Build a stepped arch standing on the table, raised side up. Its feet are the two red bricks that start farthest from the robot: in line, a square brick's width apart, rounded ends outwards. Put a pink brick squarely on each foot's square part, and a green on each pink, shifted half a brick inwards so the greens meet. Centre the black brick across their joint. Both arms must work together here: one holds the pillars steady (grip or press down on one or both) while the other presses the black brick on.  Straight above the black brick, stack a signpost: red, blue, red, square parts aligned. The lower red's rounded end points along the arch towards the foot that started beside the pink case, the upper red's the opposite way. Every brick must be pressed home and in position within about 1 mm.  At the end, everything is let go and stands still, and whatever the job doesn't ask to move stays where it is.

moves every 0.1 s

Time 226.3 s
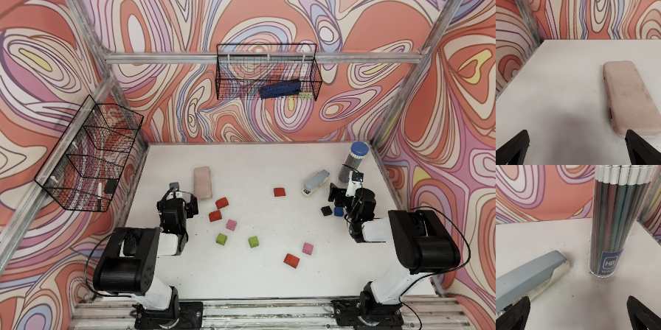C551 R593704391504537593600503494093 L430707376478538590598509520093

L507500501494502504465
L515501501487505507465
L520499503483507511482
L522497504481508512500
L520503499477508514500
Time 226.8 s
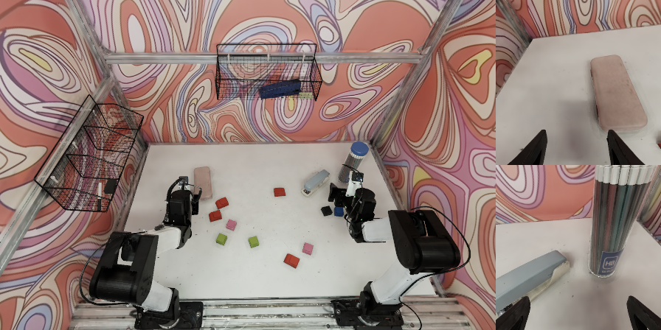C551 R593704391504537593600503494093 L437705379482548586598518510059

L519509495475509514500
L518510493474510514500
L518508493475510514500
L519508493475511514500
L519512493474512513500
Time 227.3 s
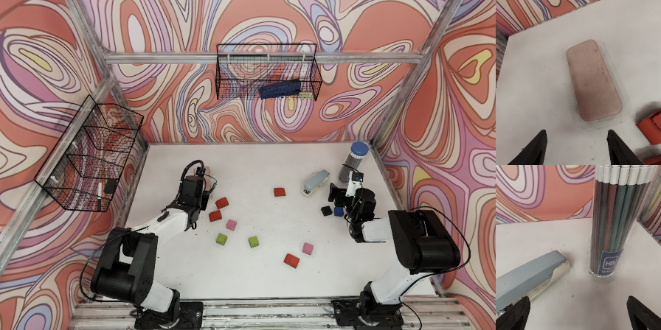C551 R593704391504537593600503494093 L447704380486565574595531491059

L518514491473513513500
L518513490474514512500
L520511490474515511500
L521510490475516510500
L522510490475517509500
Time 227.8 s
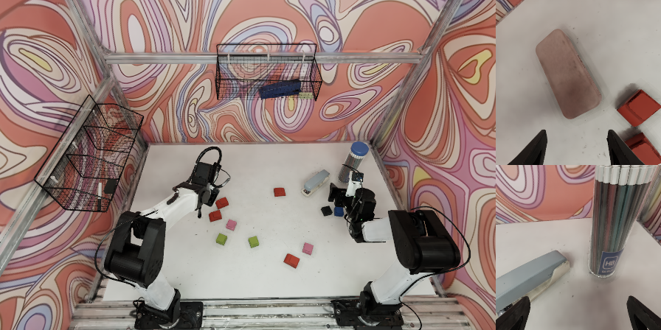C551 R593704391504537593600503494093 L455706381488581557587537466059

L522510488475518508500
L522509488474519507500
L522509488475519506500
L522509487475519505500
L522510485475520504500
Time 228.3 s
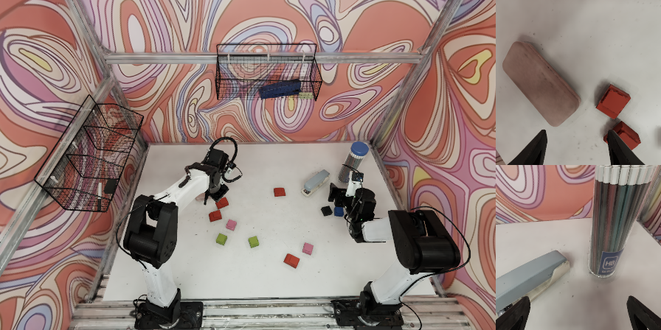C551 R593704391504537593600503494093 L464707383493592539575531441059

L521510485475519504500
L519510485477518503500
L515510484480515502500
L509512482481514502500
L505512483483513501500
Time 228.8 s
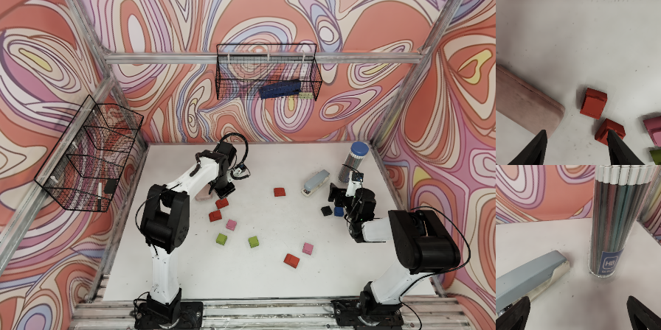C551 R593704391504537593600503494093 L471709383497598522562519424059

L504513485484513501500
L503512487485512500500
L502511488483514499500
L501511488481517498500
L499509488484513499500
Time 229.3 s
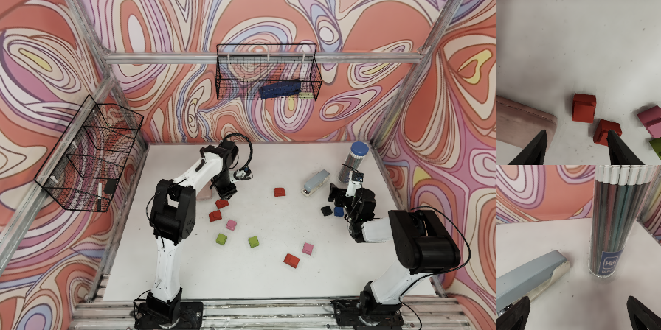C551 R593704391504537593600503494093 L474713382500600509549508413059

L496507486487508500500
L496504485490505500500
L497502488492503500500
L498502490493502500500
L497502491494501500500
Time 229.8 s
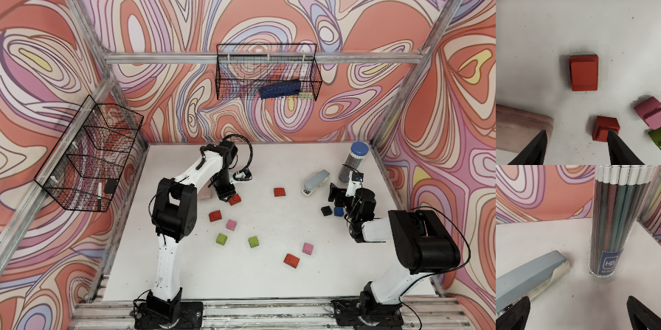C551 R593704391504537593600503494093 L473713380501600503544502410059

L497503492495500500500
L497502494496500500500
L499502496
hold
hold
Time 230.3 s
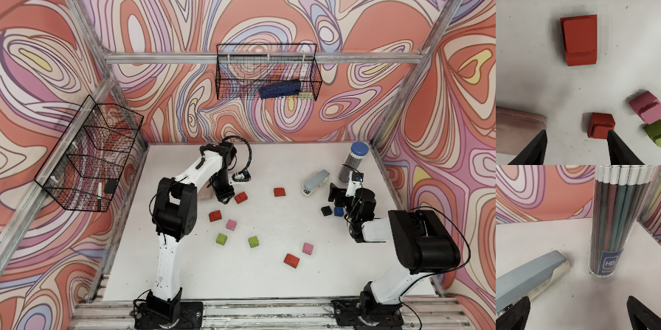C551 R593704391504537593600503494093 L473714378501600498544498410059

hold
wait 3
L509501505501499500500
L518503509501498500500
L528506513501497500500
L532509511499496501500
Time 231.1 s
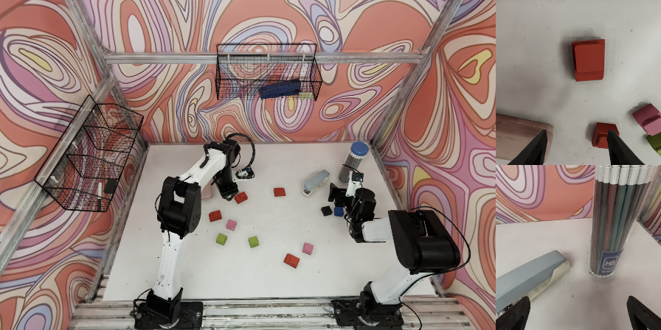C551 R593704391504537593600503494093 L478715383502600501544500410059

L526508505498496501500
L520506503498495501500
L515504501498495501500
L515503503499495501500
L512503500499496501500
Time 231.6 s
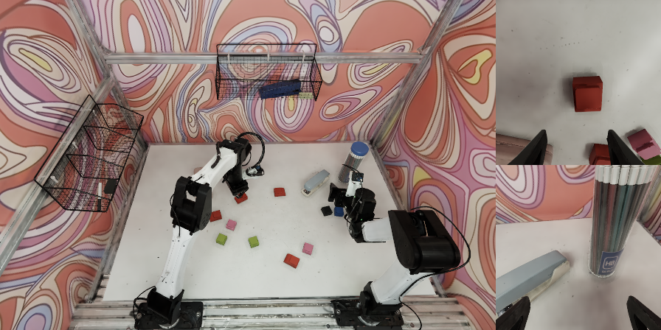C551 R593704391504537593600503494093 L486717387502600501546500411059

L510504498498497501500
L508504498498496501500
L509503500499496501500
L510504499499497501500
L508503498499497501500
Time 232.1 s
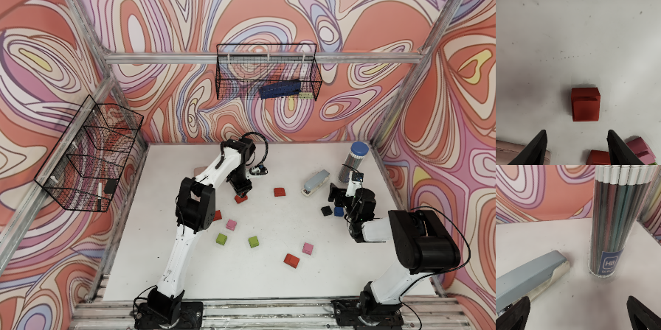C551 R593704391504537593600503494093 L489717388502600500548499412059

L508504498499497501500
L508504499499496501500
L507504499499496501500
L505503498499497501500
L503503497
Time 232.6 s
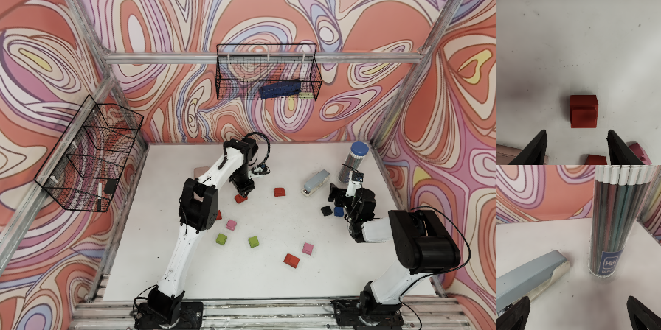C551 R593704391504537593600503494093 L490718388502600500550499414059

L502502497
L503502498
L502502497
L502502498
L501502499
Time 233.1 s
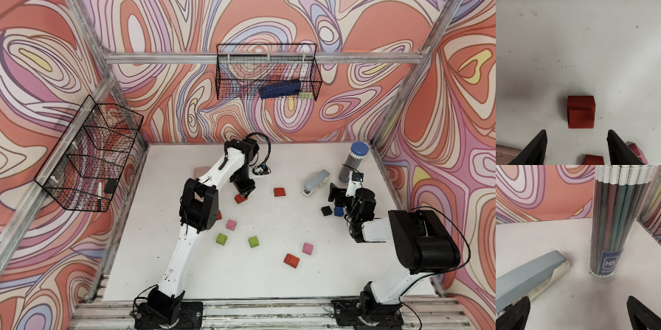C551 R593704391504537593600503494093 L491718388501600500551499414059

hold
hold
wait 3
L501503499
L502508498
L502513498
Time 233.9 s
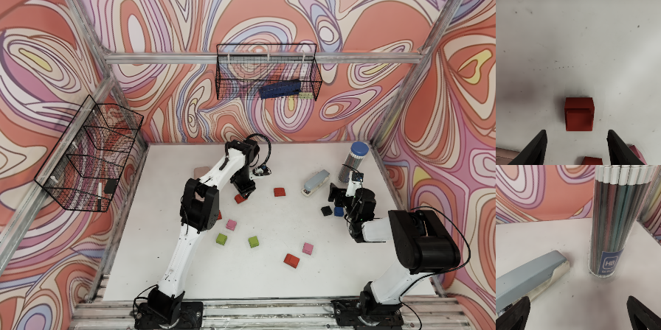C551 R593704391504537593600503494093 L491720387501600498552498414059

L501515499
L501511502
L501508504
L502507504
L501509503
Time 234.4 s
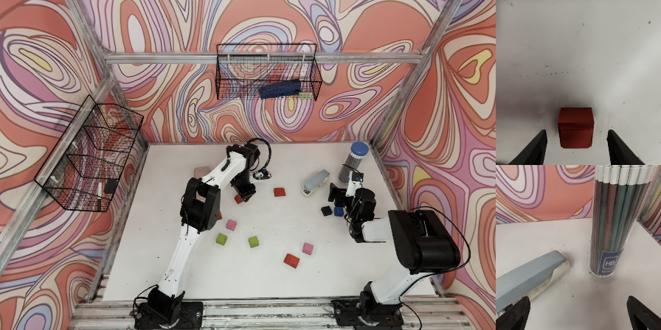C551 R593704391504537593600503494093 L491724386500600498551498414059

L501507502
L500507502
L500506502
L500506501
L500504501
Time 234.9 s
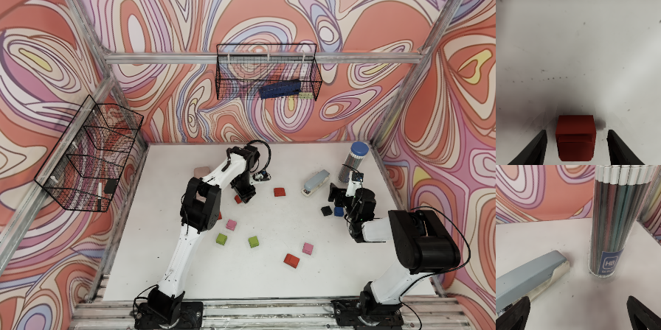C551 R593704391504537593600503494093 L491727386500600498551498414059

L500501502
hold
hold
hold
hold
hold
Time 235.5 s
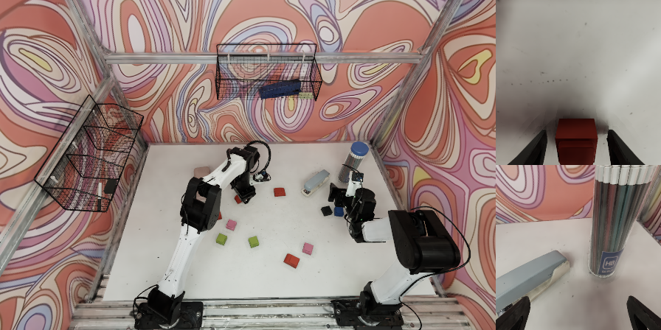C551 R593704391504537593600503494093 L491728386500600499551499414059

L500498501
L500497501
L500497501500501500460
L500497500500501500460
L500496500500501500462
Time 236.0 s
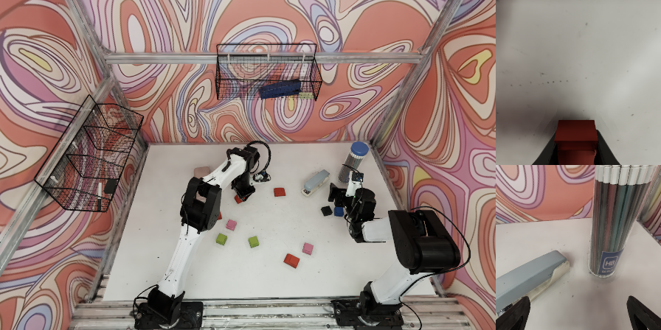C551 R593704391504537593600503494093 L491728387500600499551499414031

L500497500500501500470
L500497500500501500470
L500497500500500500470
L500487500
L501477500
L510470490
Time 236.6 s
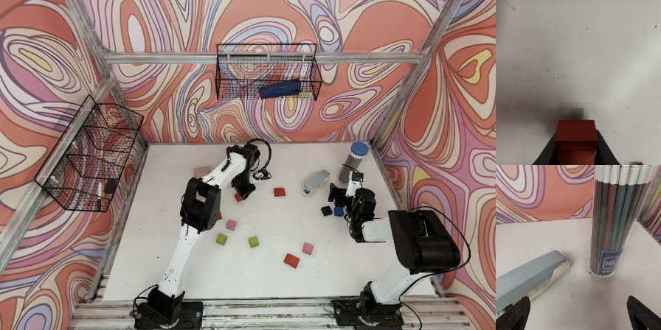C551 R593704391504537593600503494093 L492724387501600500551499414031

L518469478500499500490
L526479466
L532484462500497500490
L531492462500496500490
L520497476500495500490
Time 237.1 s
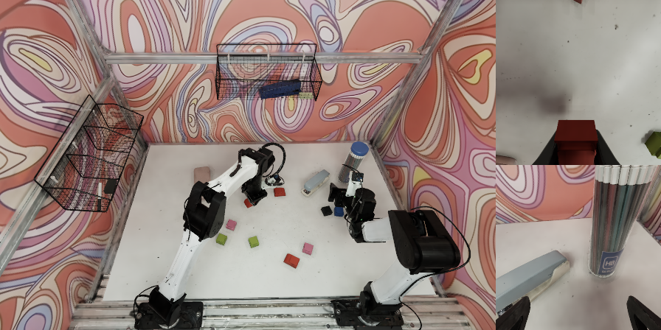C551 R593704391504537593600503494093 L503718374499600498549498413031

L520501479501494499490
L523501478502494499490
L525501475502494499490
L531499472503495498490
L534498471503495497490
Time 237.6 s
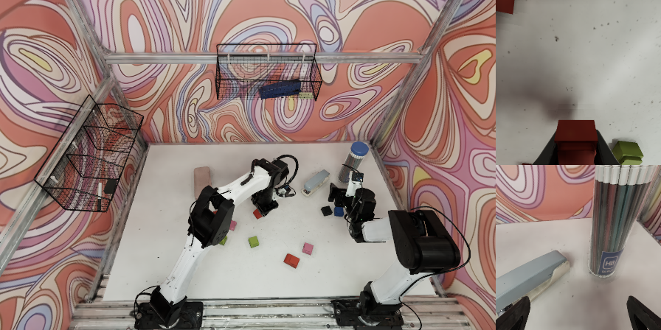C551 R593704391504537593600503494093 L512720364498600497552499414031

L525497478503494498490
L524499480503494498490
L521501481502493498490
L517501484502494498490
L516502485502495498490
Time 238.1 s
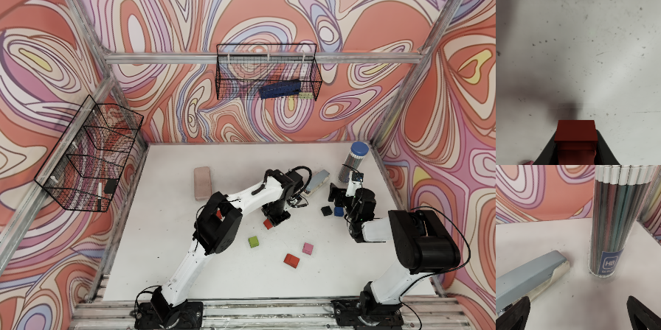C551 R593704391504537593600503494093 L521722355498600498554499416031

L514503488502495498490
L513503490501495498490
L510502493501496498490
L507505496501496498490
L504508498501496498490
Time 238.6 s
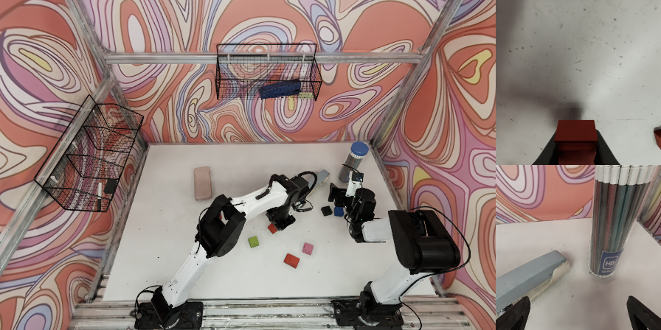C551 R593704391504537593600503494093 L525723352499600499557500418031

L503511498501496499490
L503511497501497499490
L504510498501497499490
L503512498
L503510499
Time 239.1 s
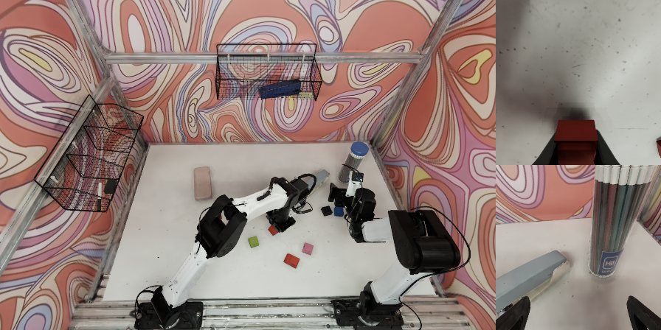C551 R593704391504537593600503494093 L525725351500600500558500419031

L502509498
L501508498
L501508497
L500508497
L500507497
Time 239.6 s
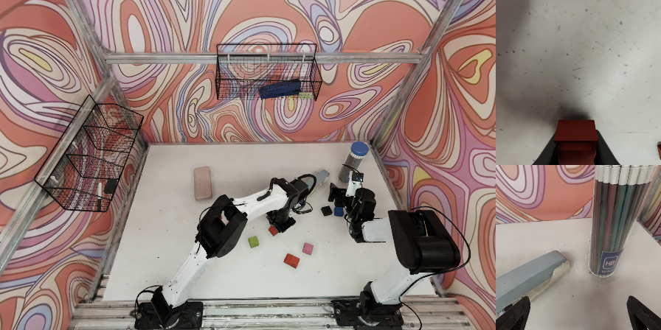C551 R593704391504537593600503494093 L526726351500600500559500419031

L500506498
L501504499
L501503500
L500502499
L499502499
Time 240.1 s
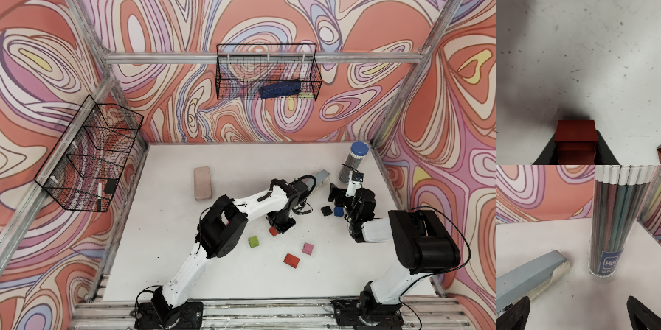C551 R593704391504537593600503494093 L526727351501600500560500420031

L499502499
L499502499
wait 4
L500501500500500500514
L500501500501500500514
L500501501501500500523
L500500501501500500511
L501498502501500499505
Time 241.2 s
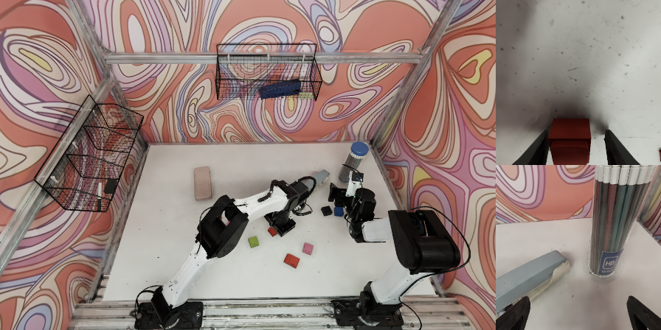C551 R593704391504537593600503494093 L526728350500600500560500420054

L501498502
L501498502
L500498501
L500489501
L500480501
L500464506501504497500
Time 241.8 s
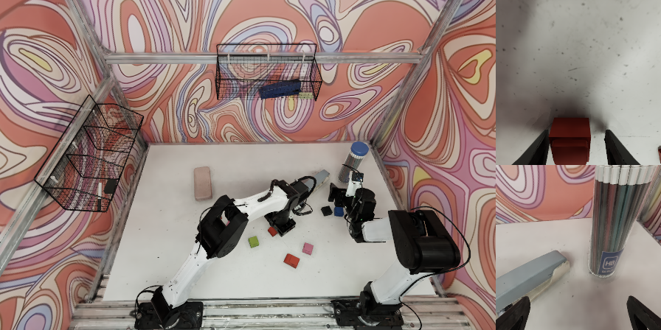C551 R593704391504537593600503494093 L526727351500600500559500420054

L502450511502507492500
L503450523502510490500
L503453534502511489500
L502460541502510489500
L501479541502511490500
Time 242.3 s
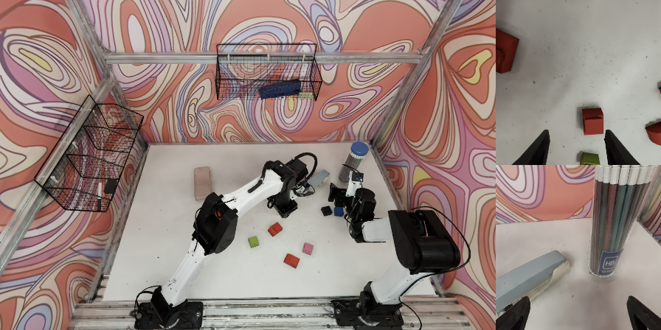C551 R593704391504537593600503494093 L529710364514599507553499415054

L499501536500513492500
L500512529499513494500
L503509533502514490500
L506502539506515486500
L508497532507512487500
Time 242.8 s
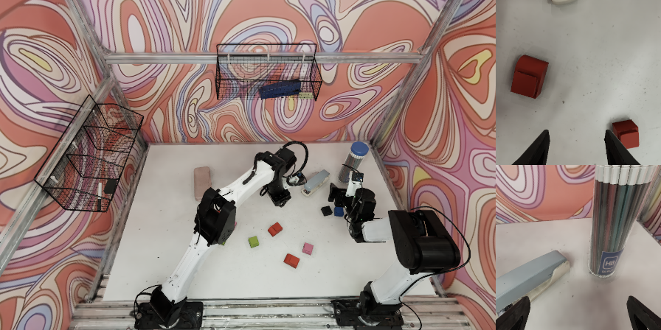C551 R593704391504537593600503494093 L528713376523597506542496410054

L511497536509513485500
L513498534510514485500
L513500529509512487500
L510502528508512488500
L509503525507511489500
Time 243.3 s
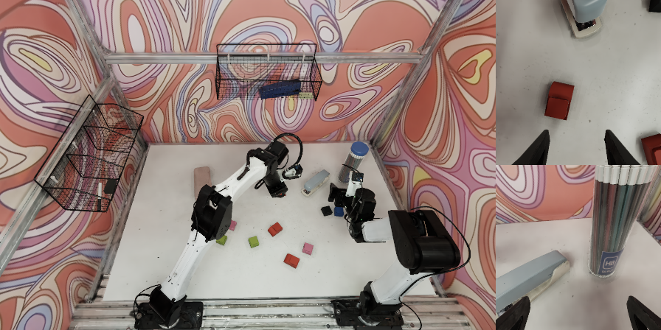C551 R593704391504537593600503494093 L530713386536593512532500405054

L508505523506511489500
L508502519505509491500
L507502515504509492500
L508502511503509492500
L507503510503510492500
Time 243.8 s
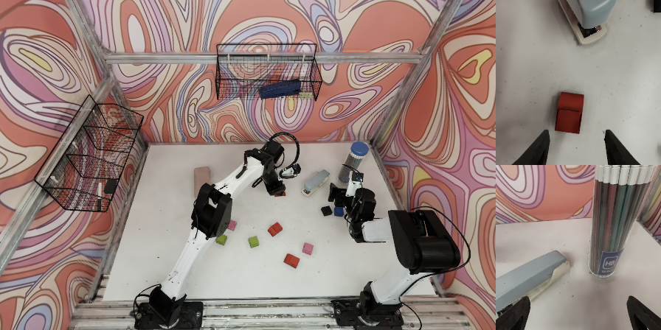C551 R593704391504537593600503494093 L531716390542590511524501403054

L506503510503509493500
L505504509502510493500
L505506507501511492500
L505503506501510493500
L504499505502507494500
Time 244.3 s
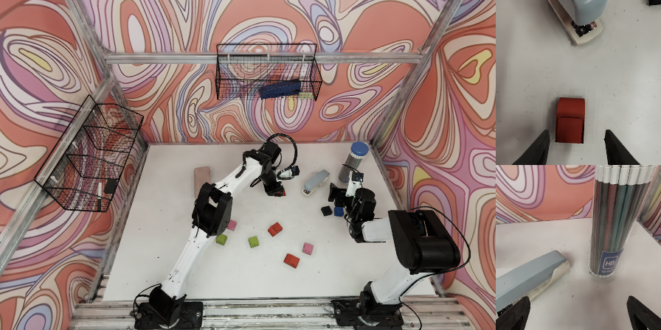C551 R593704391504537593600503494093 L531720391546588507515499401054

L504496506502505495500
L504494505502504495500
L504495505502503495500
L503495505501503495500
L502496505501502496500
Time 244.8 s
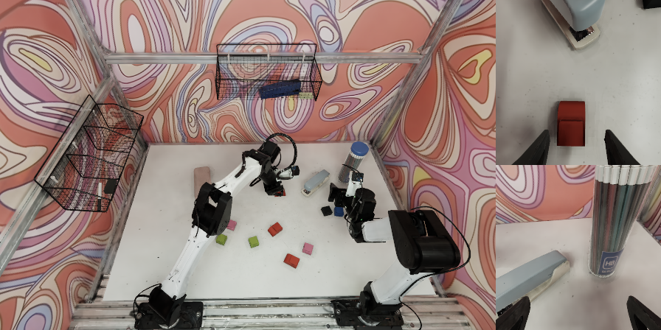C551 R593704391504537593600503494093 L532719392549587506512500401054

L501497504
L501499502
hold
L501502500
hold
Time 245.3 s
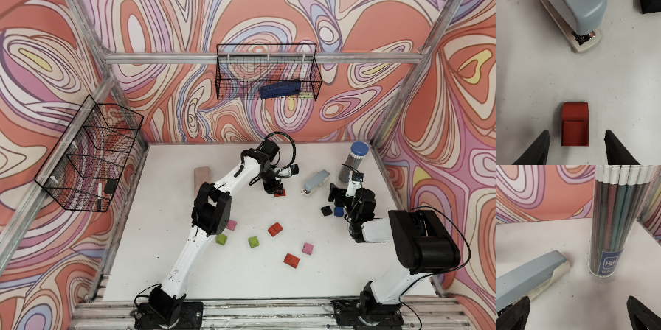C551 R593704391504537593600503494093 L532718393551586506512500401054

hold
hold
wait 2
L500503501500501501500
L499507502
L498513500498501502500
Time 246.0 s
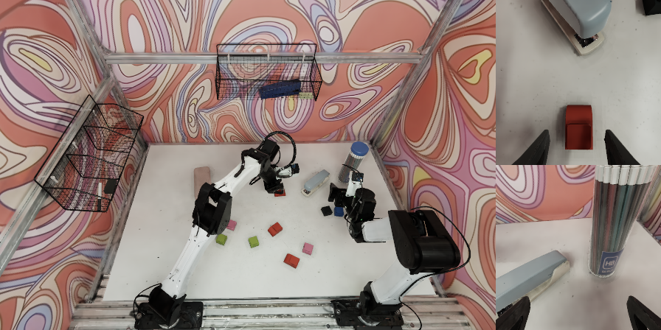C551 R593704391504537593600503494093 L533719394552585507511501401054

L496517498497501503500
L497515498497500503500
L496512497497500502500
L496510497
L496509497
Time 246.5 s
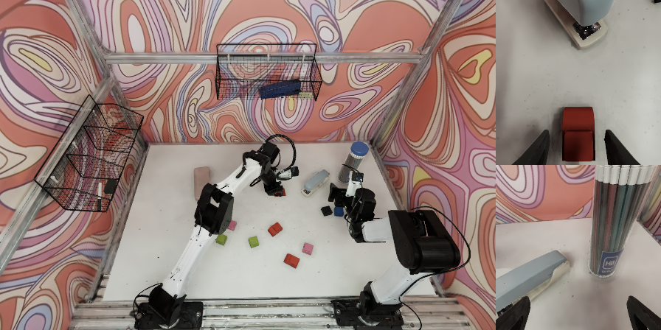C551 R593704391504537593600503494093 L533723394550586505510500401054

L496510498
L496511497
L496511498
L496511497
L496510497
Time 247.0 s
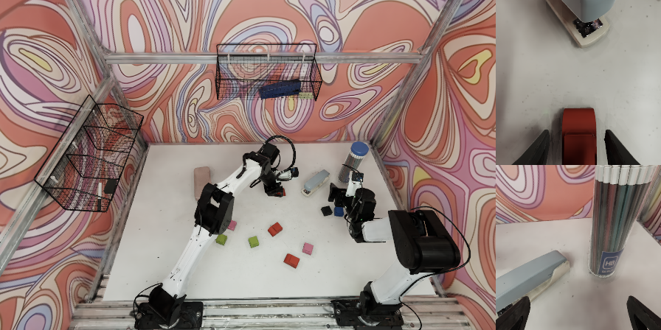C551 R593704391504537593600503494093 L533724394551586505510500401054

L496509497
L496508497
L495509496
L495509496
L496507497
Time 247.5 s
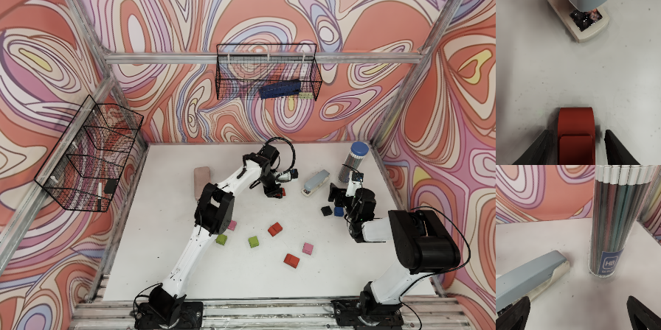C551 R593704391504537593600503494093 L533727393550587504510499401054

L498501499
hold
hold
hold
L499499500500500500460
L500499500500500500460
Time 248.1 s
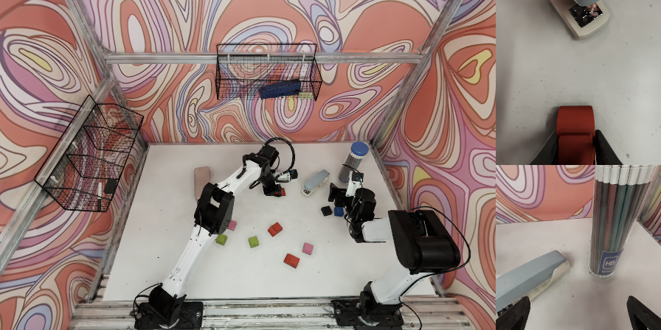C551 R593704391504537593600503494093 L532727393550587504511498401032

L500499500500500500466
L500498500501500500470
L500499500500500500470
L500499500500500500470
L500490500501500500490
L500480500502500499490
L504472489501496500490
L508463479500491502490
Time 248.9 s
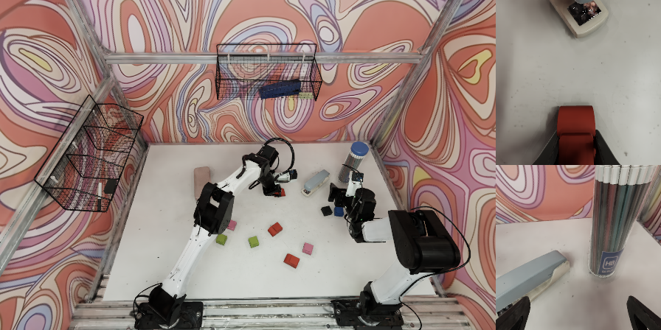C551 R593704391504537593600503494093 L531727392549587503512497401031

L514464469501487502490
L523467465503485500490
L523474471505486499490
L523481477506484497490
L522485481507481497490
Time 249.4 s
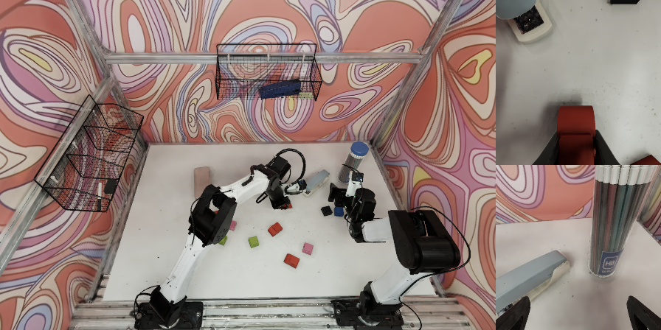C551 R593704391504537593600503494093 L536724374544590506524495403031

L516485490506483497490
L518482492507482496490
L519481493508482495490
L515482493507485496490
L516483495507485495490
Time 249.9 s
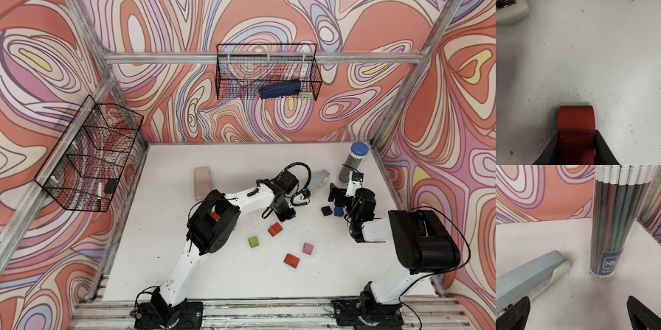C551 R593704391504537593600503494093 L540726366540590514539497408031

L515484498507485495490
L511487498506484495490
L510486500505488496490
L508489502505488496490
L507492503505488497490
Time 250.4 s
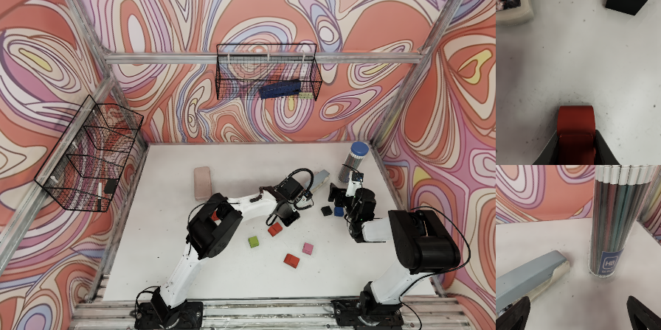C551 R593704391504537593600503494093 L542727364540589522550498414031

L505494503504488497490
L505496502504489497490
L503499502503491498490
L502501501503493499490
L501501500502495500490
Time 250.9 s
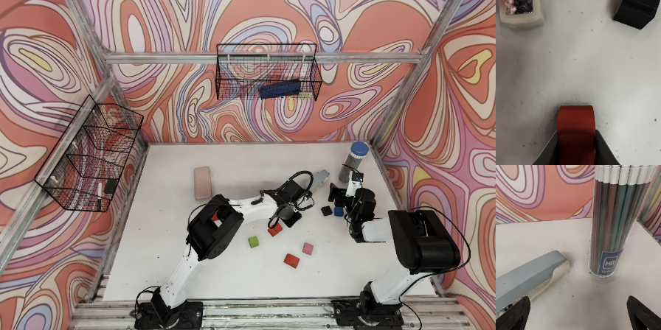C551 R593704391504537593600503494093 L543727365542587527557498418031

L500501500502496501490
L499501499501497501490
L499501499501497501490
L499501499501497501490
L499501499501497501490
hold
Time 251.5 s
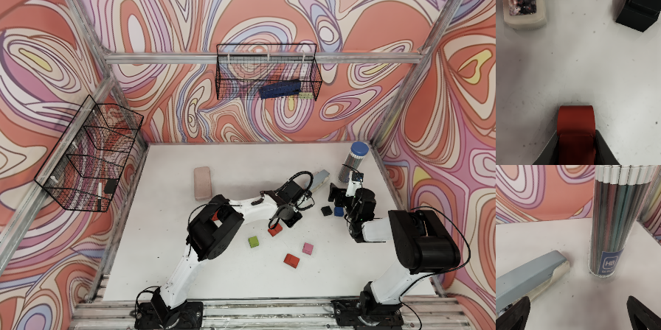C551 R593704391504537593600503494093 L544727365541587528558499419031

hold
L499501499
hold
hold
L499501499
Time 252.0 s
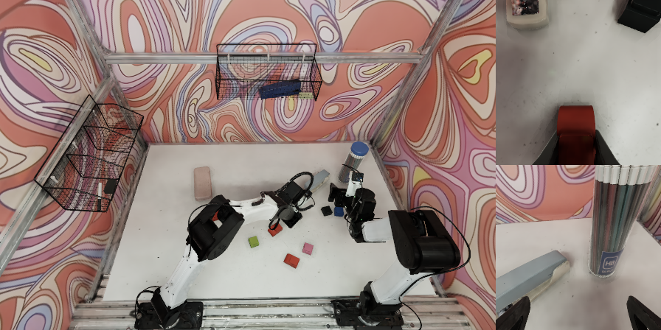C551 R593704391504537593600503494093 L544727365540587530560500420031

L499501499
L499501498
L502497501501501499514
L504493503502501497514
L504493503501501498523
L506490505502501497511
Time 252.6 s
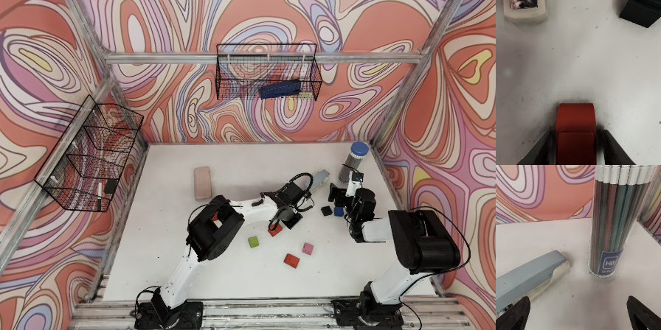C551 R593704391504537593600503494093 L543728365540587530560500420051

L506490505502501497505
L507490505502501497500
L507490505502501497500
L507490505502501497500
R491501497495498496461 L506480505502501497500
R481502495490495492461 L506471505502501497500
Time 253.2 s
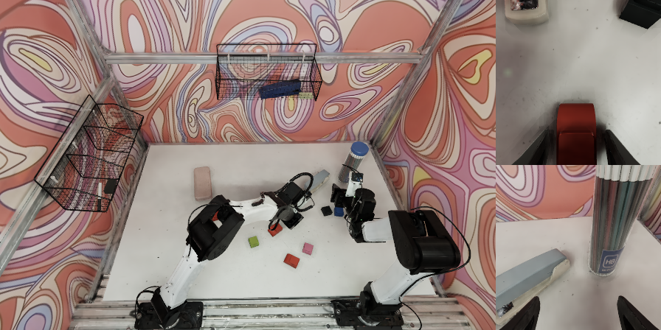C551 R593705390504539592600502495065 L543727365540587530560500420054

R469501491487493489480 L497460505503498497500
R460499490486492487500 L487451504504495497500
R469502491488495489500 L486453504504494497500
R472507488487497489500 L474463503504493498500
R472509487487498489500 L463478503503492499500
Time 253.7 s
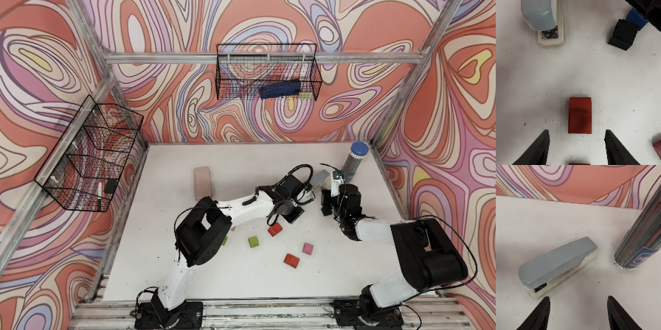C551 R577705387499551586599490507055 L540714364541585534562501421054

R465505486488496489500 L451488503502490501500
R476500490492498492500 L464488508503491499500
R477500490492499492500 L469483510505492497500
R474500489491498492500 L468482509506492495500
R464499488490496492500 L459484507506491496500
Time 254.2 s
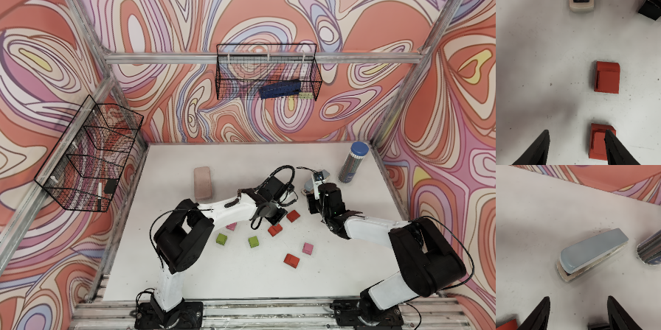C551 R563706383498561579597481517055 L523713363536586537568503427054

R474499491493498494500 L468484510506492496500
R476504489491499493500 L470482512507493496500
R475509487490499492500 L468484510507493496500
R465509486488496492500 L458487507506492496500
R474507488491498493500 L467486508506494497500
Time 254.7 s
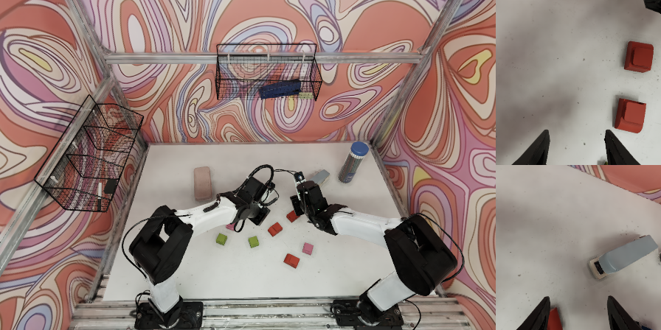C551 R548706379495568574593477527055 L508711363533584543575504435054

R476507488491498493500 L469485509507494496500
R474508486490498492500 L468486509507495497500
R465508485489495492500 L458488507507494497500
R474506488491497493500 L468487508506496497500
R476507487491497493500 L470486507507496497500
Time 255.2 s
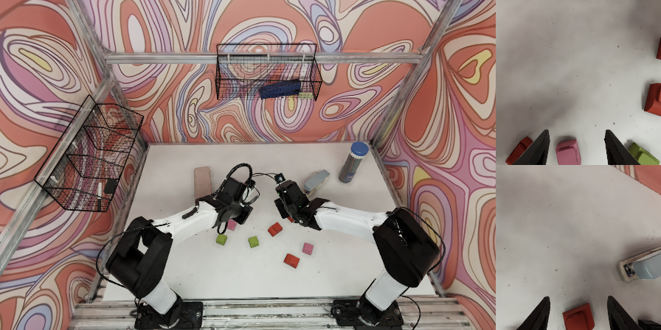C551 R534707376494574566589474537055 L493708364529582550581506442054

R475509486490497492500 L469487506507496497500
R466508484489494492500 L460489504507495497500
R474507486491496493500 L469489505506497497500
R476507485491495493500 L471488505506498497500
R474509484490495492500 L469489505506498497500
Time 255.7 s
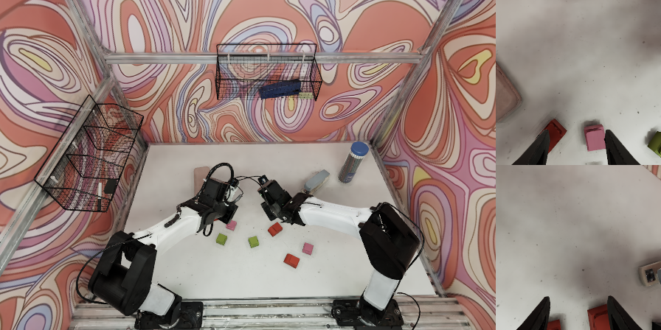C551 R521707372494580559584472547055 L479706364527579555586507449054

R464509483488492492500 L460490504506496497500
R473509484490494494500 L471490504506498497500
R475509482489493494500 L473489504507498497500
R475510481488492493500 L471490503507498497500
R469509483488491493500 L465491503507497497500
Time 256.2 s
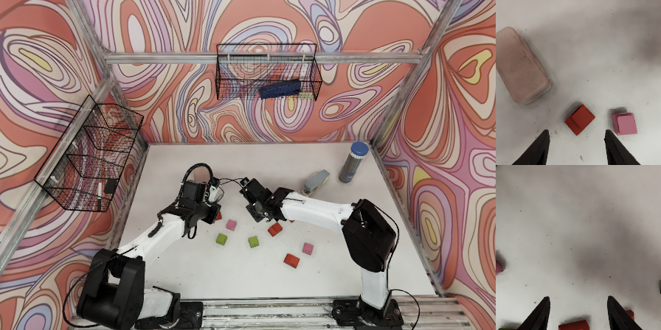C551 R507708369491586551578474557055 L463705364523576560590506457054

R465510480487489493500 L462489504508496496500
R466511477486486491500 L463488504509496496500
R476511480487488492500 L473490503508498497500
R477512479486486491495 L474489504509498497500
R480513479486486491495 L475489504509497496500
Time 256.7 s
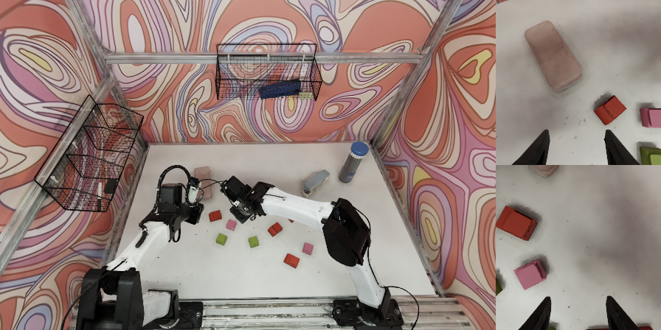C551 R492709365488591539568479570052 L449703364520572566594505466054

R483511482488487492500 L478491504508497497500
R486513480488486492500 L482490504508498497500
R489514479487486492500 L485490505509498497500
R488514482488486493500 L483490505509497497500
R494513483490489494500 L489491505508499497500
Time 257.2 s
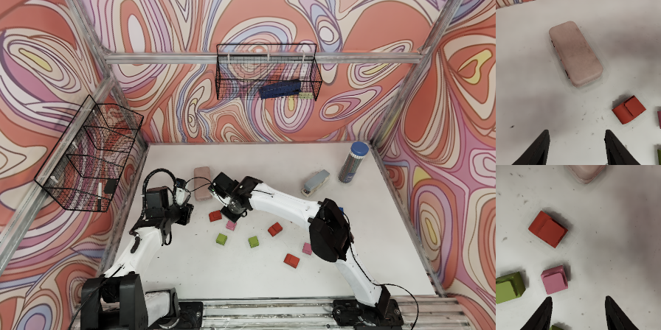C551 R483711362486595527557485581051 L440702364517568571597503474054

R499515483490489494500 L492490505508499497500
R501515485490489494500 L493490505508499497500
R499515488491489495500 L492491504508498498500
R501516489491489496500 L491490505508497497500
R504514491492492496500 L493490505507498498500
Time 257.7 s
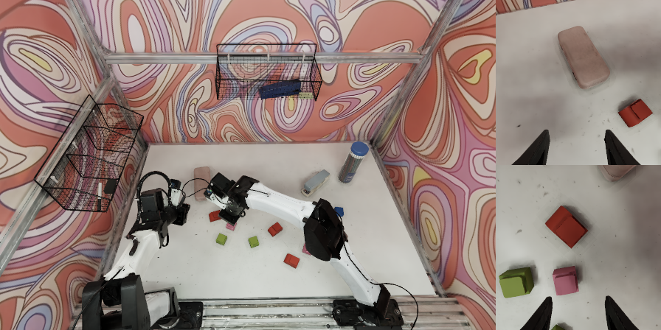C551 R481714359484597519547490588051 L437702364516565574597503477054

R504513492491489496500 L493490505508496496500
R504514494489486497500 L492491504509495495500
R506514495490487497500 L493491503509495495500
R508513494491491496500 L495490505508497497500
R508510492493495496500 L498489506507499498500
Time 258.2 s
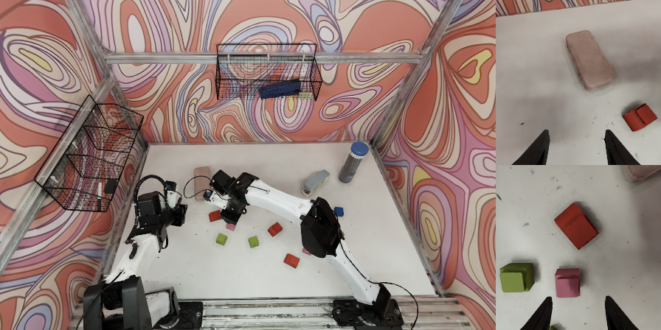C551 R480716359483598510536497593051 L435701364514561578598501482054

R505508492495496497500 L499490506506499498500
R505507492496498497500 L499491504505499498500
R505507493496498496500 L499492503504500499500
R505507494496499496500 L499494503503500499500
R504506496497499497500 L499496502
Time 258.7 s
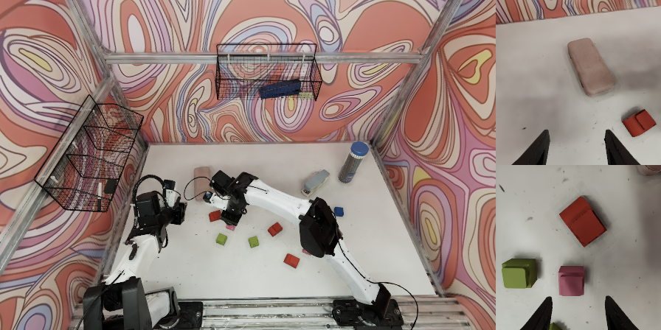C551 R481718358485599507534499594051 L435699365514558580598500483054

R503503497 L500498501
hold
hold
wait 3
R496506499501501501500
R493512498501502501500
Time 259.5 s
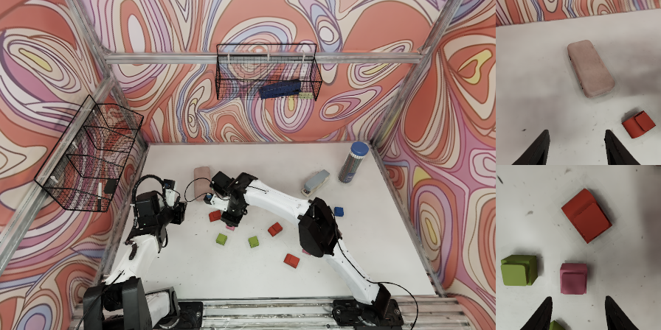C551 R482719357486599505533500594050 L435699366514557581598500483054

R494512498
R496516498
R497518497
R498519497
R498517497
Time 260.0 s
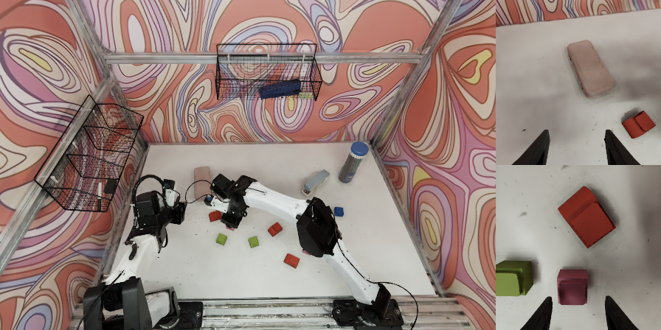C551 R482722357485599506534500594050 L435699366514557581598500483054

R497516497
R498517497
R498514497
R498515497
R498515497
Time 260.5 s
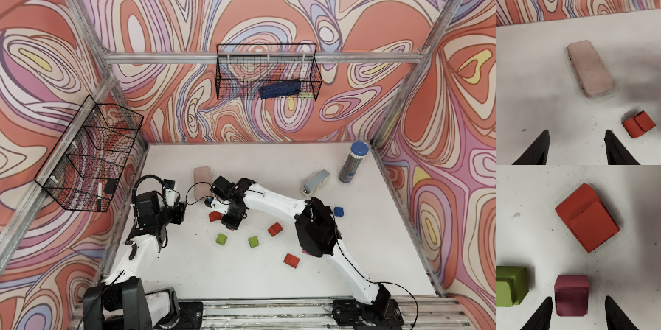C551 R481725357485599506534500594050 L435699366514557581598500483054

R498513497
R499511496
R499509496
R499508496
R499508496
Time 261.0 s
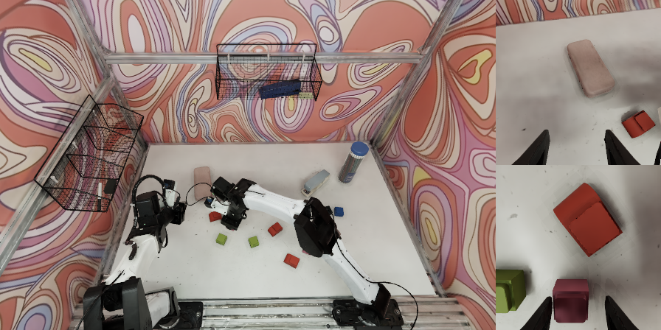C551 R481726357485599506534500594050 L435699365514558580598500483054

R500508496
R500507496
R500505497
R500502500
hold
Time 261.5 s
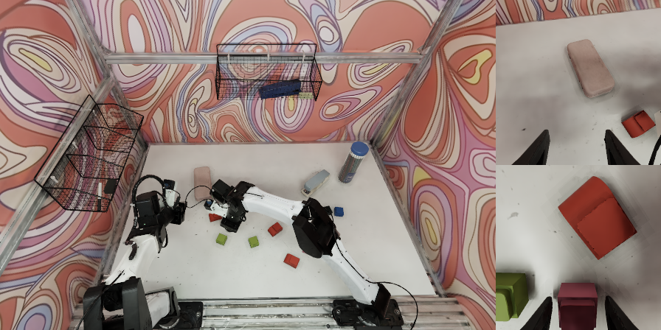C551 R481728356485599505535500594050 L435699365514558580598500483054

hold
hold
hold
R501500500500500500460
R501500500500500500460
R501500500500500500469
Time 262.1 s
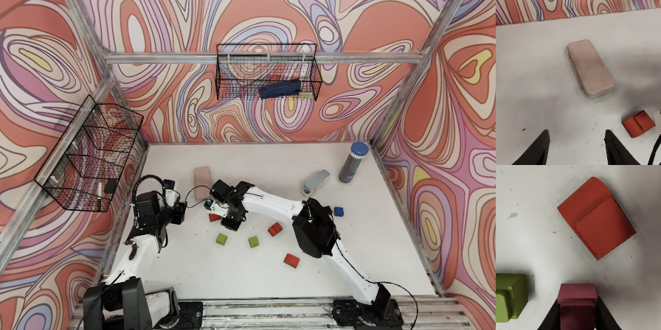C551 R481728356485599506535500594031 L435699365514558580598500483054

R500500500500500500470
R500500500500500500470
hold
R500490500
R501480500
R502473500499508500490
R503466501499515500490
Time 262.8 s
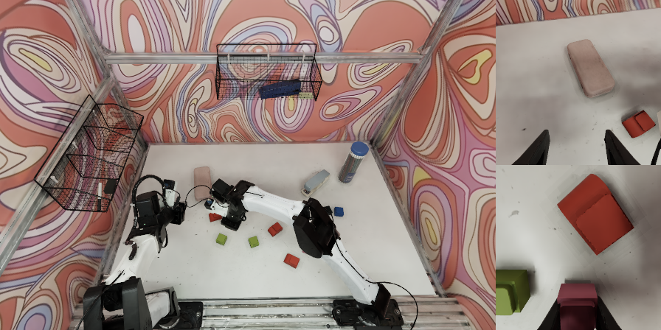C551 R481727356487599505538501593031 L435699365514558580598500483054

R506465502498522500490
R510466501498525499490
R515468500497528499490
R518468500498529499490
R520467501499530500490
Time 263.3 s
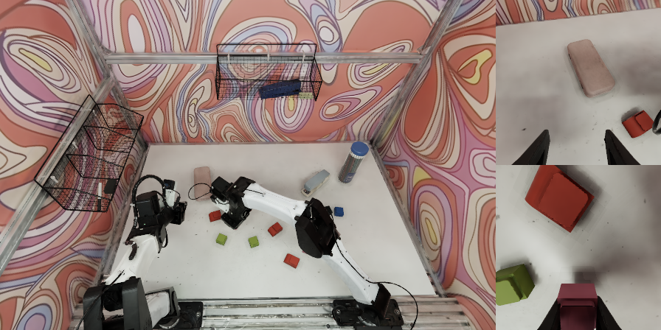C551 R486723355493600503563502577031 L435699365514558580598500483054

R522466501500530501490
R523469501501530501490
R524472503501530500490
R525476505501531500490
R525478505502531500490
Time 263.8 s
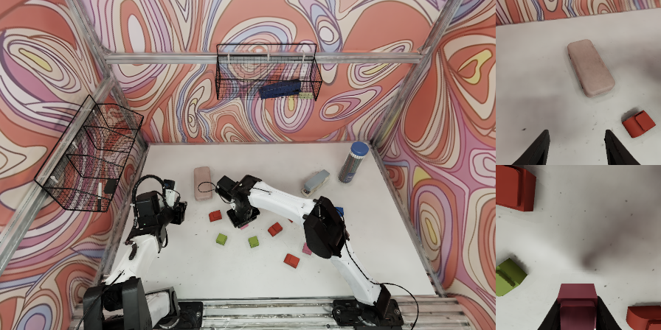C551 R495720353498600503586501551031 L435699365514558580598500483054

R526478504502531500490
R524477504503531501490
R523477505504530501490
R523478506504530501490
R522479507505531501490
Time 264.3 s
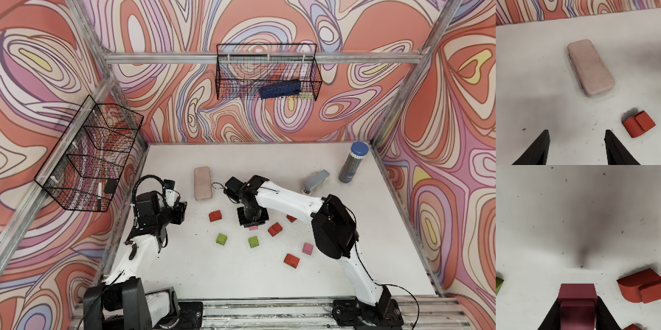C551 R505719351503600502598497518031 L435699365514558580598500483054

R523479507506531501490
R523479507506531501490
R523479507507531501490
R523479507507530501490
R523481506507530501490
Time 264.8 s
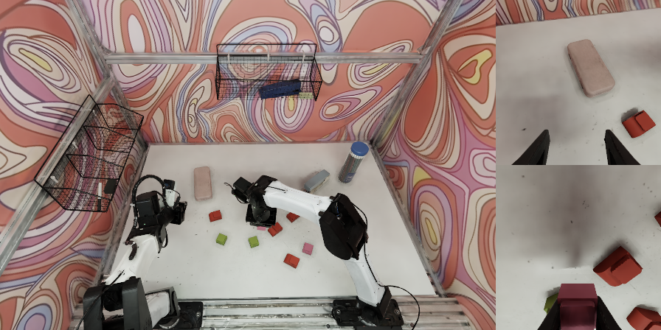C551 R514718350507600502598493483031 L435699365514558580598500483054

R523482506507530500490
R524482507508531500490
R524484507508531500490
R525484506509531500490
R524486506509530500490
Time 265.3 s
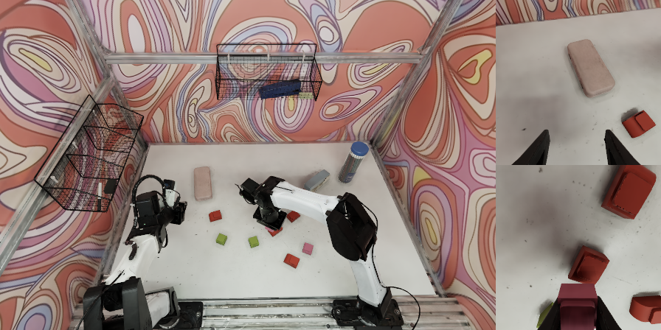C551 R523718349511599503586492449031 L435699365514558580598500483054

R521488507509528500490
R516488508508522500490
R512490508508519500490
R509491507508517500490
R507493506508517500490
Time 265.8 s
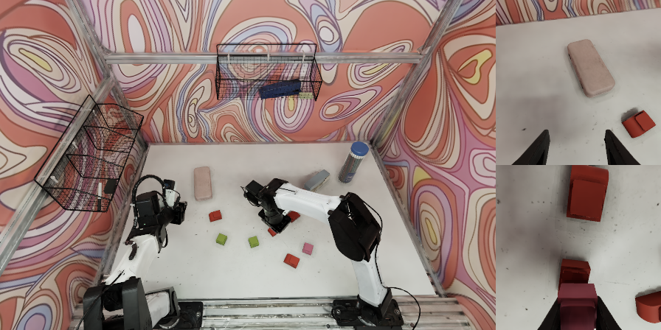C551 R527721349514599504570493429031 L435699365514558580598500483054

R506492507507515500490
R505493507506512500490
R505495506505508500490
R505495505504505500490
R505494505504503499490
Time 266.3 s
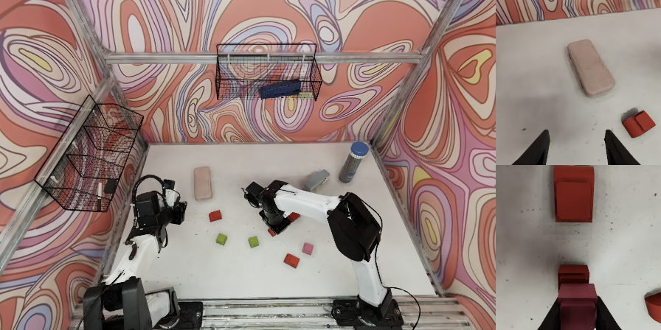C551 R527722349514599506562496422031 L435699365514558580598500483054

R505492505504502499490
R505491505503501499490
R505491504503501499490
R505491504503501499490
R505492504
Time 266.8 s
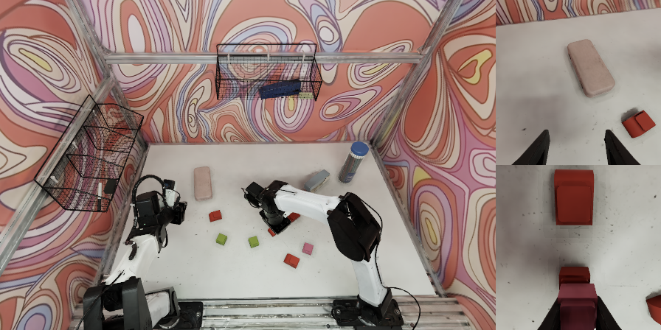C551 R528722350515599507561497421031 L435699365514558580598500483054

R503492503
R502492502
R502494501
R501497500
hold
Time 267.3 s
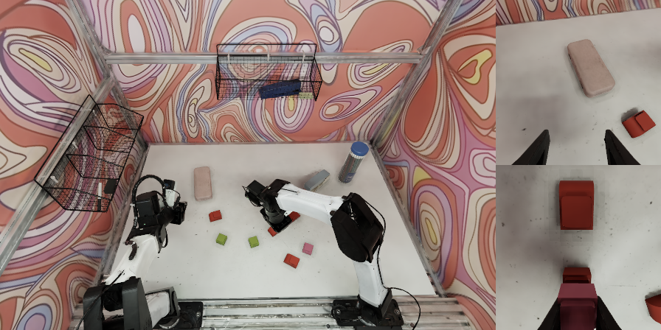C551 R528720351514598510561499421031 L435699365514558580598500483054

hold
hold
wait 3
R499501502
R499503503501501500490
R499504503
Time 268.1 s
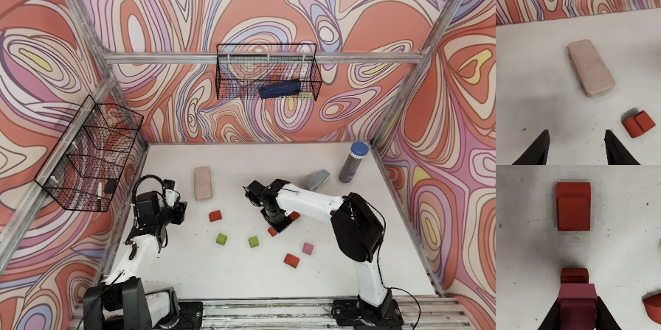C551 R529720350515598509561498421031 L435699365514558580598500483054

R499505502
R499506502
R499507502
R499507502
R499507502
R499507502
R499507501
R500507501
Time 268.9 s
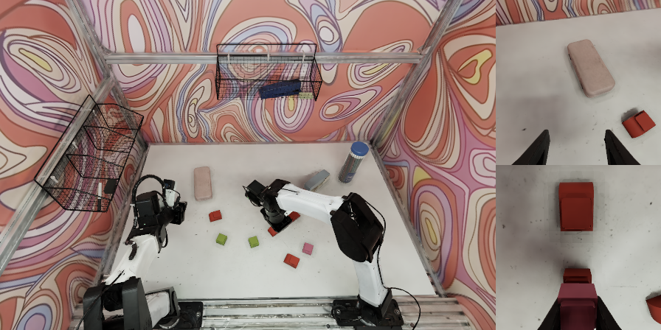C551 R528720351514598510560500420030 L435699365514558580598500483054

R500507500
R500506500
R501506499
R501506499
R501504499
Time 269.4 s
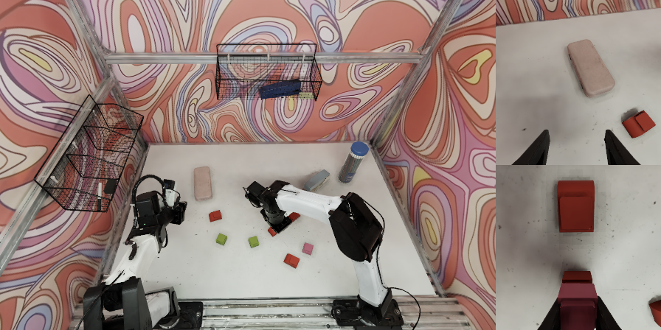C551 R529722351515598510560499420031 L435699365514558580598500483054

R500503500
R500503500
R501503499
R501502499
R501502499
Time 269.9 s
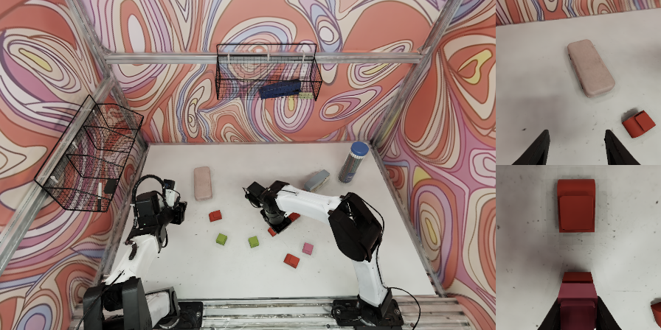C551 R529722351515598510560499420031 L435699365514558580598500483054

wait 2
R503514493496500499490
R505527487492501498490
R506533483490501497490
R508539479487501496490
R510540475485501496490
R511545472483501495490
R512546472484501494490
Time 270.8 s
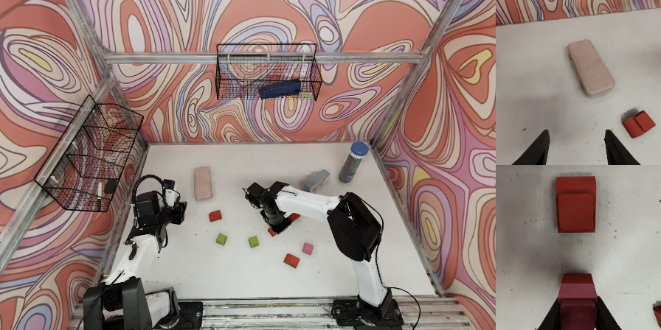C551 R528723351514598510560499420031 L435699365514558580598500483054

R512546472484501494490
R508533480489501496490
R505521488493501498490
R503509495497500499490
R501499501501500500490
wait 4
R499495503502500501514
R499490505504500501514
R499490505503500501523
R498491504503500501511
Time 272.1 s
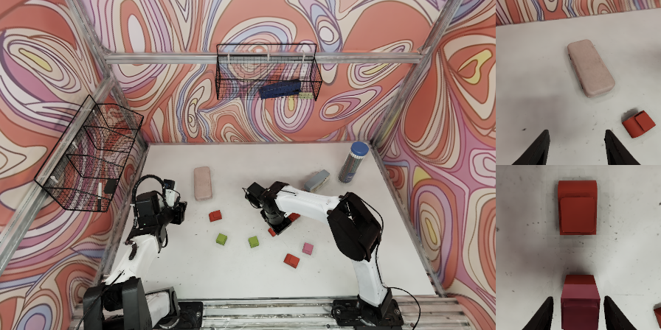C551 R529723352515598511560500420051 L435699365514558580598500483054

R498491503502500502506
R498491503
R497491503
R497491503
R497481502
R498472502
R505460496500496503500
R514453489497492503500
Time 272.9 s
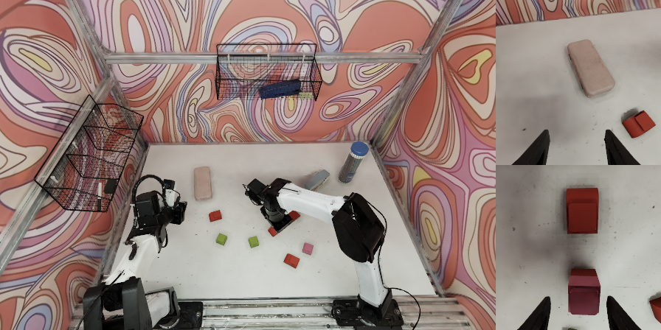C551 R529717352513598513561503421054 L435699365514558580598500483054

R526465478495489502500
R533481470493487501500
R533498466491487499500
R530508467491485500500
R528510470491484502500
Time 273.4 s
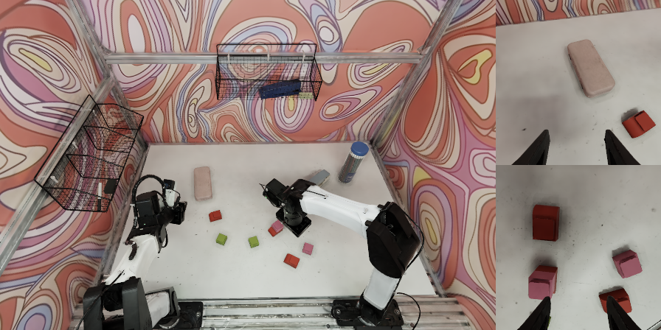C551 R542711343512599509570498428054 L435699365514558580598500483054

R520508477494487504500
R516506481495486506500
R512507483496485506500
R510507484495487505500
R508507486495487505500
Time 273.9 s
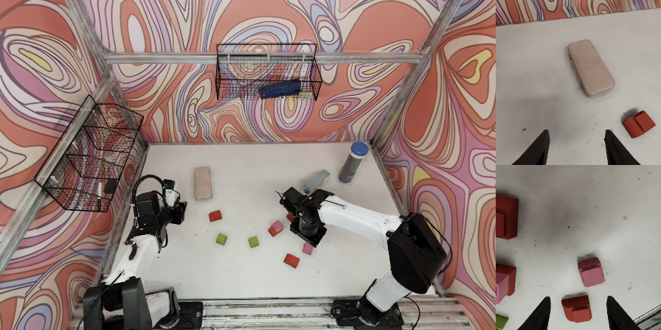C551 R552714335509600504578495438054 L435699365514558580598500483054

R506507488496487506500
R507508488496487506500
R503505491497490505500
R498506495497490505500
R496507496497490505500
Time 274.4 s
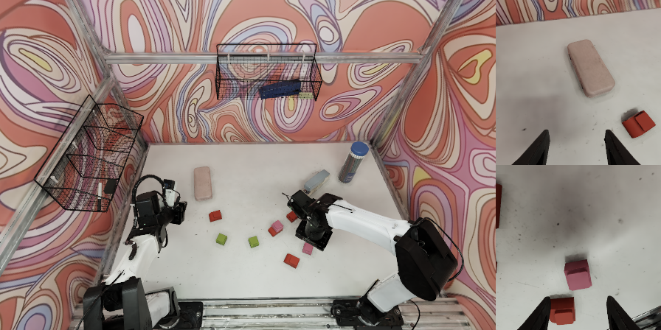C551 R555716333506600501585495447054 L435699365514558580598500483054

R497509495496489505500
R498509495496490505500
R496509496496488506500
R495510496495486506500
R494508497496487506500
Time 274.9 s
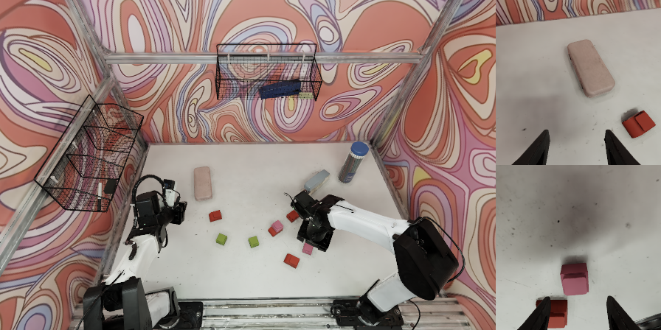C551 R556719332503600498590497456054 L435699365514558580598500483054

R494506497497491505500
R495506496497494503500
R496505496497496502500
R496505496497497502500
R497505496497497502500
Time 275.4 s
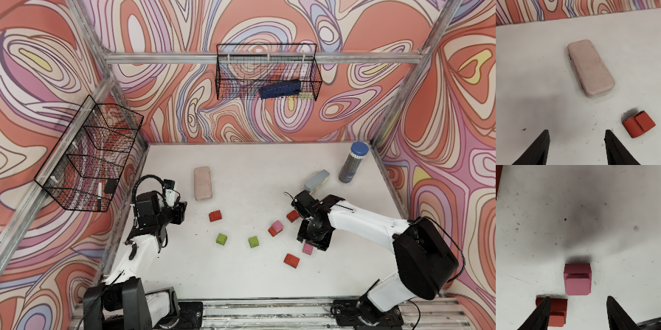C551 R555719332500600497592498461054 L435699365514558580598500483054

R497504496498498502500
R499503497
R499502499
hold
hold
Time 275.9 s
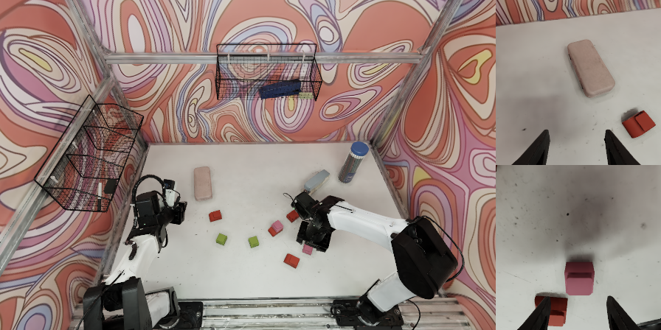C551 R554720331499600496593499463054 L435699365514558580598500483054

hold
hold
R502504500
R503508500
R503512500
R501513501
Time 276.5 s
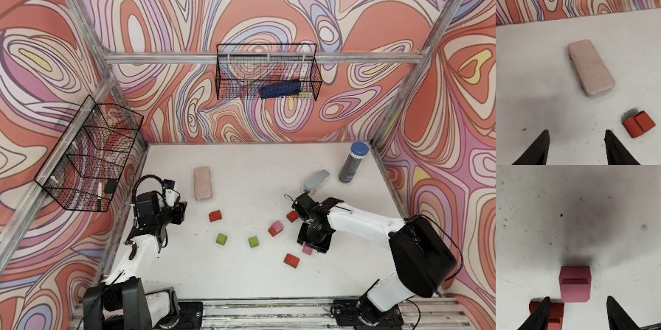C551 R555723331500600495593498462054 L435699365514558580598500483054

R499511502
R498509503
R498508503
R498508503
R499506502
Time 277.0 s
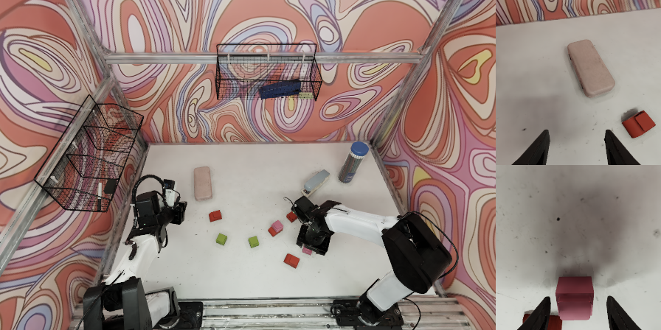C551 R555727331499600495593499462054 L435699365514558580598500483054

R499506502
R499506502
R499504502
R500502501
hold
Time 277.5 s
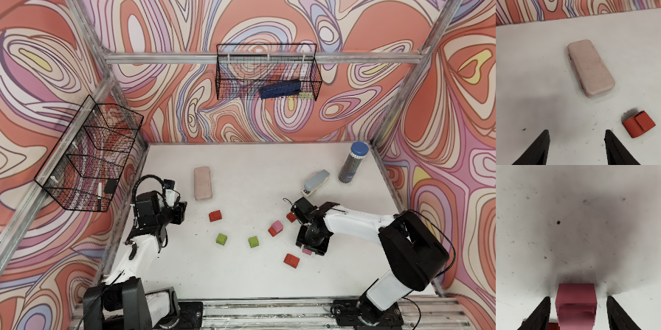C551 R555729331499600495593499462054 L435699365514558580598500483054

hold
hold
hold
R500500501500500499460
R500500501500500499460
R500500501500500500465
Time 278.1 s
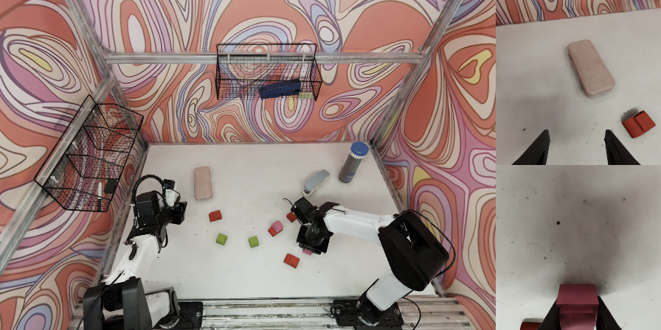C551 R555729331499600495593499462031 L435699365514558580598500483054

R500499501500500500470
R500499501500500500470
R500500501500500500470
R500490501
R500481501
R496470511500504500490
R492461522501509500490
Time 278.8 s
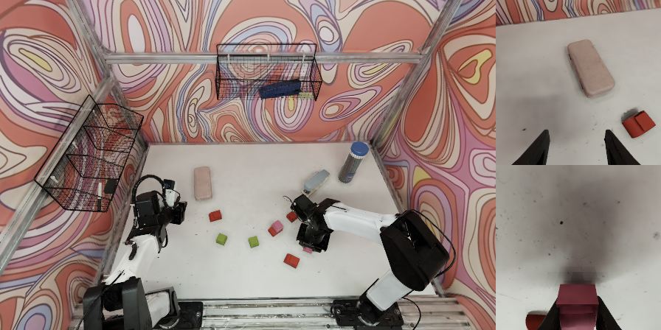C551 R554724333499600495592499461031 L435699365514558580598500483054

R489464532501513500490
R490476534499515499490
R494490525497513497490
R495495525496514497490
R492493530498515498490
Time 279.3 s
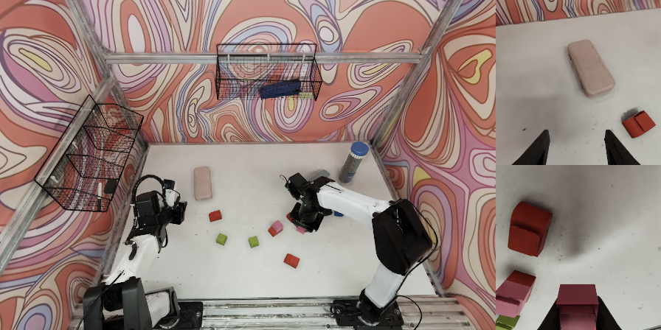C551 R549717348498600496586500448031 L435699365514558580598500483054

R494492525499513499490
R493494524499514499490
R495496520498515499490
R495498518498513499490
R496500516499513499490
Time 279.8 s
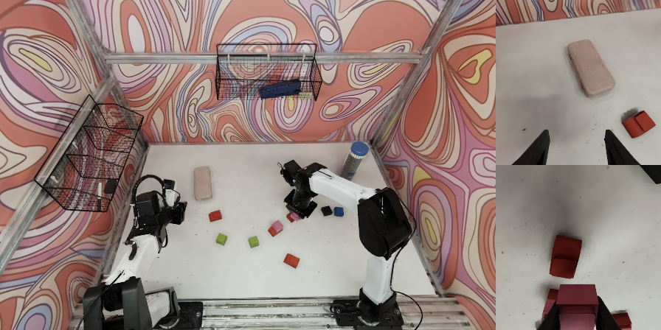C551 R545716359497600497577500436031 L435699365514558580598500483054

R496501512499513499490
R495501513499513499490
R497501510499510499490
R500503506499510499490
R501505502499510499490
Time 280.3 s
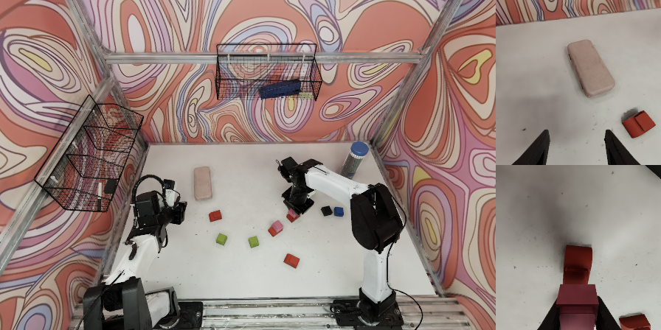C551 R544718362498600496569499428031 L435699365514558580598500483054

R500506501499511499490
R500507502500511499490
R499508502500508500490
R499509502501506500490
R500509501500504500490
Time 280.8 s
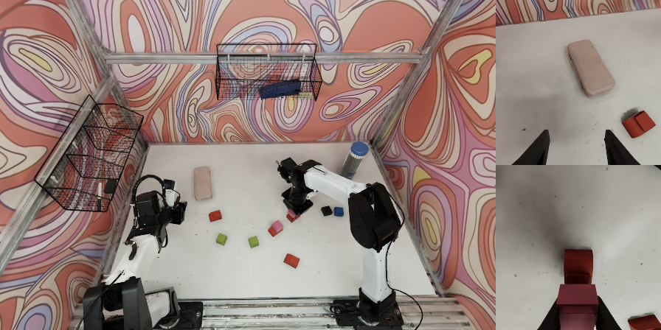C551 R544719363497600496563499422031 L435699365514558580598500483054

R501508499500503499490
R501506499
R501504499
R501504499
R501504499
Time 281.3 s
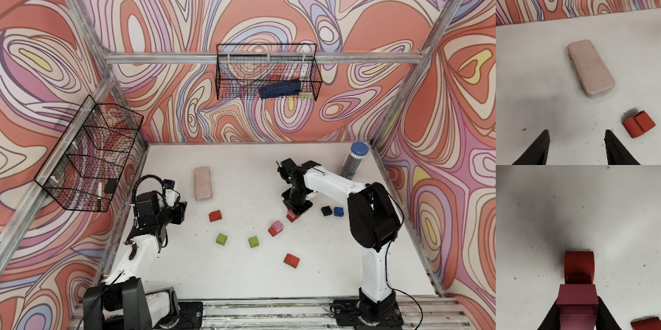C551 R543720363497600497562499422031 L435699365514558580598500483054

R501503498
R501502498
hold
hold
hold
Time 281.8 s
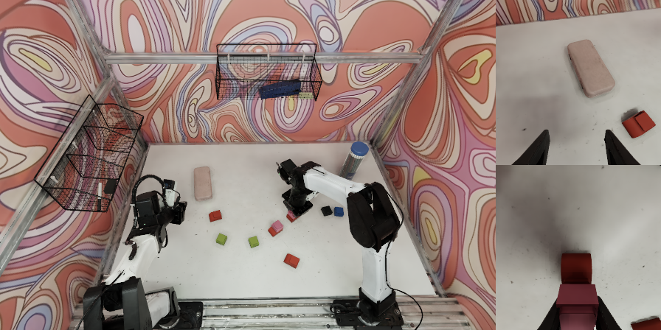C551 R544721363498600496561498421031 L435699365514558580598500483054

hold
R499501500
R499503500499499501490
R499504500
R499505500
R498504499
R498503499
R498502499
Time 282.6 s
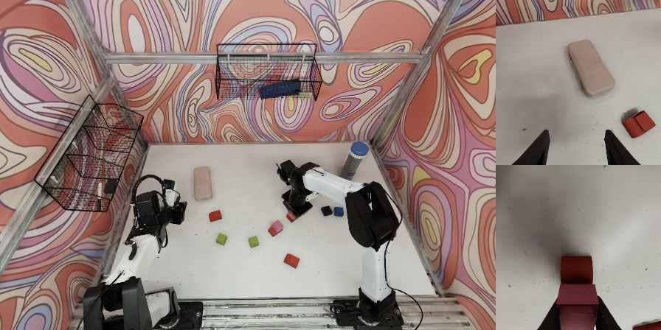C551 R544722363498600496561498421031 L435699365514558580598500483054

R498501499
R498501499
R498501499
hold
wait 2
R499501499
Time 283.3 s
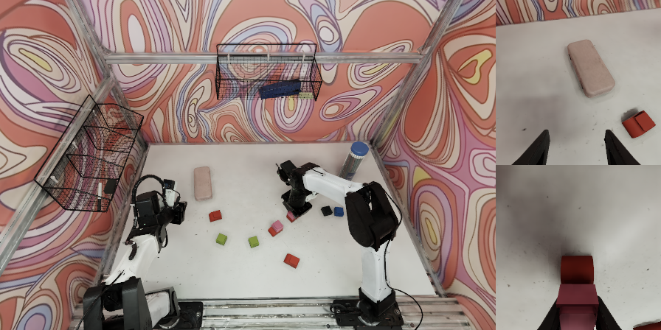C551 R544723363498600496561498421031 L435699365514558580598500483054

R500502500
hold
R500502500
R500502500
R500502500
R500502500
R500502500
R500502500
R500502500
R500502500
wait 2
R504514494497500498490
R508526488493500496490
R510532484491500495490
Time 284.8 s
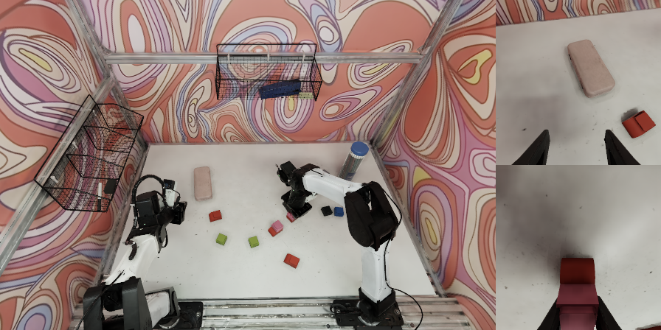C551 R544724363497600496562498421031 L435699365514558580598500483054

R512535480489500493490
R514539477487500492490
R516544473485500491490
R516544473485500491490
R516543474485500491490
R511529482490500494490
R507517489494500497490
R503507496498500499490
R500499501500500500490
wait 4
R498493504502500501514
R496485508505500503514
R496485508504500503523
R497485507504500502511
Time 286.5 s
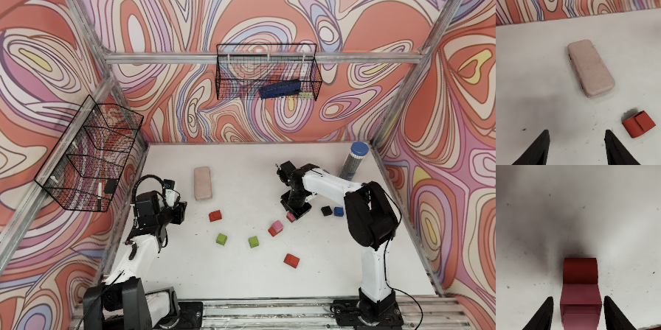C551 R543724363497600496562499421051 L435699365514558580598500483054

R498486506504500502506
R498486506504500502500
R498486505504500502500
R498486505503500501500
R498476505503500501500
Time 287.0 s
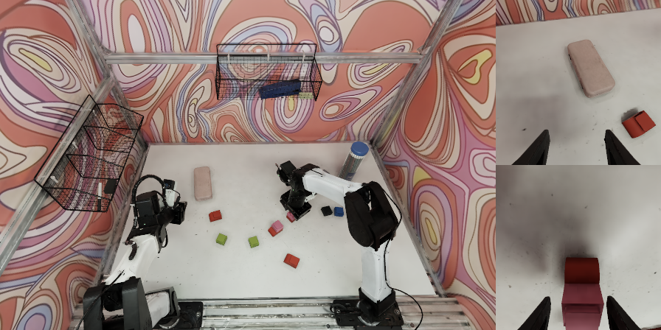C551 R543724363496600497562500422054 L435699365514558580598500483054

R499467504503500501500
R495455500503493501500
R493450494501485499500
R483459484500478498500
R474471474498475497500
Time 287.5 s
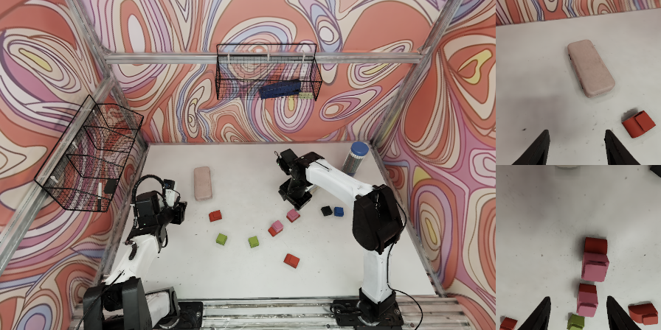C551 R539709365494600501571505430054 L435699365514558580598500483054

R478485472497479496500
R476495473498480496500
R475501476499480497500
R478502481500483498500
R473506479500481497500
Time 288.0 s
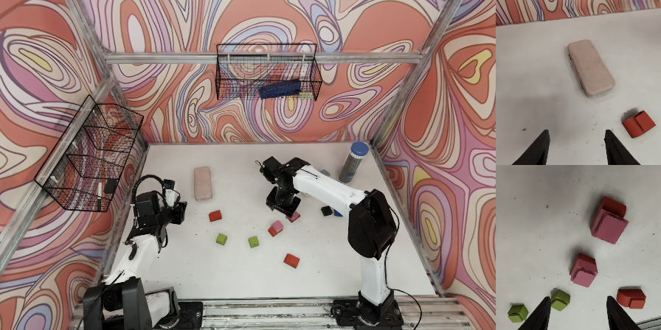C551 R528707356496600498587503451054 L435699365514558580598500483054

R471510479500480497500
R475510483500483497500
R472513482500481497500
R469515483500480497500
R474513487500483498500
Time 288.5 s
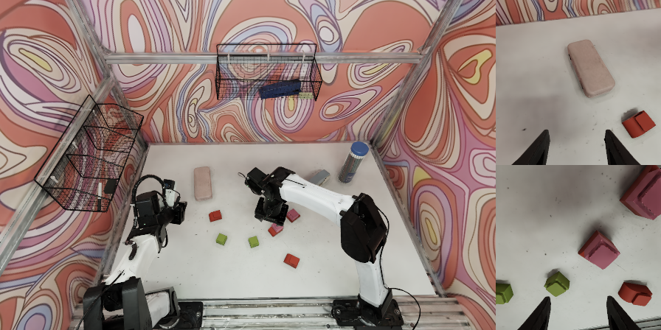C551 R518709347498600496596501473054 L435699365514558580598500483054

R472514485500481498500
R474514486500481498500
R477512489501483498500
R479513489501482498500
R483513491500483498500
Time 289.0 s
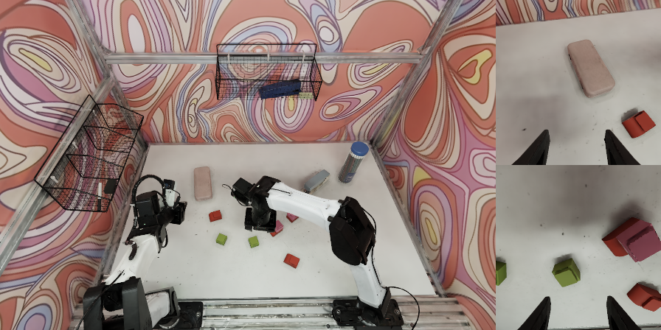C551 R509712342499600496600500494054 L435699365514558580598500483054

R483513493501483498500
R486512496501487498500
R490513496501486498500
R492514498501486499500
R493515499501485499500
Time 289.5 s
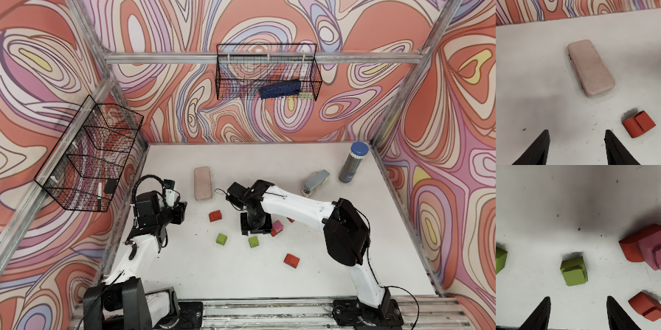C551 R506714341499600496599501511054 L435699365514558580598500483054

R494517498500486498500
R496520497499482497500
R498521496499478496500
R498518496499481497500
R498515496499487497500
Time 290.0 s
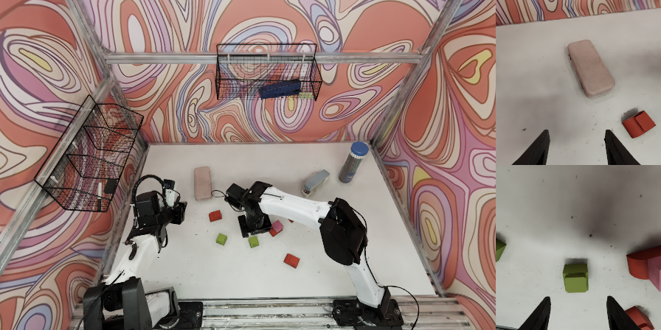C551 R505717342500600496595501530054 L435699365514558580598500483054

R499514496499492497500
R499514495499495497500
R499513495499497497500
R499512496499498497500
R500511496499498498500
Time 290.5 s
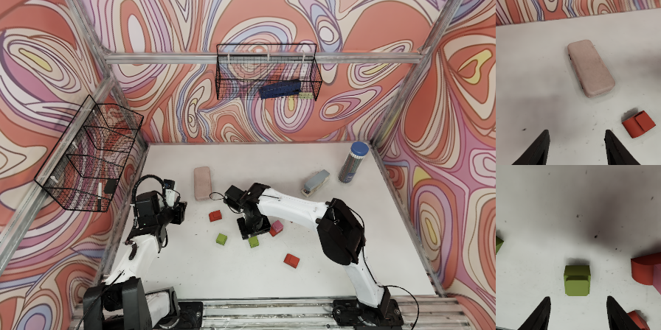C551 R504719341502600495594500535054 L435699365514558580598500483054

R501507498
R501502500
hold
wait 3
R500503499
R500507498501501500500
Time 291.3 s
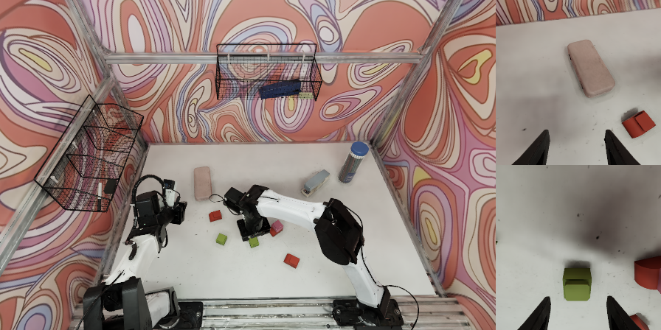C551 R504721340502600495593499536054 L435699365514558580598500483054

R500512498
R499513499
R498511501
R498511501
R499512501
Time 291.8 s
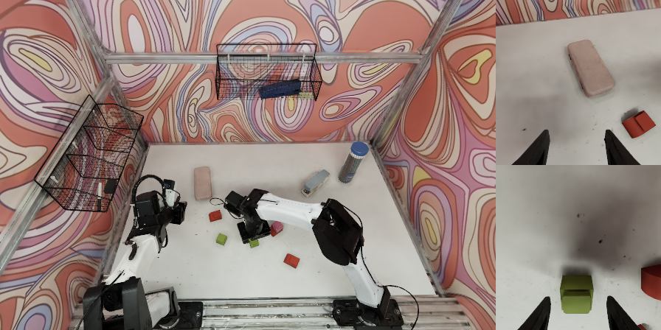C551 R504725340502600496593499536054 L435699365514558580598500483054

R500512500
R500510500
R500509500
R499509500
R500507500
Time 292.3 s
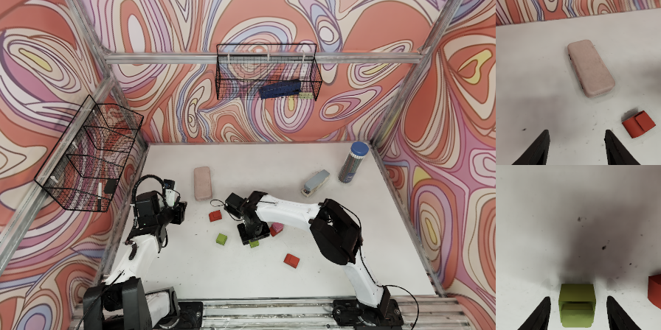C551 R504727340502600497593499536054 L435699365514558580598500483054

R500506500
R501504499
R501503499
R501503499
R501503499
R501503499
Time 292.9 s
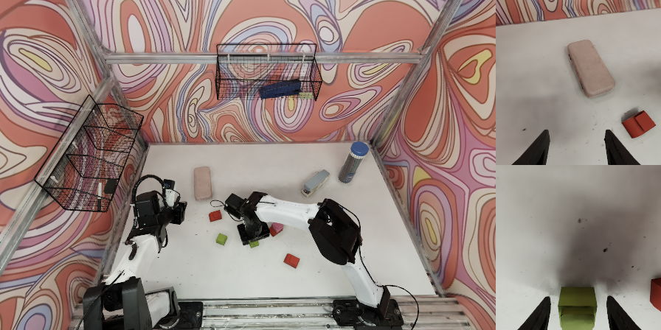C551 R504728340502600496593499536054 L435699365514558580598500483054

R501502499
hold
hold
hold
R500500500500500500460
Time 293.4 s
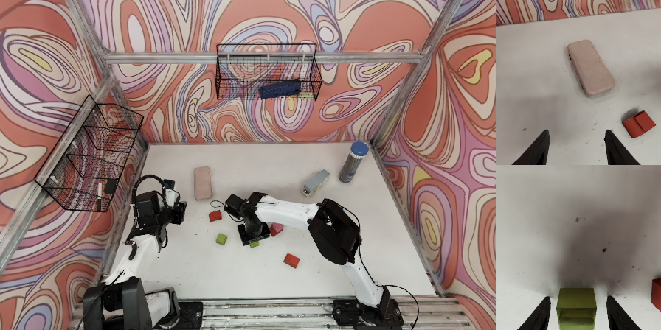C551 R504729340502600496594499535044 L435699365514558580598500483054

R500500500500500500460
R500500500500500500465
R500500500499500500470
R500500500499500500470
R500500500500500500470
R500490500
R500480500
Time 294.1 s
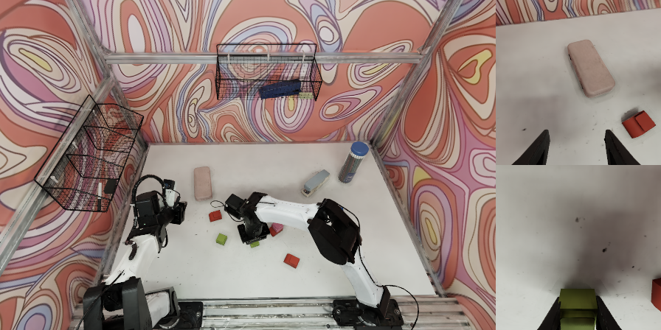C551 R505729340503600496594499535031 L435699365514558580598500483054

R500474501500492500490
R500468502500485501490
R501468503500478501490
R504468503500473501490
R507467505501471502490
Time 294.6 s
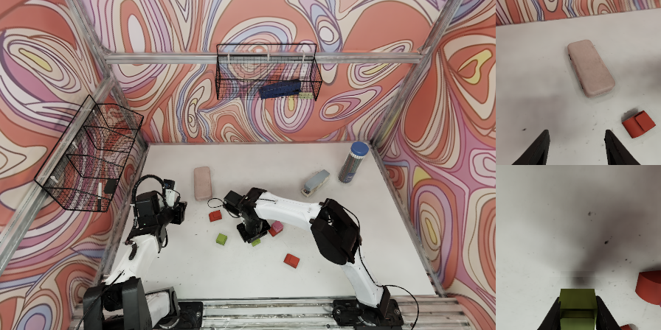C551 R505724340506600495585498552031 L435699365514558580598500483054

R508466507501470502490
R510464509501470503490
R511463512502470504490
R513465514502470505490
R514467513502469505490
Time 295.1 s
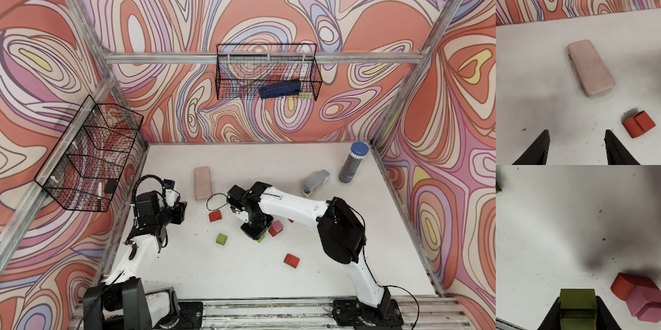C551 R508718342507600495562499578031 L435699365514558580598500483054

R515470512502469504490
R517474511502469503490
R519477511501469503490
R520480510501468502490
R521481510501468502490
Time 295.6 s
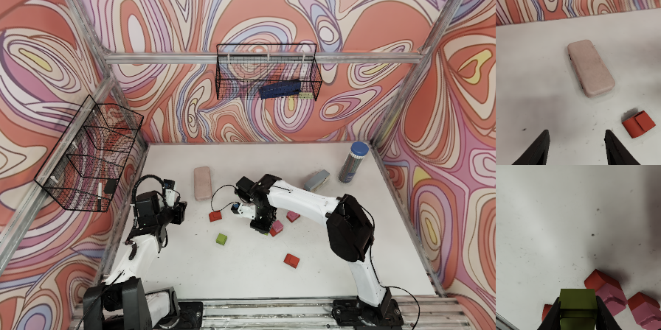C551 R513715346506600497531500595031 L435699365514558580598500483054

R520482509501468502490
R520482509501468503490
R519483510501469503490
R519483510501469503490
R518484511501469504490
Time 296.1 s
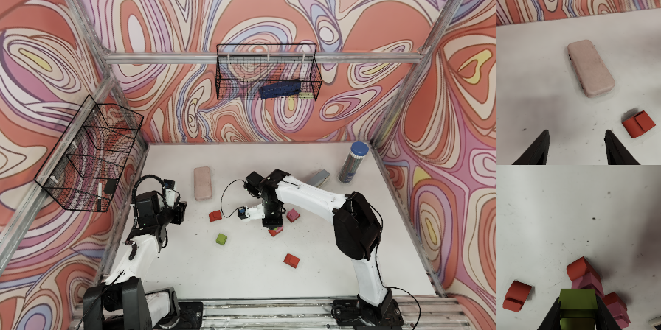C551 R519714349508600499496502600031 L435699365514558580598500483054

R518485510501468504490
R517486511501468504490
R515488511501468504490
R514490510502470505490
R510490507502477504490
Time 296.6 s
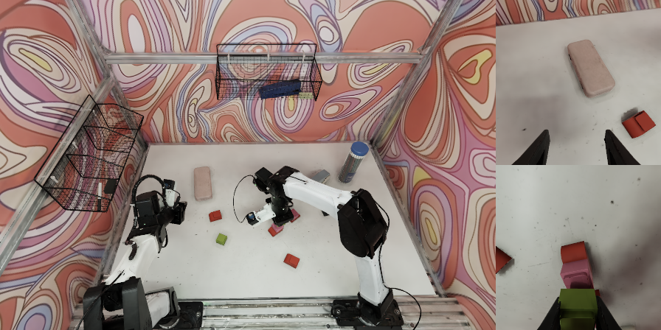C551 R525715352508600499463504593031 L435699365514558580598500483054

R506491505502479505490
R502492505502481505490
R502494504502482505490
R502493504502485504490
R501494504502490504490
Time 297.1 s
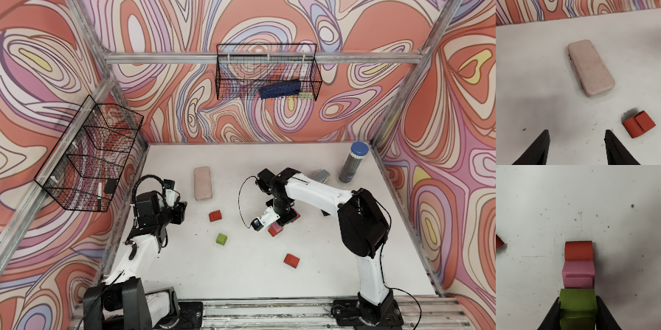C551 R526717352507600500444504583031 L435699365514558580598500483054

R501495504502493504490
R502495503502496504490
R502493503501498504490
R501492502501499503490
R502492502501499503490
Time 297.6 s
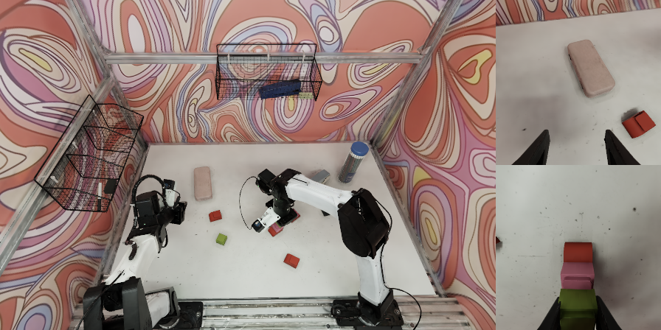C551 R526718353506600501441503581031 L435699365514558580598500483054

R502492502501499503490
R502492502501499503490
R501492501
R500492500
R498493500
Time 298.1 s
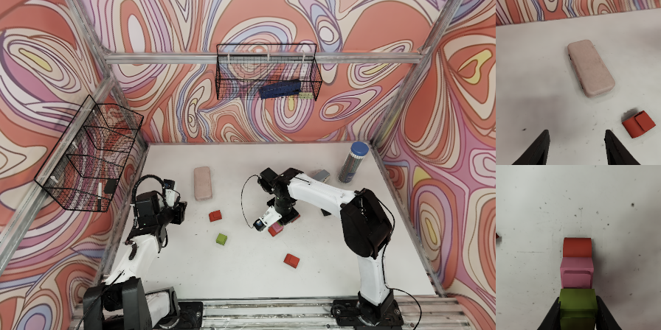C551 R527717353504600502440501580031 L435699365514558580598500483054

R498495499
R499498499
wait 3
R501501499
R501503499499501499490
R501504498
R501505499
R501505499
R501506499
R501506498
R501506499
R501506499
R501506499
R501506499
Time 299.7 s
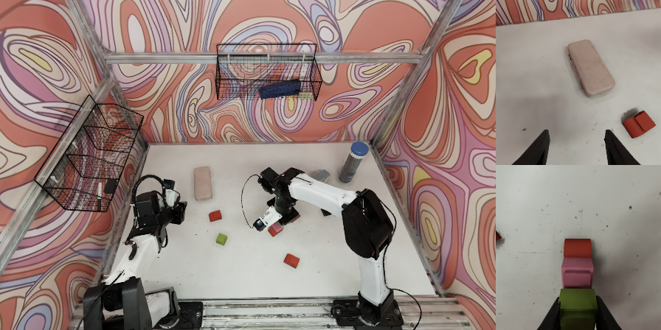C551 R527717353503600501440501580031 L435699365514558580598500483054

R500505499
R500504500
R500504500
R500505500
R500505500
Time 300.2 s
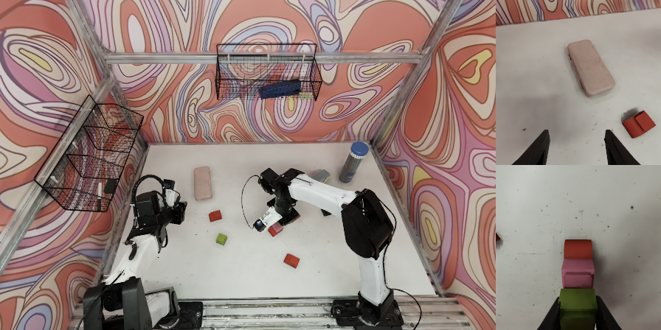C551 R526717353503600502440501580031 L435699365514558580598500483054

R500505500
R501505500
R501505499
R501505499
R501504499
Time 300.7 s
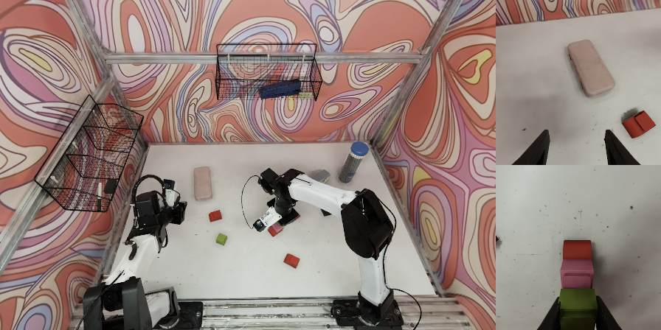C551 R526718353503600502441501580031 L435699365514558580598500483054

R501503499
R501502499
R500501500
hold
R503510497498500498490
R506519494496500497490
R507523492495500496490
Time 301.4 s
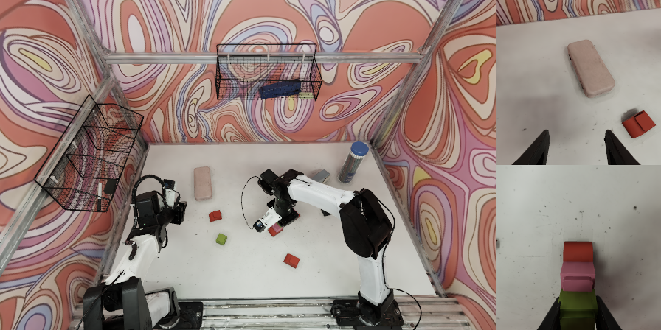C551 R527719353504600501441501580031 L435699365514558580598500483054

R509525490494500495490
R510526489493500494490
R512530487492500493490
R512530486492500493490
R512531486492500493490
R506515494496500497490
R499498501501500501490
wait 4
R498495502501500501514
R497490504502500502514
R497490504502500502523
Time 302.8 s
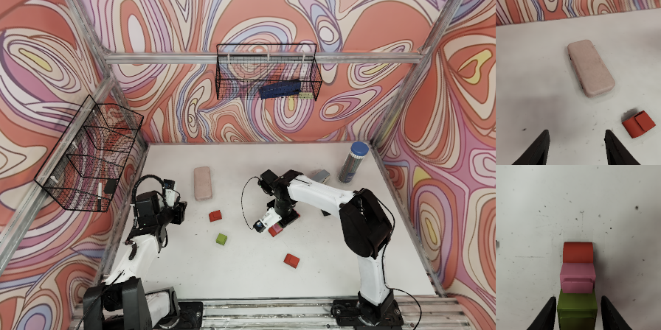C551 R527719353504600501441501581046 L435699365514558580598500483054

R497491504502500502511
R497491504502500502506
R497491504502500502500
R497491504502500502500
R497491504502500502500
R497481504502500502500 L492503502
R498472503 L485506505
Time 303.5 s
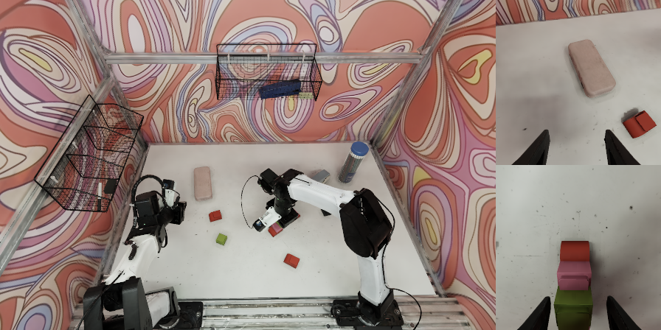C551 R526717354503600502441500581054 L433700365514558580599499484054

R491463499502506502500 L479509508502498500500
R485458494501512503500 L478509510504498500500
R487465492501512503500 L485503509505499501500
R477476486500512502500 L488502508505499501500
R468489482499512502500 L490503506505499501500
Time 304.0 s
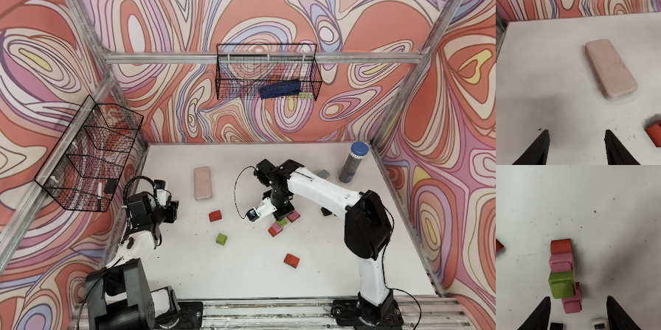C551 R520706355499600505451495587054 L425702368509556582599499489054

R458494482499513502500 L488506505505497501500
R468502486498510501500 L492506503504498500500
R470510487497512500500 L493504503504498500500
R469513487497513500500 L492502504505496500500
R460512487498514501500 L491504504505495499500
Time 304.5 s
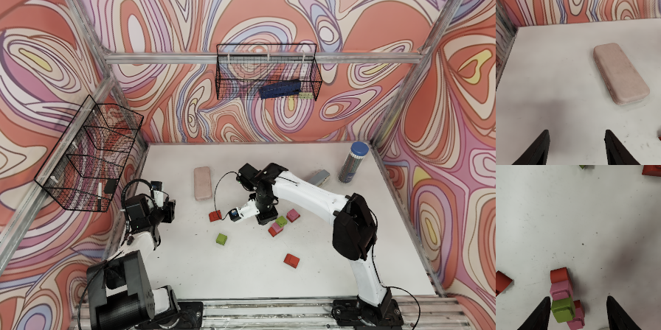C551 R506706351497600505464494593054 L422704369506552585600501492054

R467509488499510501500 L493505503503496499500
R468510488499512501500 L492503503504495499500
R466510488499514502500 L492502502505494499500
R463510490499514502500 L492503501505493499500
R459513486499516502500 L493503501503494499500
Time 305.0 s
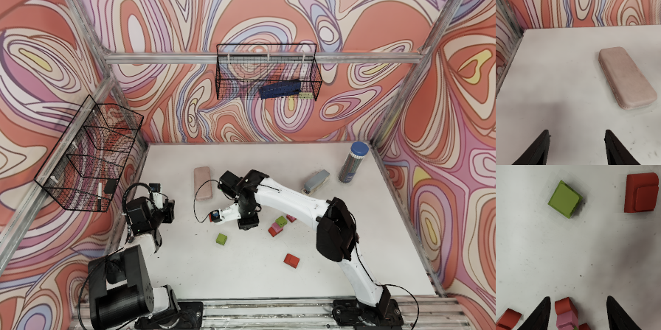C551 R492709348494600506478493597054 L420705370503548587600500497054

R458513485498518502500 L494501502502496500500
R468511488498515502500 L496500501502497500500
R470512489498516502500 L497502500
R473512489498517502500 L498503499
R475510491498514502500 L498504499
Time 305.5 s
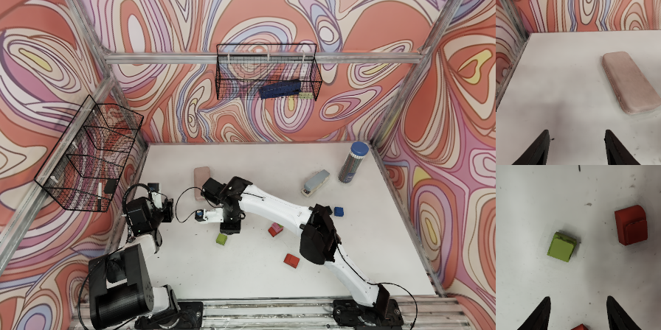C551 R479711346491599506498494600054 L419704371500546589600501499054

R477512490498514502500 L499504499
R481513490498514502500 L499503499
R482512491499513502500
R485510493499510502500
R485511495500510503500
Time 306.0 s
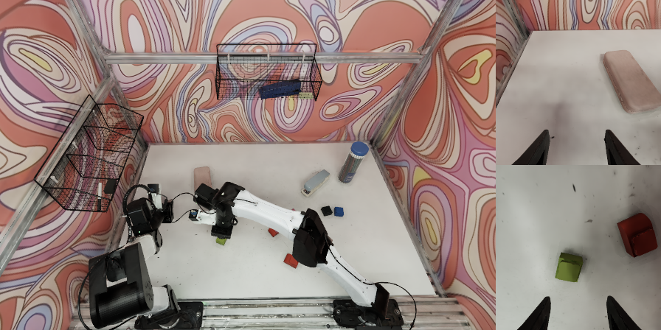C551 R474714343490599505514496599054 L419705370500547589600500500054

R488512496500510503500
R488514497500510503500
R490515495499509502500
R491514495499512504500
R492517495499515504500
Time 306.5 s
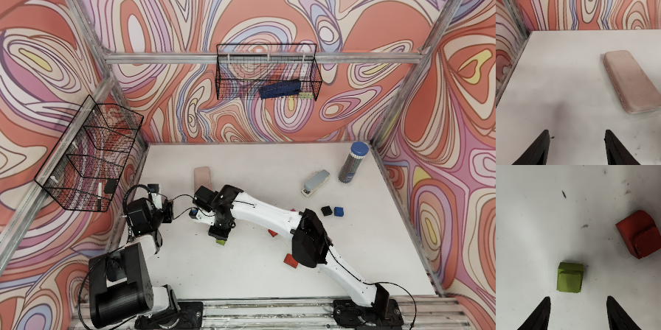C551 R474719343490599505528498596054 L419705370500547589600500500054

R493513496499513504500
R489497498502508506500
R486489500503504507500
R488488499503501506500
R490488497503500505500
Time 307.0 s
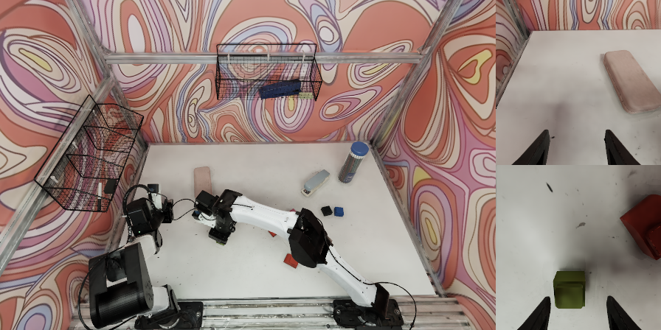C551 R473723343489599504537500593054 L419705370500547589600500500054

R491488497503499504500
R493489497503499503500
R495491499502499503500
R498495501
R501499502
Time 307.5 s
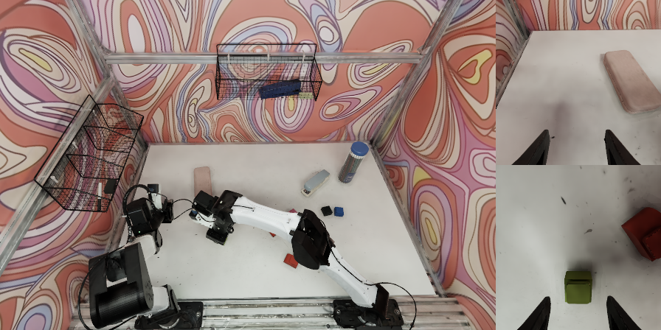C551 R471720342485599506536500593054 L419705370500547589600500500054

R502502502
R502503502
R502503502
R502502502
R502502501
R501502501
R501502500
R501502500
R501502500
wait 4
R500505501500501499500
R500508501
R500513501
R500517501
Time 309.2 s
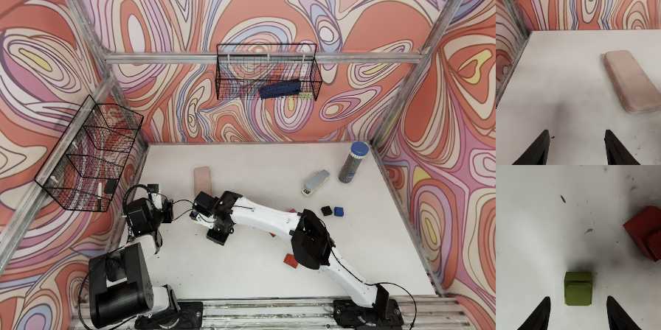C551 R472721342486599506536500593054 L419705370500547589600500500054

R500517501
R498514502
R498514502
R498515501
R499515500
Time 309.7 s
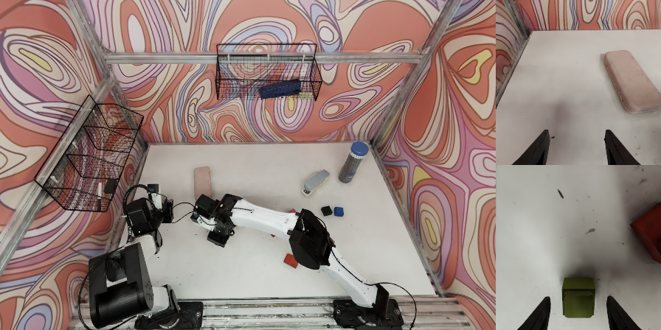C551 R472725342486599506536500593054 L419705370500547589600500500054

R499514501
R499514501
R500513501
R500512500
R500511500
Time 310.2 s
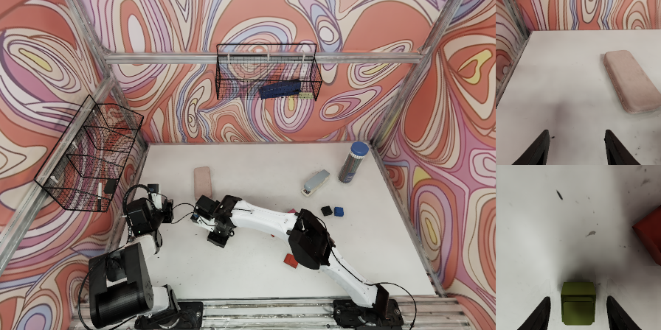C551 R471726342485599506536500593054 L419705370500547589600500500054

R500510500
R501510500
R501510500
R501510500
R501510499
R502508499
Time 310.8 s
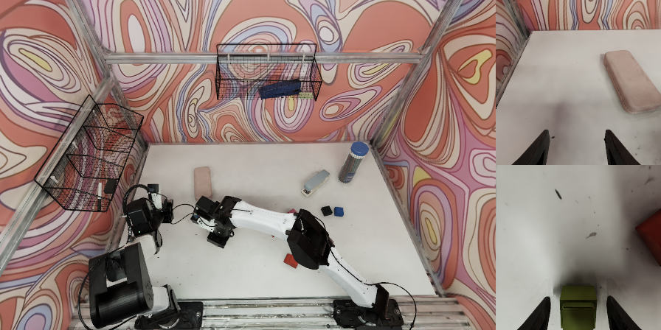C551 R471728342486599506536500593054 L419705370500547589600500500054

R501505500
hold
hold
hold
R500499500500501500460
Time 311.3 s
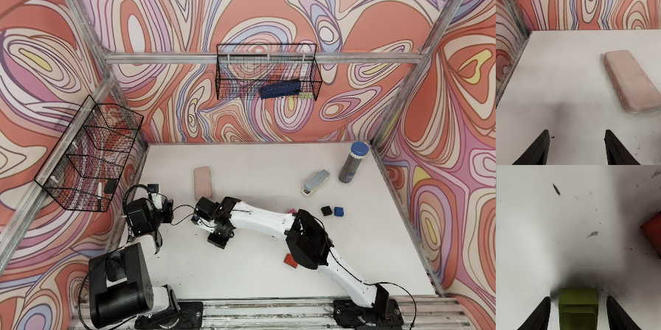C551 R471729342486599506536500593044 L419705370500547588600500500054

R500499500500501500460
R500499500500500500465
R500499500500500500470
R499499500500500501470
R499499500500500501470
R500489500
R500479500
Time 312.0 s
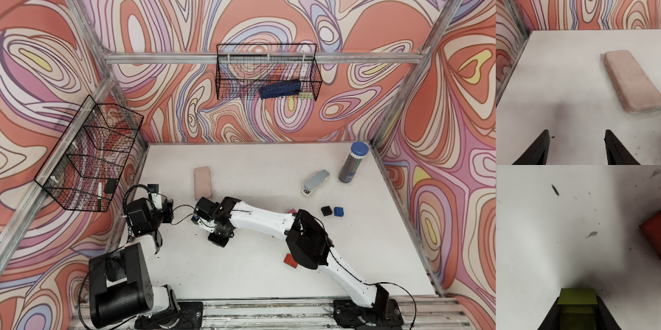C551 R471728342486599506537500593031 L419705370500547588600500500054

R503469501499507500490
R506459503498514500490
R516460505497521499490
R526464507496525497490
R535468509496527497490
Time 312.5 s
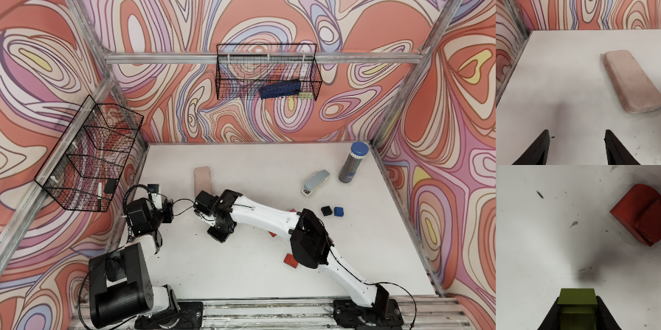C551 R475722343490599504553502585031 L419705370500547588600500500054

R537464511498528498490
R538463511500529500490
R537466511500529500490
R537472511500529500490
R537476512500529500490
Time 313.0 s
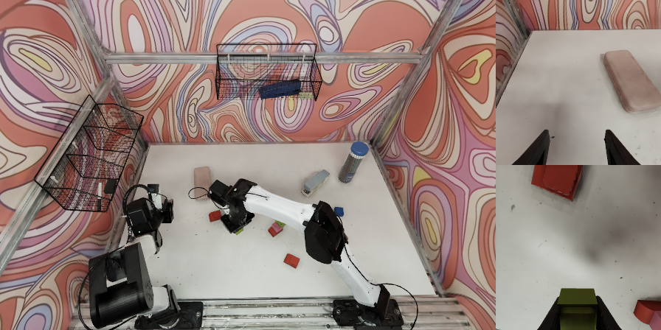C551 R490715348496600504579501561031 L419705370500547588600500500054

R538477511500528500490
R537476511501528500490
R536474512502528500490
R537475512503528500490
R538476511503528499490
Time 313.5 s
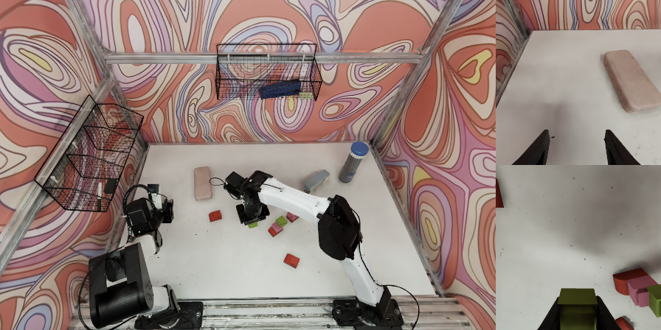C551 R504712352500600503596499530031 L419705370500547588600500500054

R539477510503529499490
R539477510503529499490
R540478509503528499490
R540478509503528499490
R540478509503528498490
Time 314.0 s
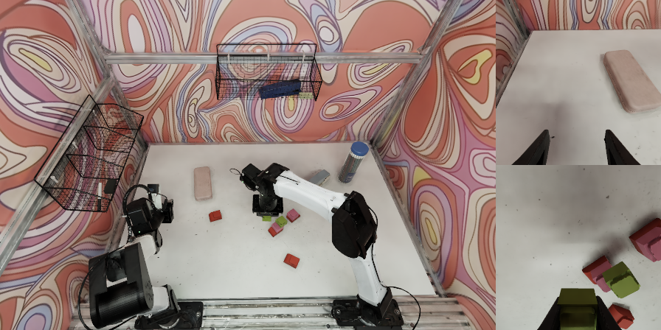C551 R518709357503600504600497494031 L419705370500547588600500500054

R541479509504528498490
R542480508504528498490
R542483507504528498490
R542485508505528498490
R539494507505528497490
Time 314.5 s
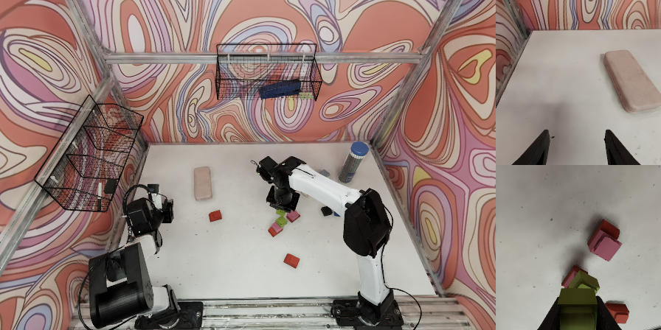C551 R533707360507600504592495460031 L419705370500547588600500500054

R535501506506527497490
R523500505506519498490
R515502505507518499490
R509501506508517500490
R509503505507517500490
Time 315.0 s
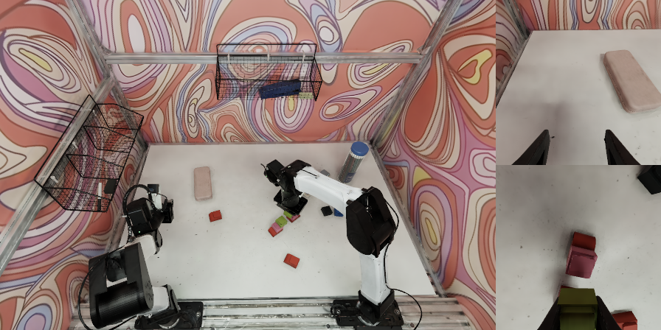C551 R540712360512599504579493439031 L419705370500547588600500500054

R508498505506513500490
R507498505506513500490
R506499504506513499490
R506501502505514498490
R506502501505514498490
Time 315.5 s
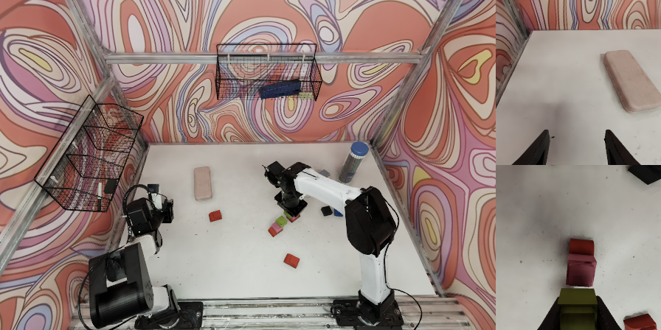C551 R541714362512599506568497426031 L419705370500547588600500500054

R506501501504510498490
R506504500503507498490
R506505500502505497490
R505504500502503497490
R506502499501502497490
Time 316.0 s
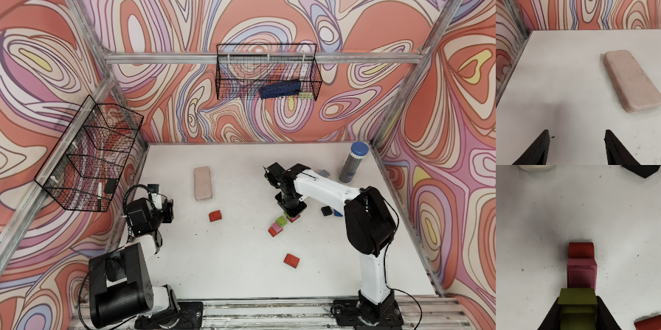C551 R541716362512599508561499421031 L419705370500547588600500500054

R506502499501501497490
R506501498500501497490
R506501498500501497490
R506500498500500497490
R506500498
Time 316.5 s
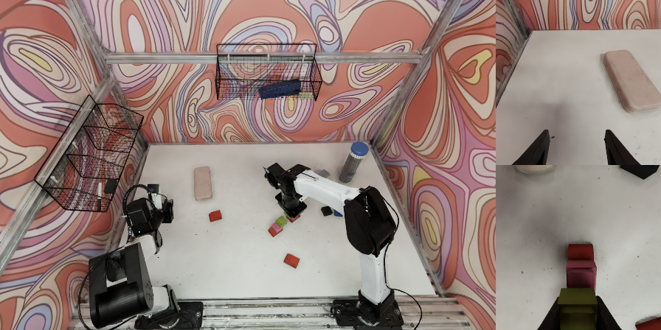C551 R542716362513599509561499420031 L419705370500547588600500500054

R504500498
R503499499
R502499499
R502499498
R501499498
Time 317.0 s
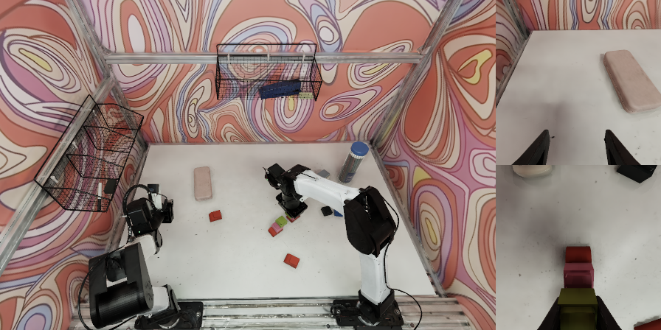C551 R542716362515599509561498420031 L419705370500547588600500500054

hold
hold
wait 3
R499501500
R499503499499499501490
R499503499
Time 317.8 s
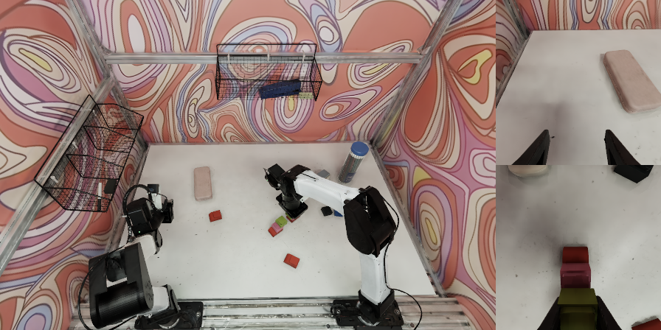C551 R543717361515599508561497421031 L419705370500547588600500500054

R498503500
R497502500
R496502501
R497502501
R497502501
R496502501
R496502501
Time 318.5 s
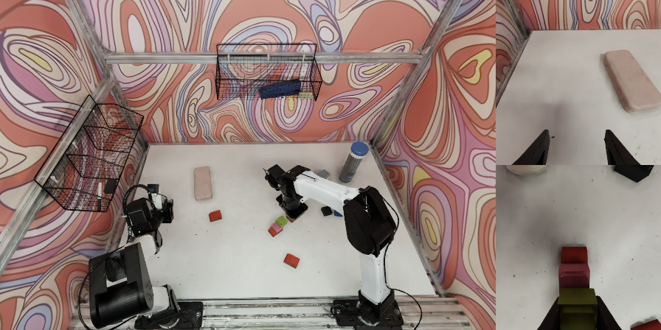C551 R543717361515599507561497421031 L419705370500547588600500500054

R497502501
R498502501
R499503500
R500503500
R501503500
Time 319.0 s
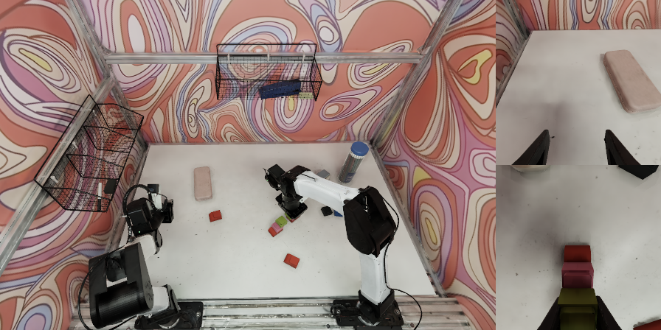C551 R542717361514599508561498421031 L419705370500547588600500500054

R501503500
R500503499
R500502499
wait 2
R501510495497500499490
R502519491494500499490
R503523488492500498490
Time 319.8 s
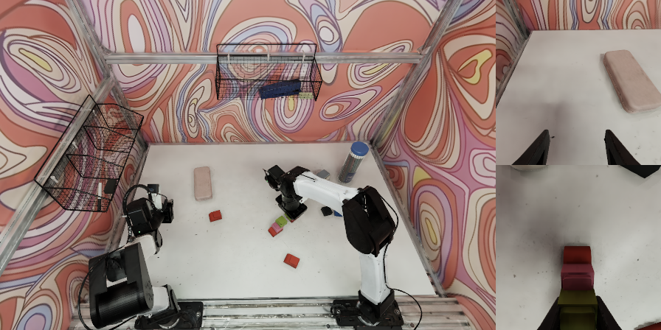C551 R542719361514599508561497421031 L419705370500547588600500500054

R503526485491500498490
R504528482489500498490
R505531480488501497490
R506531480488500497490
R505532480488500497490
R503515491494500498490
R501498501501500500490
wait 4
R499494503502500500514
R499488506504500501514
R499488506504500501523
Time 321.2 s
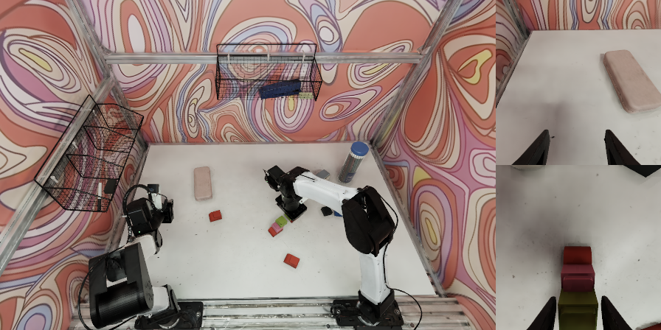C551 R542719361514599508562497421046 L419705370500547588600500500054

R499489506504500501511
R499489505504500501506
R499489505504500501500
R499489505504500501500
R500489505504500500500
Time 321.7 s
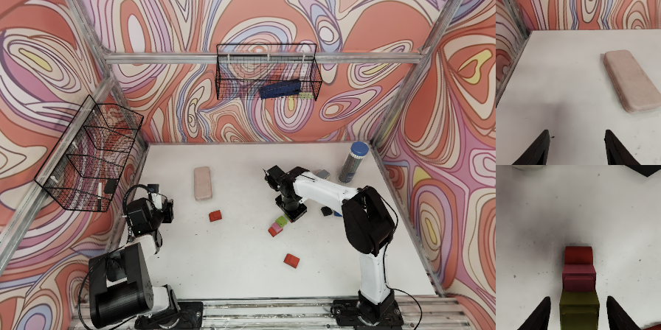C551 R542719362514599508562498421054 L419705370500547588600500500054

R500480505503500500500 L510501498498504500512
R500472504503500501500 L520501496497509500512
R508466505502503502500 L533502493496512500507
R517464504501505503500 L544500492497514500500
R519470502500505502500 L539500493498512500500
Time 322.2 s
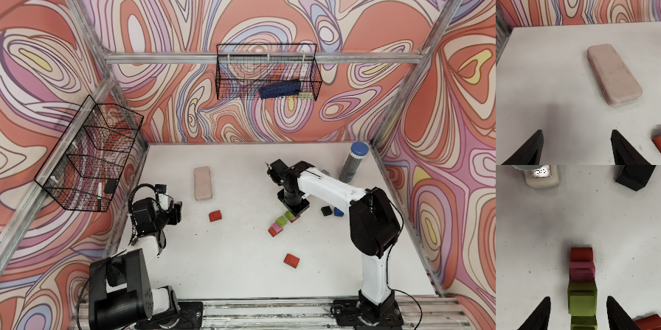C551 R544711364512599511559501419054 L428706369509550586599499490066

R526482502498505502500 L538504491498510500500
R528492502497504503500 L539505490498509500500
R533498502497504504500 L545504489498509501500
R525500500497503503500 L530501492499505501500
R520501501498502504500 L527501493500503500500
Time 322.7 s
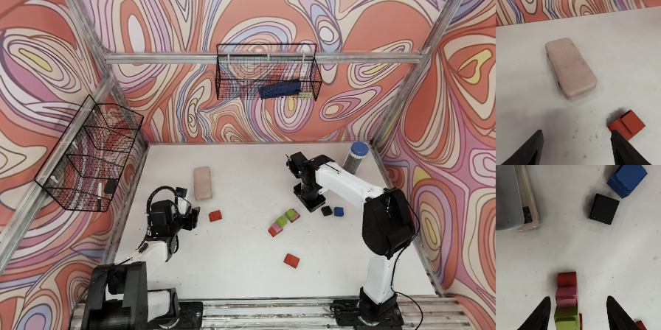C551 R557709366512599507552500415054 L445707366522552583597499475066

R519502503499502505500 L530503492499503500500
R523504502499503506500 L539503491500505499500
R519502503499503505500 L529498495501503499500
R516502504500503505500 L526497496502502499500
R514503505500503505500 L530496496503503499500
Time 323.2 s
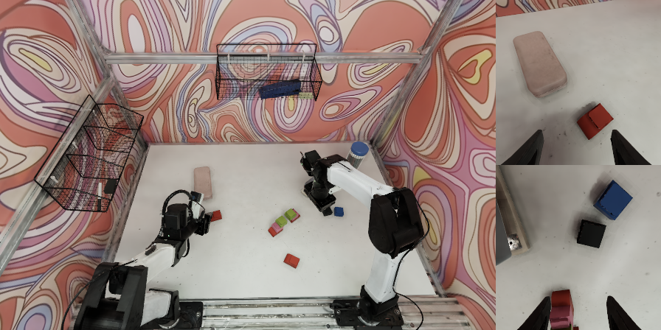C551 R566711367509599505548500412054 L458710362529554579594498466066

R517504503499504506500 L539497494503505499500
R514502503500503505500 L529497497503503499500
R513502503500503505500 L527498498503502498500
R511502503500503505500 L530499498503502498500
R513503503499504505500 L539500495503505498500
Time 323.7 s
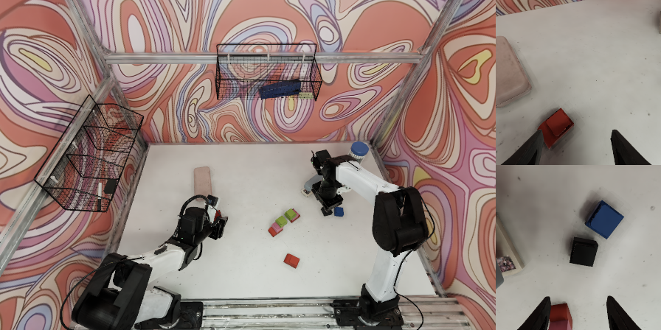C551 R573713368506600503543500410054 L474711359538554575590497456066

R510502502499504505500 L529498497503503498500
R509504501499504505500 L528495500504502498500
R507507501498504505500 L533493501505502497500
R509509501498504505500 L543494499505505497500
R507508501498504504500 L532490503506503496500
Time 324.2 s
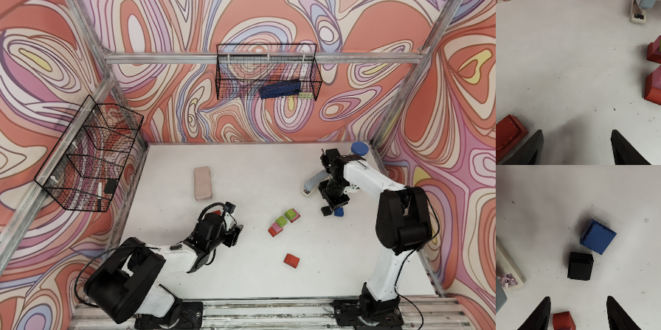C551 R578714369503600502536501407054 L488716354546555569585497447066

R503511499497504504500 L532486506507502495500
R499515498496504505500 L536486505508503494500
R498517498496505505500 L541488502507505494500
R498519497495507505500 L544489500507507494500
R497518497495509505500 L545487501508507493500
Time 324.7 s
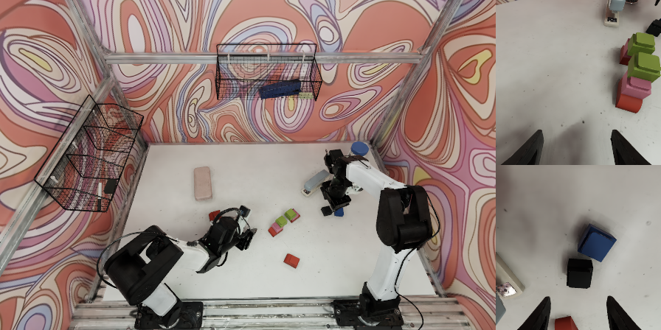C551 R579717370500600501532501405054 L501717352554552566579497439066

R497515497495508505500 L537486503508505494500
R497512497496506504500 L537487502508506493500
R498510498497505503500 L538487502509507492500
R497508498497504502500 L541488500509510492500
R497508497497503502500 L540488499510511492500
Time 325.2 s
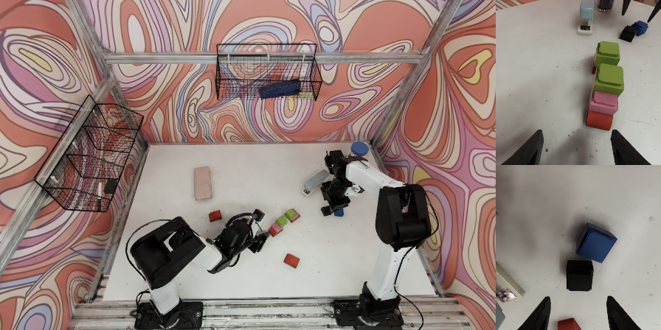C551 R579718369498600499528500404054 L514718350563547562572496431066

R498508497497503502500 L529485501509508493500
R498507498497502502500 L522487501510509492500
R499504498 L517490501511510492500
R499502499 L515495501512512492500
L514497500512513492500
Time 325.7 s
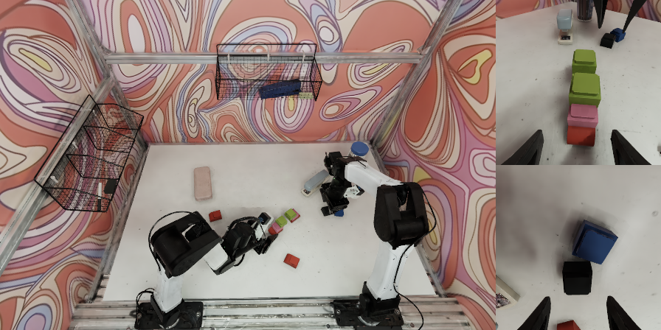C551 R578720369496600497526498403054 L521719350572539557563497422066

L513494503511510493494
L514492504509507494494
L515489506507504495500
L513489507506502495500
L511492507505501497494
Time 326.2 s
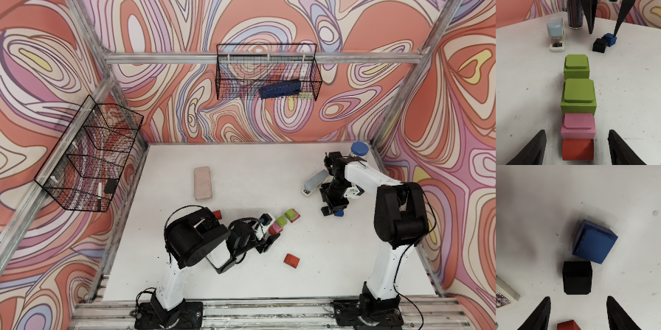C551 R578720369496600497526498403054 L524720351577533554558499419059

L510497506504501498494
L510497506504501498500
L509497505504501498500
L509497504503501498500
L508495503503501498500
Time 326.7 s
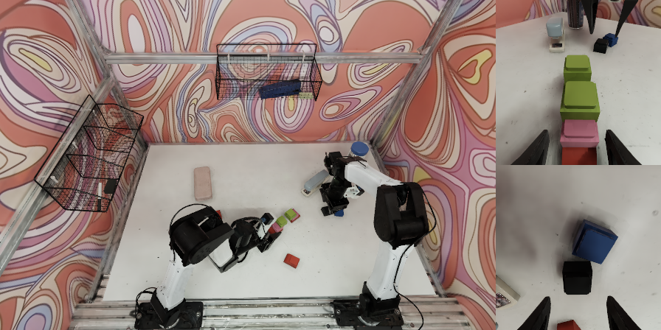C551 R578720369496600497526498403054 L526721352577532554558499418055

L507494503503501498500
L505495502503501499500
L505495501503501499500
L505495501503501499500
L505495501503501499500
L504496502503500499500
L503497501
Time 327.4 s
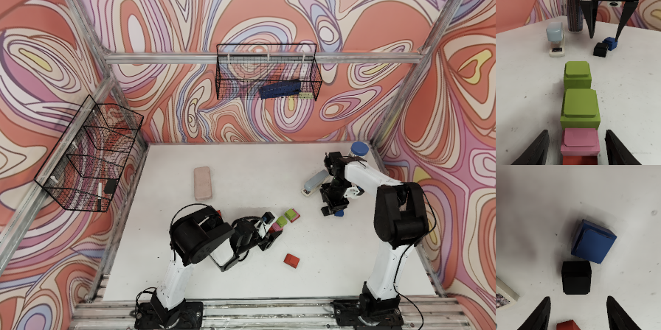C551 R578720368496600496526498403054 L527720353578531555558500418055

hold
hold
hold
hold
hold
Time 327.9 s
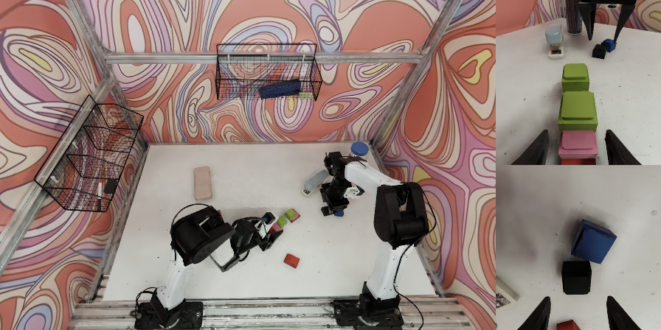C551 R578720368496600496526498403054 L528719353578530555557501418055

hold
hold
R501504500 L499501500500500500460
R502508500 L499501500499500500460
R501514500 L500501500499500500466
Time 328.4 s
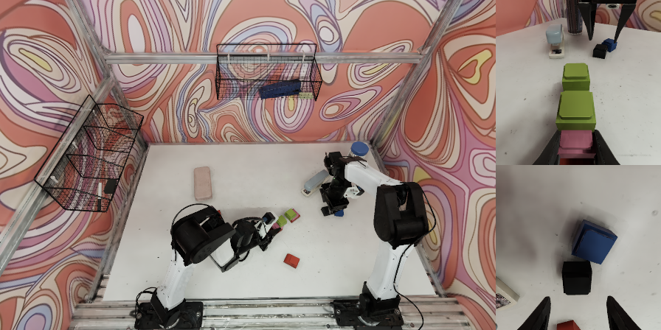C551 R578720369496600497526498403054 L527720353578530555557501418031

R502519500 L500500500499500500470
R501521499 L499500500499500500470
R501521499 L499501500499500500470
R501515500 L499500500
R501513500 L502500502
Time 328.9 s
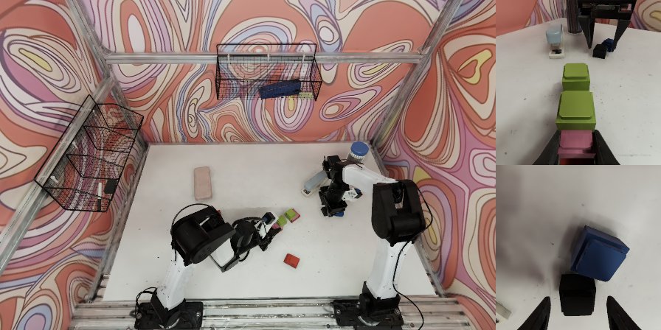C551 R578726369496600496526497403054 L527720353578530555557501418031

R501511499 L505501503500498500490
R501510499 L506501504
R501509498 L507501504
R501507498 L505503503
R501506497 L505503503
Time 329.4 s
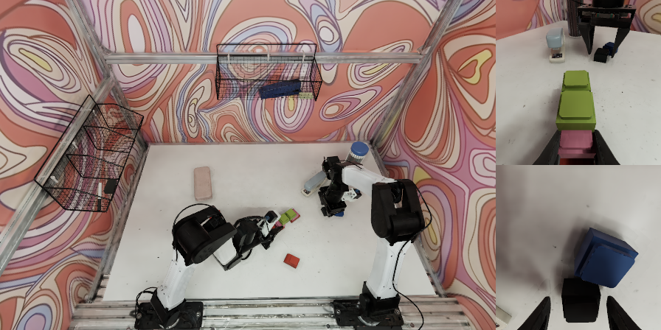C551 R578727369496600497526498403054 L530719355578528556558502419031

R501506497 L503504501
R501506497 L503504500
R501505497 L502504499
R501503499 L502503499
L501503499
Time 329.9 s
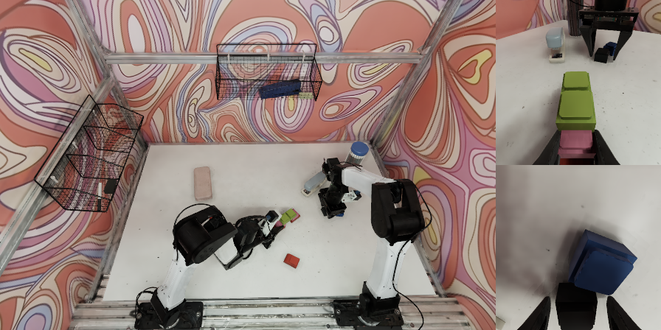C551 R579728369496600497526498403054 L530719355577529556558502419031

L501503499
L501503500
hold
hold
hold
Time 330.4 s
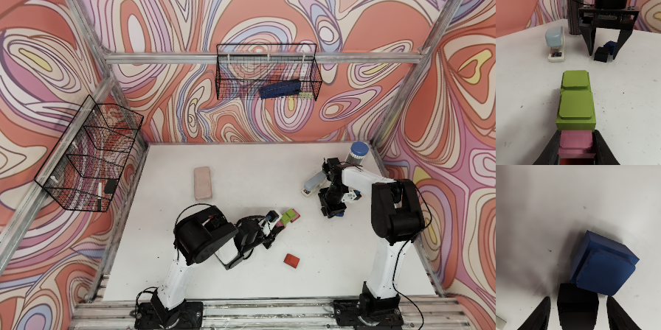C551 R579728369496600497526498403054 L531719355577529556558501419031

hold
R500500499500500500460
R500500499500501500460
R500500499500501500465
R500500499500500500470
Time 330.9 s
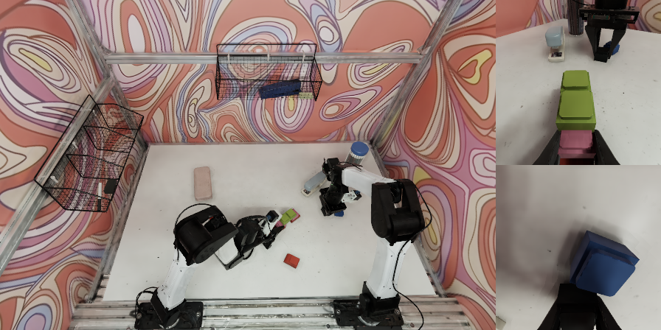C551 R579729369496600497526498403031 L531719355577529556559501419031

R500500499500500500470
R500500499500500500470
R500491499 L499501500
R500482499 L499501501
R493469498500498500490
R486457496500496500490
R475451497503494500490
R464451495504492500490
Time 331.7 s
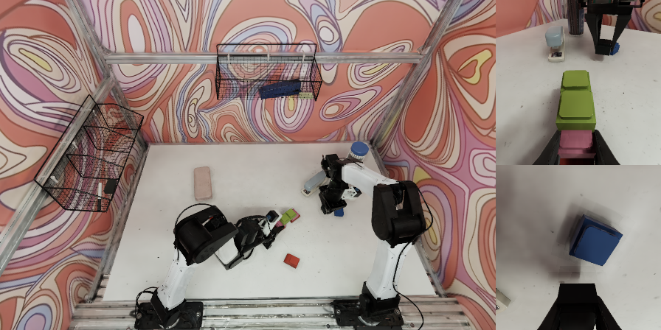C551 R575721367497600495529496405031 L531719355577529556559501419031

R461457491502493500490
R461463489501494500490
R462466489501495500490
R464468489502496500490
R462467490502496501490
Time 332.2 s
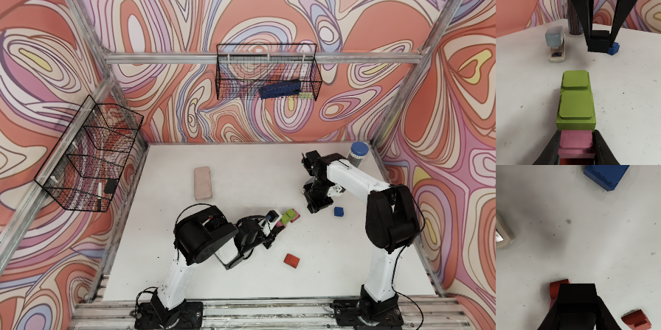C551 R560713363498600494540496408031 L531719355577529556559501419031

R461466490503495501490
R469469492503496501490
R468472490502495501490
R466474489501495500490
R473478492501496500490
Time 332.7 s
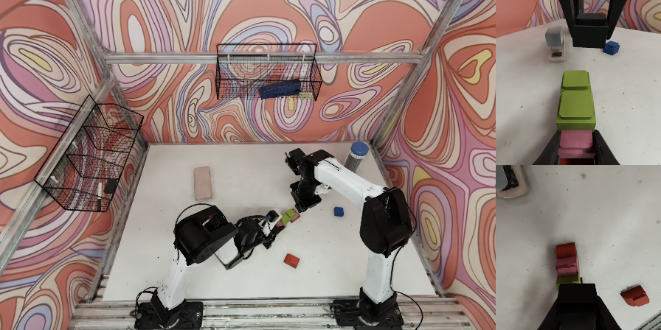C551 R547705361497600497548498412031 L531719355577529556559501419031

R473487492501495500490
R477497490499495499490
R481500492499496499490
R482503495500495500490
R487505498501495500490
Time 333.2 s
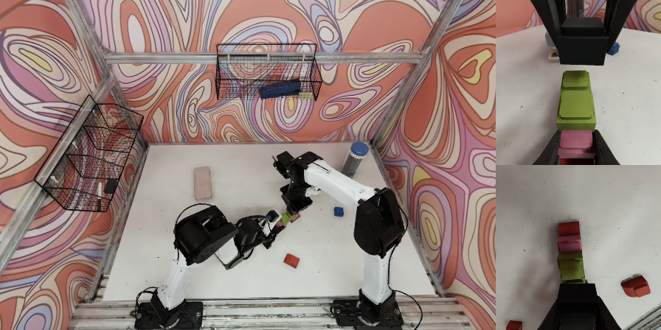C551 R540706358498600495553497415031 L531719355577529556559501419031

R489507500501495501490
R490506500501496501490
R492507500501495500490
R493507500501494500490
R493508499501493500490
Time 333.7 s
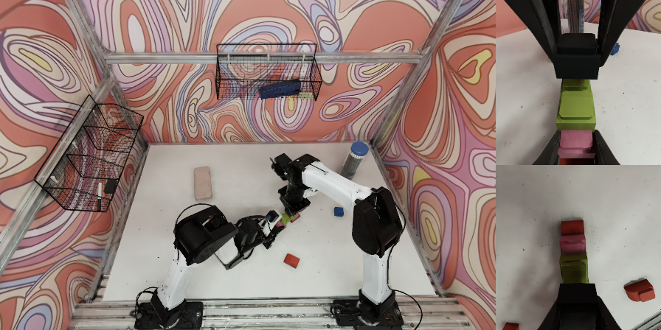C551 R539708358498600496556497417031 L531719355577529556559501419031

R494508499501493500490
R494508500501494501490
R494508501501496501490
R494505501501497501490
R494502501
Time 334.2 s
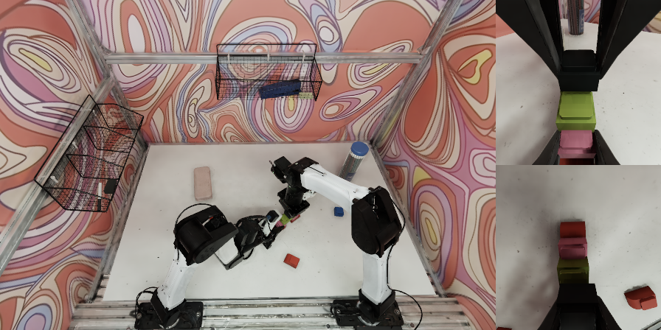C551 R539712358498600495559497419031 L531719355577529556559501419031

R494500500
R494500500
R495500499
R495500499
R495500499
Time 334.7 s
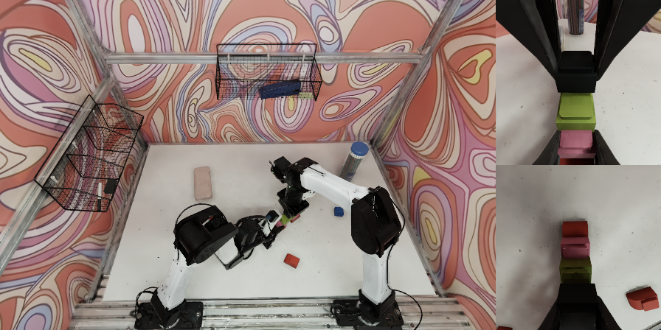C551 R538712358498600496559498420031 L531719355577529556559501419031

R496500499
R497499500
hold
R499498501
R499498501
R499498501
R499498501
R499498501
R499498501
R499498501
hold
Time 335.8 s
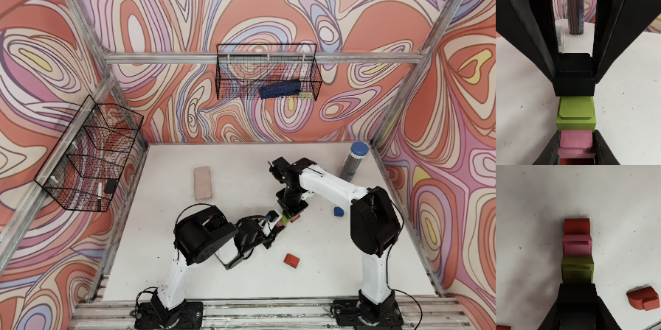C551 R537712358498600496560498420031 L531719355577529556559501419031

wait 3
R500502499
R499503498
R499504498
R499504498
R500504499
R500505498
R501505498
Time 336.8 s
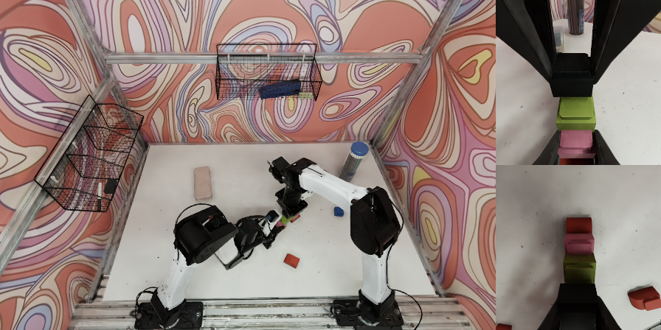C551 R537712358497600497561499420031 L531719355577529556559501419031

R501505498
R501504498
R501502499
R501502499
R501503499
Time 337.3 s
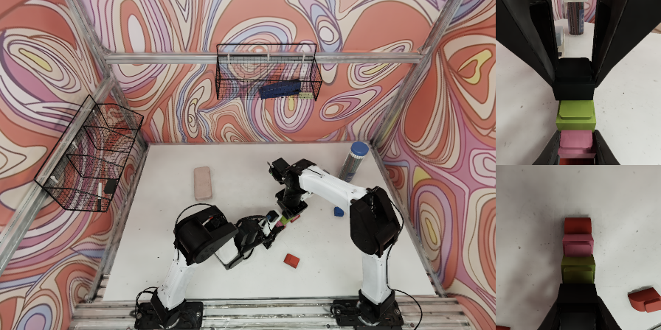C551 R537713358498600496561499420031 L531719355577529556559501419031

R501503499
hold
R500501500
R500501501
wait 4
R504514495496500497490
R508527490493500495490
R510533486491500493490
R512539483489500492490
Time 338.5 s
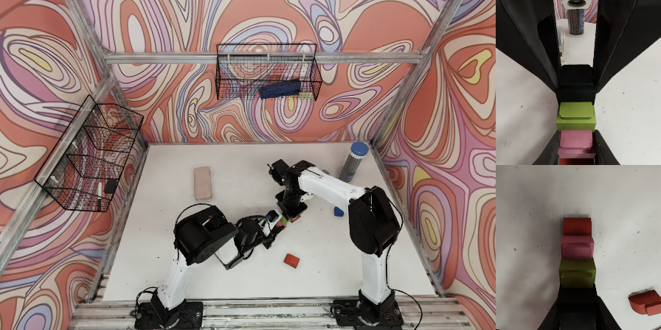C551 R537714357498600496561498420031 L531720355577529556559501419031

R515541480487500491490
R517546477486500490490
R517546476485500489490
R517546477486500490490
R513535482489500492490
R510525487492500494490
R508522489493500495490
R508522489493500495490
R507518491494500496490
R506514493496500497490
R504511494497500498490
R503509495497500498490
R503507497498500499490
R502504498
R501502499500500500490
R500499500
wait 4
R499495502502500501514 L503488503504500496514
R497489504503500502514 L506475505507500493514
R497489504503500502523 L506475505507500493523
R498490503503500502511 L506474506507500492511
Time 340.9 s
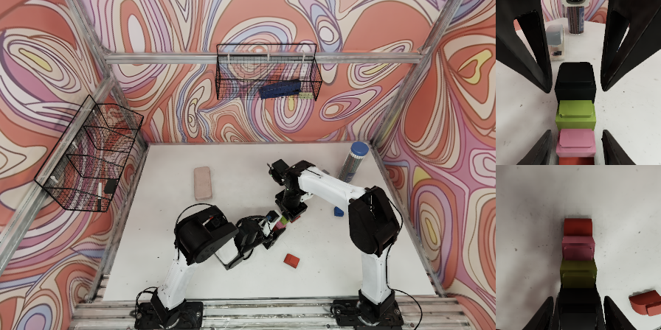C551 R537714357498600496561498420051 L531720355577530556559501419051

R498490504503500502506 L506474506507500492505
R498490503503500502500 L506474506507500492500
R498490503 L506474505507500492500
R498490503 L506474505507500492500
R498480502 L501474501506500493500
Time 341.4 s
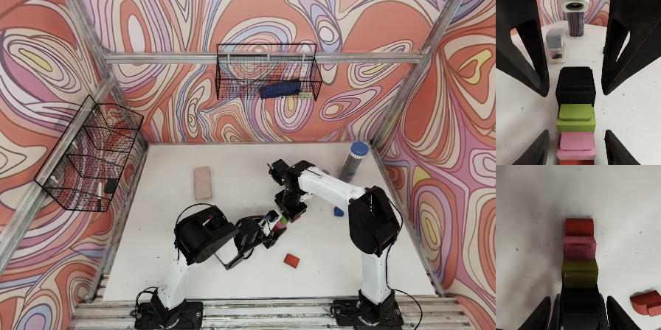C551 R537714358497600496561499420053 L531719356578527557559501419054

R499471503 L495475497505500494500
R508460499502502501500 L485473490504500495500
R518455493501504500500 L478470484504500496500
R521464490499504499500 L482470488504500495500
R531476487498504499500 L490470495504500495500
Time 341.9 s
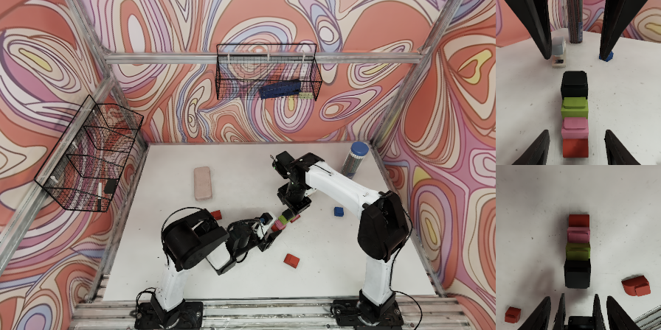C551 R538702357495600500560503420053 L526712351579524557558502419054

R540486486498505499500 L496472500503500496500
R548492482497506498500 L497473501
R536494485498503499500 L496481500
R533496486498502499500 L486488503497500505500
R536500485498502499500 L475494506494501511500
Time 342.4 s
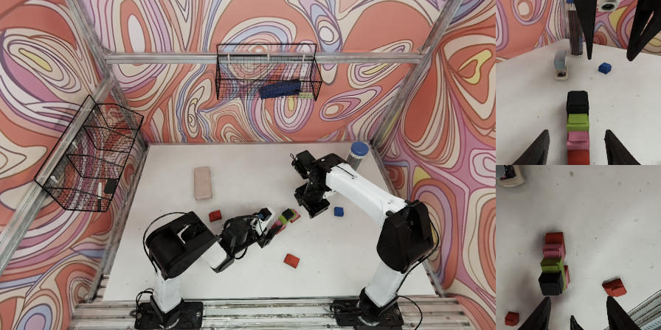C551 R552699352496600499554501416053 L524704352579522558559502419054

R538502483498502499500 L470493507494501513500
R538500486499503500500 L465501506493503515500
R534499489500503500500 L463514504490504518500
R533500489 L459520505489505519500
R531501489500502500500 L459517505489506518500
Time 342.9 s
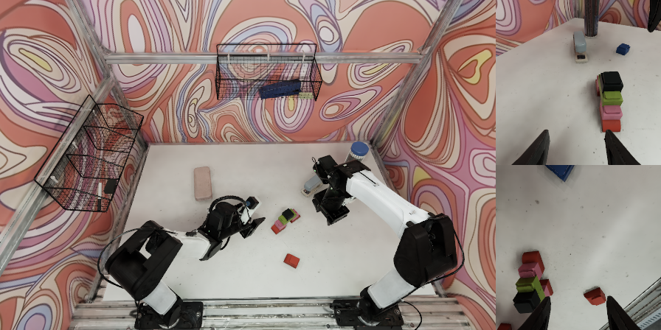C551 R567699347496600497548499413053 L508703358573539556559506420054

R530500490500502500500 L460514504490507517500
R527500491500503500500 L462513502490508517500
R526501491500503500500 L462513501489508517500
R525502490499503500500 L461512500489509518500
R521501491 L467509497490508515500
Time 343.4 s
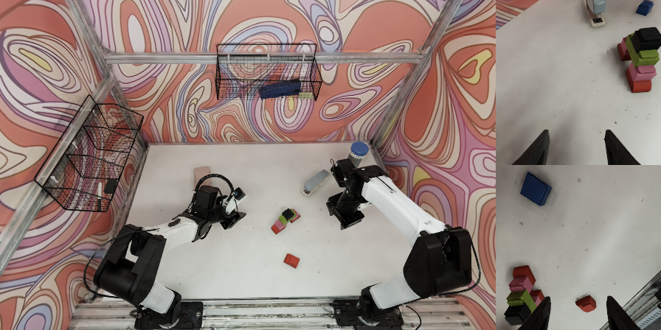C551 R577699343496600498543500410053 L491707364564559549555509417054

R520501492499503500500 L466510496489509517500
R519501491499504500500 L464512496487510518500
R515501492499503500500 L472511495489508514500
R512501493499503499500 L472515493487508515500
R510501494498503499500 L474517489485508516500
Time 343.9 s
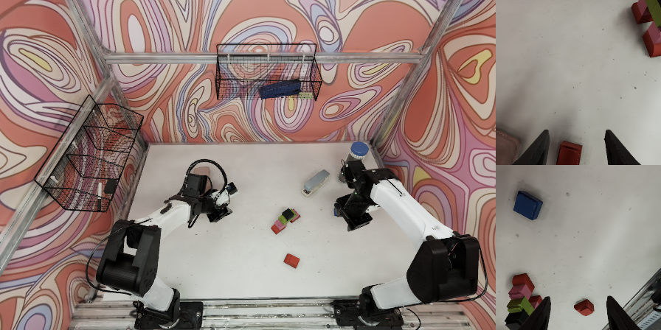C551 R582699342496600499539500408053 L479710367554575538546511412054

R509502494498503499500 L477512493487506514500
R508502494498503499500 L476511494488505515500
R506502494 L478512490488505515500
R505501494 L479513492488505514500
R505501494 L483510492490503511500
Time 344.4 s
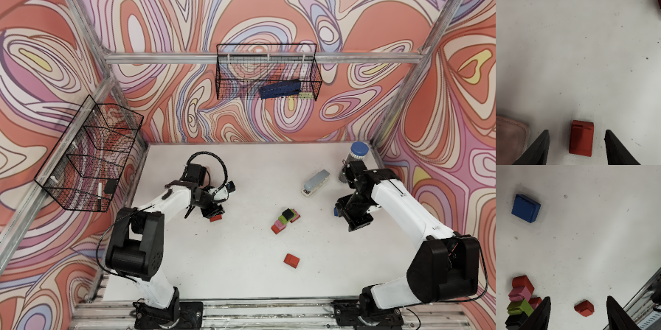C551 R583699342496600498538500407054 L472713368543586526539508408054

R505501494 L486511490490503511500
R505501495 L490510490490503511500
R503500497 L492511492489504512500
R502500498 L493511492490503511500
L494511489487505514500
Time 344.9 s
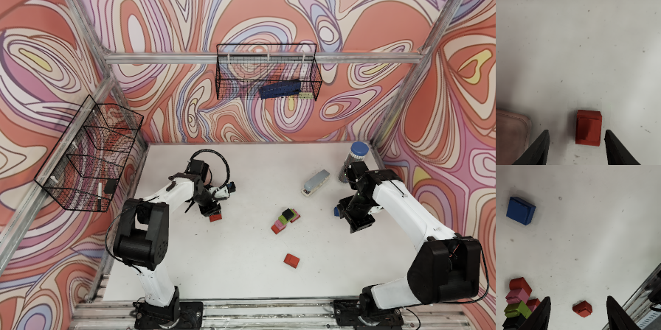C551 R584699341497600497537499407054 L469716369533593518535506407054

L495511487485506517500
L496508488487505514500
L495506485490503510500
L493503483492501506500
L495501487494500504500
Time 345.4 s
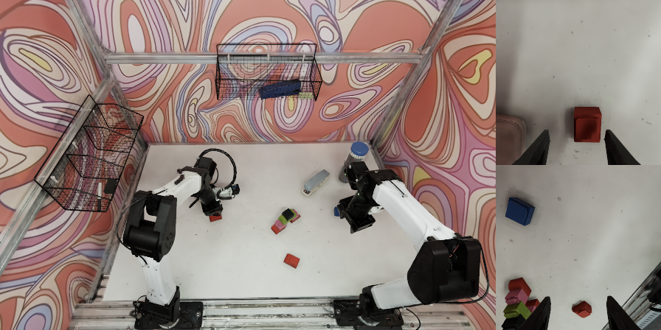C551 R584699340497600497537498407054 L468719368522597509531502405054

L497500489495500503500
L498500491496500502500
L499499492497500501500
L500499495
L500499498
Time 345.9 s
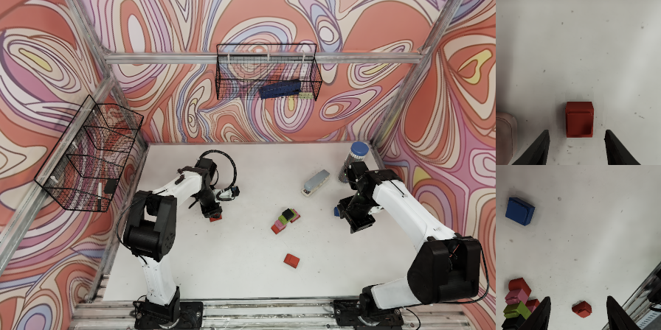C551 R584699340497600497537498407054 L467719366520598505530499405054

hold
hold
L501498501
L501498501
L501498501
L501498501
L500498501
L500498501
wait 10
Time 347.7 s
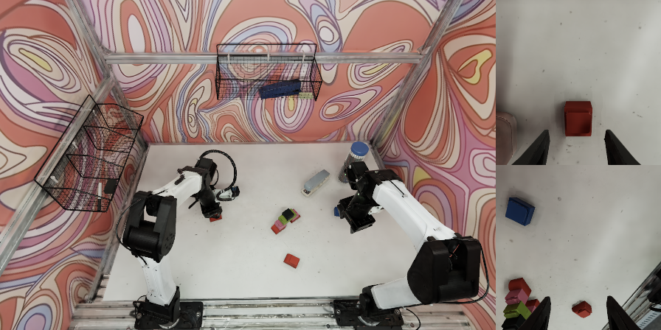C551 R584699340497600497537498407054 L467719366520598505530499405054

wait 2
L501505500
L502509499
L502514499
L501518497
L501520495
L501520494497500501500
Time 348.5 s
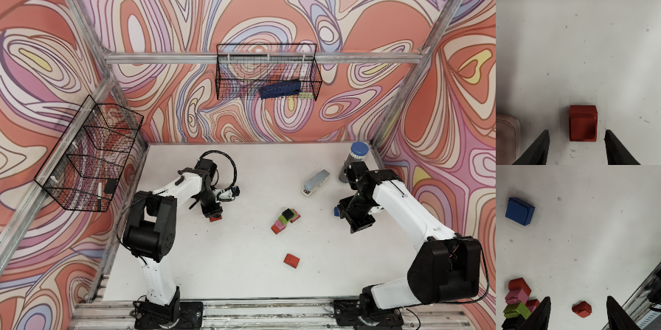C551 R584699340497600497537498407054 L468720367521597509530502405054

L501521494496500501500
L500524493496500501500
L500524492495500501500
L499525491495500501500
L499524492495500501500
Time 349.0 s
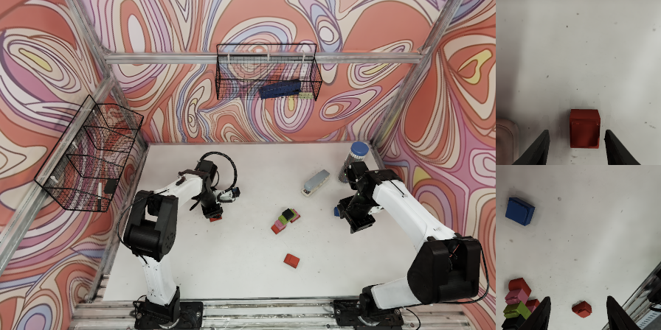C551 R584699340497600497537498407054 L468722368521597510530503405054

L499522491495500501500
L499520491495500501500
L499519491494500501500
L499518490494500501500
L499518491494500501500
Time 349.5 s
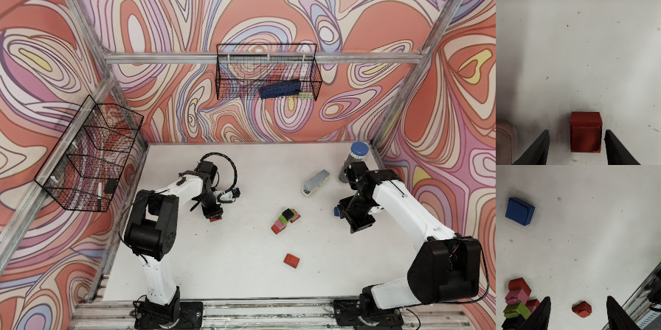C551 R584699340497600497537498407054 L468723368521597510530503405054

L499517491495500501500
L499515491495500501500
L500509494497500501500
L501503498
hold
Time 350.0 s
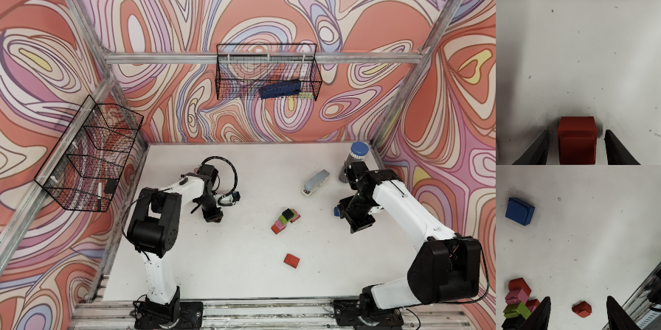C551 R584699340497600497537498407054 L468727365520598505530499405054

hold
hold
hold
L500500500500500500460
L500500500500500500460
L500500500500500500466
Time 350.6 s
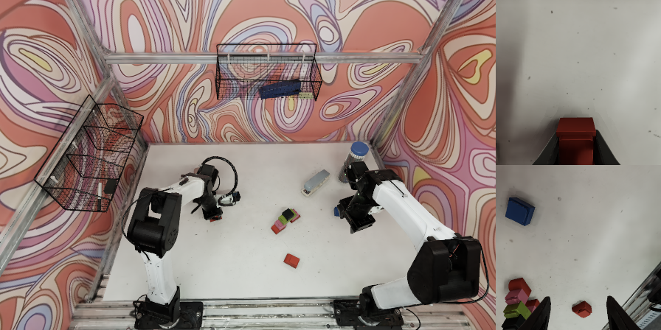C551 R584699340497600497537498407054 L468727365520598505530499405031

L500500500500500500470
L500500500500500500470
L500500500500500500470
L500490500
L500480500
L511467499500498500490
L522454500501496500490
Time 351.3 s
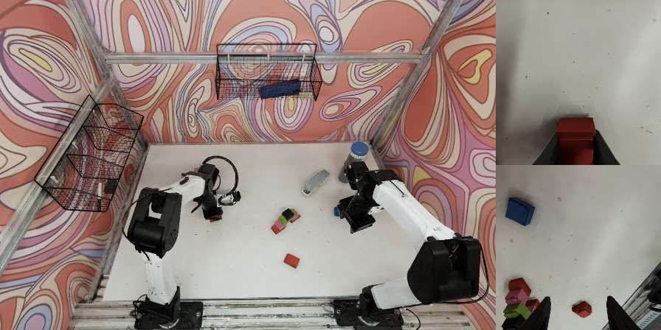C551 R584699340497600497537498407054 L469725365520598503531497405031

L534453500502495500490
L538457498502494500490
L537466495501493500490
L523475496500493501490
L523477498501493501490
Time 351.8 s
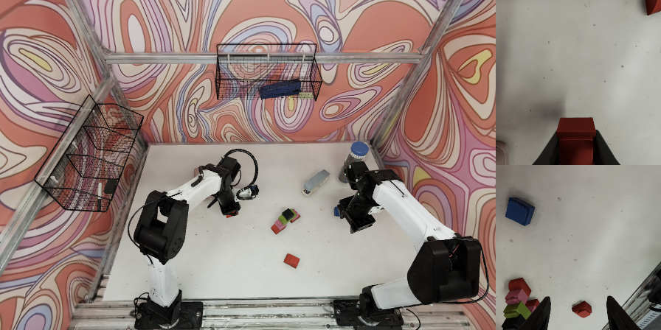C551 R584699340497600497537498407054 L485714363521598505533498406031

L527478499501492501490
L534477500501492501490
L529483499501494501490
L527487499500493502490
L527488498499492502490
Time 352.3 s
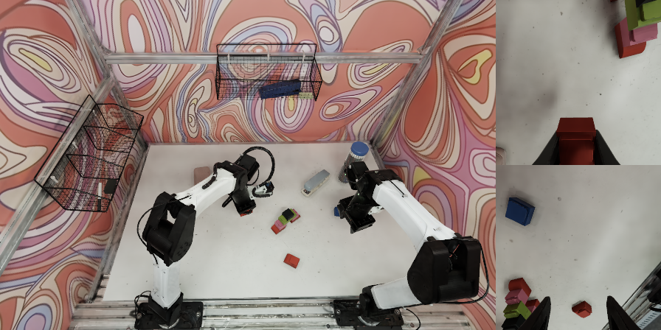C551 R584699340497600497537498407054 L499708362521598507538498407031

L534485500500492502490
L527486500500494501490
L526486499500494502490
L526486499500493502490
L530486501500492502490
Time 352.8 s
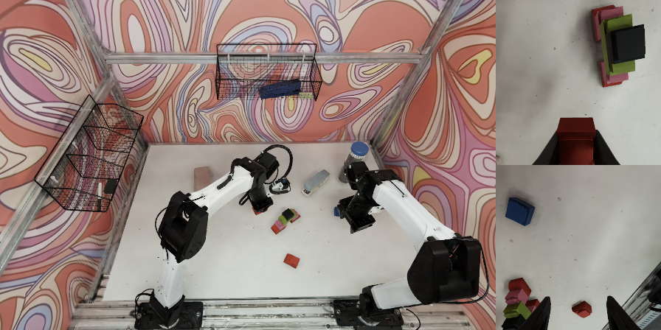C551 R584699340497600497537498407054 L513703362521597508543498410031

L535485498500492502490
L535485497500492502490
L525488498500492503490
L523490498500492503490
L521493498500491503490
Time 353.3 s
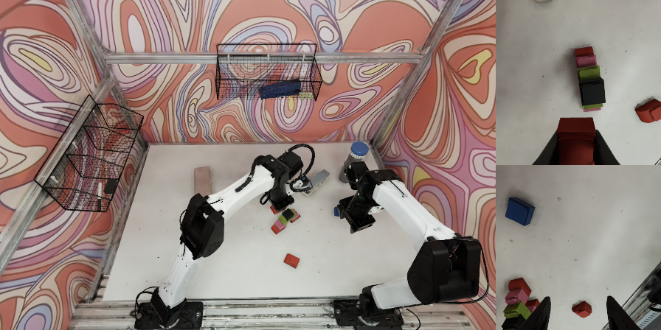C551 R584699340497600497537498407054 L528699360520597509548498412031

L517495500500493503490
L514501498500493503490
L510504499500493503490
L509505501500493502490
L506502503501495501490
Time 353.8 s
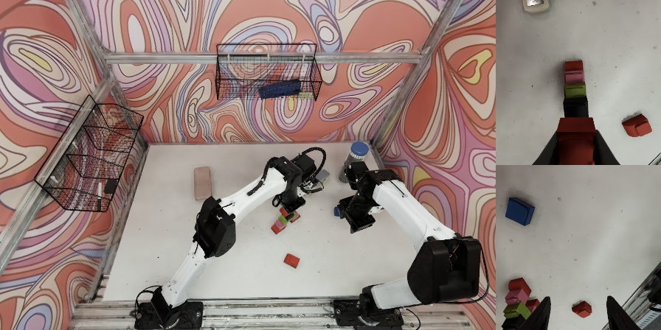C551 R584699340497600497537498407054 L536700359519598509554497416031

L502503504501495501490
L499504504502495501490
L500506504502495501490
L499509503502496501490
L501504505503497500490
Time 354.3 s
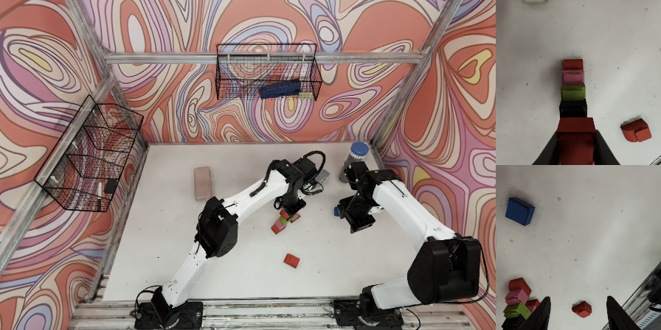C551 R584699340497600497537498407054 L536704358517598508558497418031

L501503506503498500490
L502500507504499499490
L501500506504499499490
L500500505503499500490
L500495505504499499490
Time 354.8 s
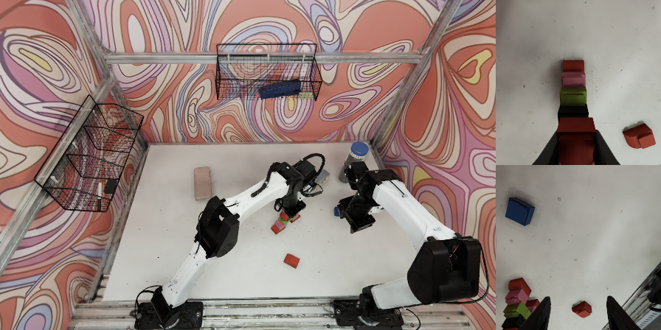C551 R584699340497600497537498407054 L536706358517598508559497419031

L500494505503499500490
L500495504503500500490
L500494504503500500490
L500494504
L500495504
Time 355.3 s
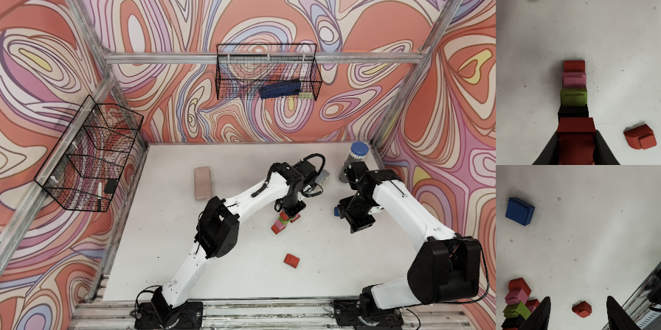C551 R584699340497600497537498407054 L536706358516598510559498419031

L500495504
L501495503
L501495502
L501495502
L501496501
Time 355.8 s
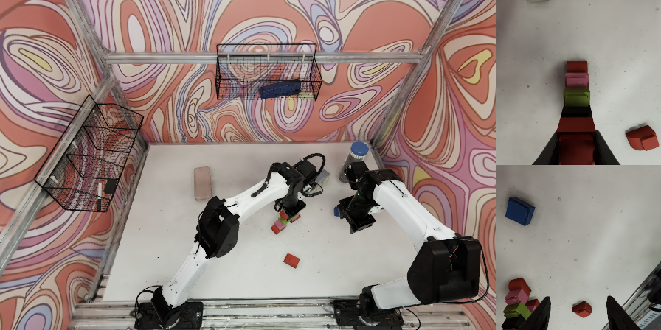C551 R584699340497600497537498407054 L536706359516598511559500419031

L501496501
L500497501
L500498500
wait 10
L500500500
L499501500
hold
L500502499
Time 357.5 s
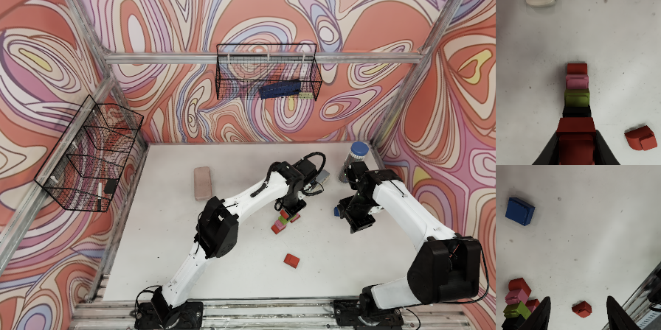C551 R584699340497600497537498407054 L536705359517598512559500419031

L499504499
L499506499
L498506499
L499505498
L499504499
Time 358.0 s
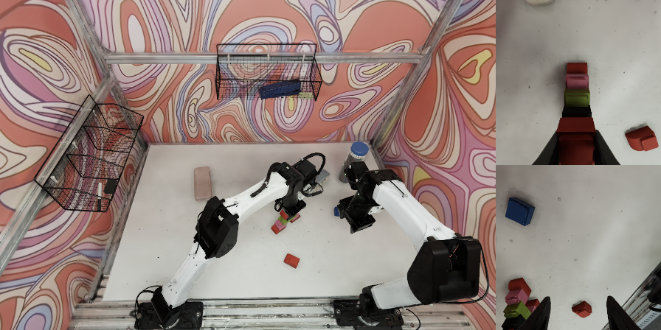C551 R584699340497600497537498407054 L536706359516598511559500419031

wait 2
L500501500
L500502500
L500502500
L500503500
L500502500
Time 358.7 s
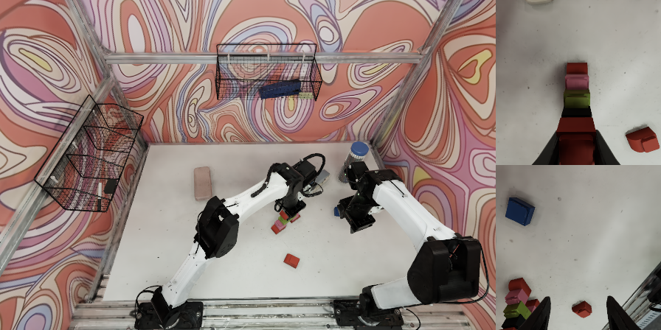C551 R584699340497600497537498407054 L536707359516598511559500419031

L500502500
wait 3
L494514496497500504490
L489528491494500508490
L487532490493500509490
L485539487491500511490
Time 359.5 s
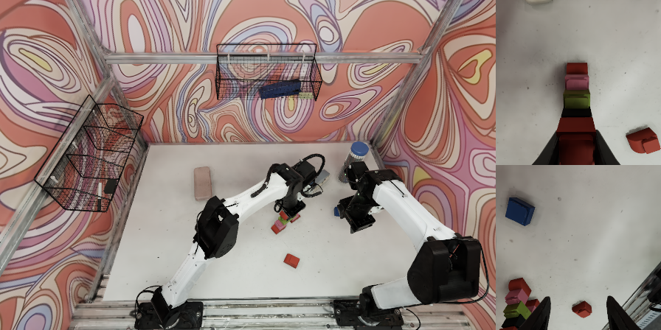C551 R584699340497600497537498407054 L536707359517598512559500419031

L480547484489500514490
L477553481487500516490
L473557479485500519490
L474556479485500518490
L473557478485500519490
L473557478485500519490
L473557478485500519490
L473557479485500519490
L473557479485500519490
L473557478485500519490
L474557478485500519490
L481542484489500514490
L488527491493500508490
L496512497497500504490
L503498502501500499490
L503499502
L503499502
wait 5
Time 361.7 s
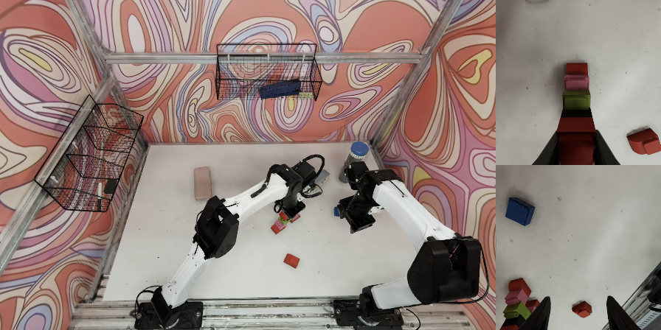C551 R584699340497600497537498407054 L536707359517598512559500419031

hold
L500502500
L499504500
L499504500
L499504500
L499504500
L500504500
L500504500
L500504500
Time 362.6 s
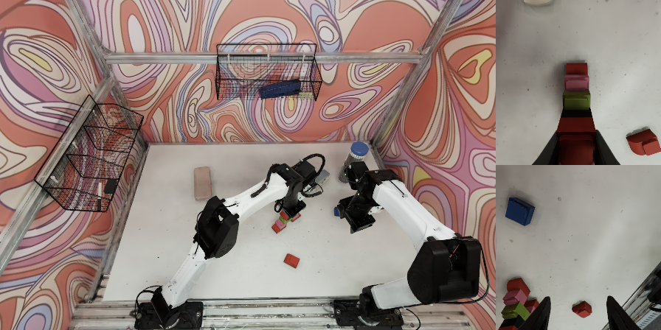C551 R584699340497600497537498407054 L536707359517598512559500419031

L500502500
hold
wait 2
L500500500500500500514
L500500500500500500514
L500500500500500500523
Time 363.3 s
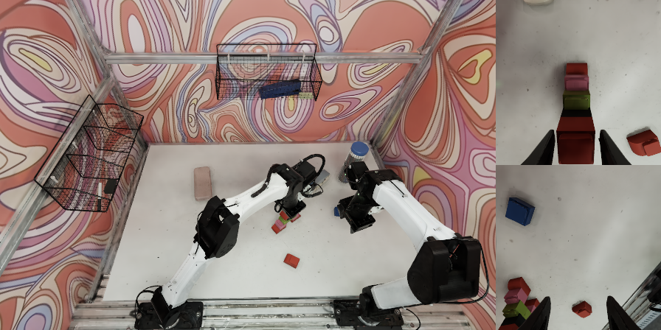C551 R584699340497600497537498407054 L536707360517598512559500419046

L500501500500500500511
L500501500500500500505
hold
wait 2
R502504508500504500500 L499491499
R505509516500508500500 L499482499
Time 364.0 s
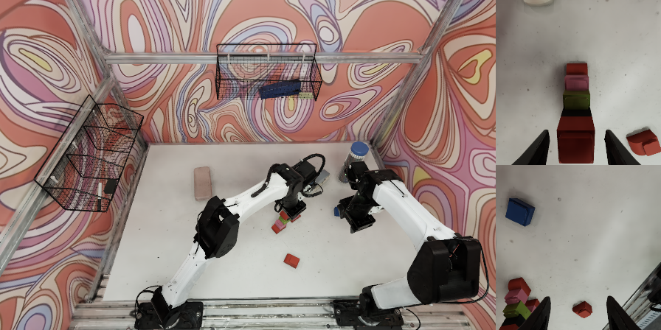C551 R584700341497600497535498406054 L536706360517598512559500419054

R508515529500511500500 L496468500502497500500
R509519538501512500500 L491461499504494500500
R506515534502510500500 L488470497503494501500
R505514532502509500500 L476472497504493500500
R505512530502509500500 L467467498506492498500
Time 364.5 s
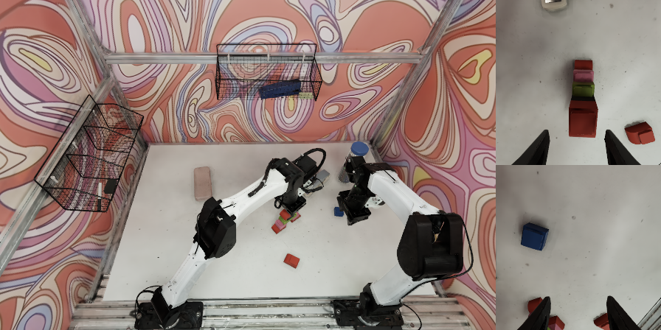C551 R587706352497600496523497403054 L533700359514598515562503421054

R507514532502509500500 L460461500508491496500
R507515529501509500500 L459465507511490493500
R506515527501509500500 L458476512512489493500
R505514526501510500500 L457489511511489494500
R503510519501507500500 L473491511509492494500
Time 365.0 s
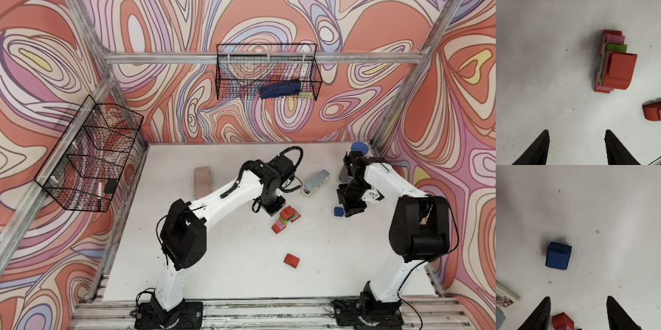C551 R589711362497600497512498401054 L514694358512597523569508428054

R503510516501508500500 L474491512510493493500
R503511515500508500500 L471490512511493492500
R504513517500509500500 L460491509511492493500
R503512513500507500500 L472487510511493494500
R502512509500508500500 L474486512512494493500
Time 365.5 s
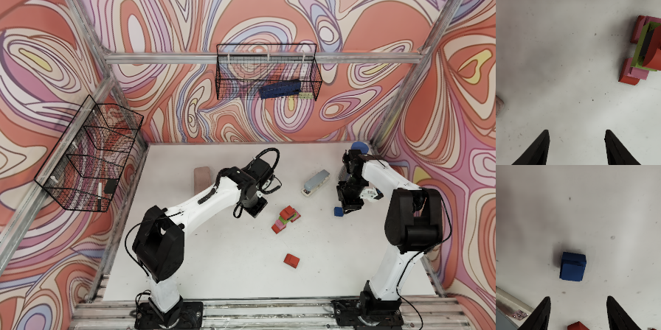C551 R590715366496600498504498400054 L501695359513594531576510436054

R501511506500508501500 L471490511511495493500
R501514506500509501500 L460495508510494494500
R501513504499507500500 L470491509510495495500
R500513502499508500500 L473489509511496494500
R499512500498508501500 L471491509511496494500
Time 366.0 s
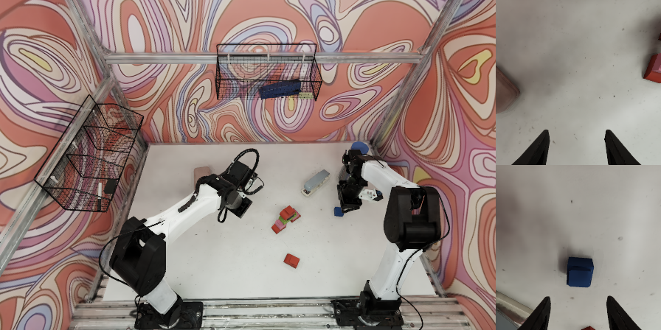C551 R591717368496600500495500400054 L488696360513591538581512443054

R499513499498509501500 L461495508511495494500
R499513497498507501500 L471492508510496494500
R499512496498505500500 L474491508510497493500
R499511495497503501500 L473492508511497493500
R499509495497502501500 L464496507511496493500
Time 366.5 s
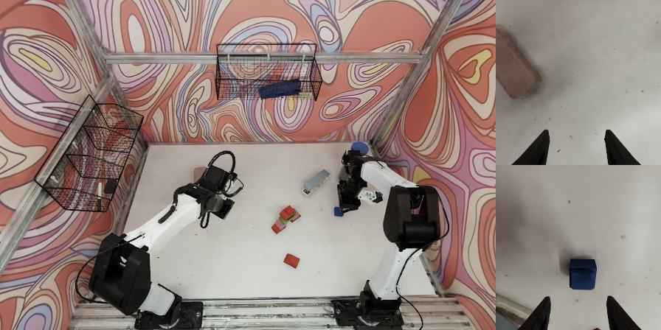C551 R591718369496600501489501401054 L472698361512588546586513451054

R499509496497501500500 L459495507512495493500
R499509496497501500500 L462493509513496492500
R499508496497501500500 L469493509513498493500
R499506496 L470493509514498492500
R499502498 L469493509515497492500
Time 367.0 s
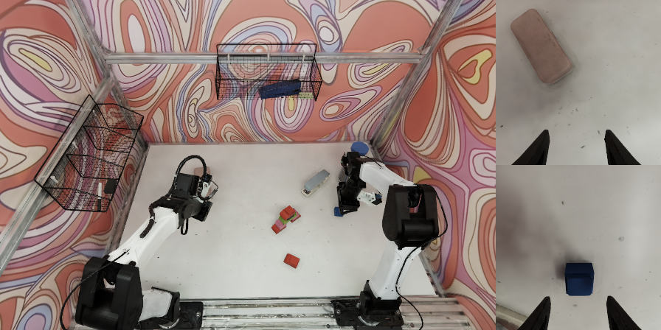C551 R591720368496600499487498401054 L454700362511583554592512462054

L477492508513498493500
L479490509514498493500
L480489510515498492500
L483491507513498493500
L485490508514498493500
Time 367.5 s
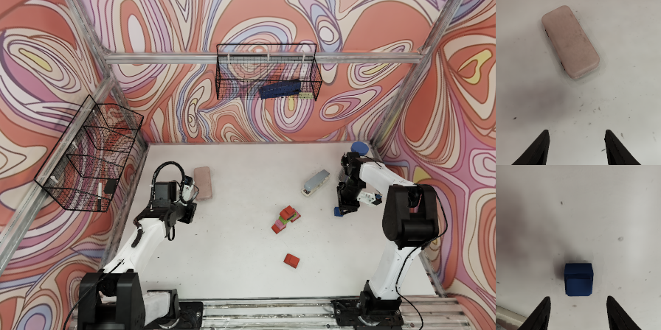C551 R591720368496600499487498401054 L443702362512577563595509471054

L489488508514499494500
L487489507514498494500
L492488507512500495500
L495487508512500495500
L496487507512500495500
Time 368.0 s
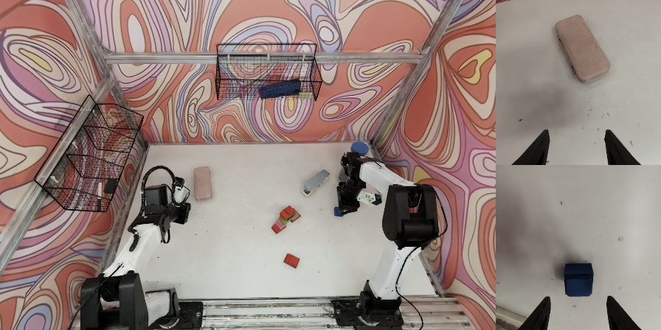C551 R591720368496600498487498401054 L438702364513571569597505476054

L495489505512499495500
L494489505512498495500
L494488506514497493500
L493487507515495492500
L496486506514496492500
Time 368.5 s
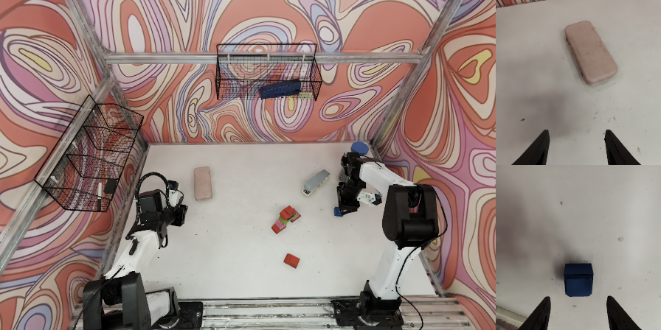C551 R591720368496600498487498401054 L435703363513566574598502482054

L499484507512498494500
L501482507511500496500
L501484505509500497500
L501487503507500498500
L501489502507500498500
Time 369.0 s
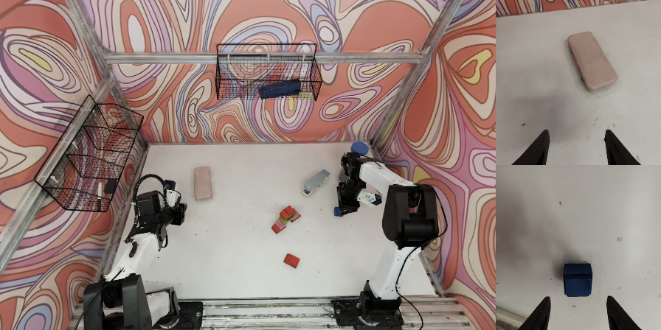C551 R591720368496600498487498401054 L434701365514561578599500483054

L501491502505500499500
L501494502503500499500
L500497502
hold
hold
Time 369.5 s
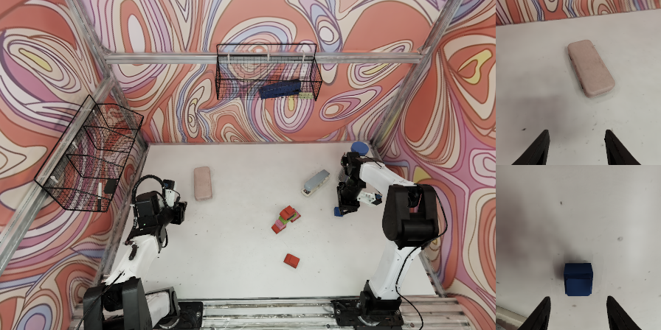C551 R591720368496600498487498401054 L435699365514557581599499483054

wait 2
R500504499
R499509498
R499514498
R499518498
R500517498
R500515499
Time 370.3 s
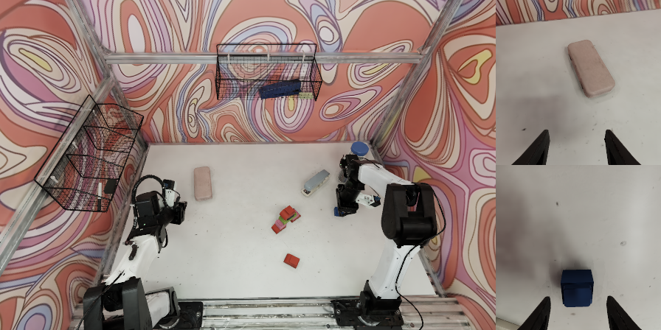C551 R591723368496600498487497401054 L435699365514557581599499483054

R500514500
R500514499
R500513498
R500512498
R500511498
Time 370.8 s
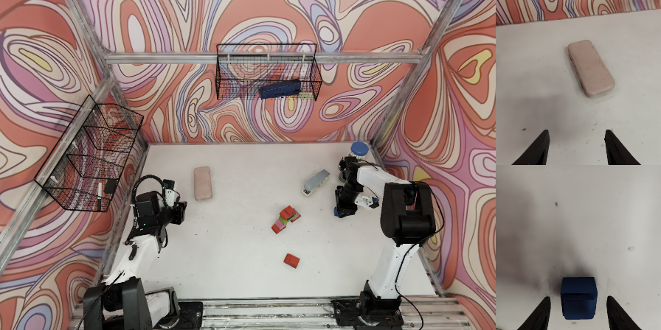C551 R591726368496600498487498401054 L435699365514557581599499483054

R500510498
R500508498
R500507498
R500506497
R500505497
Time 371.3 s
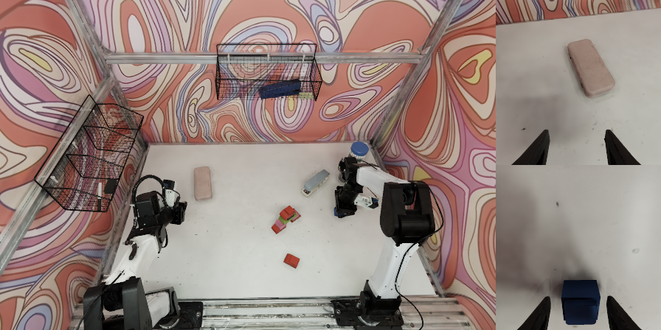C551 R591727368496600499487498401054 L435699365514558580599499483054

R500505497
R500504497
R500503499
hold
hold
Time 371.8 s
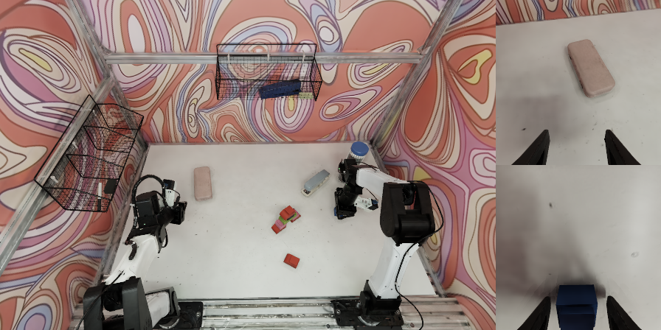C551 R591729367496600498487498401054 L435699365514558580599499483054

hold
hold
hold
R500500499500500501460
R500500499500500501460
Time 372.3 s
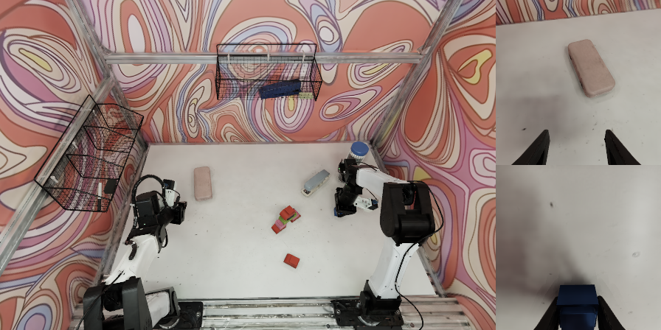C551 R590729368496600499487498401033 L435699365514558580599499483054

R500500499500500500466
R499499500500500500470
R499500500500500500470
R500500500500500500470
R500491499
R500481500
R493468498500496500490
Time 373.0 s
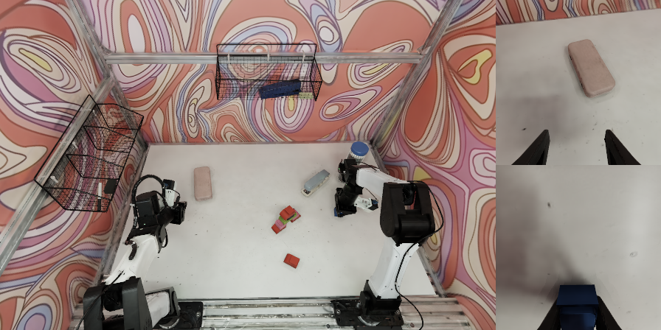C551 R590728367496600497487497401031 L435699365514558580599499483054

R486455498501492500490
R469446497502487500490
R455443493502483501490
R451451490501483500490
R456459487500485500490
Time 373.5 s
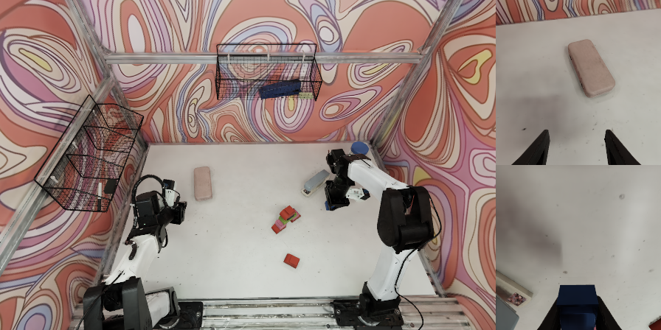C551 R577714366496600498504498400031 L435699365514558580599499483054

R462465486500488500490
R464465488500489500490
R462463489501490500490
R463463491502490501490
R463465490501490500490
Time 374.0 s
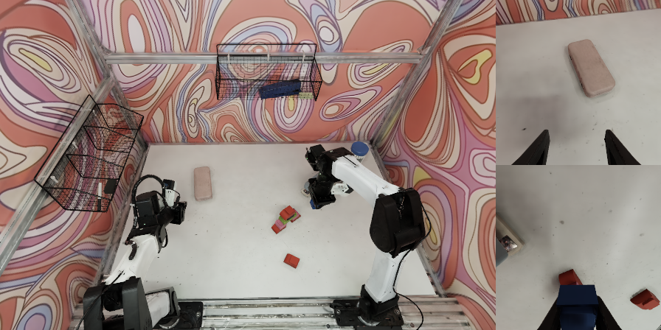C551 R561705363497600497520498402031 L435699365514558580599499483054

R464467488501489500490
R471472490500491500490
R471477489499489499490
R469479488498488499490
R476484491498490499490
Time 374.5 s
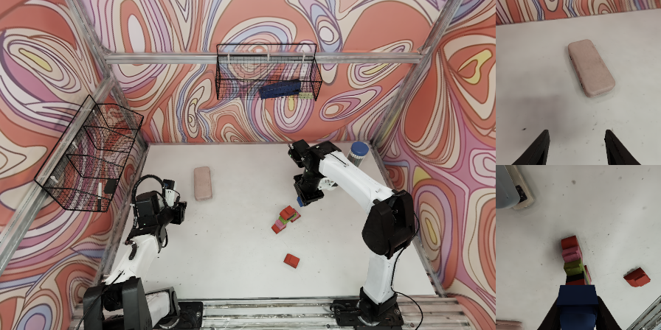C551 R547696361496600498534500406031 L435699365514558580599499483054

R476489490499489499490
R479494490498488498490
R481495492499489499490
R484501494500488499490
R490505496500488499490
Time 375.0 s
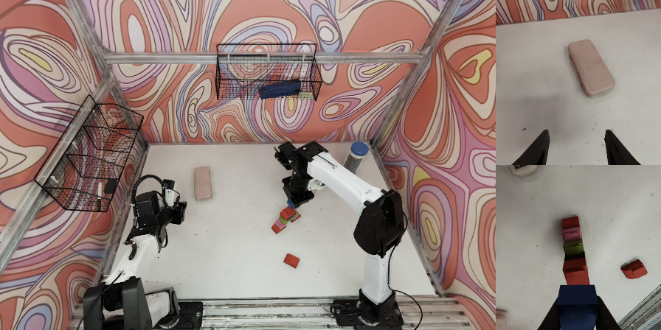C551 R540695358497600496544498410031 L435699365514558580599499483054

R492508498500488499490
R493508499500490499490
R495509499500490500490
R497508500501490500490
R497509500501489500490
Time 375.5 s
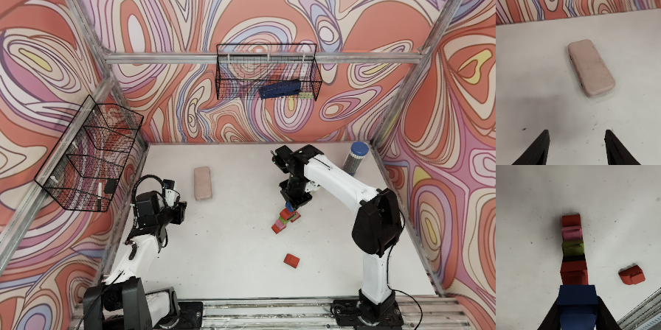C551 R539699358498600494553496415031 L435699365514558580599499483054

R496507501502489501490
R496506501502491501490
R496506501502493501490
R496502501502495501490
R496499501502496501490
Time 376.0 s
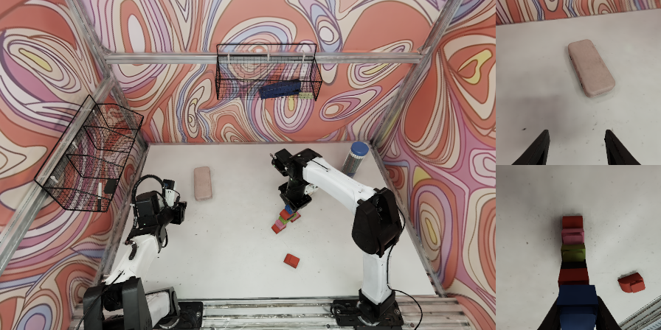C551 R539703358498600494558496418031 L435699365514558580599499483054

R496497501502497501490
R497497500502497500490
R497497500501497500490
R498497500
R499497500
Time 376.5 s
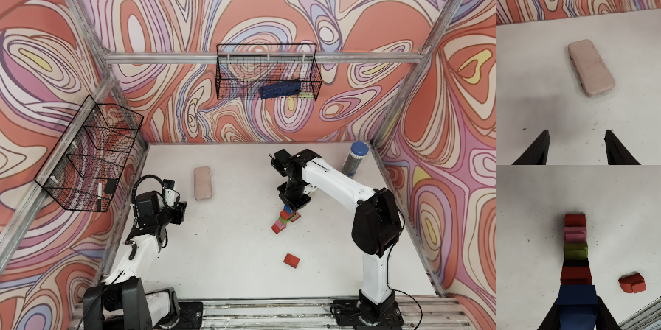C551 R538703358498600495560497420031 L435699365514558580599499483054

R500497501
R500497501
R500497501
R500497501
R500497501
R500497501
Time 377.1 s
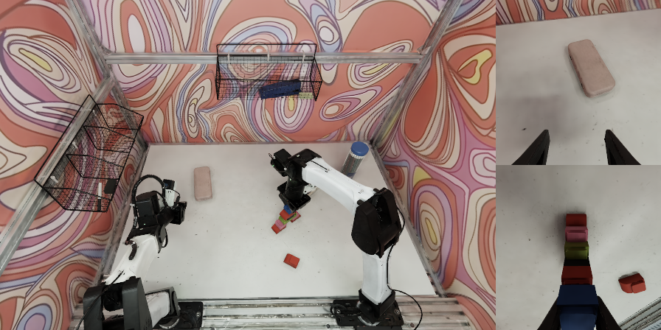C551 R538702358498600495560498420031 L435699365514558580599499483054

R501498501
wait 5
R500501500
R500503500
R500503500
R500504500
R500504500
R500504500
R500505500
R500505500
R500505500
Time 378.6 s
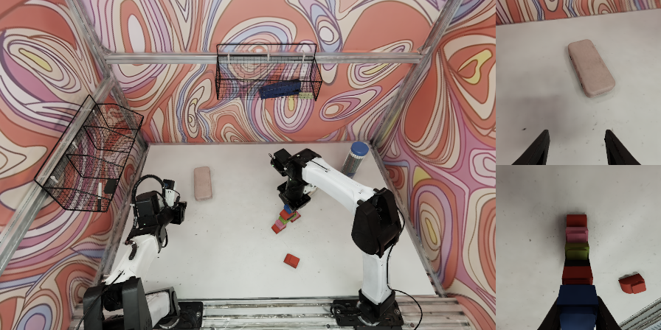C551 R538703358498600495560497420031 L435699365514558580599499483054

R500504499
R500502500
R500502500
hold
R500501500
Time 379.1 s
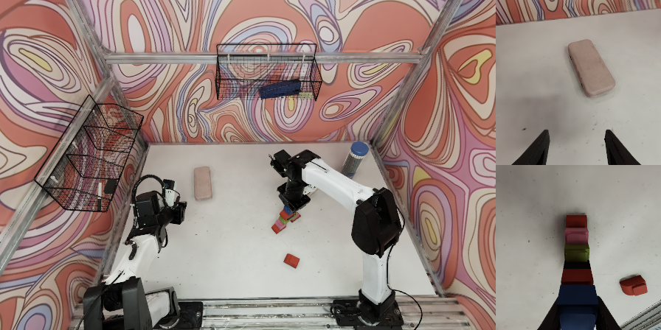C551 R538704358498600496560498420031 L435699365514558580599499483054

R500501500
R500502499
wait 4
R503514496497500498490
R506527492493500495490
R507533490491500494490
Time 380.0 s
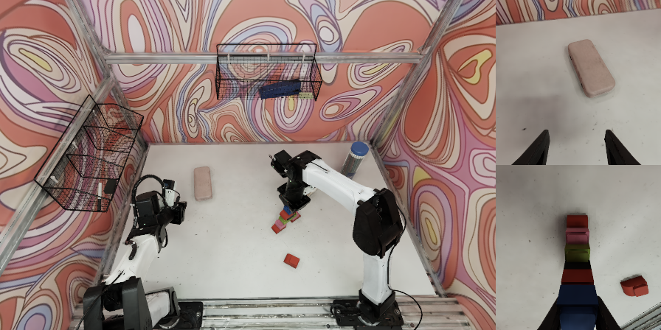C551 R538704358498600496560499420031 L435699365514558580599499483054

R509538487489500492490
R511542485487500491490
R513545483485500490490
R513546482485500490490
R513546482485500490490
R509533488489500493490
R506520492493500495490
R503509497497500498490
R500499501500500500490
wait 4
R500497501500500500514
R499494501502500501514
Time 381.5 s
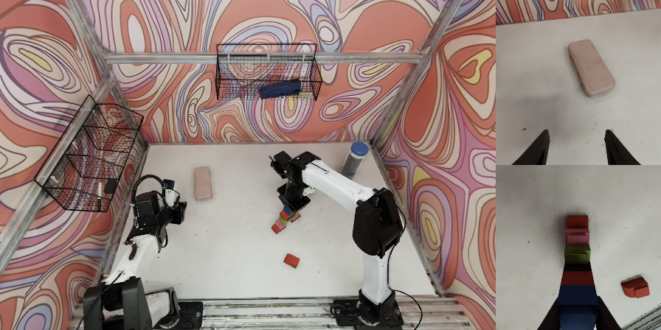C551 R538705358498600496560499420037 L435699365514558580599499483054

R499494501502500501523
R499495501502500501511
R499494501501500501506
R499494501
R499494501
R499494501
R499484501
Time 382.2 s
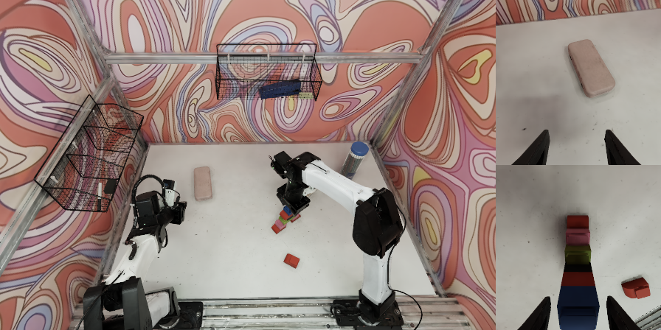C551 R538705358497600497560499420053 L435699365514558580599499483054

R499474501
R499467499501492501505
R501467495500484500500
R504472486499477499500
R504475480499473498500
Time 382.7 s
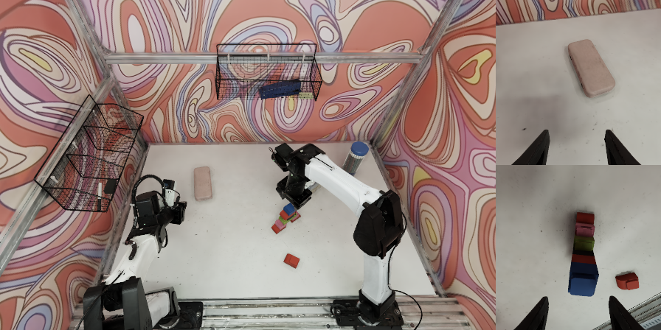C551 R537695359496600498570501429058 L435699365514558580599499483054

R504483474499471498500
R503491472499470498500
R505502471499470498500
R505510472498470498500
R503514477499470499500
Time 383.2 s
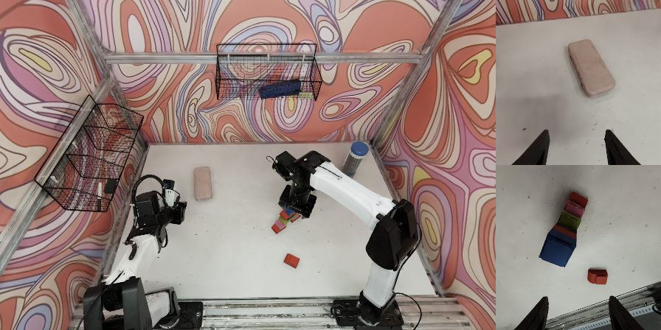C551 R539693347499600495591498458058 L435699365514558580599499483054

R499514481501470500500
R498514482502470501500
R497513482502470502500
R497513483502470502500
R497513483502470502500
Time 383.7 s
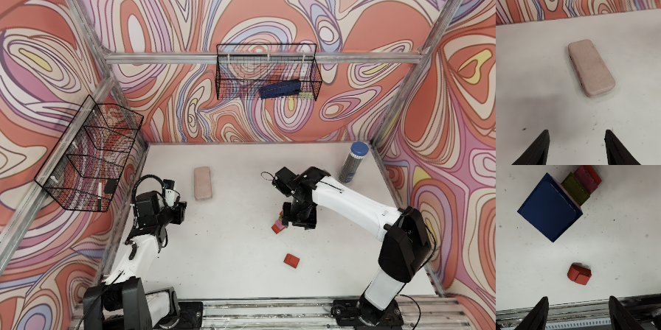C551 R540699339502600494600498492058 L435699365514558580599499483054

R497514483502470502500
R497515482502471502500
R497515483502471502500
R497515483501471502500
R497515484501470502500
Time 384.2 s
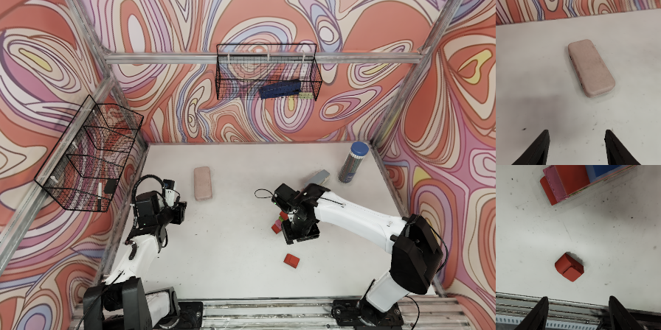C551 R540705330503600495596498527058 L435699365514558580599499483054

R497516483501470502500
R496517483501470502500
R496518484501471502500
R496518487501472502500
R496518491501475503500
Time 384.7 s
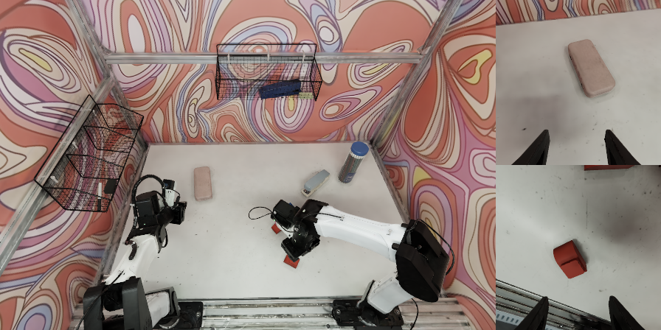C551 R541712323505600496581498559058 L435699365514558580599499483054

R495515494501479503500
R495513497501481503500
R494511499501482503500
R495511500501483502500
R496511500500484502500
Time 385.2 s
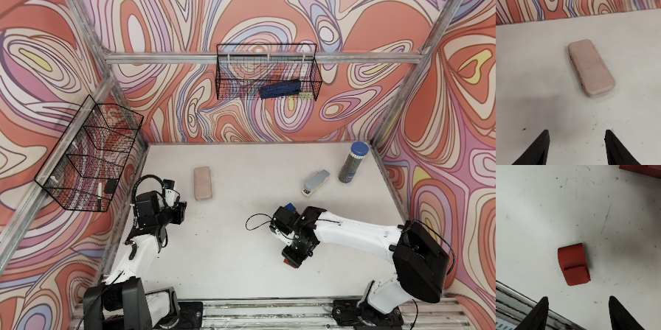C551 R540717322505600498566499575058 L435699365514558580599499483054

R497509499500488502500
R497510499499485501500
R497511499499481501500
R497510499499482501500
R498509498498488500500
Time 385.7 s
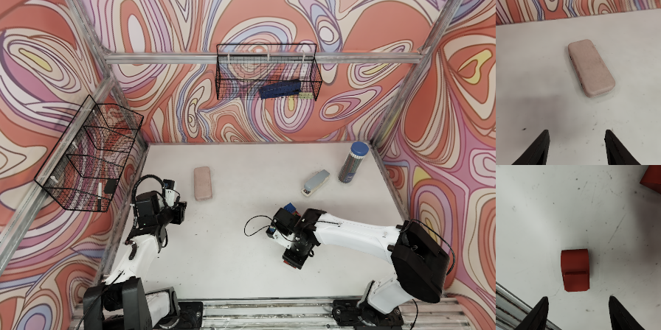C551 R539718322503600499552499585058 L435699365514558580599499483054

R499507498498493500500
R499507498498496500500
R499507498498497499500
R499507498
R499506498
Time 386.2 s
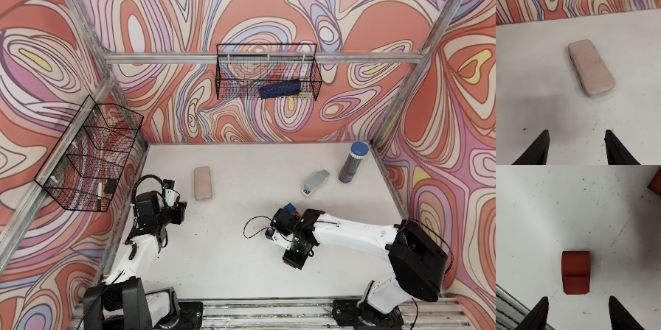C551 R539720322504600499548499588058 L435699365514558580599499483054

R499504498
R499501498
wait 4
R501504499
R501508499
R500513499
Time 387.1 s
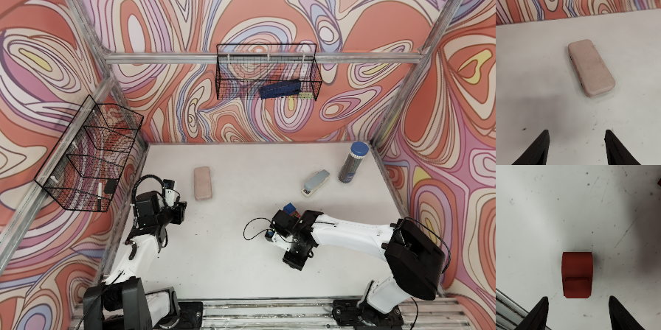C551 R539722321505600498547499588058 L435699365514558580599499483054

R499514500
R497511501
R497509502
R496507503
R497508502
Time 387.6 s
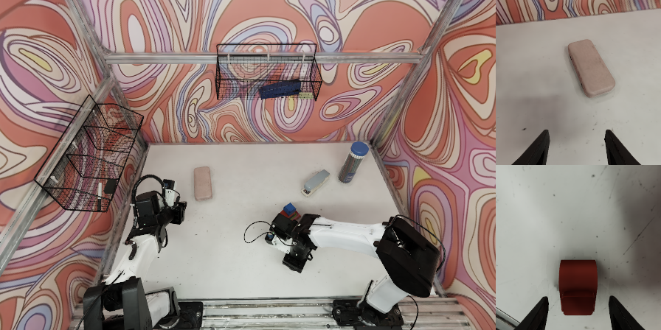C551 R540726321506600498547499588058 L435699365514558580599499483054

R497506502
R497506502
R497506502
R498504501
R499502501
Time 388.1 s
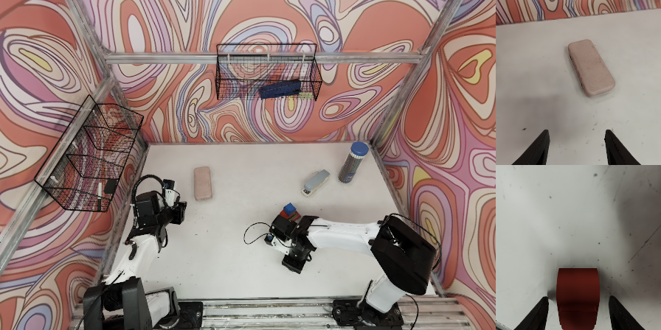C551 R539729321505600498547499588058 L435699365514558580599499483054

R498500501
R498500501
hold
hold
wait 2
R500500500500500501460
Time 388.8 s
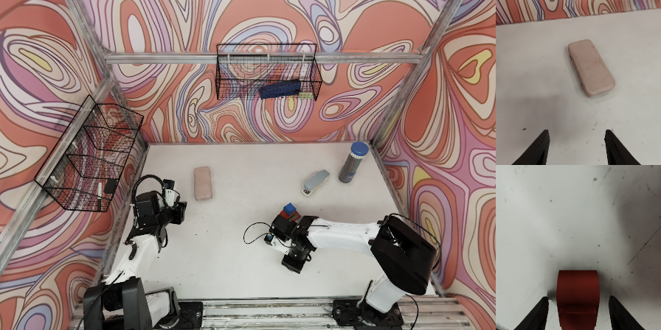C551 R539729321505600498547499588048 L435699365514558580599499483054

R500500500500500501460
R500500500500500500461
R500499500500501500470
R500499500500500500470
R500499500500500500470
R500489501
R500480501
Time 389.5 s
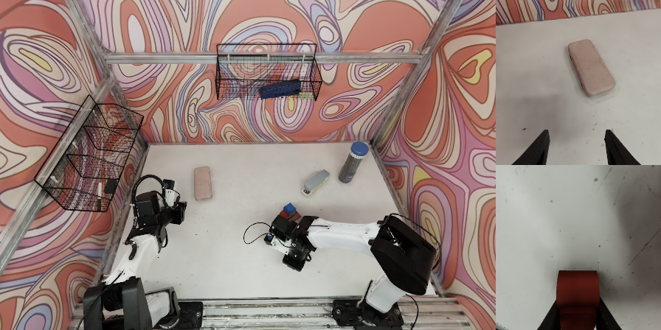C551 R539729321505600498547499588031 L435699365514558580599499483054

R500470501500508500490
R498462503501516501490
R498459505501523501490
R501460505500527500490
R503463506500529500490
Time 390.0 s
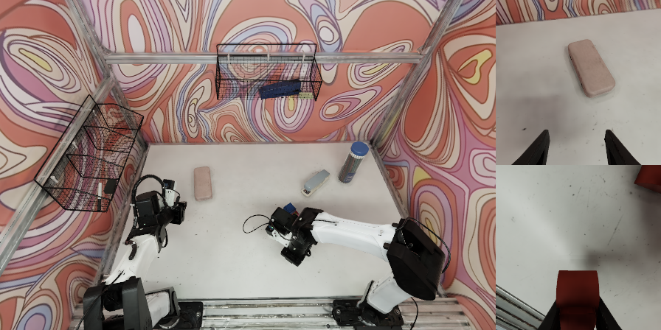C551 R538717322503600498563499578031 L435699365514558580599499483054

R504463507500530499490
R504464510500531499490
R504464513500531500490
R504466516500532499490
R505468517500532499490
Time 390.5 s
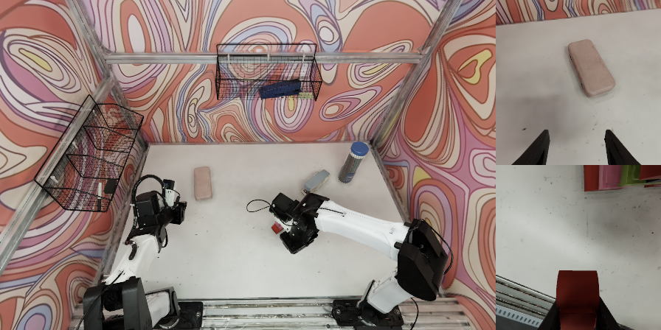C551 R537705327501600497586500552031 L435699365514558580599499483054

R504471519499531499490
R505476521499531498490
R505480522498531497490
R505481523498531497490
R504481524499531498490
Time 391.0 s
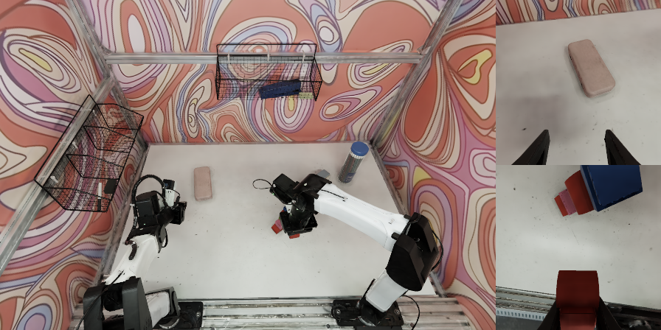C551 R537697335500600496598501518031 L435699365514558580599499483054

R505481525499531498490
R504480524499531498490
R504480525499530498490
R504481524499530498490
R506482524499531498490
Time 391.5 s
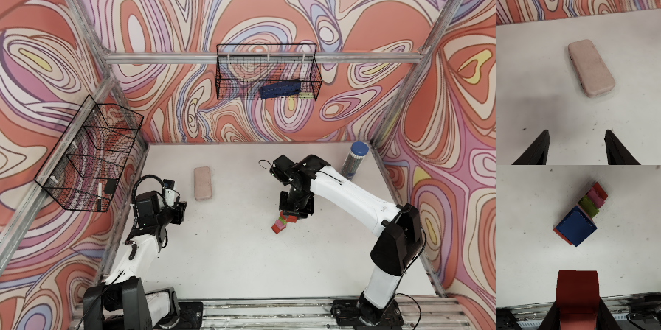C551 R536690346498600497598501482031 L435699365514558580599499483054

R506484524499531498490
R506486525499531498490
R506493525498531498490
R506500525498531498490
R506510518498530497490
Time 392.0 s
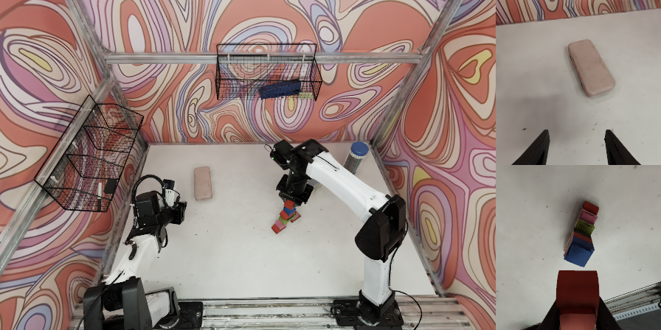C551 R536688355497600496586501449031 L435699365514558580599499483054

R506514512498527497490
R505514508499523498490
R505514507500521498490
R505514506500519498490
R504513506501518499490
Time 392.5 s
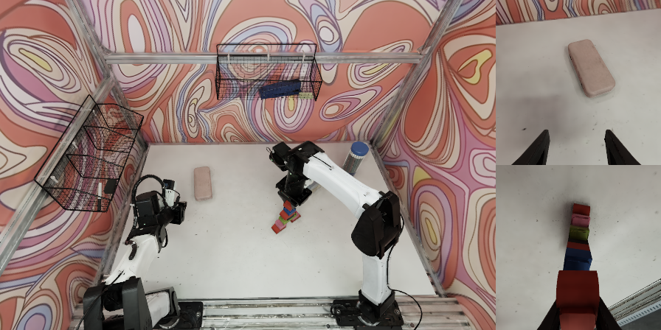C551 R536693356497600495571498430031 L435699365514558580599499483054

R504512507501517499490
R504508506501513499490
R504506506501510499490
R504508505501507499490
R505508504501505498490
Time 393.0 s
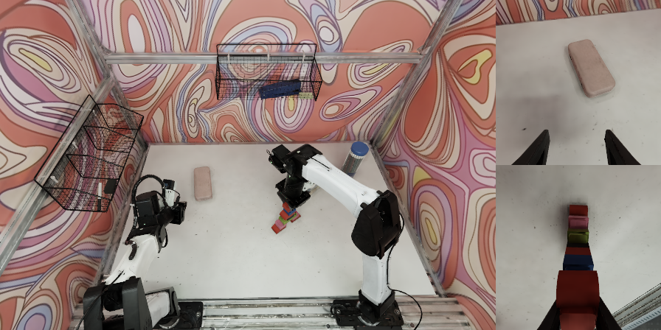C551 R536696356497600495563498422031 L435699365514558580599499483054

R505505504501504499490
R505501505501503499490
R505500505501503499490
R506500504501503498490
R506500504501503498490
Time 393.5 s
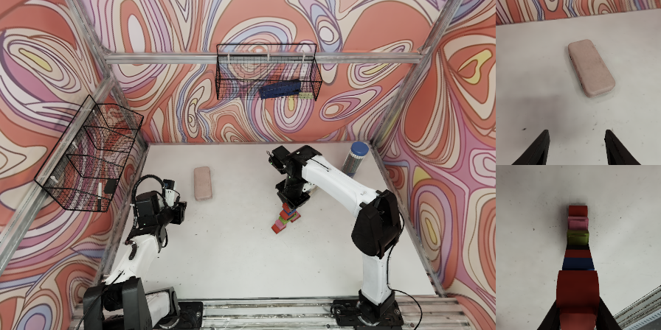C551 R536697357497600495561498421031 L435699365514558580599499483054

R505500503
R504500503
R503500502
R502500501
hold
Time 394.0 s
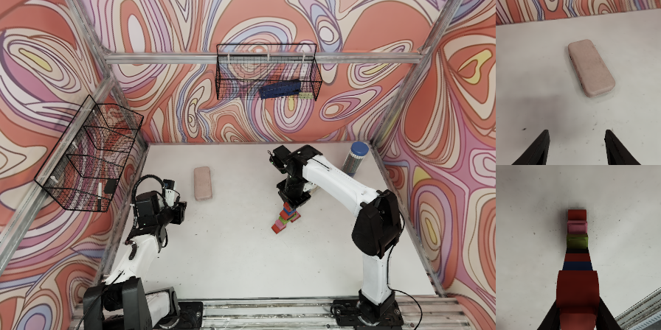C551 R537697357498600496560498420031 L435699365514558580599499483054

hold
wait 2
R501501501
R503503502501500499490
R503504502
R502505501
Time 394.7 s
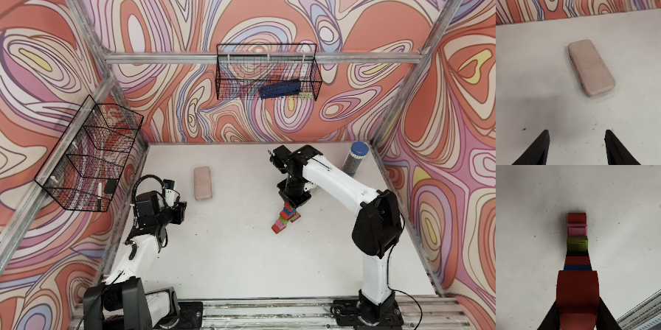C551 R538698358499600497560498420031 L435699365514558580599499483054

R501505500
R500504500
R500503500
R500502500
R500502500
R500502500
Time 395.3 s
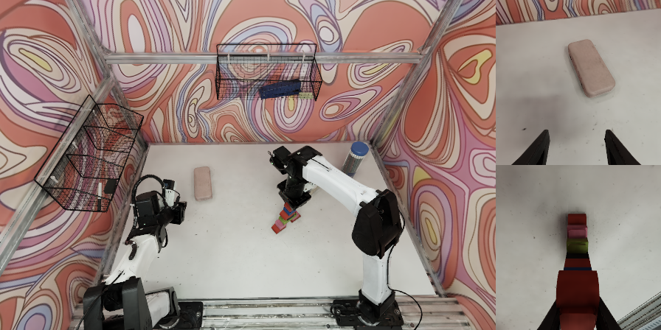C551 R538698358499600497560498420031 L435699365514558580599499483054

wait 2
R500501500
hold
R500501500
R500501500
R500502500
R500502499
R500502499
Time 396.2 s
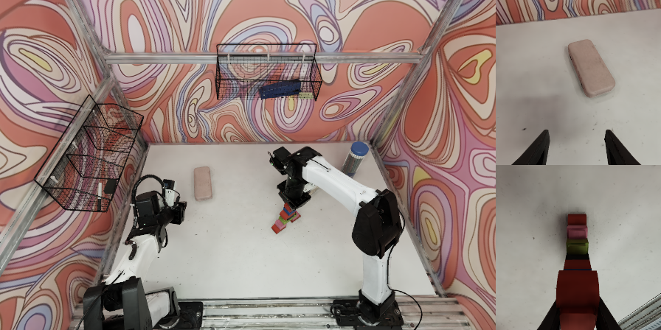C551 R538699358499600497560498420031 L435699365514558580599499483054

R500502500
R500502500
R500502499
R500502499
R500502499
R500502500
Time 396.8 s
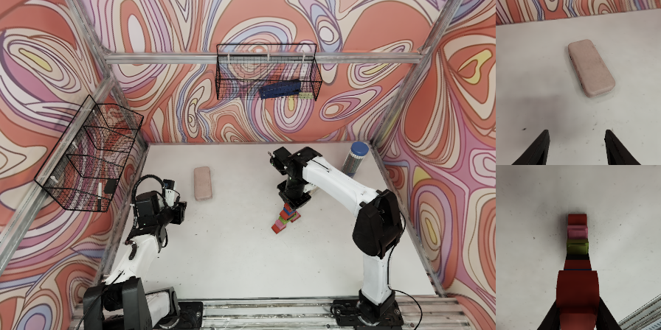C551 R538699358499600498560499420031 L435699365514558580599499483054

R500502499
R503514496496500497490
R505527492493500495490
R506533490491500494490
R508535488489500493490
R509540485487500491490
R511546483485500490490
R511545483485500490490
R511545483485500490490
R508533488489500493490
R505521493493500495490
R502509497497500498490
R500499501500500500490
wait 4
R499495502501500501514
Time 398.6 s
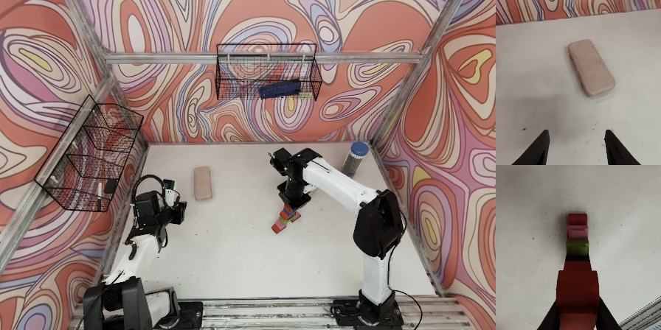C551 R538700358499600498560499420031 L435699365514558580599499483054

R498490503503500502514
R499490503503500502523
R499491502503500502511
R499491502502500502505
R500491501
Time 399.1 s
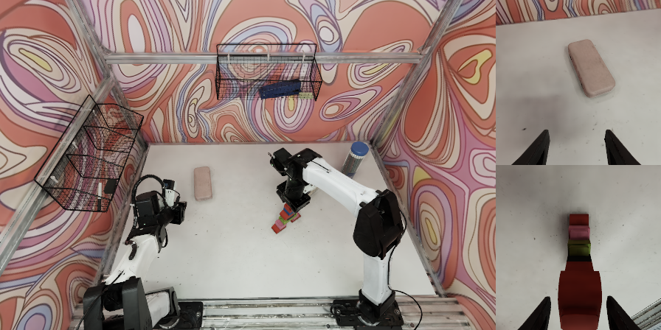C551 R537700358498600499560500420053 L435699365514558580599499483054

R500490501
R499490501
R499481501502500501507
R499472501502500501507
R504463494
R511459484
R521469470498500498500
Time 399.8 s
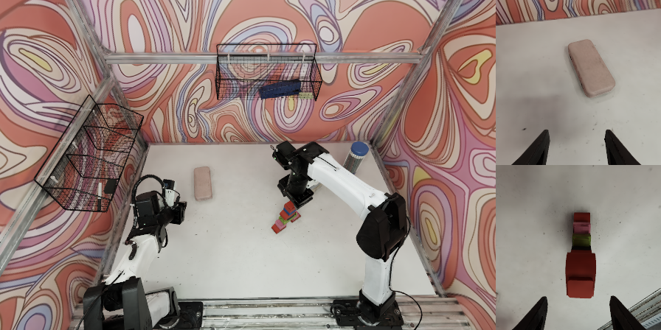C551 R538690358496600502559504420060 L435699365514558580599499483054

R526478463497500498500
R521490470497500498500
R520500471496500497500
R517506476497500497500
R514507480497500498500
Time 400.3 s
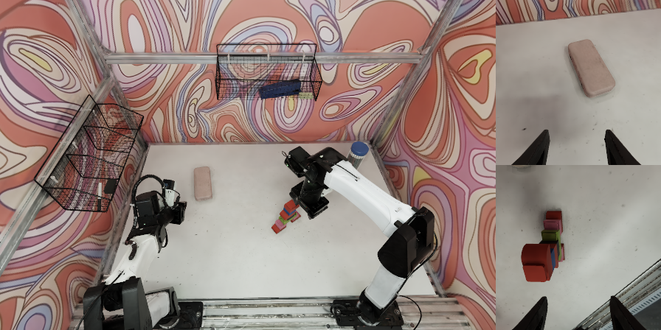C551 R547686346498600499560501420060 L435699365514558580599499483054

R511503484
R509501488
R509503488499500499500
R506502492
R505503494
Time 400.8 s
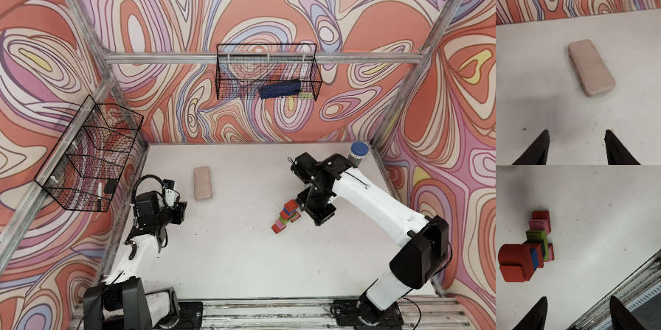C551 R550686341498600499560500420060 L435699365514558580599499483054

R505503493
R506503492
R505501493
R506502493
R505502493
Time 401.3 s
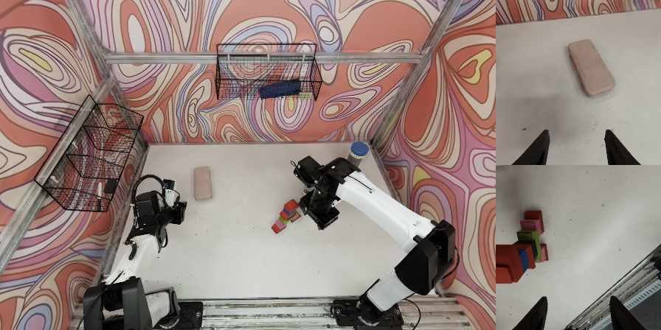C551 R552687338498600498560500420060 L435699365514558580599499483054

R504502495
R502502498
hold
R501502500
R501502500
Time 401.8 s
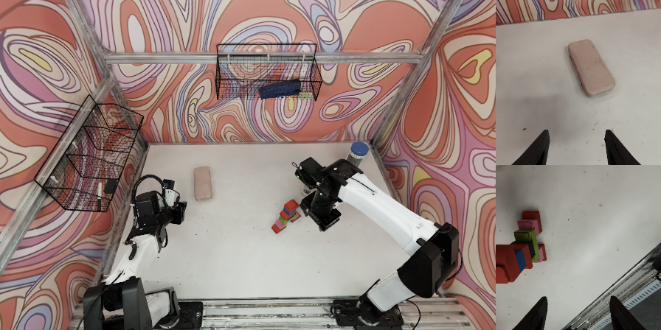C551 R553687337498600498559500420060 L435699365514558580599499483054

R501502500
R500502500
hold
hold
hold
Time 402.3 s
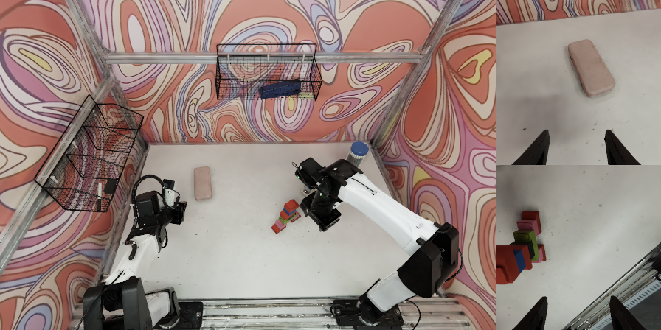C551 R553687337498600498559500420060 L435699365514558580599499483054

hold
hold
hold
hold
hold
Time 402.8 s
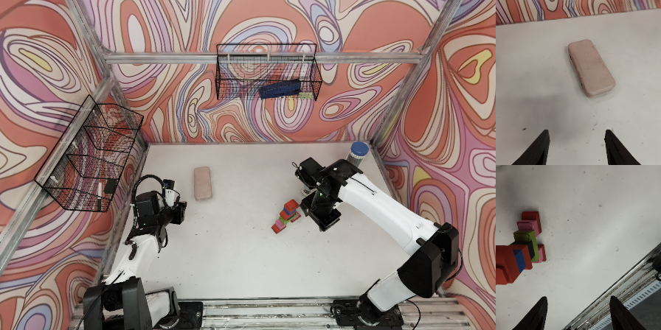C551 R553687337498600498559500420060 L435699365514558580599499483054

done
